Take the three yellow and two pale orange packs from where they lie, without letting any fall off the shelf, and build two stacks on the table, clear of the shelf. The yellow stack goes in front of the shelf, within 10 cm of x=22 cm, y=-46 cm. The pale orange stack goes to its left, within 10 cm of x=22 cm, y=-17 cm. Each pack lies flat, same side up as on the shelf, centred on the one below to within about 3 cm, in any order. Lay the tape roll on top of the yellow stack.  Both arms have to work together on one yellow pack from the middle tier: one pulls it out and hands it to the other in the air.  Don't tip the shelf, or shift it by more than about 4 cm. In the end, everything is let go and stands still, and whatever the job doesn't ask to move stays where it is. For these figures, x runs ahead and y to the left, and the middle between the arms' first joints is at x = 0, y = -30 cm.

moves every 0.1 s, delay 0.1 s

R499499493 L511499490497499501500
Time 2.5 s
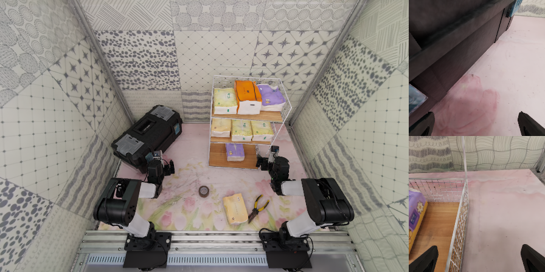C551 R590702379504538592600502495093 L441710374494549587600496509093

R498497485500500499500 L522498480495498501500
R497496478500500498500 L530496471493497502500
R498492484 L517496477494495502500
R497492486 L512500476493492502500
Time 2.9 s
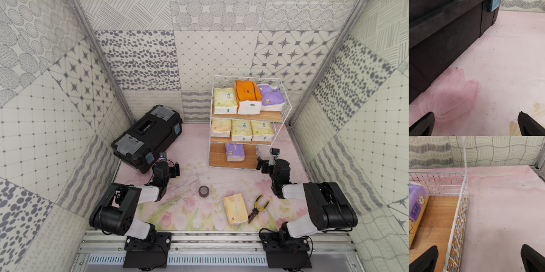C551 R589702374504539592600501495093 L453708368498552585600497504093

R497494484 L513503474491492502500
R496496479 L523498471492493502500
R497495484 L516494480495493501500
R497496485 L513491481495492500500
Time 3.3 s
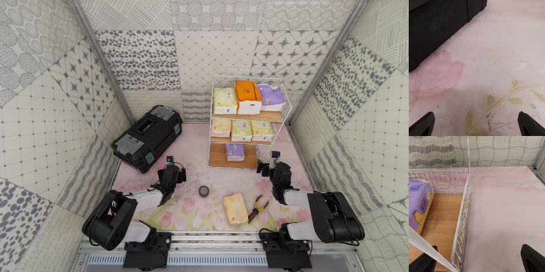C551 R588700369504538592600501495093 L460709360496559581600499505093

R496499483500502499500 L514492479494491500500
R494499479499503499500 L522490474494492500500
R496498484499503499500 L516491480496492500500
R494499487498503500500 L512492479495490499500
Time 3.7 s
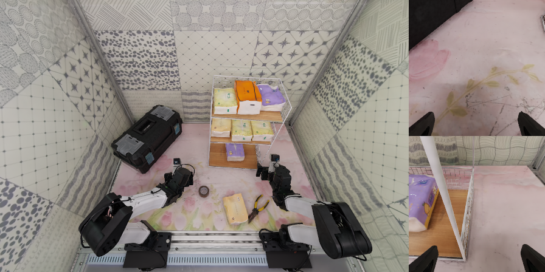C551 R585699364504538592600499496093 L471707352497564577600498506093

R491503486496502500500 L512492477494489499500
R485506483494501499500 L521490474494490498500
R490505486495502499500 L513492480496491499500
R503498485497502500500 L510498478494491501500
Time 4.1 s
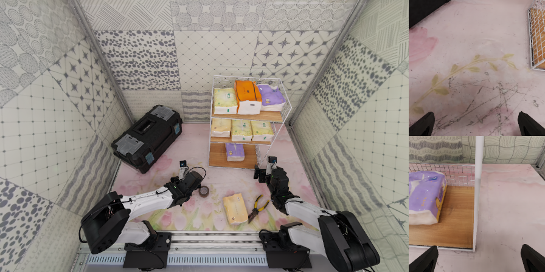C551 R580699360502541591600498498093 L481704345497568573599494509093

R516490484499502501500 L511499475493492502500
R520482482501500502500 L521496472492494502500
R515486485 L516495477494494502500
R515491483497498500500 L512496477493493502500
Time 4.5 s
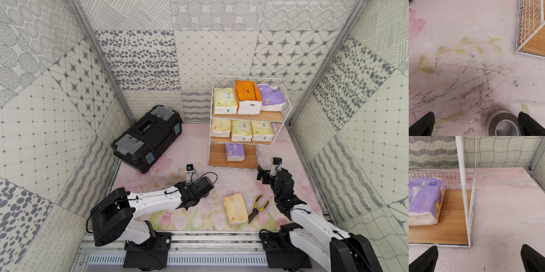C551 R586691356506536593600501494093 L489703338497574567599493512093

R518492481496498499500 L513497475493493503500
R525483480499500499500 L519496472492494503500
R518482485 L515496476493495503500
R505490492499497500500 L513497476492495503500
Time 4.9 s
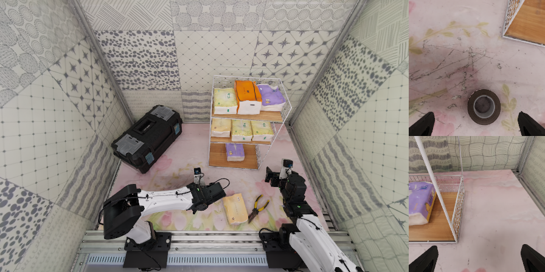C551 R595687350509535593599501490093 L499702330497578563599493514093

R496496497498495500500 L514498473492496504500
R494498499498496500500 L520497469491496504500
R496494501 L514498475492497504500
R497491502 L511498476492496504500
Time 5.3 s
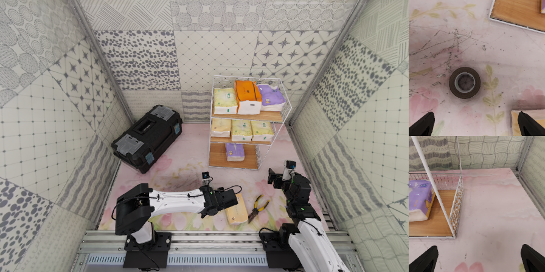C551 R594689348507539592600501493093 L508701322497582557599493515093

R498490503 L512499474492497505500
R499490503 L520498470491497505500
R499493502 L514499475493498505500
R499496501 L511500476493497505500
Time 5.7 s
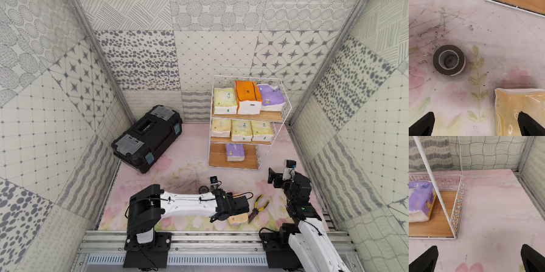C551 R594687349506538592600500494093 L518701314498586551598493516093

R500498500 L511500475492497506500
L519499472492497506500
L513500476493498506500
L510502476493498506500
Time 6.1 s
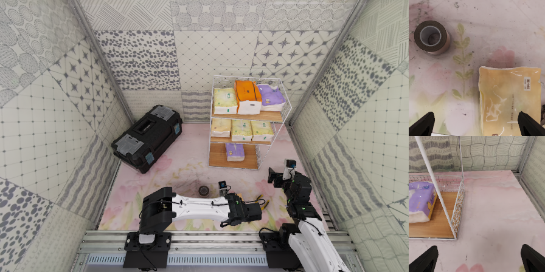C551 R594686349506538592600500494093 L527701307498590545598493518093

L510502475493498507500
L516502473493498506500
L511503476494498506500
L505503480495498507500
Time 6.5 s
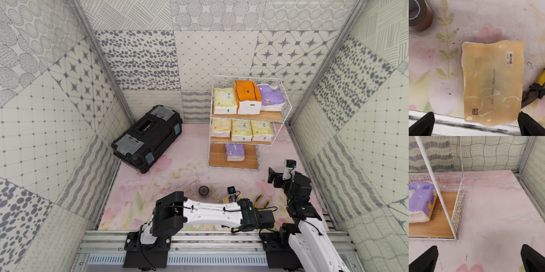C551 R594686349506538592600500494093 L536701299499592539598493518093

L501502486496498507500
L502501488497499507500
L500502488497500507500
L498502490498500507500
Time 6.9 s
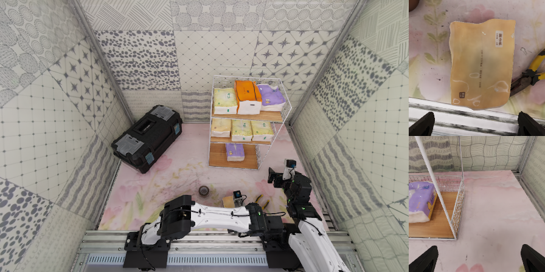C551 R594686349506538592600500494093 L540702295499594535598494519093

L496502492498500507500
L495502493499499507500
L495501494499499507500
L495502494499500507500
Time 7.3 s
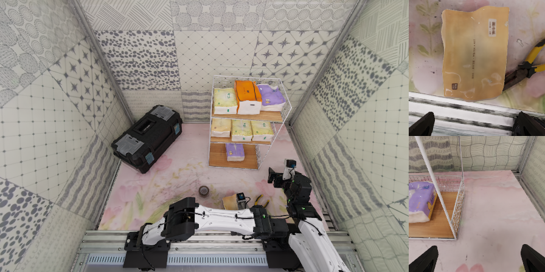C551 R594686349506538592600500494093 L543702293499594533598495519093

L495502494499500507500
L492502496500500507500
L490501497500500507500
L488501498500499507500
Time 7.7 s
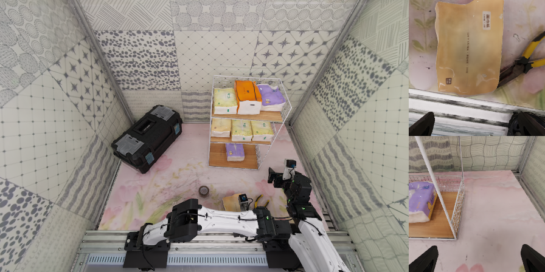C551 R594686349506538592600500494093 L545702292498595533598495518093

L488501499500499507500
L489501499500499506500
L489502499500500506500
L490502500501500506500
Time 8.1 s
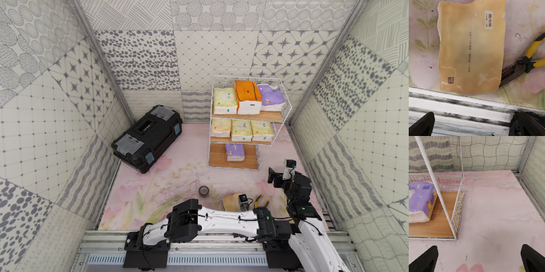C551 R594686349506538592600500494093 L544702291497595532598497519093

L493501500501500504500
L496500500
L498499501
L499499501
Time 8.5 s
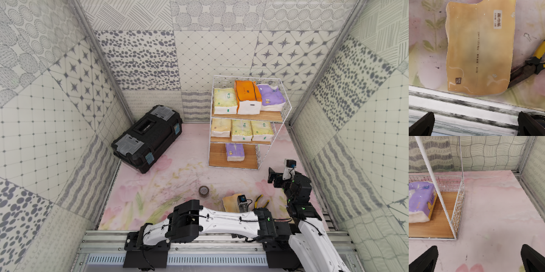C551 R594686349506538592600500494093 L542703291493594532598501519093

hold
hold
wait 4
L499505506500499500500
L499512511
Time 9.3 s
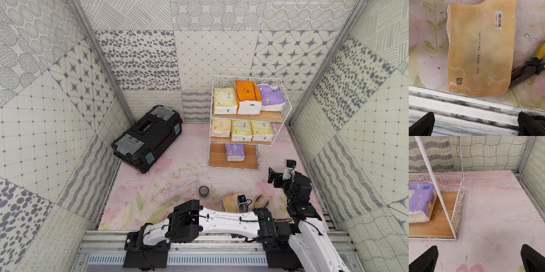C551 R594686349506538592600500494093 L542703291492594533598501519093

L498517515500498500500
L500519518
L501520520
L502521519
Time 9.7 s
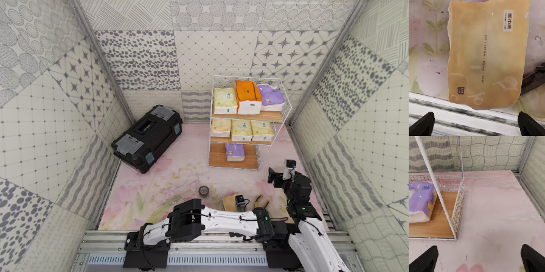C551 R594686349506538592600500494093 L540708294490594533598503521093

L502518516
L504515513
L500515513
L501512512
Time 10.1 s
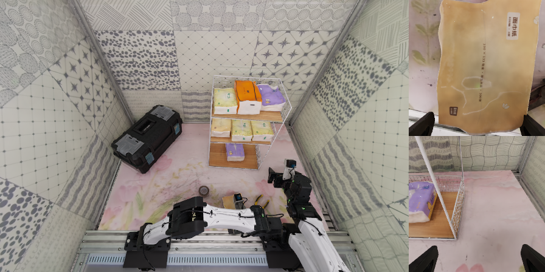C551 R594686349506538592600500494093 L540714297491594533598502521093

L502511511
L502511509
L501510509
L501511509
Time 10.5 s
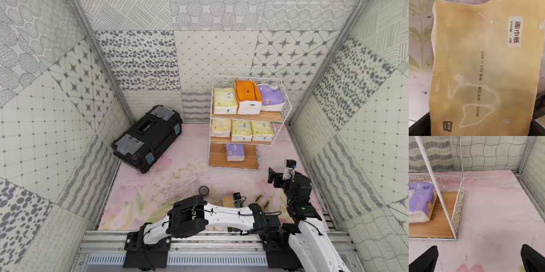C551 R594686349506538592600500494093 L540716299492594533598501521093

L502510509500499500500
L502509508
L501508507
L501507506500500500494
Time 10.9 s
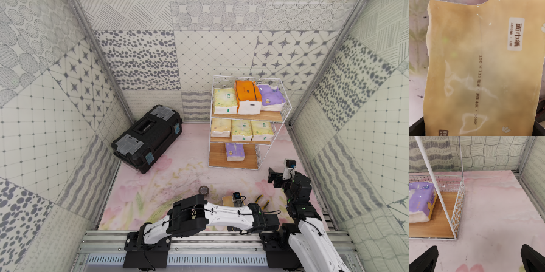C551 R594686349506538592600500494093 L540717300492594533598500521093

L501506506500500500494
L500506506500500501488
L500506506500500501488
L500505506500500501488
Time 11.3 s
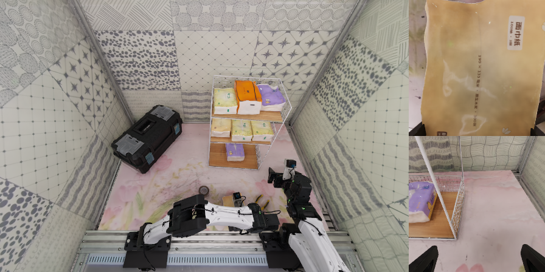C551 R594686349506538592600500494093 L540717300493594533598500521081

L500505505500500501488
L500505503500500500488
L500505502500500500488
L500505501500500500494
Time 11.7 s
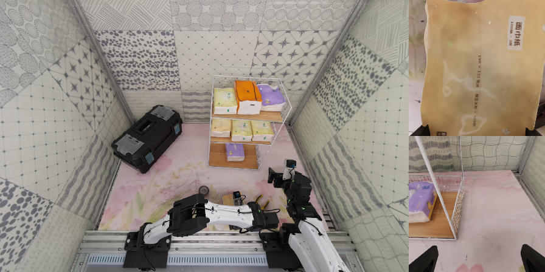C551 R594686349506538592600500494093 L540717301493594534598500521077

L500504500500499500494
L500504500499499500494
L500504500499499500504
L500504500
L499504500
L499504499
L499504499
L498504499
L498504499
L498504499
L498504499
L498504499
L498504499
L498504499
L494489501
L490475503499500501500
L491472504
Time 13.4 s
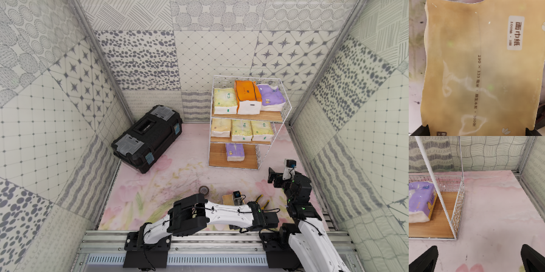C551 R594686349506538592600500494093 L540717302493594534598500521078

R487492501502501500500 L481467505
R475484502503502500500 L473461505499499500500
R466476503505504500500 L466455504
R482476503505508500500 L475456501
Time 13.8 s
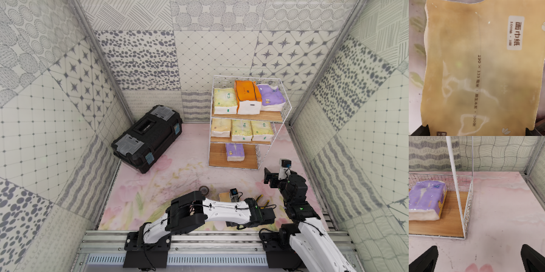C551 R584684349499536593600500501093 L534715305489594533597504523078

R489476503505512500500 L473459502500500497500
R488480503504513500500 L467465503
R477477503504511500500 L458469505500499498500
R484480503504510501500 L470469505500499496500
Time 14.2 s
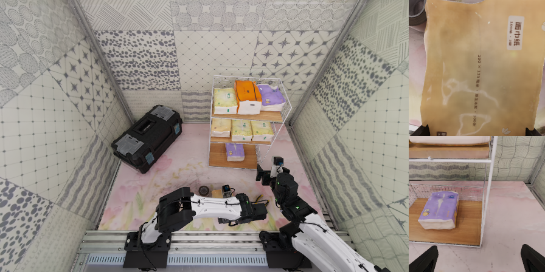C551 R574677350501532595600499499093 L523711307486594532597506524078

R487478504506512501500 L474469506501499494500
R484477503506512501500 L472473506501500494500
R473471503508510502500 L463476507501499495500
R481473504507509503500 L472475506501499495500
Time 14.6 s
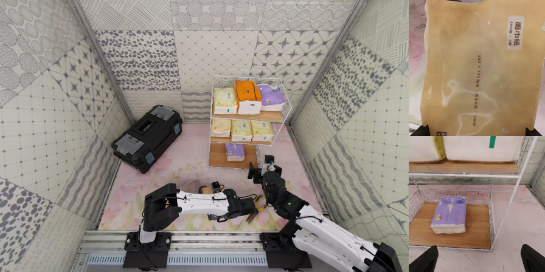C551 R564672351504530595600498496093 L512709310485594531596507527078

R484475504507511502500 L474477507501500494500
R483474503508512502500 L471480508501500495500
R473470502508511501500 L461483509501500496500
R483478501507510501500 L473481507502500495500
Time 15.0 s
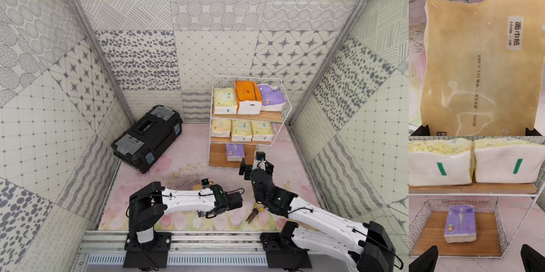C551 R556667352509526596600497492093 L502708312484594531595506530078

R484479502506509502500 L476482506502501495500
R481480503505507501500 L476484507502501495500
R469478504505505501500 L467486509501500496500
R474482503504504500500 L473485508501500495500
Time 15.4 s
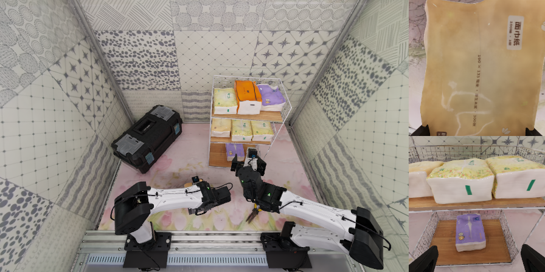C551 R546659353512520597599499488093 L490708316483594530594507533078

R487488512503504499500 L473485508502501495500
R499491521502505500500 L473486508502501495500
R502491526502504500500 L470487508501501495500
R501492525 L476486508502501495500
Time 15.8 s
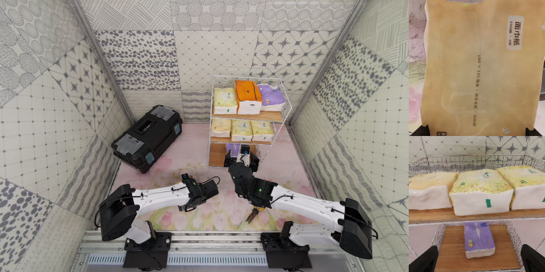C551 R542656357514519597599500486093 L481708319483594529593506535078

R497495515 L484491505502501495500
R496497507 L490496503502501495500
R496499503 L492499502502500495500
R498499503 L495497503502500494500
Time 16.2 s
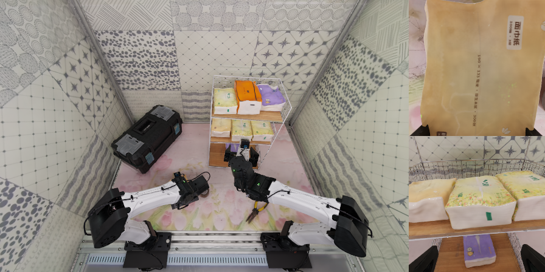C551 R542655361515518597599501485093 L473709321482594528592506538078

R499499503 L499494503503500494500
R499500502 L501493503503501493500
R499500502 L501493502503501494500
L500493502503500494500
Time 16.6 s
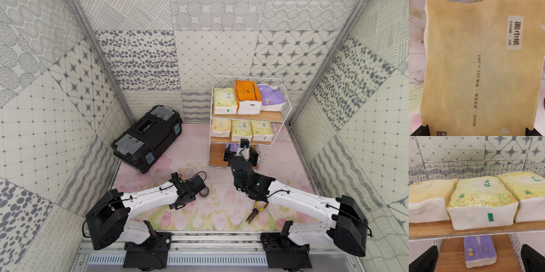C551 R542655361514518597599500485093 L470712322482594528592506539078

L501493503503500494500
L503491502503500494500
L505489502503501494500
L506488501503501494500
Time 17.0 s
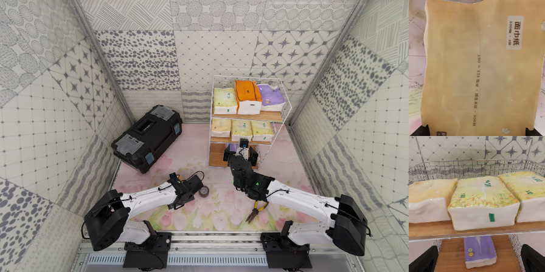C551 R542655362515518597599500485093 L468713322481594528591506540078

L506488500503501494500
L505488500502501495500
L505488500502501495500
L505489500502501496500
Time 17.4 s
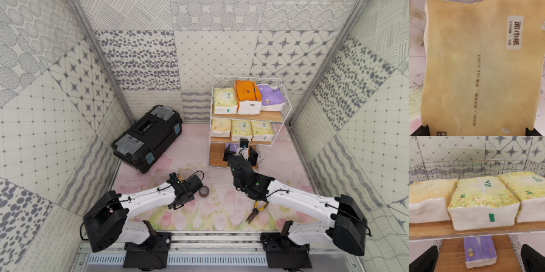C551 R542655362515518597599500485093 L469712323484594530592503540078

L503492499
L502495499
L502497499
L503497501
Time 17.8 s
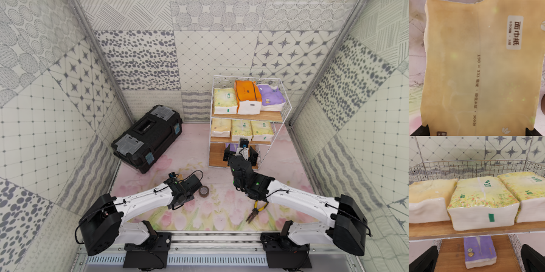C551 R542655362515518597599500485093 L469711322486594530592501540078

L503498501
L502499501
hold
hold
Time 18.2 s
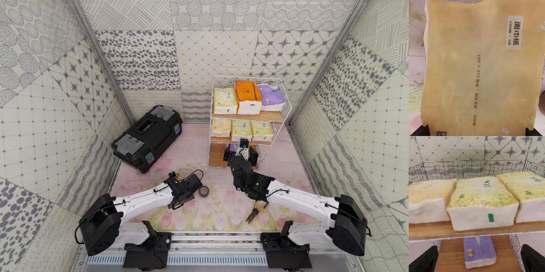C551 R542655362515518597599500485093 L470710323486594531592500540078

hold
L500505500
L500510500
L500513500
L499516499
L498515499
L499515499
L499515499
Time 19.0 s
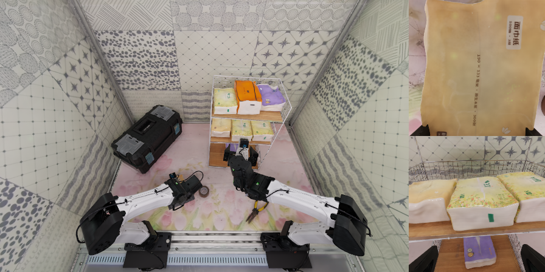C551 R542655362515518597599500485093 L470713323487594531592500540078

L498516499
L498513499
L498510499
L498508499499500501516
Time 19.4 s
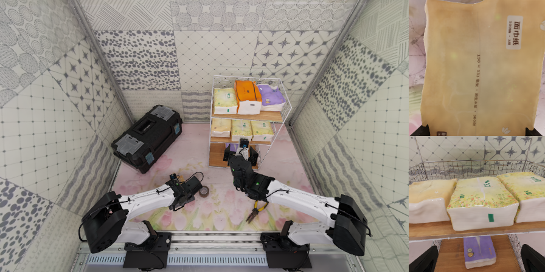C551 R542655362515518597599500485093 L470715323487594531592500540078

L497507498499500501516
L496508498499500501510
L496508497
L496507497
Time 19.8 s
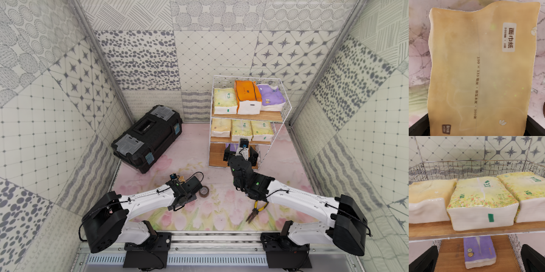C551 R542655362515518597599500485093 L470715323488594532592499540092

L498504498
L499502499
hold
hold
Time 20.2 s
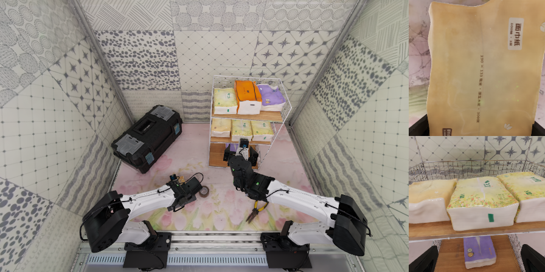C551 R542655362515518597599500485093 L470716323487594531592500540092

hold
R502501500500498500500 L502490494500499500500
R505502501500496500500 L505480488500498500500
R505502507500496500500 L507470484
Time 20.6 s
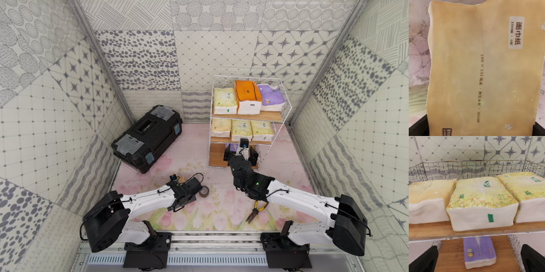C551 R542655362515517597599500485093 L470716321486594530592501539092

R504503512500496500500 L508462484502497499500
R501502514500497500500 L505457484501499500500
R499504514500497500500 L500454483499501502500
R496505512499496499500 L496458486498502503500
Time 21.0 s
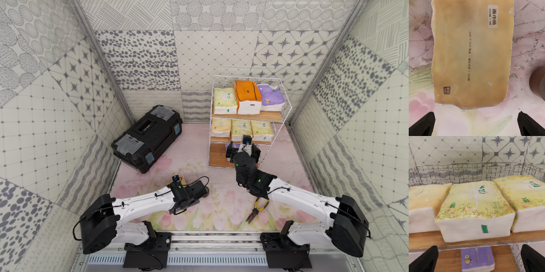C551 R545655367515517597599500484093 L475705316489594531593499536092

R495502515499496500500 L479468493496506502500
R496499517500497500500 L463478498494512502500
R495498513501497501500 L466486499495511501500
R495499512501497501500 L464493498495515501500
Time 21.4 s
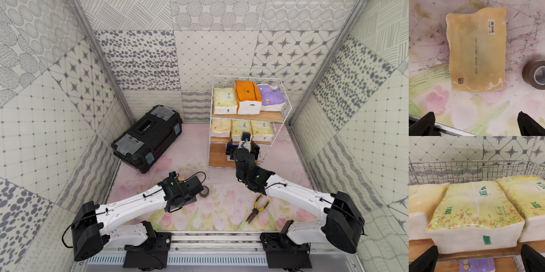C551 R546656371515518597599499484093 L470697316492595530595498532092

R495499512500496501500 L463500497494519501500
R496499513500497500500 L462501498494518500500
R497499514 L463498496497521499500
R497499514 L466498494498524498500
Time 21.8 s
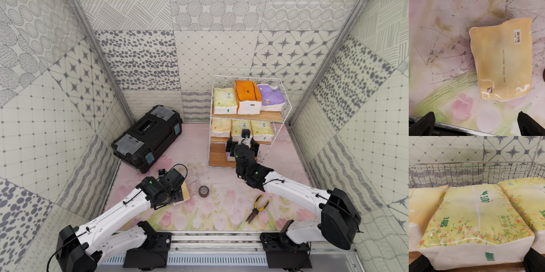C551 R546656375515518597599499485093 L457696317495596527597499522092

R497499514 L469499493499523498500
R496499510 L475499492501521500500
R496499506 L482499493502518501500
R496499503 L485499493503514501500
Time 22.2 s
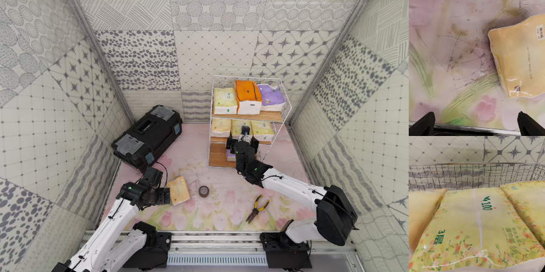C551 R546656379515518597599499485093 L445696316499596528600498509092

R496499502501498501500 L487498495503510500500
R496499502 L490498496503508500500
R496499502 L493498498503507500500
R497499502 L494498498502506500500
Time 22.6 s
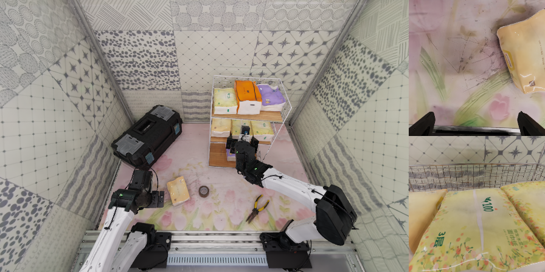C551 R546656379515518597599499485093 L439696314499595531600500502092

R498499502 L494498499503505499500
R498499501 L494497499503504499500
R499500501 L495497499503504499500
L498497500503504499500
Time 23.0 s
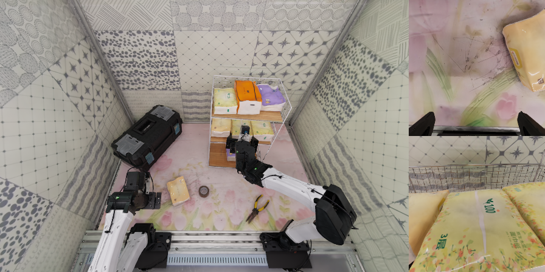C551 R546656380513517598599500486093 L436696314499595532600501499092

L501498500503503498500
L503498501502502498500
L503498501502501498500
L502497502
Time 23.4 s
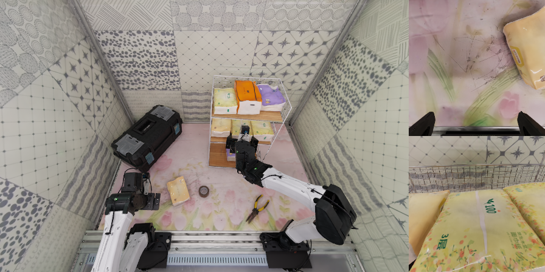C551 R546656380513517598599500487093 L436696313500595532600501497092

L502497502
L502497502
L501497502
L501498501
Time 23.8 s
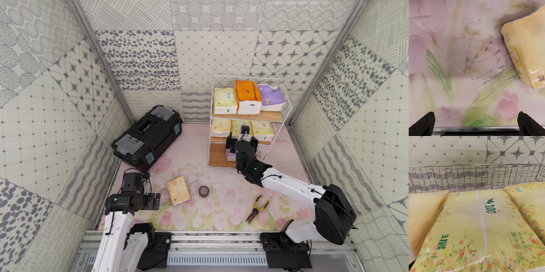C551 R546656380513517598599500487093 L436696313501594533600500497092

L500498501
L499498501
hold
hold
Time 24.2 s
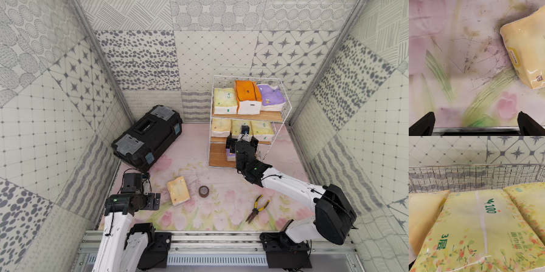C551 R546656380513517598599500487093 L436695313501594533600500497092

hold
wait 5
R500500500499501500494
R500500500499501500494
R500500500499501500488
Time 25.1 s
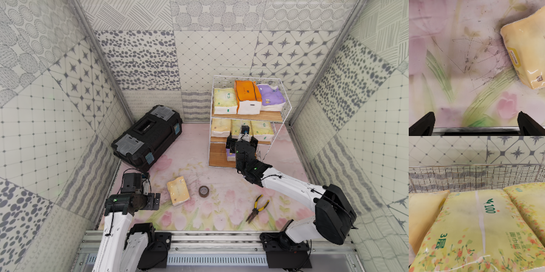C551 R545656380513517598599500487088 L436695314501594534600500497092

R501501499500501500488
R501501499500501500488
R501501499500501500488
R501501499500501500488
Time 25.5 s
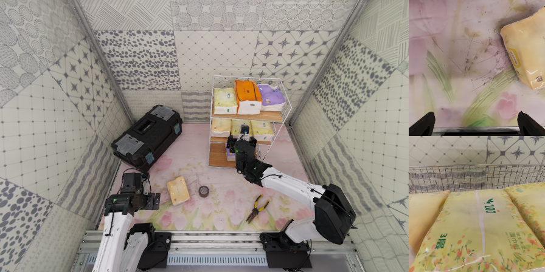C551 R546656380513518598599500486081 L436695314501594534600500497092

R501501499500500499488
R501501499500500499494
R501501500499500499494
R502500496501501499494
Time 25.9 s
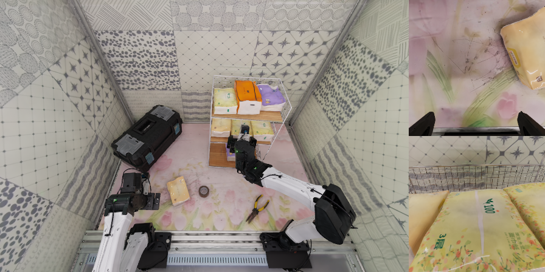C551 R546656380514518598599500486080 L436695314501594534600500497092

R503499493503502498504
R504499478501503498500
R505498464498503497500
R504498466496502497500
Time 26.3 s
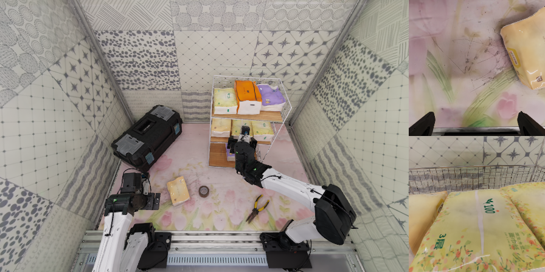C551 R546655376516516597599499484080 L436695314501594534600500497092

R506497463497503498500 L509497502501506500500
R508497461498504499500 L517494503503512499500
R507497456499504500500 L522492504504515499500
R507493453501504502500 L523491504504516499500
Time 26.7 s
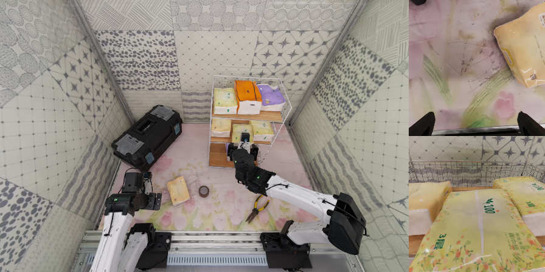C551 R545654366517519597599496484080 L439694314504594535599500490092

R509493453502504503500 L523490505504516499500
R509495454502505502500 L523489505505516499500
R505495455502503502500 L523490506505516498500
R502494455502501501500 L524490506504517498500
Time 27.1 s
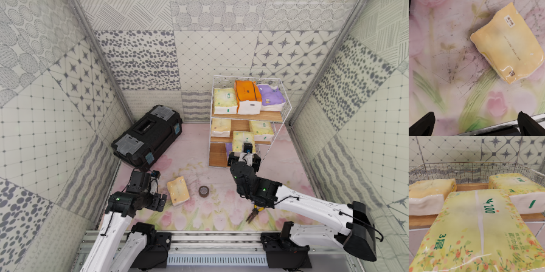C551 R544652352516518597599499484080 L446691315511592537596500472092

R500492457502500502500 L524490506504517498500
R496499467501493502500 L528488507505521497500
R494506478501486502500 L531486507506523496500
R492514484501481501500 L535484508507526495500
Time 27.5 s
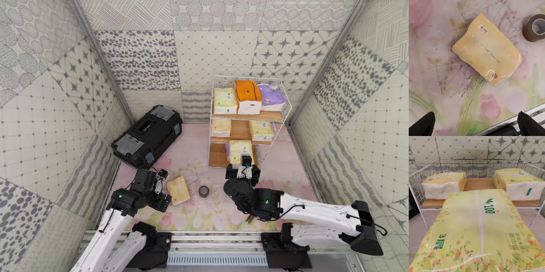C551 R540652339509518598600499491080 L453688316519591536589499455092

R484516486501475501500 L537483508507527495500
R478511487501472502500 L538483508507528494500
R477508488501470503500 L539483507507529494500
R479505487501469503500 L539483507507529493500
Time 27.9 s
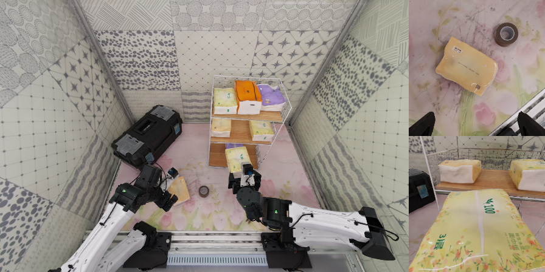C551 R538660335486520597599497515080 L463683318533588533572499431092

R481505486501469503500 L540482506507529492500
R483505485501469502500 L540481506507529492500
R484506484502468502500 L541481505507529491500
R484506482502467502500 L541481504506530491500
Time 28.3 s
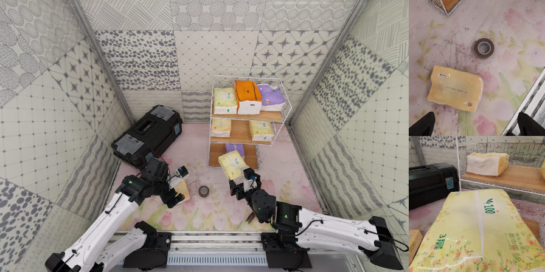C551 R535664332461521590591498540080 L474679321545586525552498414092

R485507480502467502500 L541481503506530491500
R485505479502466503500 L542480502505530490500
R486505477502466503500 L543480501505530490500
R487505476502466503500 L544481500504530490500
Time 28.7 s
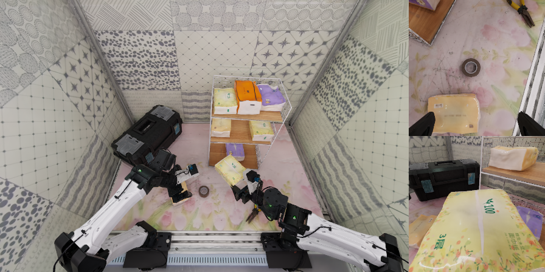C551 R535668330440520577579500561080 L485675323556582514527498404092

R487505473502466502500 L544481499503530490500
R489507471503465502500 L545482499502530490500
R490508468504464502500 L544482497502530490500
R492513470503468502500 L541485494500528491500
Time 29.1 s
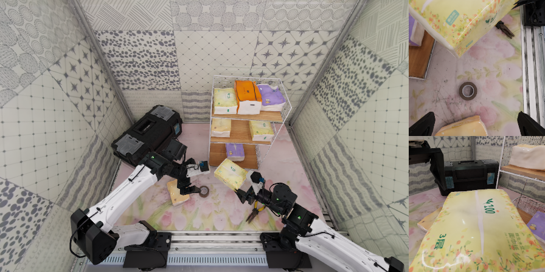C551 R536670327424519562563501578080 L498669327564577500500500400092

R493513471502472502500 L535487491499525492500
R494510474502476503500 L529490489498522494500
R495503479504482503500 L519493488497516495500
R494497483505486504500 L516495487496513497500
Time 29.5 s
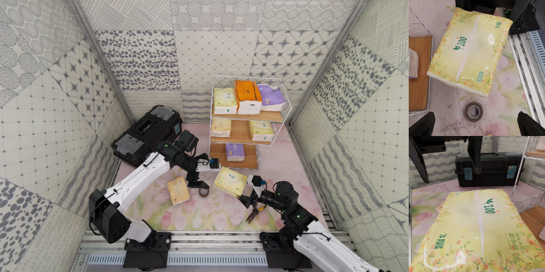C551 R536677322414522547548503587080 L507666328567574489480503402092

R494493487505490503500 L514496488496511498500
R495492490505493503500 L515496489496510498500
R496492493505494503500 L513498490495509498500
R497492494505495503500 L511499489495508499500
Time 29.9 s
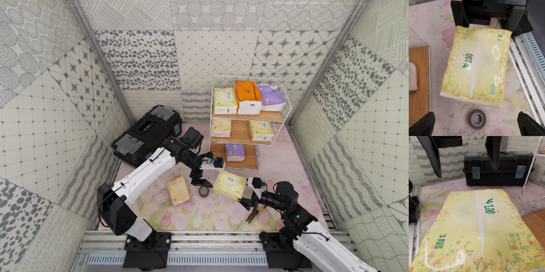C551 R535677320412521542543503590080 L511665328566573484473503404092

R498494495504496503500 L511498490495508499500
R499496497503498502500 L512498489495508499500
R500498499 L510499489495507499500
L507500488495506499500
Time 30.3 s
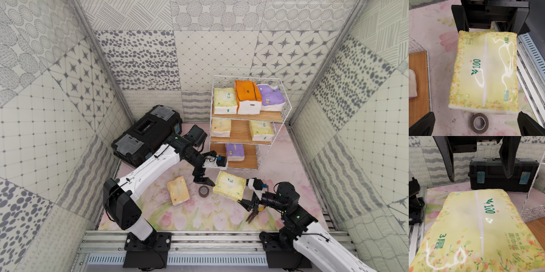C551 R534675319409517539540501592080 L513664329566573480469502405092

L505500487495504499500
L504500488495504499500
L504500488495503499500
L503500489495503499500
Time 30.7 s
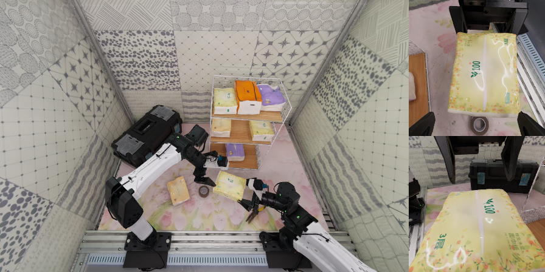C551 R534675319409517539540500592080 L514664329566573479468502405092

L503500489496503499500
L503501491496503500500
L502501494497502500500
L501501497
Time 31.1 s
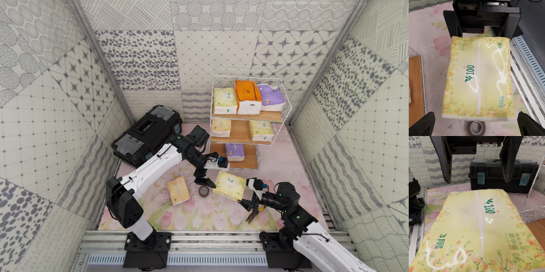C551 R534675319409516539540500592080 L514664326565572475466499406092

hold
hold
hold
hold
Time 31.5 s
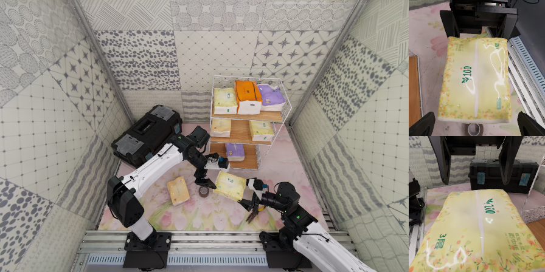C551 R535675319410517539540500592080 L515664326565571474465498406092

L505501498
L511503496500500501500
L514510495
L514516498
L510520503501497501500
L508522504501497502500
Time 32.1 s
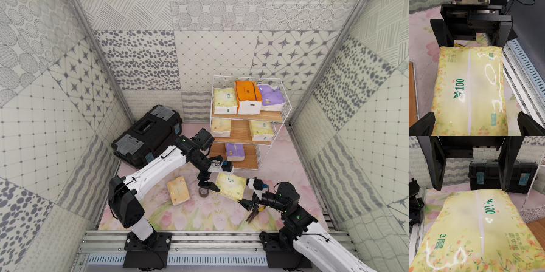C551 R535675319410517540540500592080 L518666323565571472462498408092

L507520504501497502500
R499495500 L506518503501497502500
R499494500 L505519503501497502500
R498493500503499501500 L504519503501497503500
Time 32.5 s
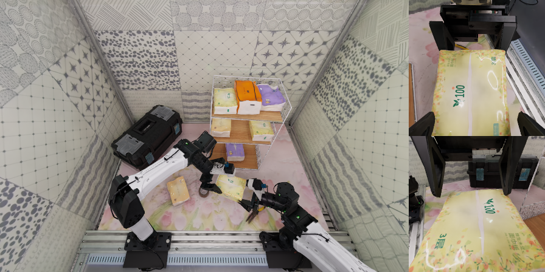C551 R535677319410519540541502591080 L521669323566570472462499407092

R498491500503499502500 L503518502501498503500
R498490500504499502500 L503517502501498503500
R498490500504499502500 L502518502500498504500
R498490500504499502500 L501518502500498504500
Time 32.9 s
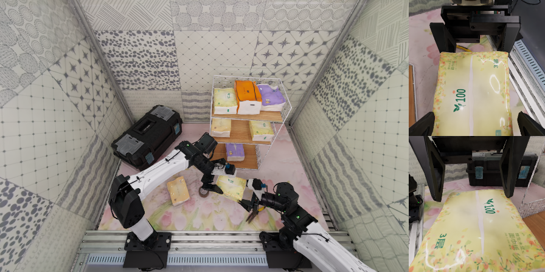C551 R535678319411520540542503591080 L522670323567569473462501407092

R498490500504499502500 L500517502500498505500
R498490500503499502500 L499517502499498505494
R498491500503499502500 L498517502499498505494
R499492500503499502500 L498517501499498506488
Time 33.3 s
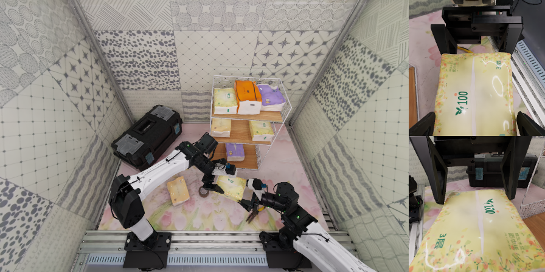C551 R535677319410519540541502591081 L523670323568569474462502408089

R499494500 L497518500498498506488
R499494500 L497517500498498506488
R499494501 L497516500498498506488
R500493501 L497514499498498505488
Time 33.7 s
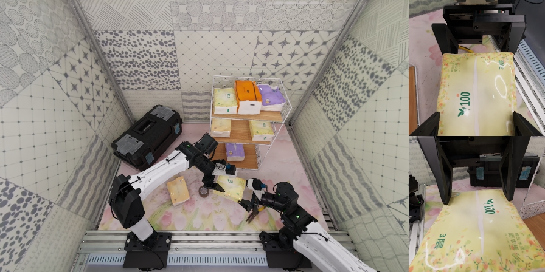C551 R535678319410520539541503591081 L523671323568569474463502407079

R500493501 L497513499499498505494
R500492501 L497512499499499505494
R499492502503500502500 L497511500499499505494
R499492502503500502500 L497511500499499505504
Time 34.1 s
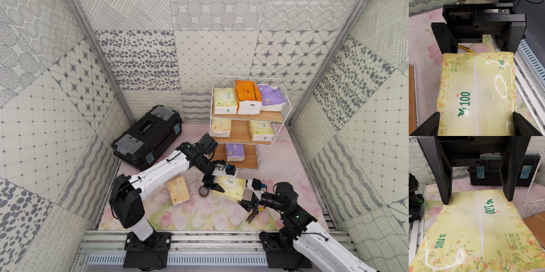C551 R535678319410521539540503591081 L523672323567569474463501407079

R499492502503500502500 L497511500499499505500
R500492502503500502500 L497511500499499505500
R500492502503500502500 L497511500499499505500
R499492502503500502500 L497511500499499505500
R499492501503500502500 L497511500499499505500
R499492501503500502500 L497511500499499505500
R500492502503500502500 L497511500499499505500
R500492502503500502500 L497511500499499505500
R499492501503500502500 L497511500499499504500
R499492501503500502500 L497511500499499504500
R499492501503500502500 L497511500499499504500
R499492502503500502500 L497511500499499505500
R499492501503500502514 L498511500499499505500
R499492501503500502513 L498510500499499504500
R499494501502500501508 L498510500499499504500
R502516500494501496500 L498504500
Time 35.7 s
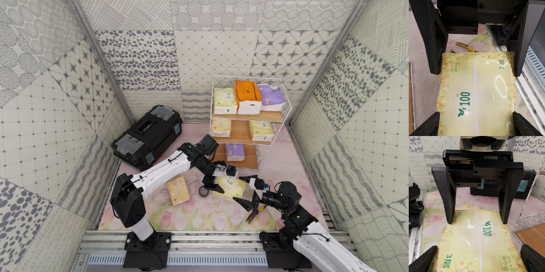C551 R534668319409508540539494592092 L523675323565571473463498407079

R503547500483502490500 L500491502
R503556500480502488500 L502487502503500496500
R502553499481502489500 L502487502503500496500
R503543498483501490500 L502487502503500496500
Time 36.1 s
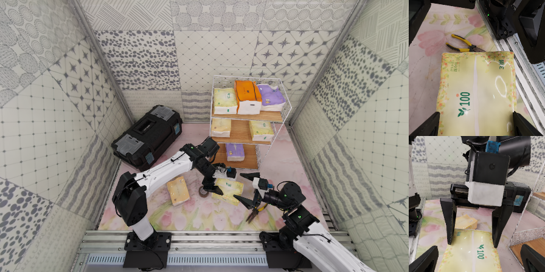C551 R534667320408506540539492592093 L522678323562573472464495407079

R511537488485498491500 L502487502502500496500
R519532477485494492500 L502488502502500496500
R527525475488495494500 L502491502502500497500
R528522474489495495500 L502494500
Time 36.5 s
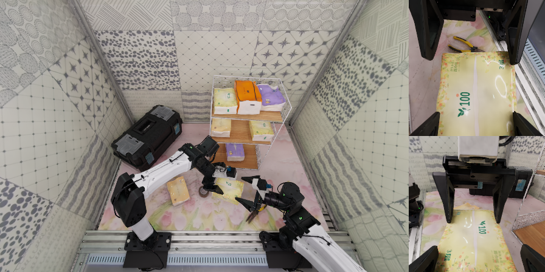C551 R540671318410512542541496591093 L522676323563573474464498407079

R524509480490500496500 L502497500
R520492485492504498500
R514479488495504499500
R513471490495507499500 L503503501499495499500
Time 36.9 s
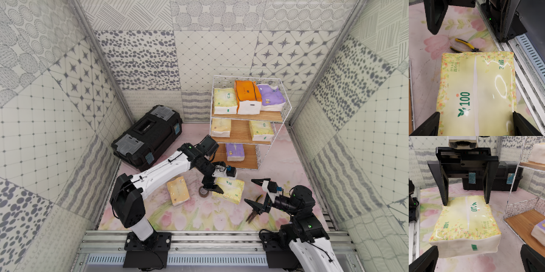C551 R547671317413515547547498588093 L522675323564572474464499407079

R513471492493509499500 L505507502499489500500
R514468492492512499500 L506511503499484501500
R511480493492510499500 L504512503499487502500
R512482495491511499500 L505513507500486502500
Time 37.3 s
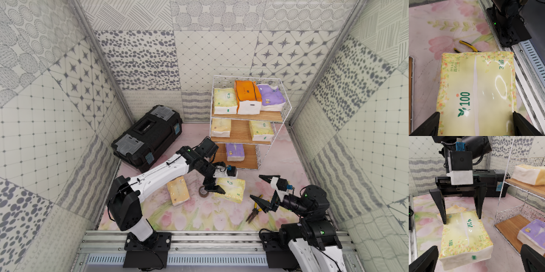C551 R551656316419513557556495582093 L524675322568570479473498404079

R514482497490513499500 L505515510501484502500
R517471497492515500500 L505518509501481503500
R513479498492512500500 L504514508502485503500
R512482498492511500500 L505512511503484502500
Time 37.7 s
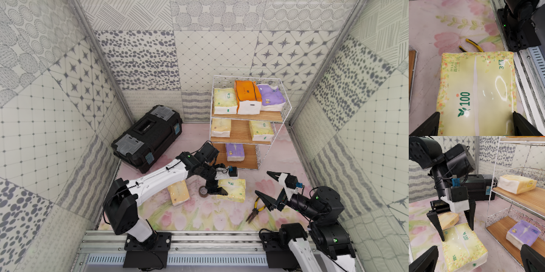C551 R555644315425512566566495575093 L526678322569571487485496401079

R512482498491511500500 L505513512503482502500
R513472497493511500500 L504516511503480502500
R510477496494509500500 L504514511503483502500
R507493497493506499500 L506514514503479501500
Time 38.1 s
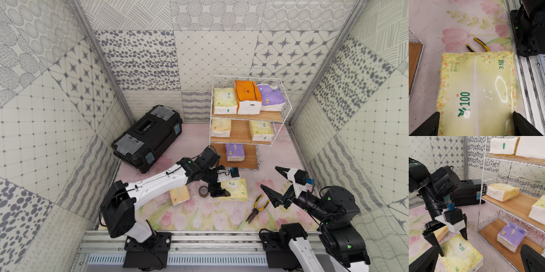C551 R558633315433511573573495568093 L527681323570572496498496400079

R504508497491504499500 L508516517503475501500
R504513499491503499500 L509520516503471501500
R503511498493502499500 L509520518504469501500
R502509497494501499500 L509518521504467501500
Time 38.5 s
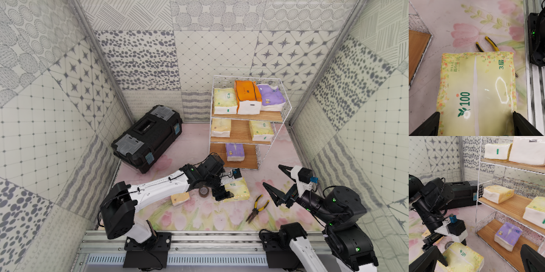C551 R559633315434513574575497566093 L530686323568573509518496402079

R501508496494501499500 L509518523505466500500
R501507496495500499500 L509519524505465500500
R500505497496500499500 L507525523504464501500
R501503499 L504527523503463502500
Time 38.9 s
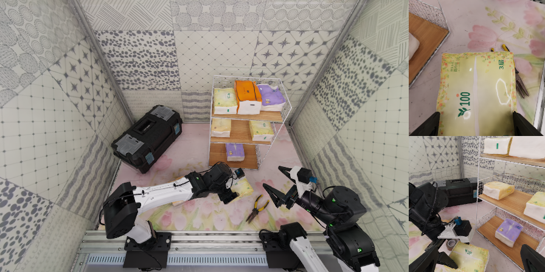C551 R560635315436516575576499565093 L535688325564572528543496410079

R499502499 L502525523503463502500
L501522523504463502500
L503517523505463501500
L504511523506463499500
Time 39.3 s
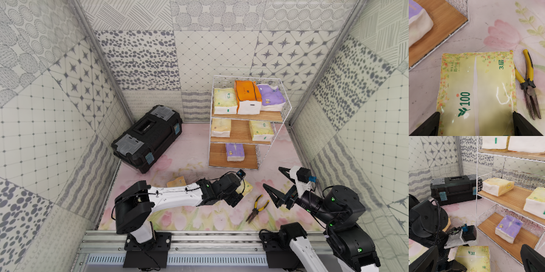C551 R560636315435518574576500566093 L537695326553574541564497423079

L502510523506463500500
L497512521506462501500
L494515519505463503500
L491516516505463504500
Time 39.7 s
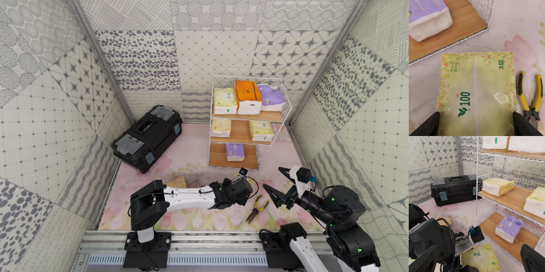C551 R559636315435518574575501566093 L543697329541573555584494446079

L489516515505464505500
L488516514506464505500
L486516513506465505500
L484519512506468507500
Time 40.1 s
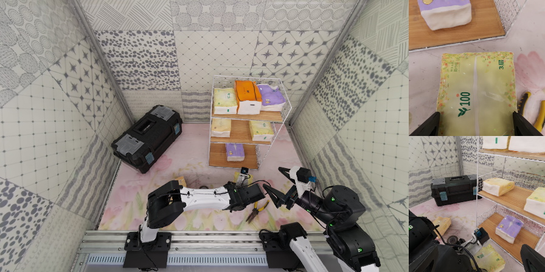C551 R559636315435518574575501566093 L547699331523574564597490476079

L483522511506472509500
L482525509506480511500
L481527507506487512500
L481525506507493512500
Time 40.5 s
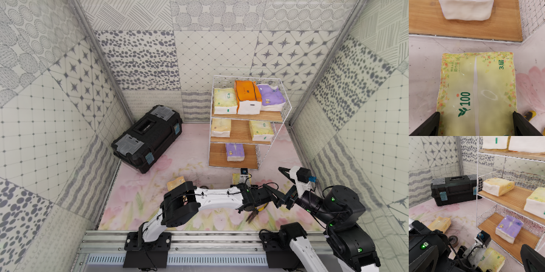C551 R559636315435518574575500566093 L548705332509575565600491496079

L485521507507495511500
L487518508508497510500
L488516508508497510500
L489516508508498510500
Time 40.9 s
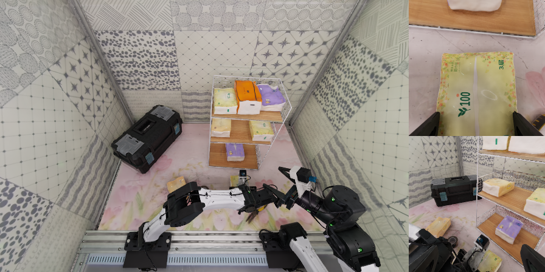C551 R559635315435518574575500566093 L547709332507576564600493498079

L488516508508498509500
L489517508508498509500
L488517507508498509500
L486517507508498510500
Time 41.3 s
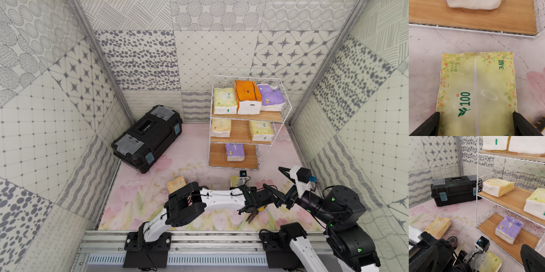C551 R559635315435517574575500566093 L548709332507576565600492498079

L486516506507498510500
L485516506507498510500
L485516506507498510500
L485516506507498510514
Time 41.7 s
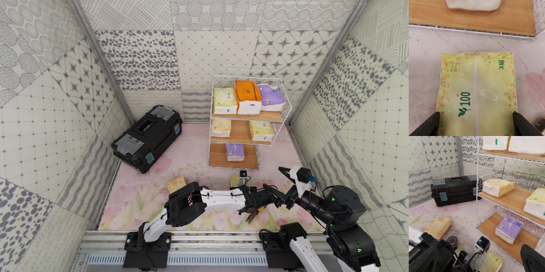C551 R559635315435517574575500566093 L548710333507575566600492499079

L485515504505499510514
L487512503503499509510
L488511501501499507500
L492506501501500505500
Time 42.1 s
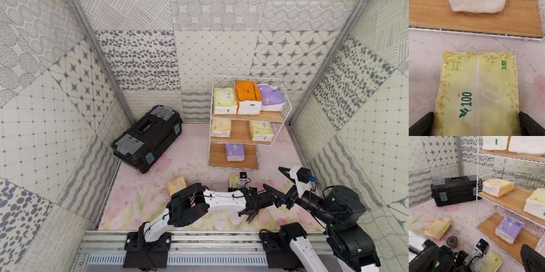C551 R559635315435517574575500566093 L546713334502572569600497499092

L496496501
L500491502
L501491502
L502492502
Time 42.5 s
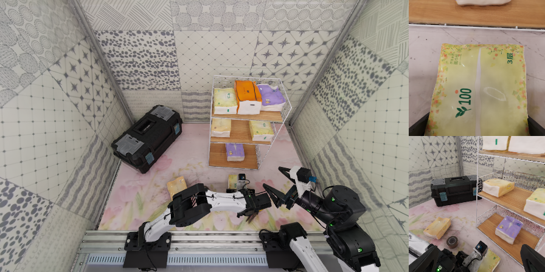C551 R559635315435517574575500566093 L544716333499572570600502499092

L503492501
L503492501
L503493501
L503493501
L503493501
L503493501
L503494501
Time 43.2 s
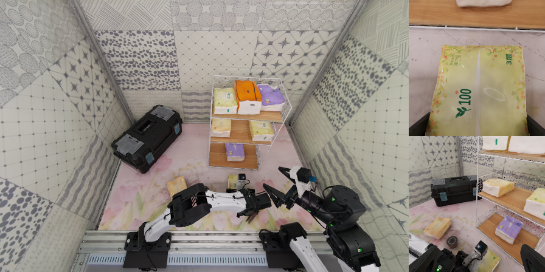C551 R559635315435517574575500566093 L544715334499571570600502499092

L502497500
hold
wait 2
R501495515499505500500 L501494496
R501491529498510499500 L500487492500499499500
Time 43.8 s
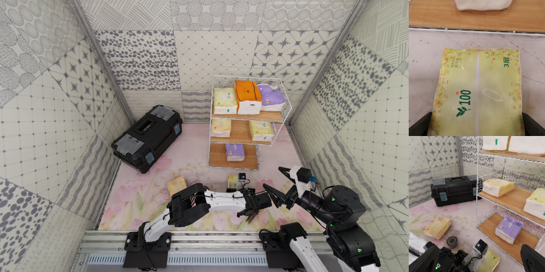C551 R559635315435517574575500566093 L544714334500571570600501499092

R502487543497515499500 L500481490
R506491542497517499500 L499483490
R505490544496520499500 L499482488
R501486542496521500500 L498482486
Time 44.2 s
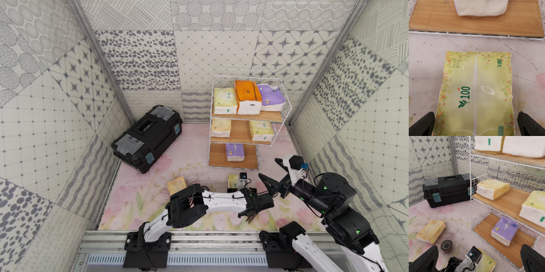C551 R558633326443523579581500559093 L545708331501571570600500499092

R496483540497519500500 L498482486
R492484541496522500500 L497473484
R490485538496524500500 L495465484
R487482532497523501500 L493463485
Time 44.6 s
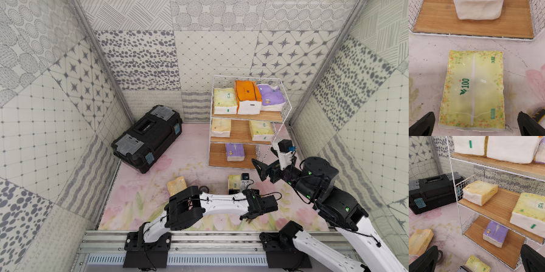C551 R551628336454529584588501548093 L546701327502571570600499499092

R486482529499524501500 L480473484500501503500
R484483525500524501500 L467486482499503504500
R481483521500522500500 L459497481499504505500
R482485521500524500500 L458503481499507505500
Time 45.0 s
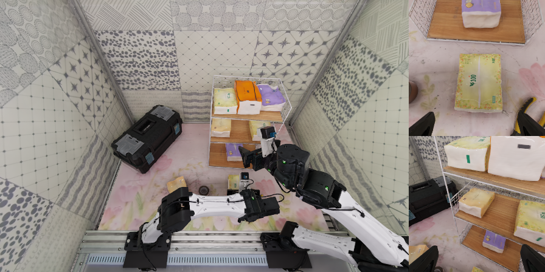C551 R540622344467531589594500534093 L538691322503571570600500497092

R484489520500525499500 L462505482499509503500
R484490518500525499500 L463507482499510502500
R482494519500522499500 L466506482499511501500
R480496521500519498500 L468506481499512500500
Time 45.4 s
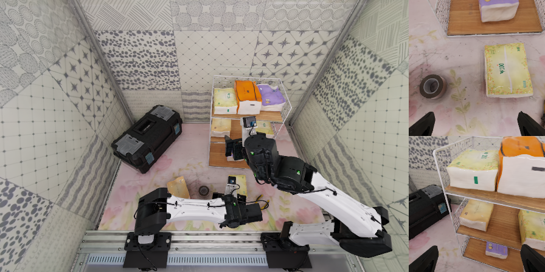C551 R530618350482530594598501519093 L525691318505571570599503489092

R479498522499516498500 L469508481499513500500
R487501516499512497500 L480508485498510500500
R495503520499509497500 L479509485498511500500
R502504524498506497500 L476510483497512501500
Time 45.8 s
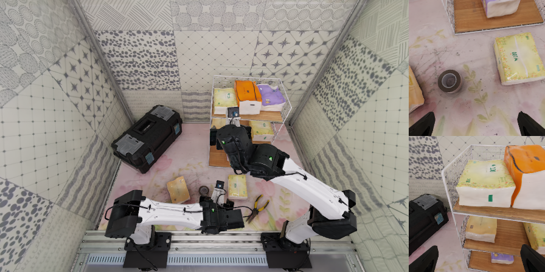C551 R521615357494530595600501506093 L514689313514570570598502478092

R502500530499505498500 L468513480497514502500
R502503526498503497500 L478509484497511501500
R500508515498501496500 L484509486497510500500
R499509506498499496500 L487511488497508501500
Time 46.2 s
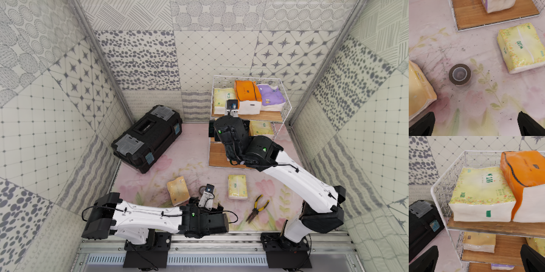C551 R522613364498530595600502501093 L504689310522570568595501468092

R500507504498500497500 L485513487497508502500
R500507503498500497500 L487511488497507501500
R500507503498500497500 L489512489497506502500
R500507503498500497500 L490513491497505503500
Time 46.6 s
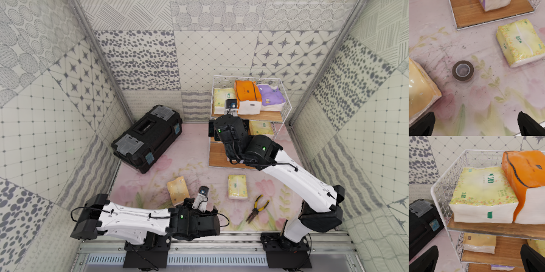C551 R521613364497530595600502502093 L499688307527569567593499463092

R500508503498500497500 L491513491497504503500
R500507503 L491513491497504503500
R501505502 L490513491497504503500
R502502501 L490513492497504504500
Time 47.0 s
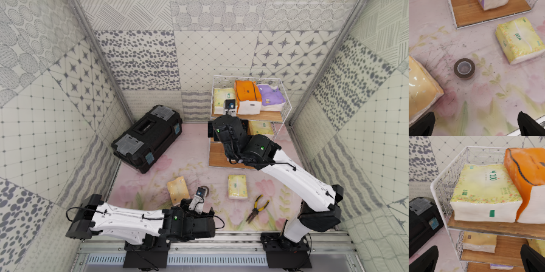C551 R521615365498531595600500503093 L497688306530569566592498460092

L493513493497504504500
L496514494497503505500
L498514494497503505500
L498514494497502504500
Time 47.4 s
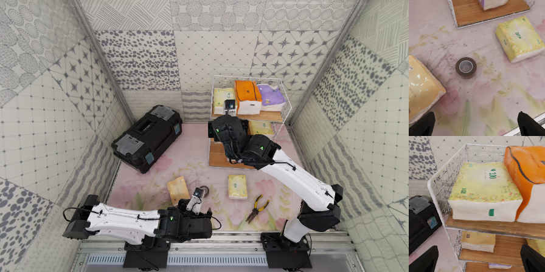C551 R521615365498532595600499502093 L495688306531569566591498459092

L498514494497502504500
L498514495497502504500
L499512496497502504500
L500508497498501502500
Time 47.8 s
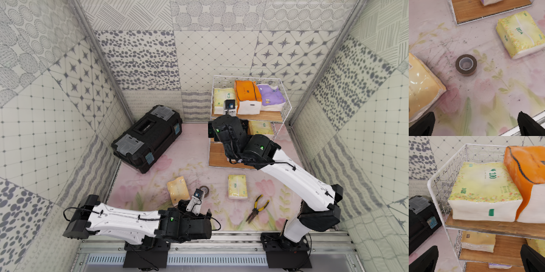C551 R521615365498532595600499502093 L495691305530571564591500458092

L501504498
hold
hold
hold
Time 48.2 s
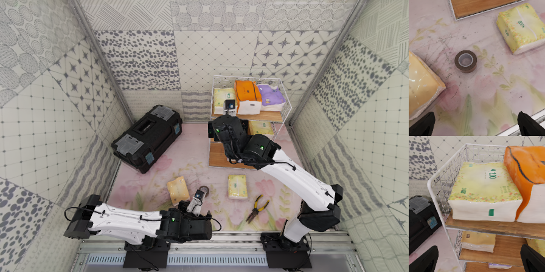C551 R521615365498532595600499502093 L494692304529572563590501457092

hold
R501499507500499500500
R501498515500497500500
R501498521
R497498523501498501500
R493500523
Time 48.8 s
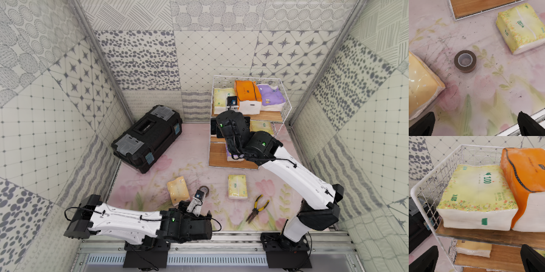C551 R524615370498532595600499502093 L495692304530572563590501457092

R491500523
R493500523
R494498521
R494498516
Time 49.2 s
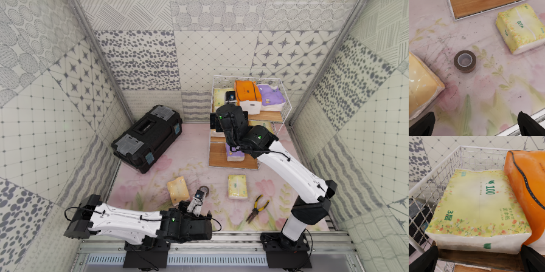C551 R524616377498533594600498503093 L495692304530572563590500457092

R494498513
R496498512
R497498512
R498498512
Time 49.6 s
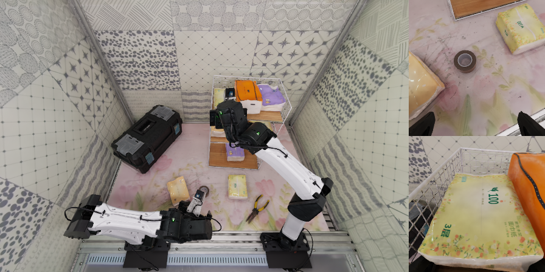C551 R523616381497533594600498504093 L495692304530572563590500457092

R499498511
R499498510501501501500
R500498509
R499499507
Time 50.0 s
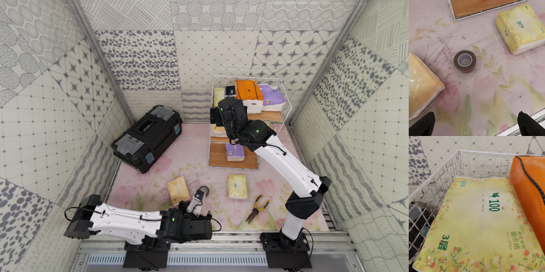C551 R524615383497532595600499503093 L495692304530572563590500457092

R499501504
R499502503
R499502503
R499502503
R499502503
R499501503
R498501502
R498501502
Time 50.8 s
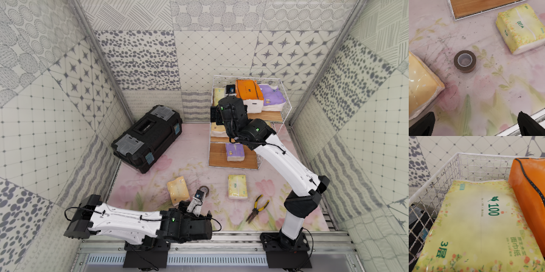C551 R524615384497532595600499503093 L495692304530572563590500457092

R498501501
R498501501
R498501501
R498501501
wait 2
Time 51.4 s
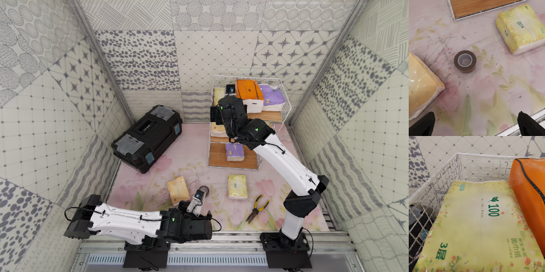C551 R524615384498532595600499503093 L495692304530572563590500457092

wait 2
R499501499500500500494
R499501499500500500494
R500501499500500500488
R502500498500500500488
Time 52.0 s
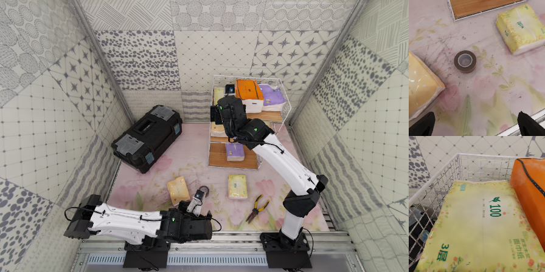C551 R523615385498531595600500503085 L495692304530571563590500457092

R502500498500500500488
R502500498500500500488
R502500498499500500488
R503501497499500500494
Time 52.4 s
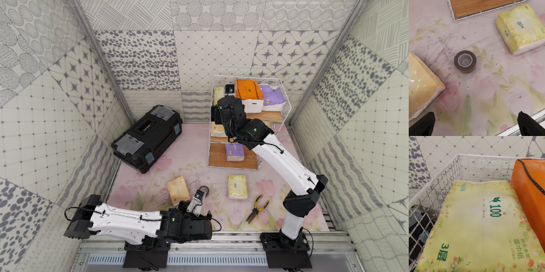C551 R523615385497531595600500503080 L495692304530571563590500457092

R503500497499500500494
R503499494501501500494
R504497491503501499504
R506497479501502498500 L500507513496506503500
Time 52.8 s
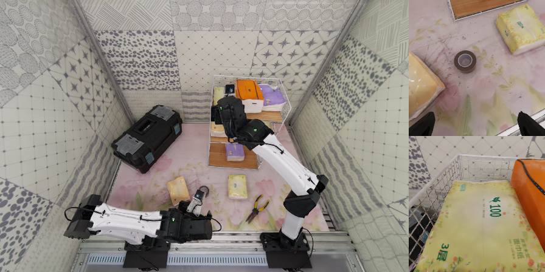C551 R523615385497530596600500503080 L495692304530571563590500457092

R506497467498503497500 L501515526491512505500
R504497472497503498500 L501515523491512504500
R505494466498503499500 L508516518490519504500
R508490462498503500500 L515516515488525504500
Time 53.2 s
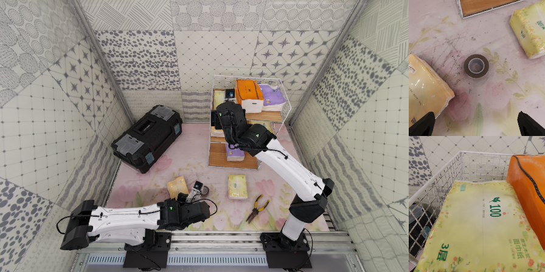C551 R523615377499531595600499502080 L493695313528577558589503454093

R508489464 L512515516489521503500
R508488459 L513517515489524504500
R510487458502502501500 L516515514489526503500
R509487459502502502500 L515512516490524502500
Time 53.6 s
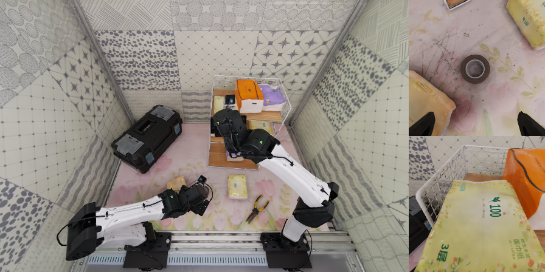C551 R522614366498533594600497503080 L492702321527586544581504442093

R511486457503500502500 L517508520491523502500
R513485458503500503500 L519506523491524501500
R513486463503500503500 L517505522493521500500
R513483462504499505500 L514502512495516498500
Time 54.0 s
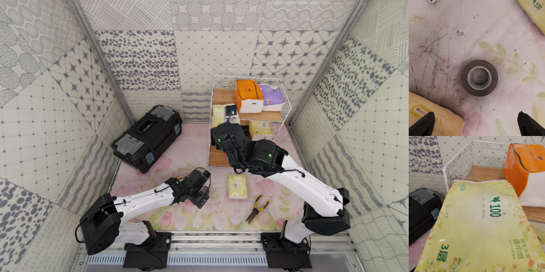C551 R521614352493534594600496509080 L493707329525592531572504430093

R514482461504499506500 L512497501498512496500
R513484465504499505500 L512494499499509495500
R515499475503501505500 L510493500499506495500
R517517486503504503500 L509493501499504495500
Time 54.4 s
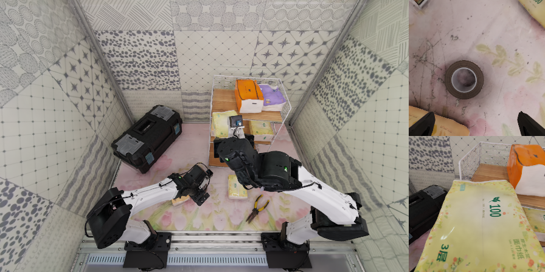C551 R522612340487533594599499515080 L494708329527592527566503425093

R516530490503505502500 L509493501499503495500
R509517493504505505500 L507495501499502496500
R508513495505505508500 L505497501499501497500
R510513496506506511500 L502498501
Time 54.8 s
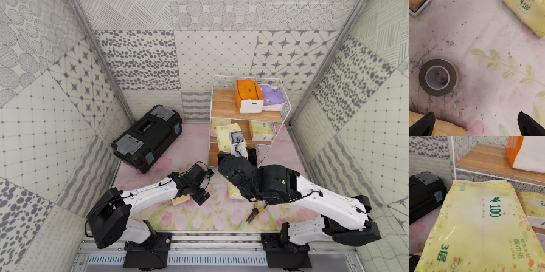C551 R526626337490535593599493513080 L496707329531592526564500423093

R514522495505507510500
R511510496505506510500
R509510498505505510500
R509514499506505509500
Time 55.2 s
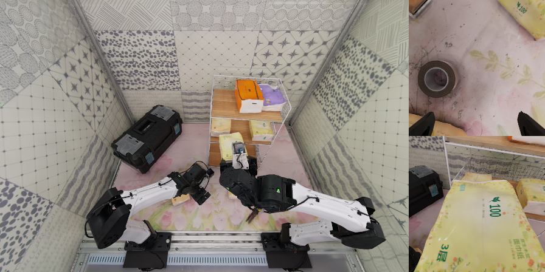C551 R529637336492535593599494511080 L496707329532591525563499423093

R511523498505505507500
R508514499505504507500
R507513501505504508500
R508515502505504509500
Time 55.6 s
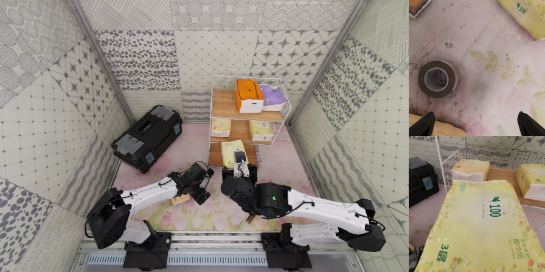C551 R532649335493536593599493510080 L496707329532591525563499423093

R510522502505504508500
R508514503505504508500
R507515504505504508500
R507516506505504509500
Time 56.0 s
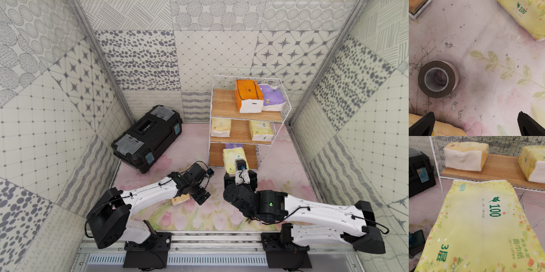C551 R534661334493536593599494509080 L496707329532591525563499423093

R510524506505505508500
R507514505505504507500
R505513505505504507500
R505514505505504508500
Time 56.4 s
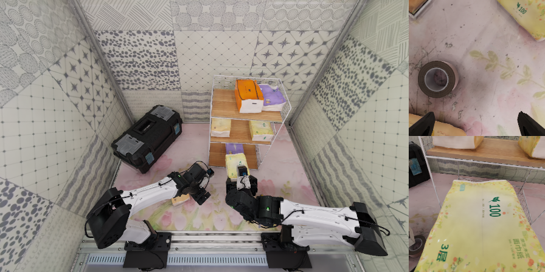C551 R538672334495535593600494507080 L496706329532591525563499423093

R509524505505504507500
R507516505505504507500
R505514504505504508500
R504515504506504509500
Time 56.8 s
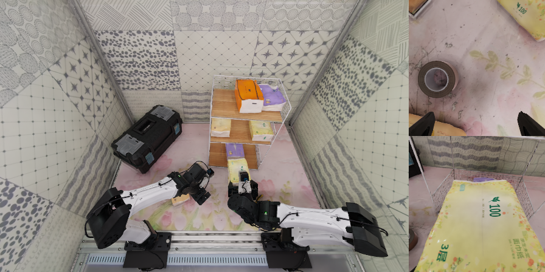C551 R541683334496535594600495506080 L496706329532591525563499423093

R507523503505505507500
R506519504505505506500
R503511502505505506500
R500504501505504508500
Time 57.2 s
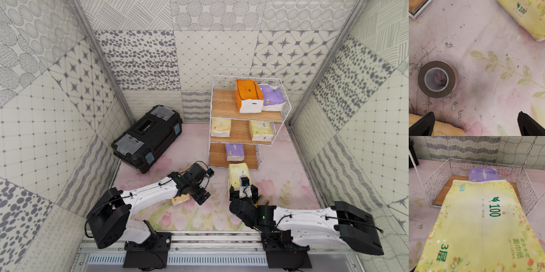C551 R544694333497535594600495505080 L496706329532591525563499423093

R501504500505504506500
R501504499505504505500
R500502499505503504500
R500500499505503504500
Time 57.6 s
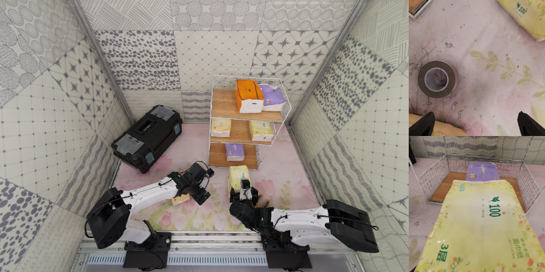C551 R545699333497535594600496504080 L496706329532591525563499423093

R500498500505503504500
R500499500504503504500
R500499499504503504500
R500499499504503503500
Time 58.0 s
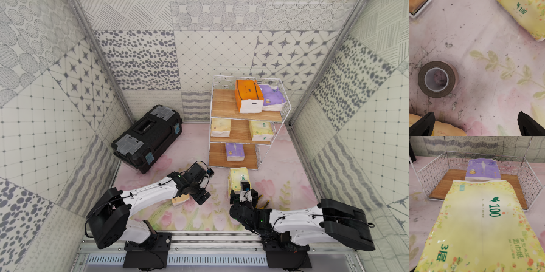C551 R545701332497534594600497504080 L496706329532591525563499423093

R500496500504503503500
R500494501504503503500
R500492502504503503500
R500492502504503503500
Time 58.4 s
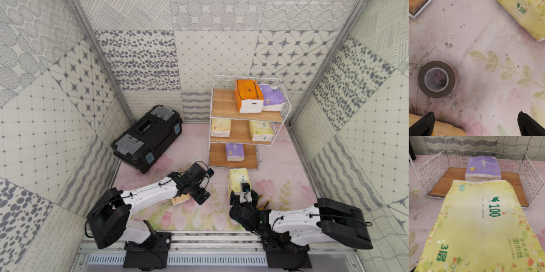C551 R545702331497535594600497505080 L496706329532591525563499423093

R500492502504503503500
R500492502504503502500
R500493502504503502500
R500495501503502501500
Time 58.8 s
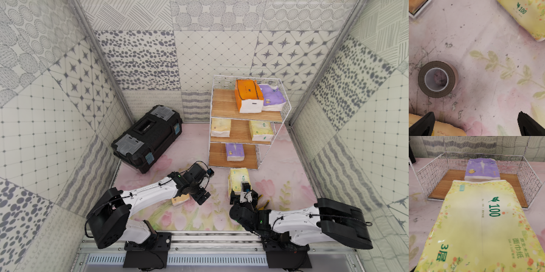C551 R546701332498532595600498503080 L496706329532591525563499423093

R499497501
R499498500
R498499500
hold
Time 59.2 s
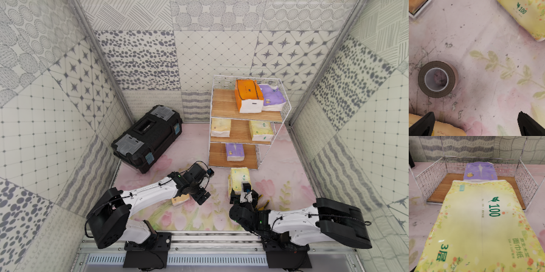C551 R546700332499530595600499501080 L496706329532591525563499423093

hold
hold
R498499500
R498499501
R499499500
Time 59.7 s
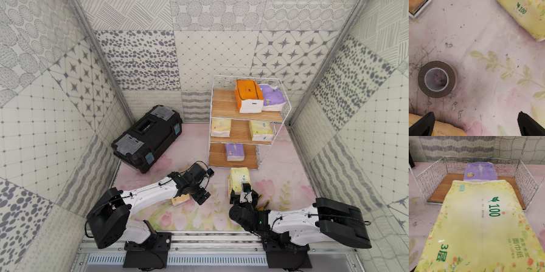C551 R545700332499530595600499501080 L496706329532591525563499423093

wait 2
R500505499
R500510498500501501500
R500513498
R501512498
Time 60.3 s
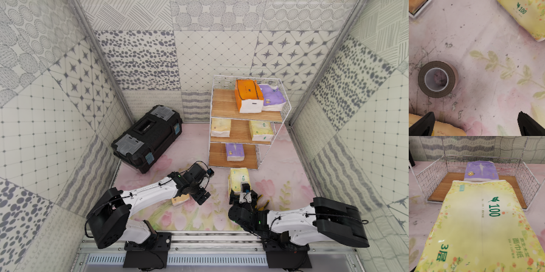C551 R545702332499531595600498502080 L496706329532591525563499423093

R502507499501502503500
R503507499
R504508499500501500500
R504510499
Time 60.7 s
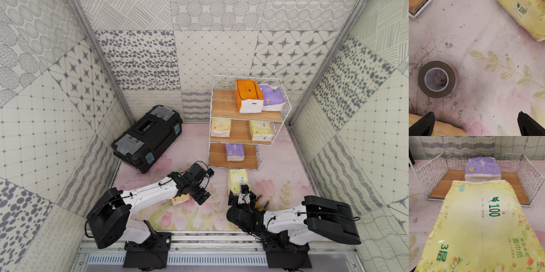C551 R544705331499531595600500501080 L496706329532591525563499423093

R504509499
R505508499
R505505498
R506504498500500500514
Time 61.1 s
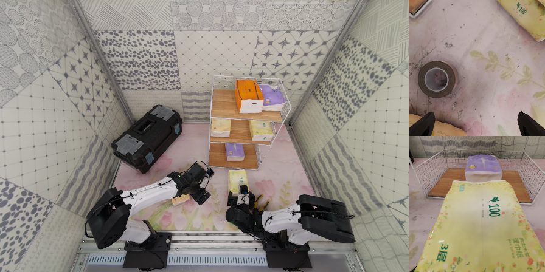C551 R543706331499531595600500501080 L496706329532591525563499423093

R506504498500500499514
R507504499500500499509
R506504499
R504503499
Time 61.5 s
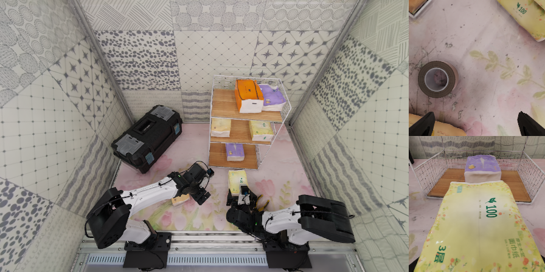C551 R544706331499531595600501501093 L496706329532591525563499423093

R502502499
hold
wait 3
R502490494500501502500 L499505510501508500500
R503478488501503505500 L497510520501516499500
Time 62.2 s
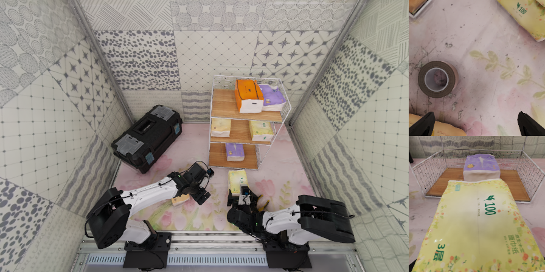C551 R545707331499531595600500501093 L496707330532591525563500422093

R502468483501503506500 L494514531501519499500
R501465482501503504500 L495514533501520498500
R506465484500502496500 L500511528502517497500
R510463486500501489500 L503510522502515497500
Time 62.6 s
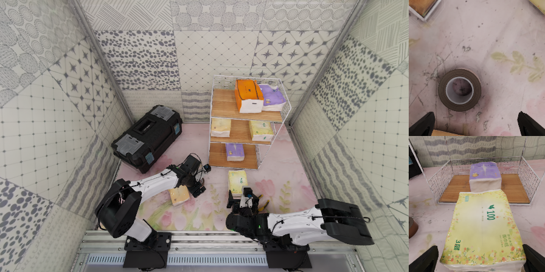C551 R543697325496530595600508502093 L491712340532592521555500417093

R512461489500500486500 L505510516501512497500
R517462503500501488500 L508513510500508498500
R523466517501503490500 L510516506500505498500
R525468526501503492500 L511518503500503498500
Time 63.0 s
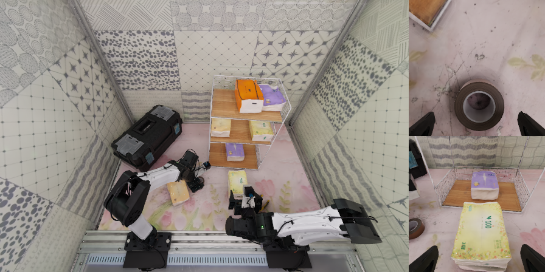C551 R545684324498530595600501501093 L491717347534592519549501413093

R520468529503504493500 L510514501500502498500
R513471528504503494500 L508511498500502498500
R509472529505503496500 L506508495499502498500
R504478523504501497500 L504508494
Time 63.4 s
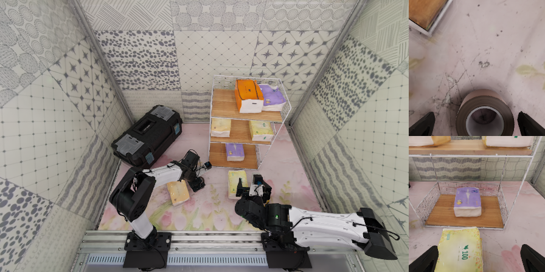C551 R553675332507526596600497493093 L493719349535591521549502413093

R504474524505502500500 L503509491498502499500
R504470526507504502500 L502509490497502500500
R508466530509506504500 L502508489497502500500
R505469525508504505500 L501508489497502500500
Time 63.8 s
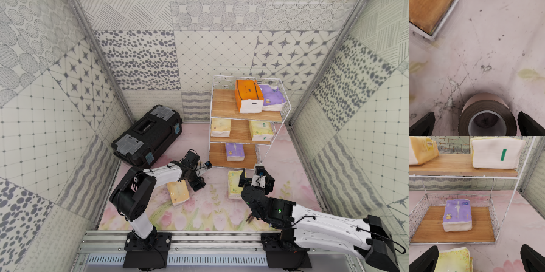C551 R558669340516521597599495485093 L493719350536591522549502413093

R502466527509502504500 L501508489497502500494
R501464529509501503500 L502507490497502500494
R502461532510502503500 L503504493498502499488
R500461528510500504500 L502502496499502499488
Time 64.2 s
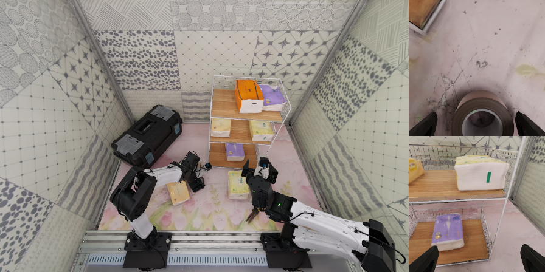C551 R563662348525514596597495476093 L493721347535591520548501412083

R498466526508499505500 L501501498499501499488
R499473524506498504500 L500500500500500500488
R499479522505498504500 L500500501500500500488
R499483519504498504500 L500500501500500500488
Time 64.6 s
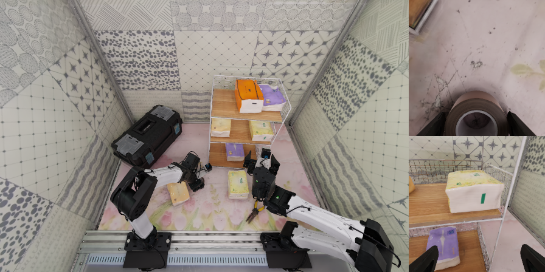C551 R566658355528511595596495472093 L493721347536591519547499412064

R497484516504497504500 L500500501500500500488
R497483515504497504500 L500499501500500500488
R497483514504497505500 L500499501500500500488
R497484514504498504500 L500499501500500500494
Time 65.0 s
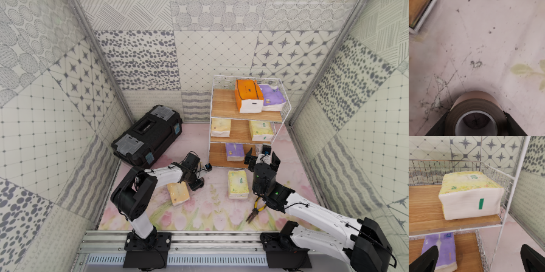C551 R568657358529511595596495471093 L493721347536591519547499412057

R497484514504498504500 L500499501500500500494
R496485512504498504500 L500499501500500500494
R496484510504497505500 L500499501500500500504
R495483508505497505500
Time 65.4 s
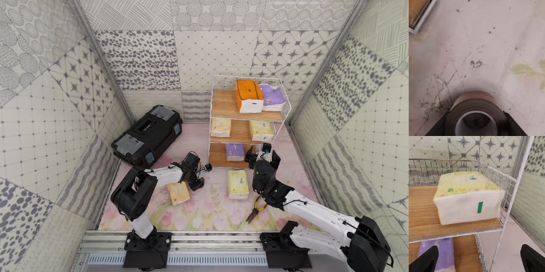C551 R568658360530512595595495470093 L493721347536591519547499412057

R494484507505497505500
R494484506504497504500
R494485506504497504500
R496487505504498504500
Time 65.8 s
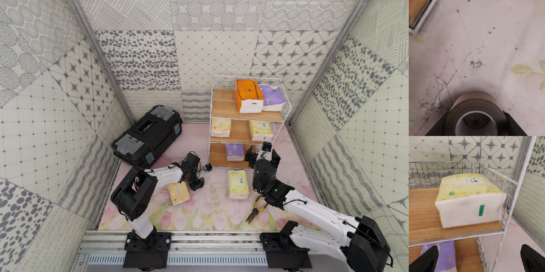C551 R568655361529511595596497471093 L494721347536591519547499412057

R497492503502499502500
R498497502
hold
hold
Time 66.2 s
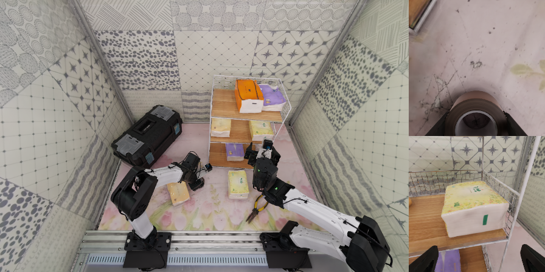C551 R567653362528509596596500472093 L494721347536591518547499412057

hold
hold
R499501507500498500500 L500485500501501500500
R496500515501497500500 L499470501501502499500
R495499515501497501500 L499468501
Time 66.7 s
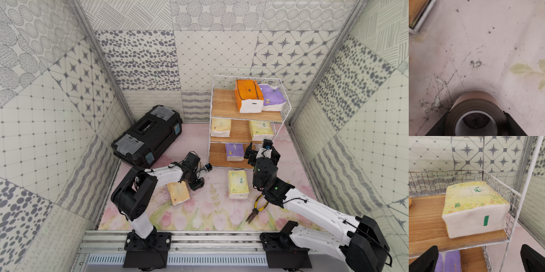C551 R567654363527509596596499473093 L494720347536592517546499411057

R495497515501497501500 L491462505502502498500
R496495513502498501500 L481463508501502499500
R499496515 L472463511
R498498515 L470461511
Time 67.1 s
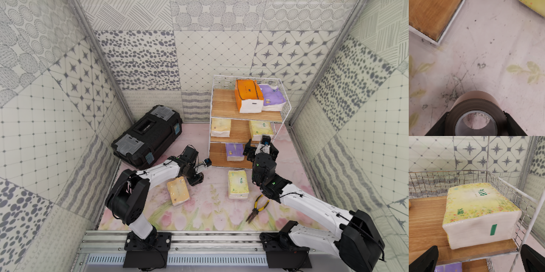C551 R566654368526509596597499474093 L490709351537591519546500411057

R499498515 L470461509
R499497515 L470462507
R499496510 L478473502
R498498507 L481473504
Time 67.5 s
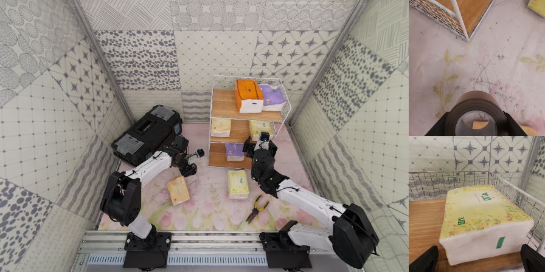C551 R567654373526509596596499474093 L482698357537591520546500411057

R498498504 L484471508
R499498505500500501500 L481465518
R499498504 L485476513
R503498502 L486483511496501501500
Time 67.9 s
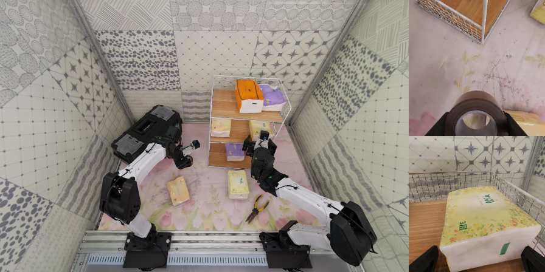C551 R566653374526509596597500474093 L477687364538589523546503411057

R506502500 L486485510494501501500
R510504499 L484477519496500501500
R507503498 L486482513
R505503497 L487483510496500500500
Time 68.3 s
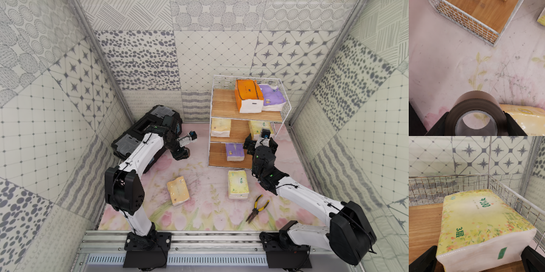C551 R569653375527509596596500473093 L474680372537590522546503411057

R503503496 L489486508495500500500
R503504496 L489485513495499500500
R503504496499500499500 L489487511496498500500
R503504496 L490490505495499500500
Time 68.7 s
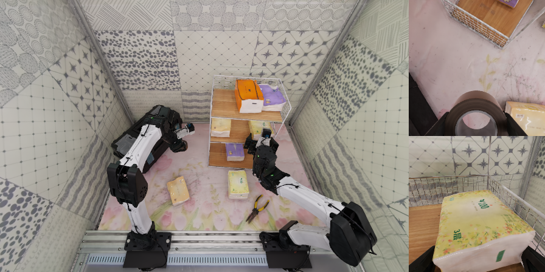C551 R569653375526509596597500474093 L471674378537590522546502411057

R503504495 L492495500495499500500
R503504498 L494499497496500500500
R502505502 L496503495496500500500
R501504503 L497503496497500499500
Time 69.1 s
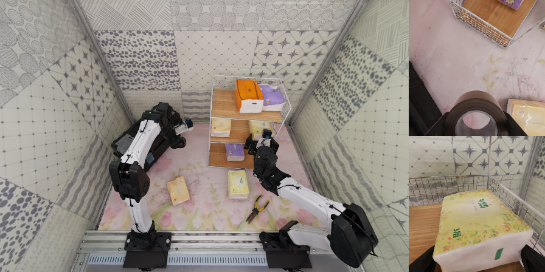C551 R569653375525508596597500475093 L470672378536591520546501411057

R501504503 L498502498
R498504503499498500500 L498502499
R495504503499496500500 L497502499
R492504503499493499500 L498502499
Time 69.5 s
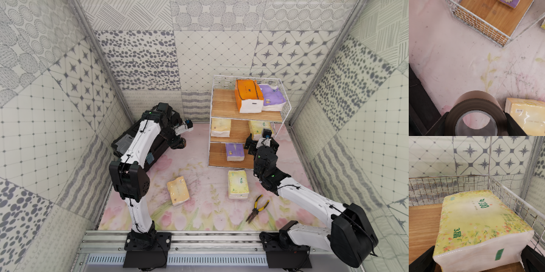C551 R568653375524509597597500476093 L470672378537591519546500411057

R489504502499491499500 L499501499
R491504501499493499500
R492503500500493500500
R493502499500493500500
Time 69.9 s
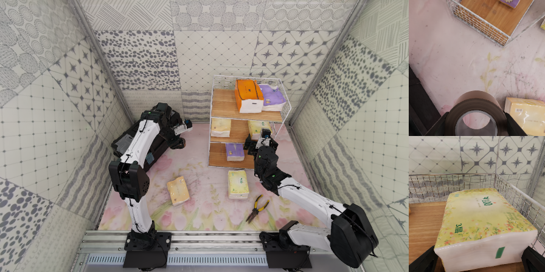C551 R567654376518509598598500482093 L470672378537591518547499412057

R495501499500495500500
R496500500501496500500
R497500500
R498500500
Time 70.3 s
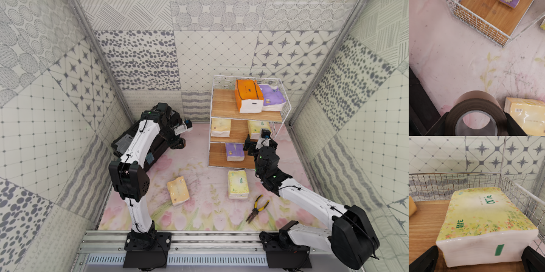C551 R566654375515510598599499486093 L470672378537591518547499412057

R498499500
R498499500
hold
hold
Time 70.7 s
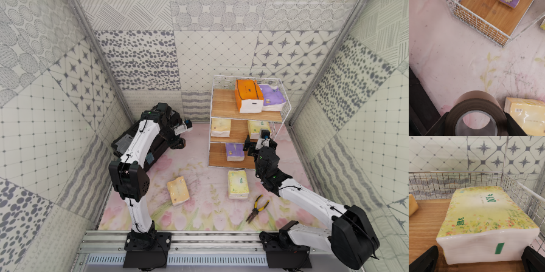C551 R565654375514509599599499487093 L470672378537591518547499412057

hold
hold
hold
hold
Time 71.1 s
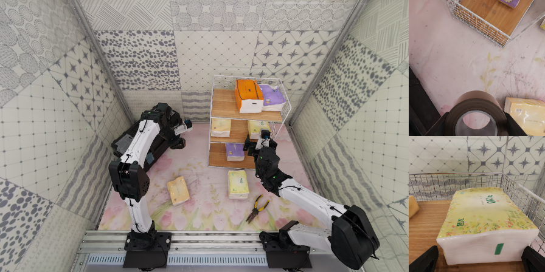C551 R565654375513509599599500487093 L470672378537591518547499412057

hold
R504498500
R507496500499498500500
R506495507
R504496512499499500500
R499499514
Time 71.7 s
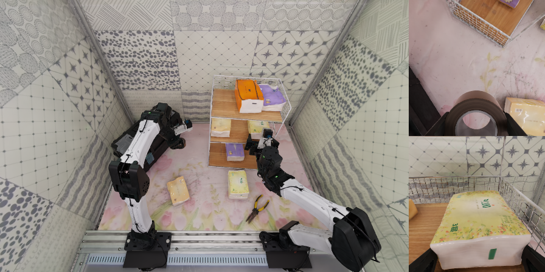C551 R567653376512508599599501488093 L470672378537591518547499412057

R497499516
R498498515
R499497514
R499496514
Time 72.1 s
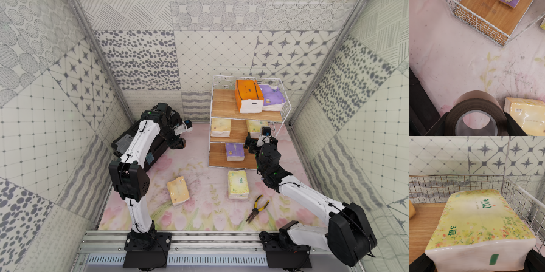C551 R566654380512510599599500488093 L470672378537591518547499412057

R500496514
R500496513
R500495512501502500500
R501495509
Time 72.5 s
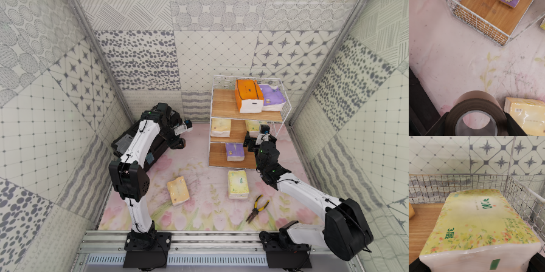C551 R566654382511510599599499489093 L470672378537591518547499412057

R501495508
R502496506
R502496506
R502496505
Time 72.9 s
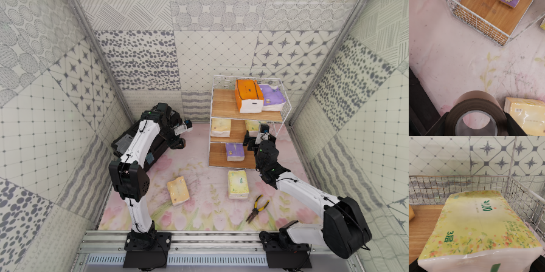C551 R566654383511510599599500489093 L470672378537591518547499412057

R502496505
R502496504
R502497502
R502499501
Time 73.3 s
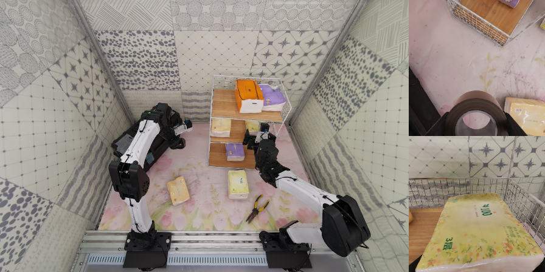C551 R566653384512509599599500488093 L470672378537591518547499412057

hold
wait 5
R501501500500500500494
R501501500500500500494
R500501500500500500488
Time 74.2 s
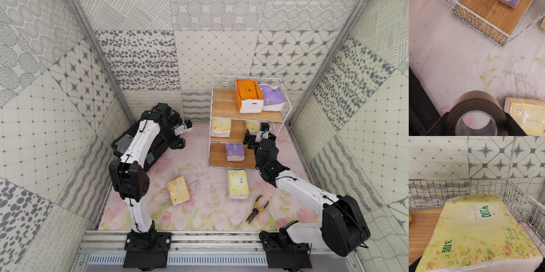C551 R567653384513509599599500487089 L470672378537591518547499412057

R499501500500499500488
R498501499500499500488
R498501499500499500488
R498501499500499500488
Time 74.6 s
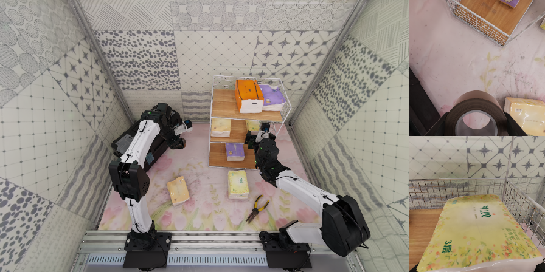C551 R567653384513509599599500487082 L470672378537591518547499412057

R498501499500499500494
R498501499500499500494
R498500496501500500494
R498500493503501499504
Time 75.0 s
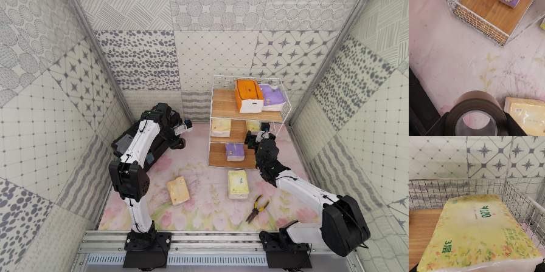C551 R567653384513509599599500487082 L470672378537591518547499412057

R499500480500502499500
R498500466497503498500
R498498455495503498500
R500497451496503499500
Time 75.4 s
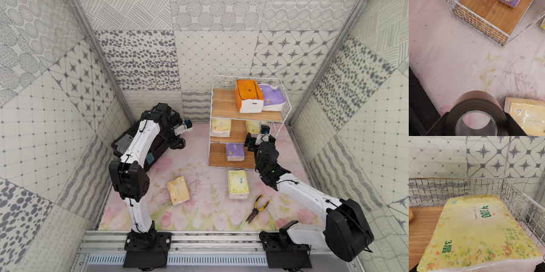C551 R565652377514509599599498486082 L470672378537591518547499412057

R503497458497504500500
R505501458498504500500
R504504457498503499500
R504505456
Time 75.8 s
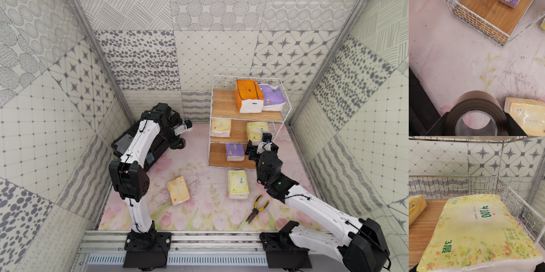C551 R564650364514511598599496486082 L470672378537591518547499412057

R506502455499501500500
R509501455499500500500
R510503458
R510500458500499501500
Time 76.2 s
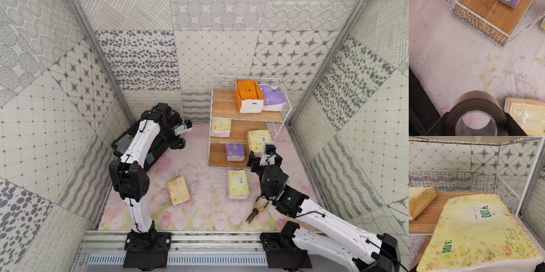C551 R564648351511510599599496489082 L470672378537591518547499412057

R509498459500498503500
R509498460501498504500
R498510473501499503500
R486525485500501501500
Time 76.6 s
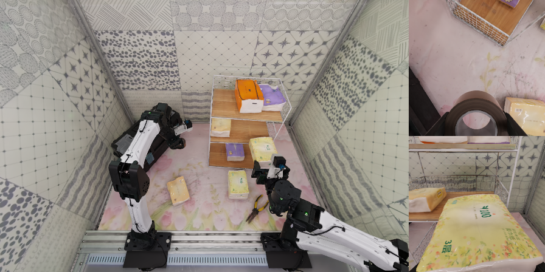C551 R564644336503506600600503496082 L470672378537591518547499412057

R476537494499501499500
R480527497
R483522497501500506500
R485522497503499510500
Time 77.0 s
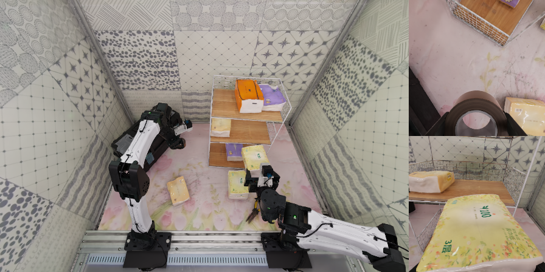C551 R556656336502510599600494498082 L470672378537591518547499412057

R483528496503497511500
R486534495503503509500
R489535495503509507500
R494532495503513507500
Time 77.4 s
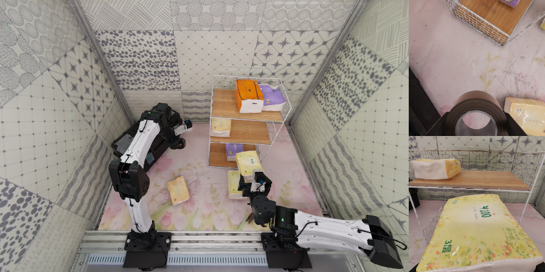C551 R550669335502509600600495499082 L470672378537591518547499412057

R500523496503513508500
R502516494503510509500
R501511493503507509500
R498511492503504506500
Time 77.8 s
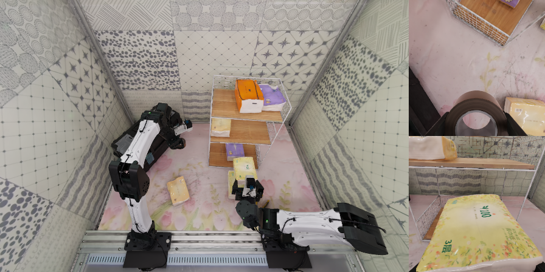C551 R548678333510509599599496490082 L470672378537591518547499412057

R497510493502503504500
R498507494502503504500
R499505495502503503500
R499503496502502503500
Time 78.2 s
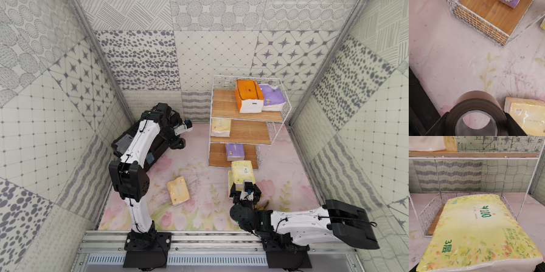C551 R546682332510509599599498490082 L470672378537591518547499412057

R499503496
R498504496
R499503496501502501500
R500500497
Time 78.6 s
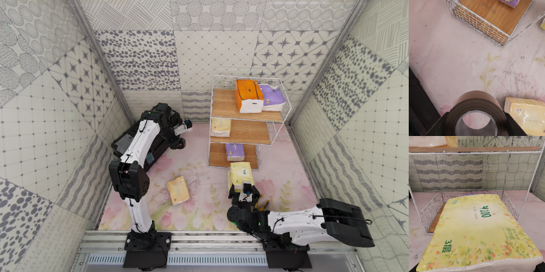C551 R545685331510510599600498490082 L470672378537591518547499412057

R501497497502502501500
R503497497
R503498497502502499500
R504498498502502499500
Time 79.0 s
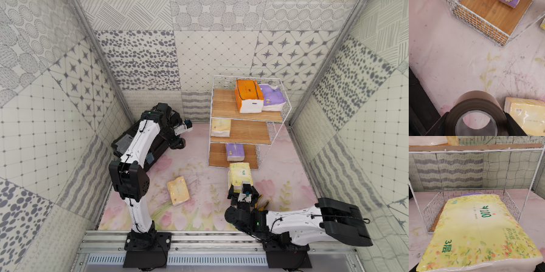C551 R544685331510510599600500490082 L470672378537591518547499412057

R504497498502502499500
R502497498
R502497499
R501498500
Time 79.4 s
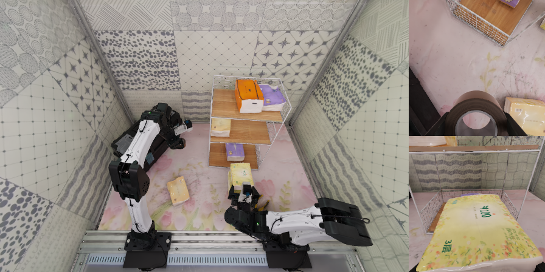C551 R545685331511509599599499489082 L470672378537591518547499412057

hold
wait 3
R499504500
R499508500
R499511500
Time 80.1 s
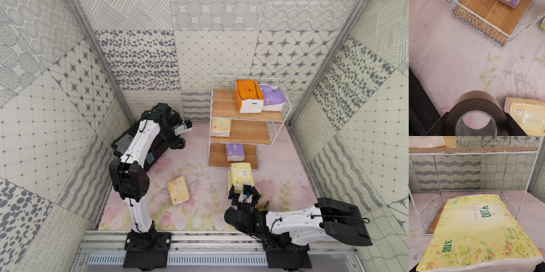C551 R545685331512508599599499488082 L470672378537591518547499412057

R500512500
R501511500
R503512500
R504513500
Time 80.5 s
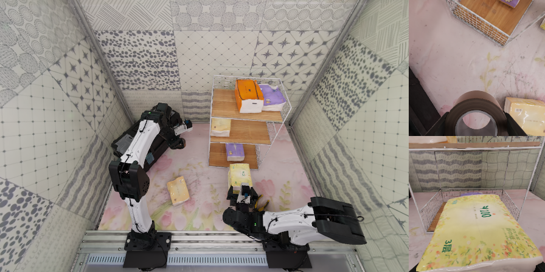C551 R544687331512508599599500488082 L470672378537591518547499412057

R504513500
R504510500
R504507500
R505506500500500499514
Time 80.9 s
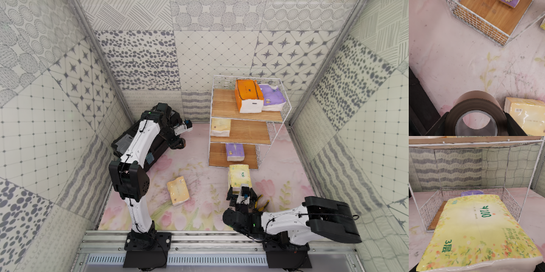C551 R543689331511508599599501488082 L470672378537591518547499412057

R505506500500500498512
R506506500499500497508
R504505500
R502504500
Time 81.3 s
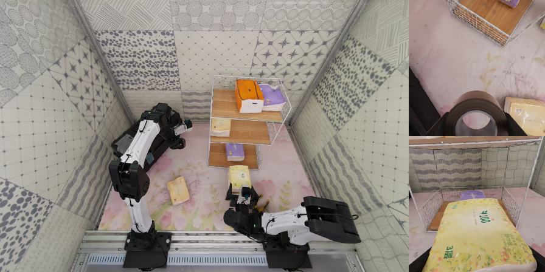C551 R544689331512508599599501488093 L470672378537591518547499412057

R502504499
R501503499
R501503499
hold
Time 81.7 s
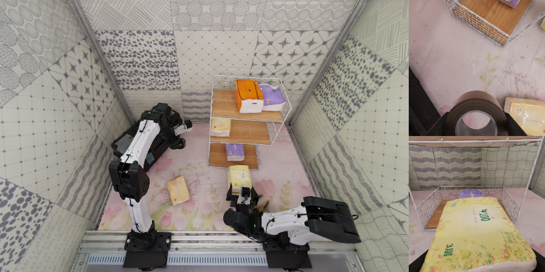C551 R545690331512508599599498488093 L470672378537591518547499412057

hold
hold
hold
hold
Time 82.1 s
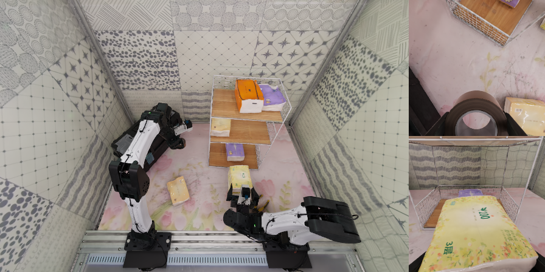C551 R545691331512508599599498488093 L470672378537591518547499412057

R498488499501500505500
R498476497501500508500
R498466495501500507500
R496462494501500504500
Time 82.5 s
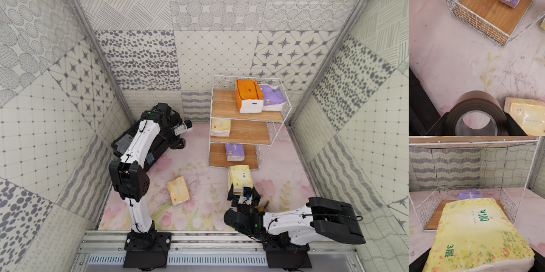C551 R545686330512509599599505488093 L470672378537591518547499412057

R496460493497499493500
R498459494494497484500
R492465506491493485500
R488476517488489489500
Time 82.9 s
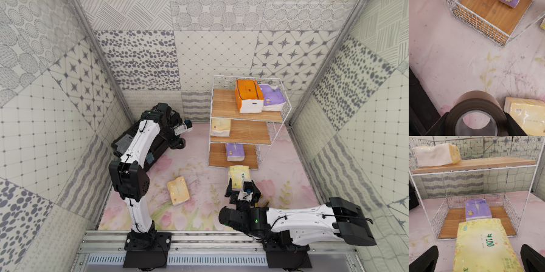C551 R541672329509512599600503491093 L470672378537591518547499412057

R485487519488489492500
R474486524491488495500
R466481526494487498500
R462474531496486503500
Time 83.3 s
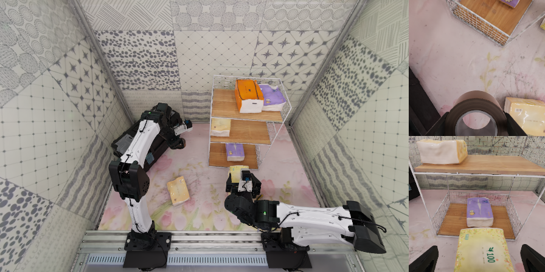C551 R539669336503523597600495498093 L470672378537591518547499412057

R469477524498489503500
R466469529505489504500
R463462536512489504500
R461459540515491505500
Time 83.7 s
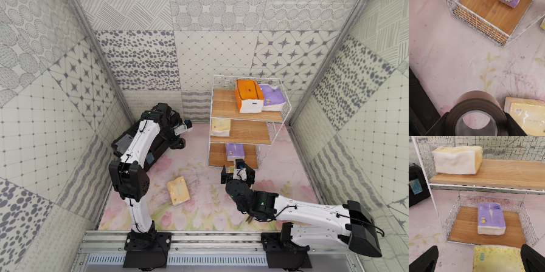C551 R533664346496524597600496505093 L470672378537591518547499412057

R462457537516492506500
R464457528516492507500
R471461521514494507500
R481469520510496506500
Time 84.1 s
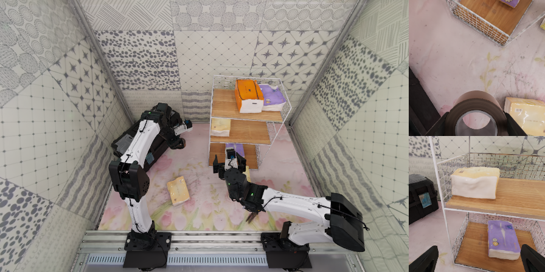C551 R525659355491515598599496510093 L470672378537591518547499412057

R488476519507498505500
R492481519504499504500
R493485516503499504500
R492487514503499503500
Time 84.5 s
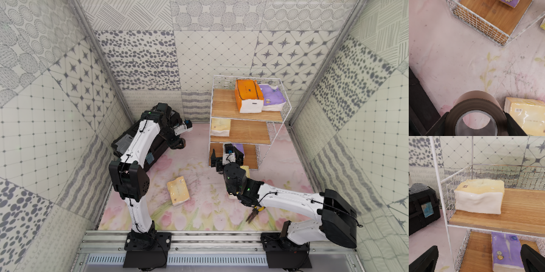C551 R523655360490511599599498510093 L470672378537591518547499412057

R493489512502499503500
R493490512502499502500
R494490513502499502500
R494491511
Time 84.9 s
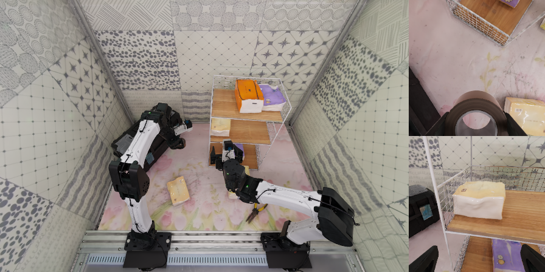C551 R523655363491511599600498509093 L470672378537591518547499412057

R494492508
R493491505502499502500
R493490504502499502500
R494490504502499502500
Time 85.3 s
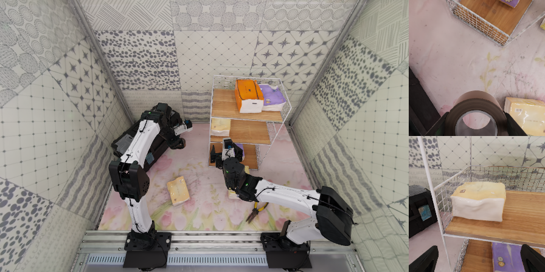C551 R523655364491511599600498509093 L470672378537591518547499412057

R495492503
R497495502
R498497502
R499497501
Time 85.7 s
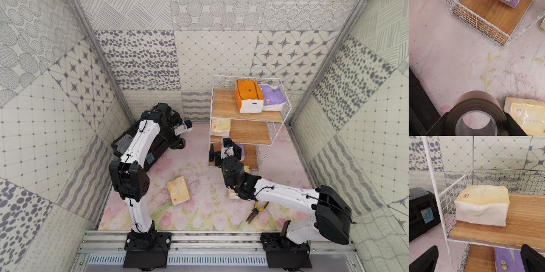C551 R521654365490511599599499510093 L470672378537591518547499412057

R500497501
R500498500
hold
hold
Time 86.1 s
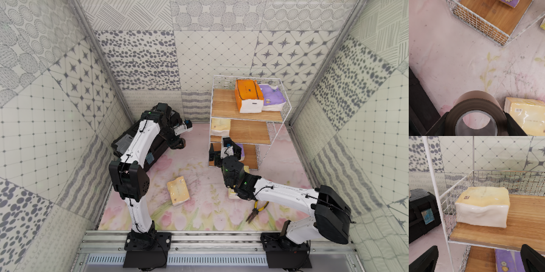C551 R521653365490510599599500510093 L470672378537591518547499412057

hold
hold
R498500508500496500500
R496500517500493500500
R498500523500494500500
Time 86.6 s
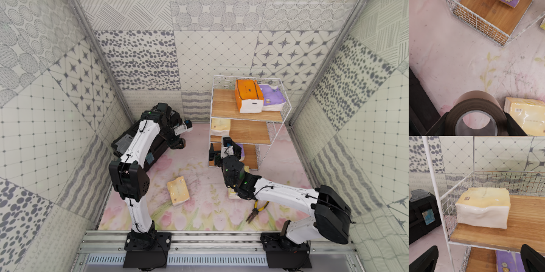C551 R521653367489509599599500511093 L470672378537591518547499412057

R498500523500496500500
R497500520500496500500
R497500519
R498500520
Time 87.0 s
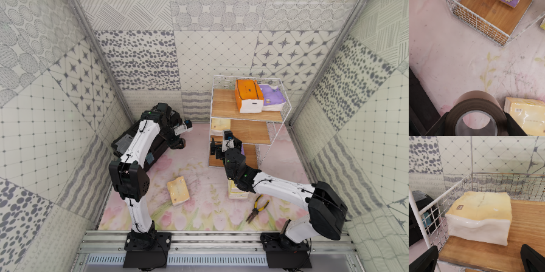C551 R523653375487510599599500514093 L470672378537591518547499412057

R499500521
R500500521
R500500521500499500500
R500500515500500500500
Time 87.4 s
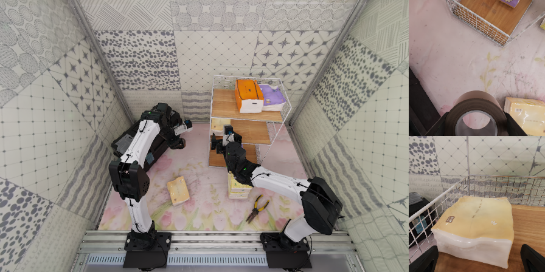C551 R524653383487510599599500513093 L470672378537591518547499412057

R500500510500501500500
R494501504
R488501502
R489501502500499500500
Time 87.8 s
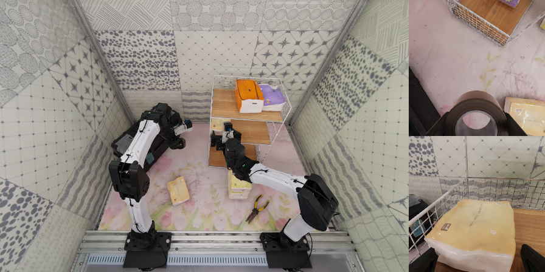C551 R523653386487509599599500513093 L470672378537591518547499412057

R494502501
R497502501
R497501503
R499501504
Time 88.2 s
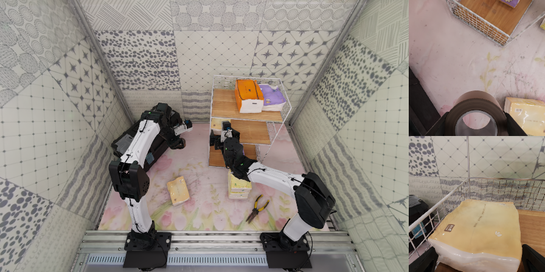C551 R522653387487510599599500513093 L470672378537591518547499412057

R500501503500501499500
R502501501500504499500
R505501500500506499500
R507502499500508500500
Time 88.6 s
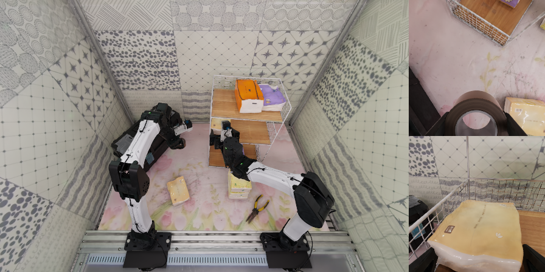C551 R522653387489509599599500511093 L470672378537591518547499412057

R511502498500510500500
R509502498500509500500
R507502497500508500500
R505502496499508500500
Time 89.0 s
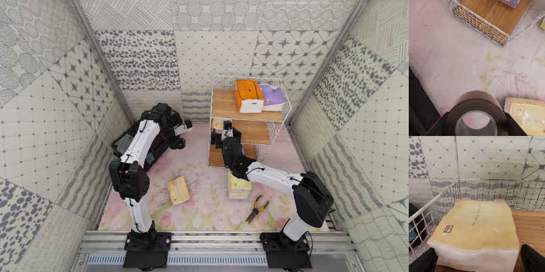C551 R525653387496509600600499504093 L470672378537591518547499412057

R503502496499506500500
R501503497499504500500
R500504497499503500500
R500505498
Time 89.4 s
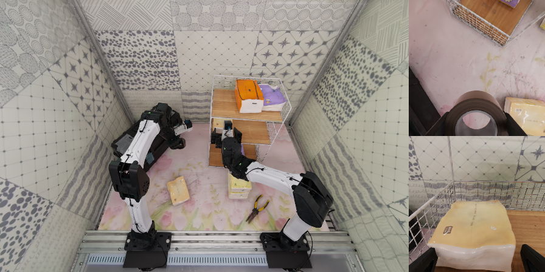C551 R526652387500508600600499500093 L470672378537591518547499412057

R499505497
R499504498
R499503498
R499503499
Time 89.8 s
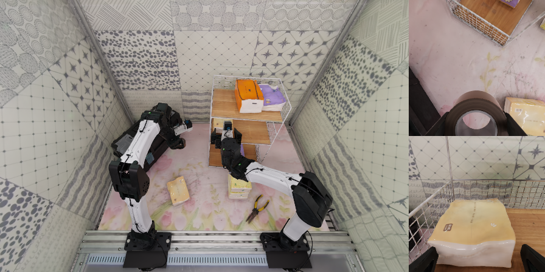C551 R526652386502509600600499498093 L470672378537591518547499412057

R499502500
R499502500
hold
hold
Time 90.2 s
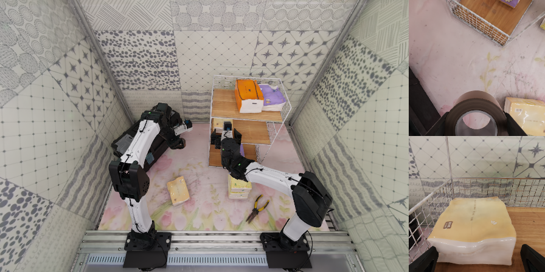C551 R526653386502509600600499498093 L470672378537591518547499412057

hold
R493500501500496500500
R487500502500493500500
R489500509500493500500
R493499514500495500500
R498499515
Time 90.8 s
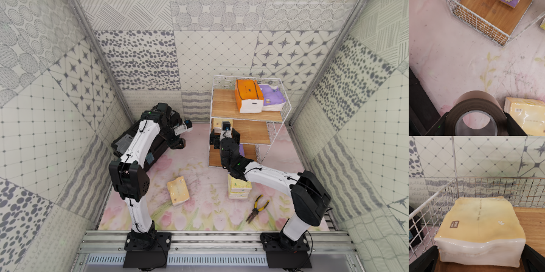C551 R524654388499510600600499501093 L470672378537591518547499412057

R501499515
R501500513
R501500512
R501500512
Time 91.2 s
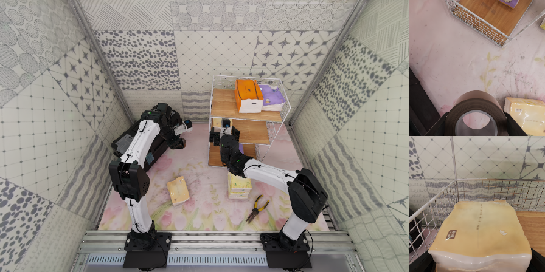C551 R524653391498509600600500502093 L470672378537591518547499412057

R501500510
R502500510500499499500
R503500509
R503499507
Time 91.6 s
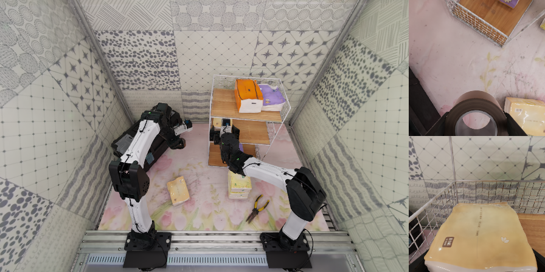C551 R524653394498509600600500502093 L470672378537591518547499412057

R503500505
R503499504
R503499504
R503500504
R503499504
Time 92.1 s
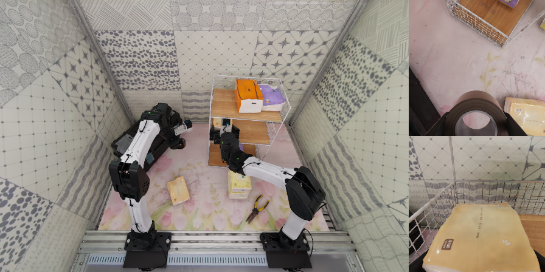C551 R524653394497510600600501503093 L470672378537591518547499412057

R503499503
R502499502
hold
hold
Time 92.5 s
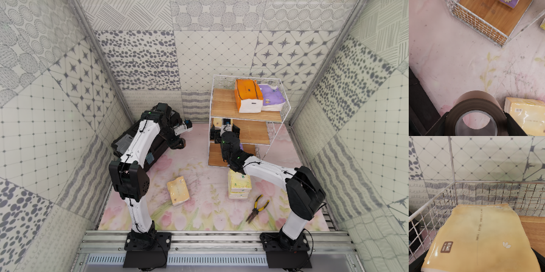C551 R525653395497510599600500503093 L470672378537591518547499412057

hold
hold
R500500500500501500494
R500500500500501500494
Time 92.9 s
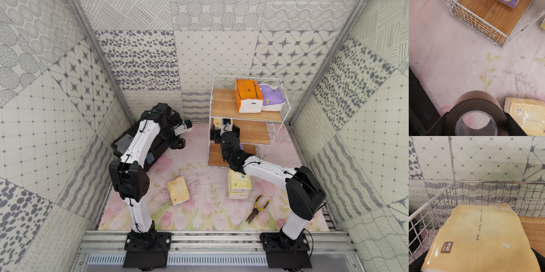C551 R525653395497509599600500503091 L470672378537591518547499412057

R500500500500501500488
R500501500500501500488
R501500500500501500488
R501501500500501500488
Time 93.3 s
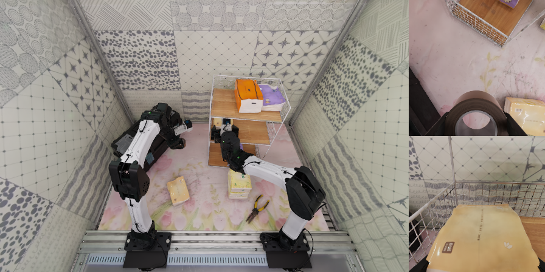C551 R525653395497509599600499503082 L470672378537591518547499412057

R501501499500501500488
R500501499500500500494
R500500500500500500494
R501497497503501501494
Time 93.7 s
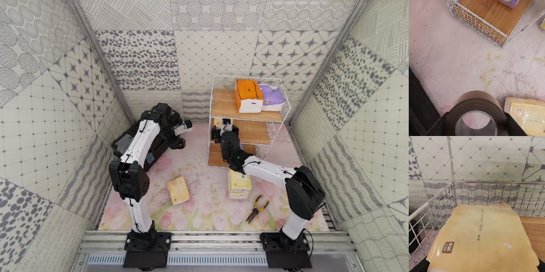C551 R525653395497510600600499503081 L470672378537591518547499412057

R502494494505501501504
R503496483504502501500
R502499472
R502498460500501499500
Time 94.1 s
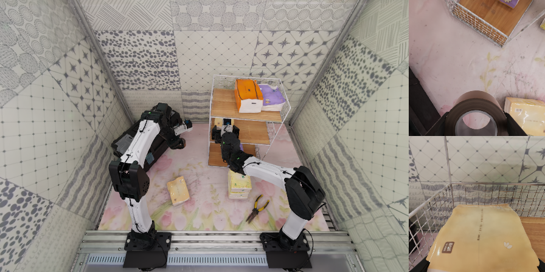C551 R526653394500507600600499500081 L470672378537591518547499412057

R502499454497500498500
R504496452496501499500
R507494451496502499500
R508493459497503500500
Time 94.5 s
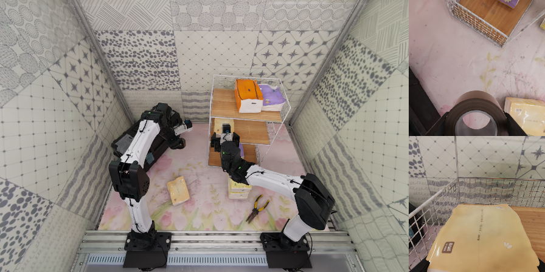C551 R524652379500509600600497501081 L470672378537591518547499412057

R508492458499503501500
R508492457500503502500
R508493452501502502500
R507491451501502503500
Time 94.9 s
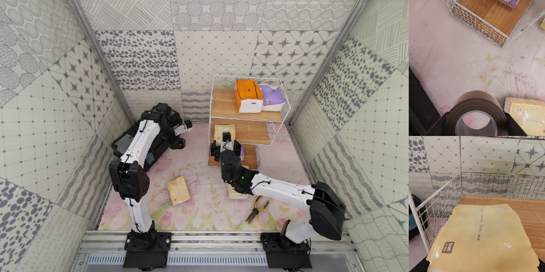C551 R524651366500511599600495500081 L470672378537591518547499412057

R509490452501503503500
R510492458501504503500
R508493458501503504500
R506493458502502504500
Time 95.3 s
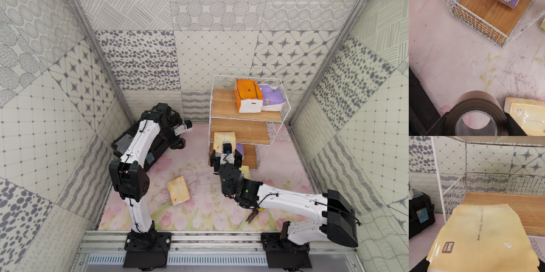C551 R523649354500510600600496500081 L470672378537591518547499412057

R504492457502500505500
R494501467502497505500
R485511478501494506500
R476520486501492506500
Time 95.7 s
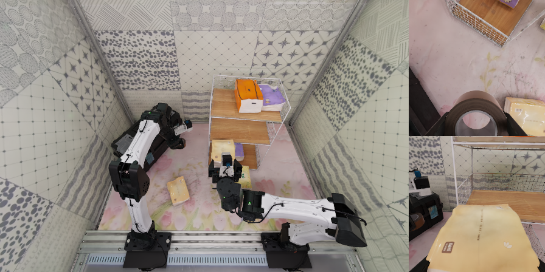C551 R519648341496508600600499504081 L470672378537591518547499412057

R478517490500493505500
R474519490500491505500
R472519489501490506500
R467524487501489505500
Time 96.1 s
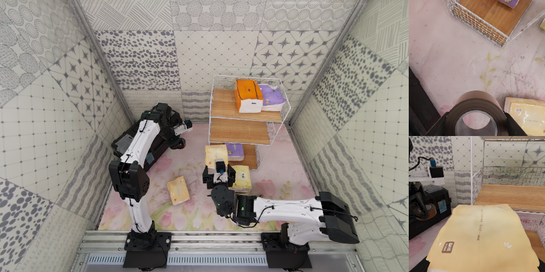C551 R511655339490508599599501510081 L470672378537591518547499412057

R464529487500488503500
R463527487500488503500
R465524488501488504500
R464524488501488504500
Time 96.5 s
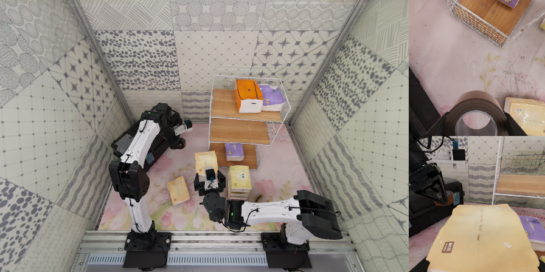C551 R500666336481509598598500519081 L470672378537591518547499412057

R464524488501487504500
R464523488501487504500
R463521488501487505500
R461519488501487505500
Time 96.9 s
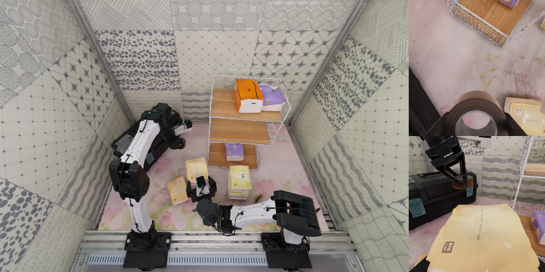C551 R491678334472509595596498529081 L470672378537591518547499412057

R460517488501487506500
R460516488501488506500
R462515488501488506500
R465514488500489506500
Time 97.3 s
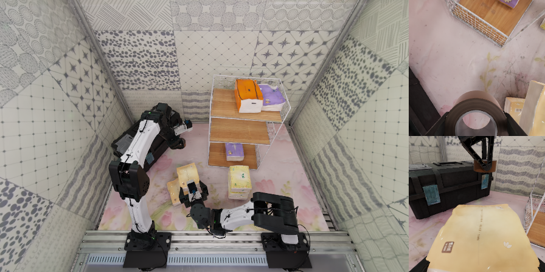C551 R480688332463510592593498537082 L470672378537591518547499412057

R473506489500491506500
R479504489500493505500
R484504488501494504500
R486506488501495504500
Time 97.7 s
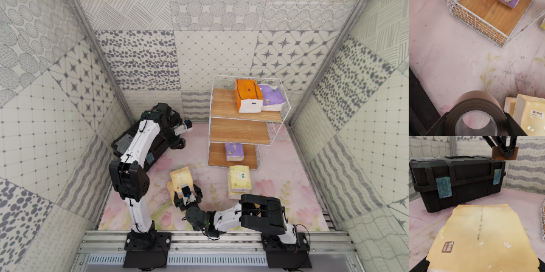C551 R474693331458510590591499542082 L470672378537591518547499412057

R488507488500495502500
R490504490500496503500
R491500491500496503500
R491500492500497503500
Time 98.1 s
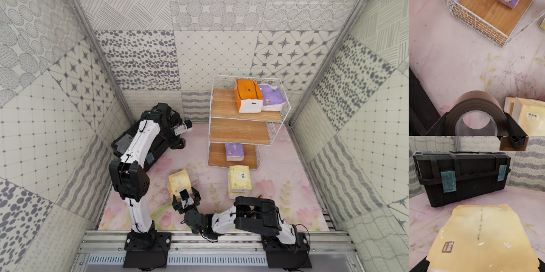C551 R472697329457510590590497543082 L470672378537591518547499412057

R491502491500497503500
R491503491500497503500
R493501492500497503500
R494498494500497503500
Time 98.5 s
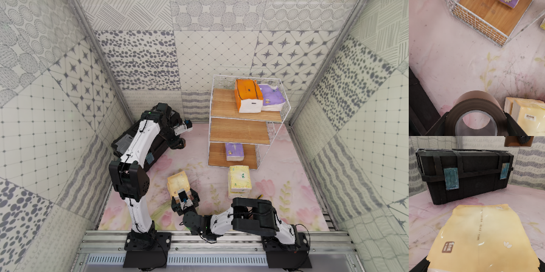C551 R471699328456511589589496544081 L470672378537591518547499412057

R495495495500498504500
R495494495500498504500
R495494495500498504500
R496495495500498504500
R496496495500498503500
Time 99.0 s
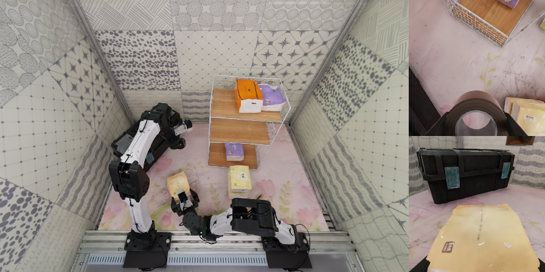C551 R470699327456511589589497545081 L470672378537591518547499412057

R497497497
R498499498
hold
hold
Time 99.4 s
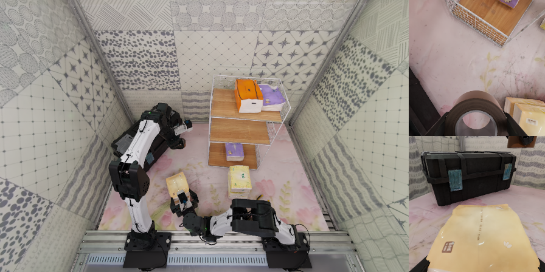C551 R469698326454509589589499546081 L470672378537591518547499412057

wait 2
R500505500
R500509499500500501500
R500512499
R500510499
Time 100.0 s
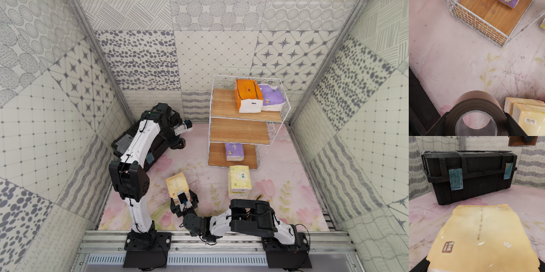C551 R469701326454509588589499546081 L470672378537591518547499412057

R500507500
R500505500
R500507500
R501509500500500499500
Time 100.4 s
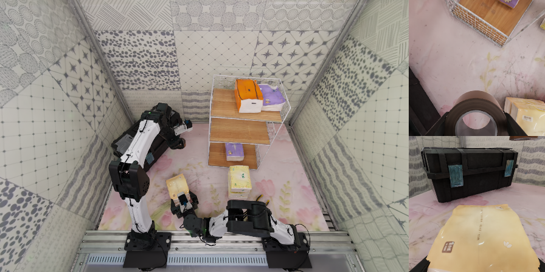C551 R469702326454508588589501546081 L470672378537591518547499412057

R501508500
R502507500
R502507500500500497514
R502507500500500497512
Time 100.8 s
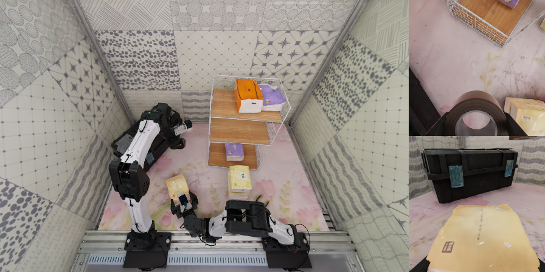C551 R469703326454508588589501546083 L470672378537591518547499412057

R502507500500500497508
R502506500500500497500
R502506500
R501505500
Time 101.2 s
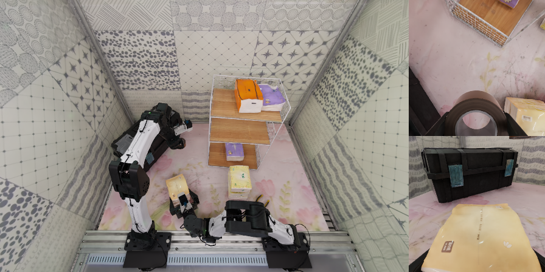C551 R469703326454508588589501546092 L470672378537591518547499412057

R501505500
R501504500
R501503500
R501502500
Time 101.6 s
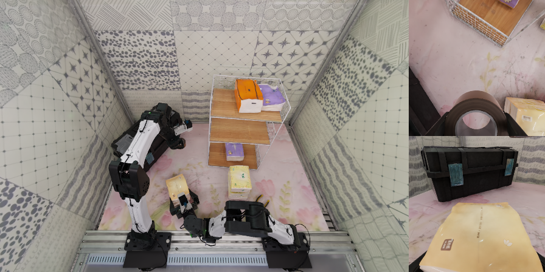C551 R469704326454508588589501546092 L470672378537591518547499412057

R501502500
R501502500
hold
hold
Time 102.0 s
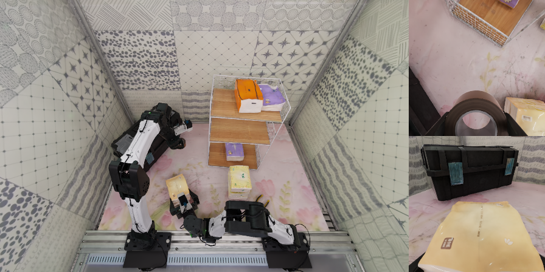C551 R469704326454509588589500546092 L470672378537591518547499412057

hold
R504495497500501499500 L506501487500498501500
R507489493 L513501473499497501500
R509483490500502498500 L518499462499496501500
R507479493 L515490473503497500500
R506469494500503503500 L516487477505496500500
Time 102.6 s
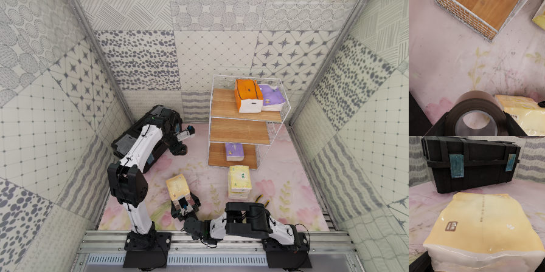C551 R470706323454512588588494547092 L474675367536592514547495412057

R508466495500502504500 L519491477504495500500
R510466492500502503500 L523496470503495500500
R507470494500502504500 L519495478503496500500
R506465494500503505500 L521493482504496499500
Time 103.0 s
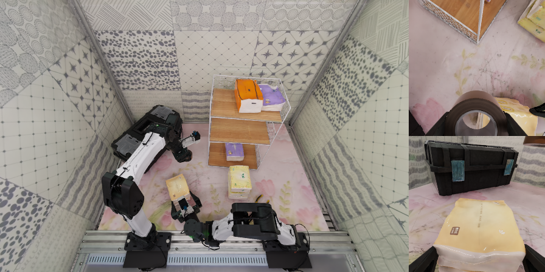C551 R472700320454512588588493547092 L481675357535592515547496412057

R508461495500503505500 L524493485504496499500
R509453494500503505500 L531496480503496500500
R508458496500503506500 L525495484503497500500
R514466493500503506500 L526494489503496499500
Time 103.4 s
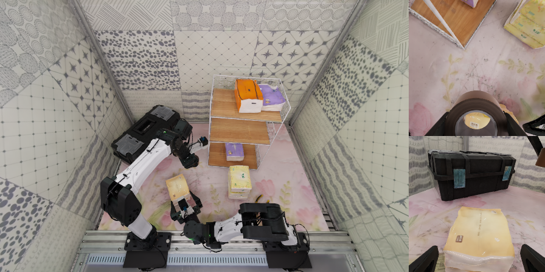C551 R473693318454512588588493547092 L489675352535592515547497412057

R520475489499503506500 L528495492504495499500
R526477485499503506500 L535495490504496499500
R521476489499504507500 L530495492503497499500
R521477488499503508500 L530496497503496499500
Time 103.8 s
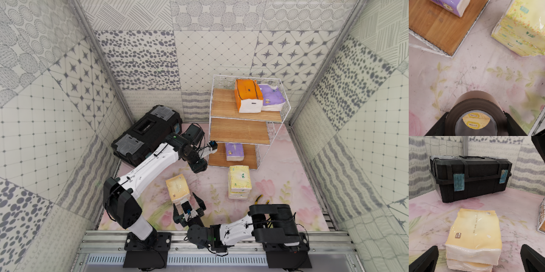C551 R477689314454511588588493547092 L499674346535592516547498412057

R524482486499502507500 L534497502503495499500
R529486481499501505500 L542497503503495499500
R522484485499501506500 L535496502503496499500
R514483494499502507500 L535496504503496499500
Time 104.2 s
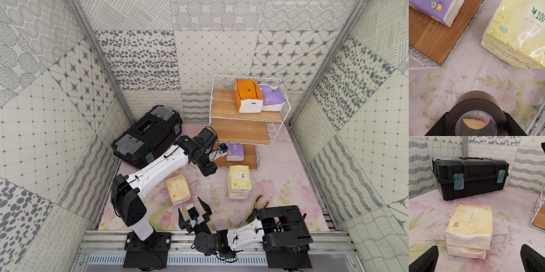C551 R484687307452511587587494549092 L511675343534593516547498412057

R508485502499503507500 L536495505504496499500
R506487504499504506500 L543495504504497498500
R505486504499503506500 L535498501502498499500
R505486503499503506500 L534498502502497499500
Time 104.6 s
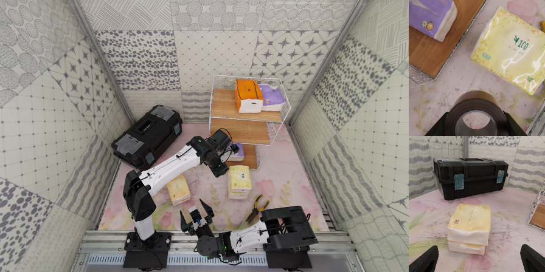C551 R485687306453511587587494548092 L523675342535592517547499412057

R504486503499503506500 L537497503502497499500
R504488503499502506500 L542497502502498499500
R503491502500502504500 L532500499
R502496501 L526506497
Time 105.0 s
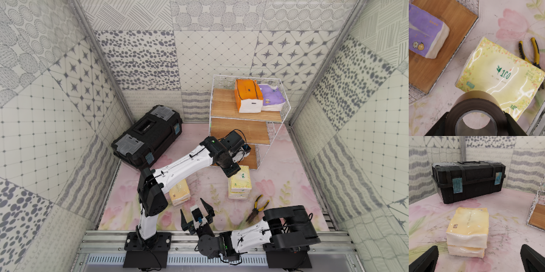C551 R486684307454509588588498547092 L534674342537591518547499412057

R501499501 L520509497
L519508499502498501500
L516511499
L513511499
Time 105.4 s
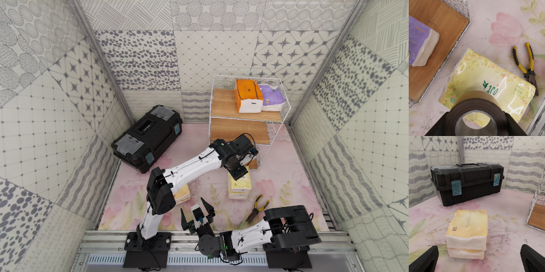C551 R486683307454508589589500546092 L540678339535592517546498411057

L512510502503499499500
L510512502
L508512502
L507513502
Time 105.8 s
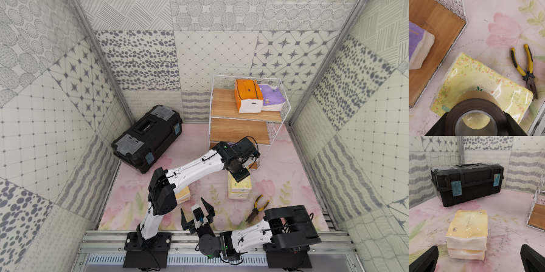C551 R486683307454508589589500546092 L542680339536592517546499411057

L507512503
L506513503
L506513502
L505510502
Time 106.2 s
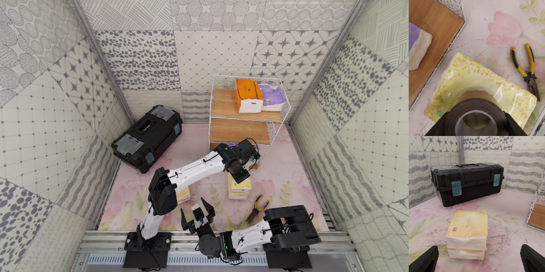C551 R486683307454508589589500546092 L543682339536592517546499411057

L505507502
L505504503502499500522
L504504503502499500522
L504504503501499500514
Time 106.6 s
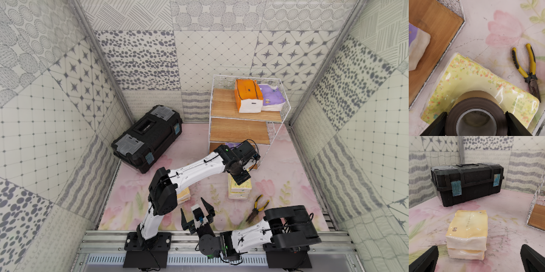C551 R486683307454508589589500546092 L543683339536592517546499411077

L504504503
L503504502
L502503501
hold
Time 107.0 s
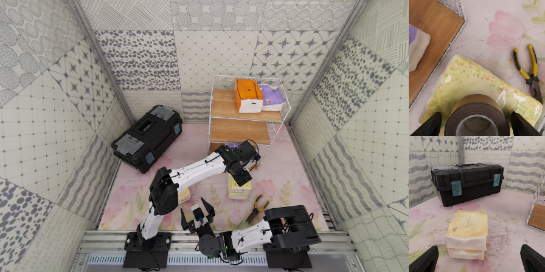C551 R486683307454508589589500546092 L544685339536592518547499412078

hold
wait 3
L497493498
L494485497
L491479496
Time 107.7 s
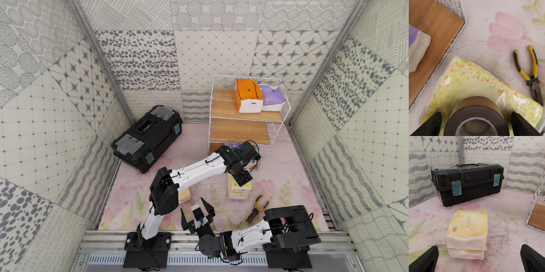C551 R486683307454508589589499546092 L544685339536592519547500412078

L489472495
L484459492500503499515
L478447488500505498515
L466450488501510496508
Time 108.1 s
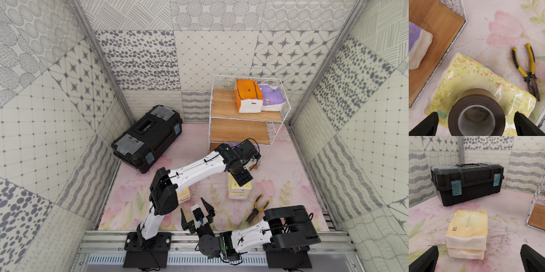C551 R486683307454508589589499546092 L542679338535592518546500411092

L455457487502514494500
L453470490502515494500
L454478494502516492500
L461482496503517490500
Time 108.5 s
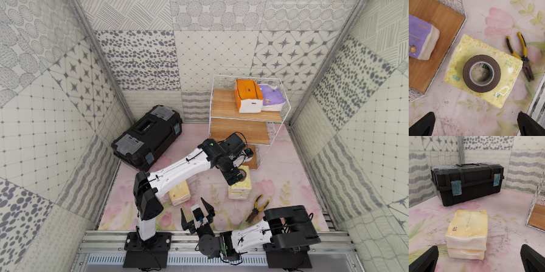C551 R486683307454508589589499546092 L529669336540590516537500407092

L466484495503516489500
L472482497504513489500
L479481498504510489500
L483484498503508491500
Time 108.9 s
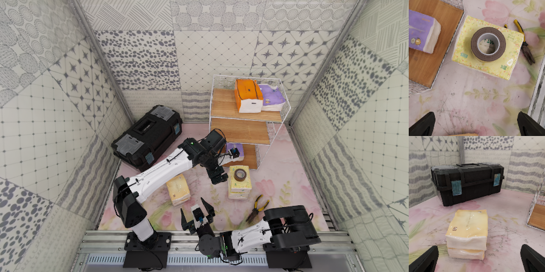C551 R486683307454508589589499546092 L517668336547587513528499404092

L485487499502506493500
L487488498502505493500
L489489497502505494500
L489488497502504494500
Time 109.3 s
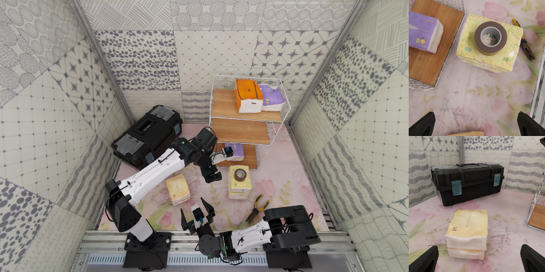C551 R486683307454508589589499546092 L513667337550586512526499403092

L490487497502504494500
L489488498501503494500
L490489497501503495500
L493489497501503495500
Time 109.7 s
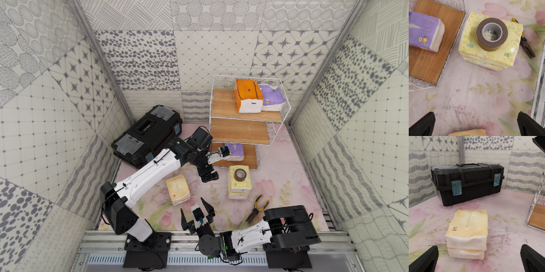C551 R486683307454508589589499546092 L510666338551585513525499403092

L496490495501503496500
L497491495501503496500
L497491495501503496500
L497491495501503496500
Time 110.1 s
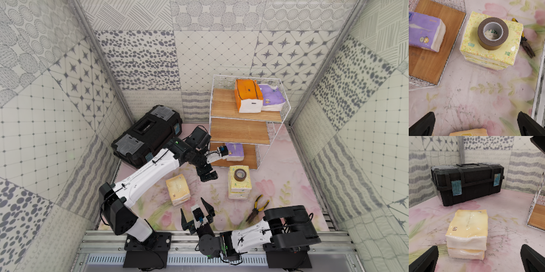C551 R486683307454508589589499546092 L510666338552585512524499403092

L497490495501502496500
L498491496501502497500
L499495498
hold
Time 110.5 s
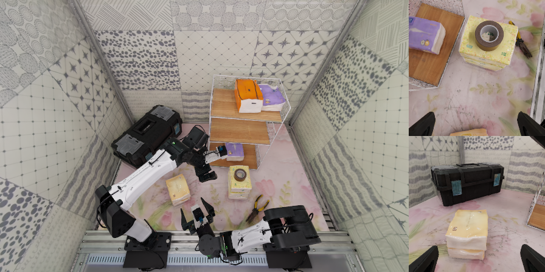C551 R486683307454508589589499546092 L509663337555583512522500403092

hold
hold
hold
hold
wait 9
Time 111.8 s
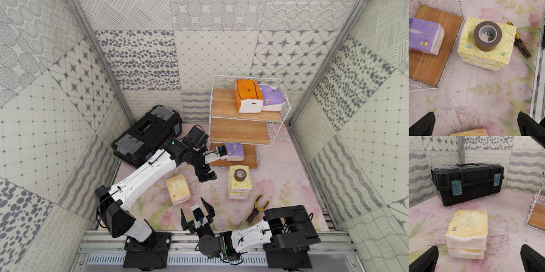C551 R486683307454508589589499546092 L509664337555583512522499402092

done
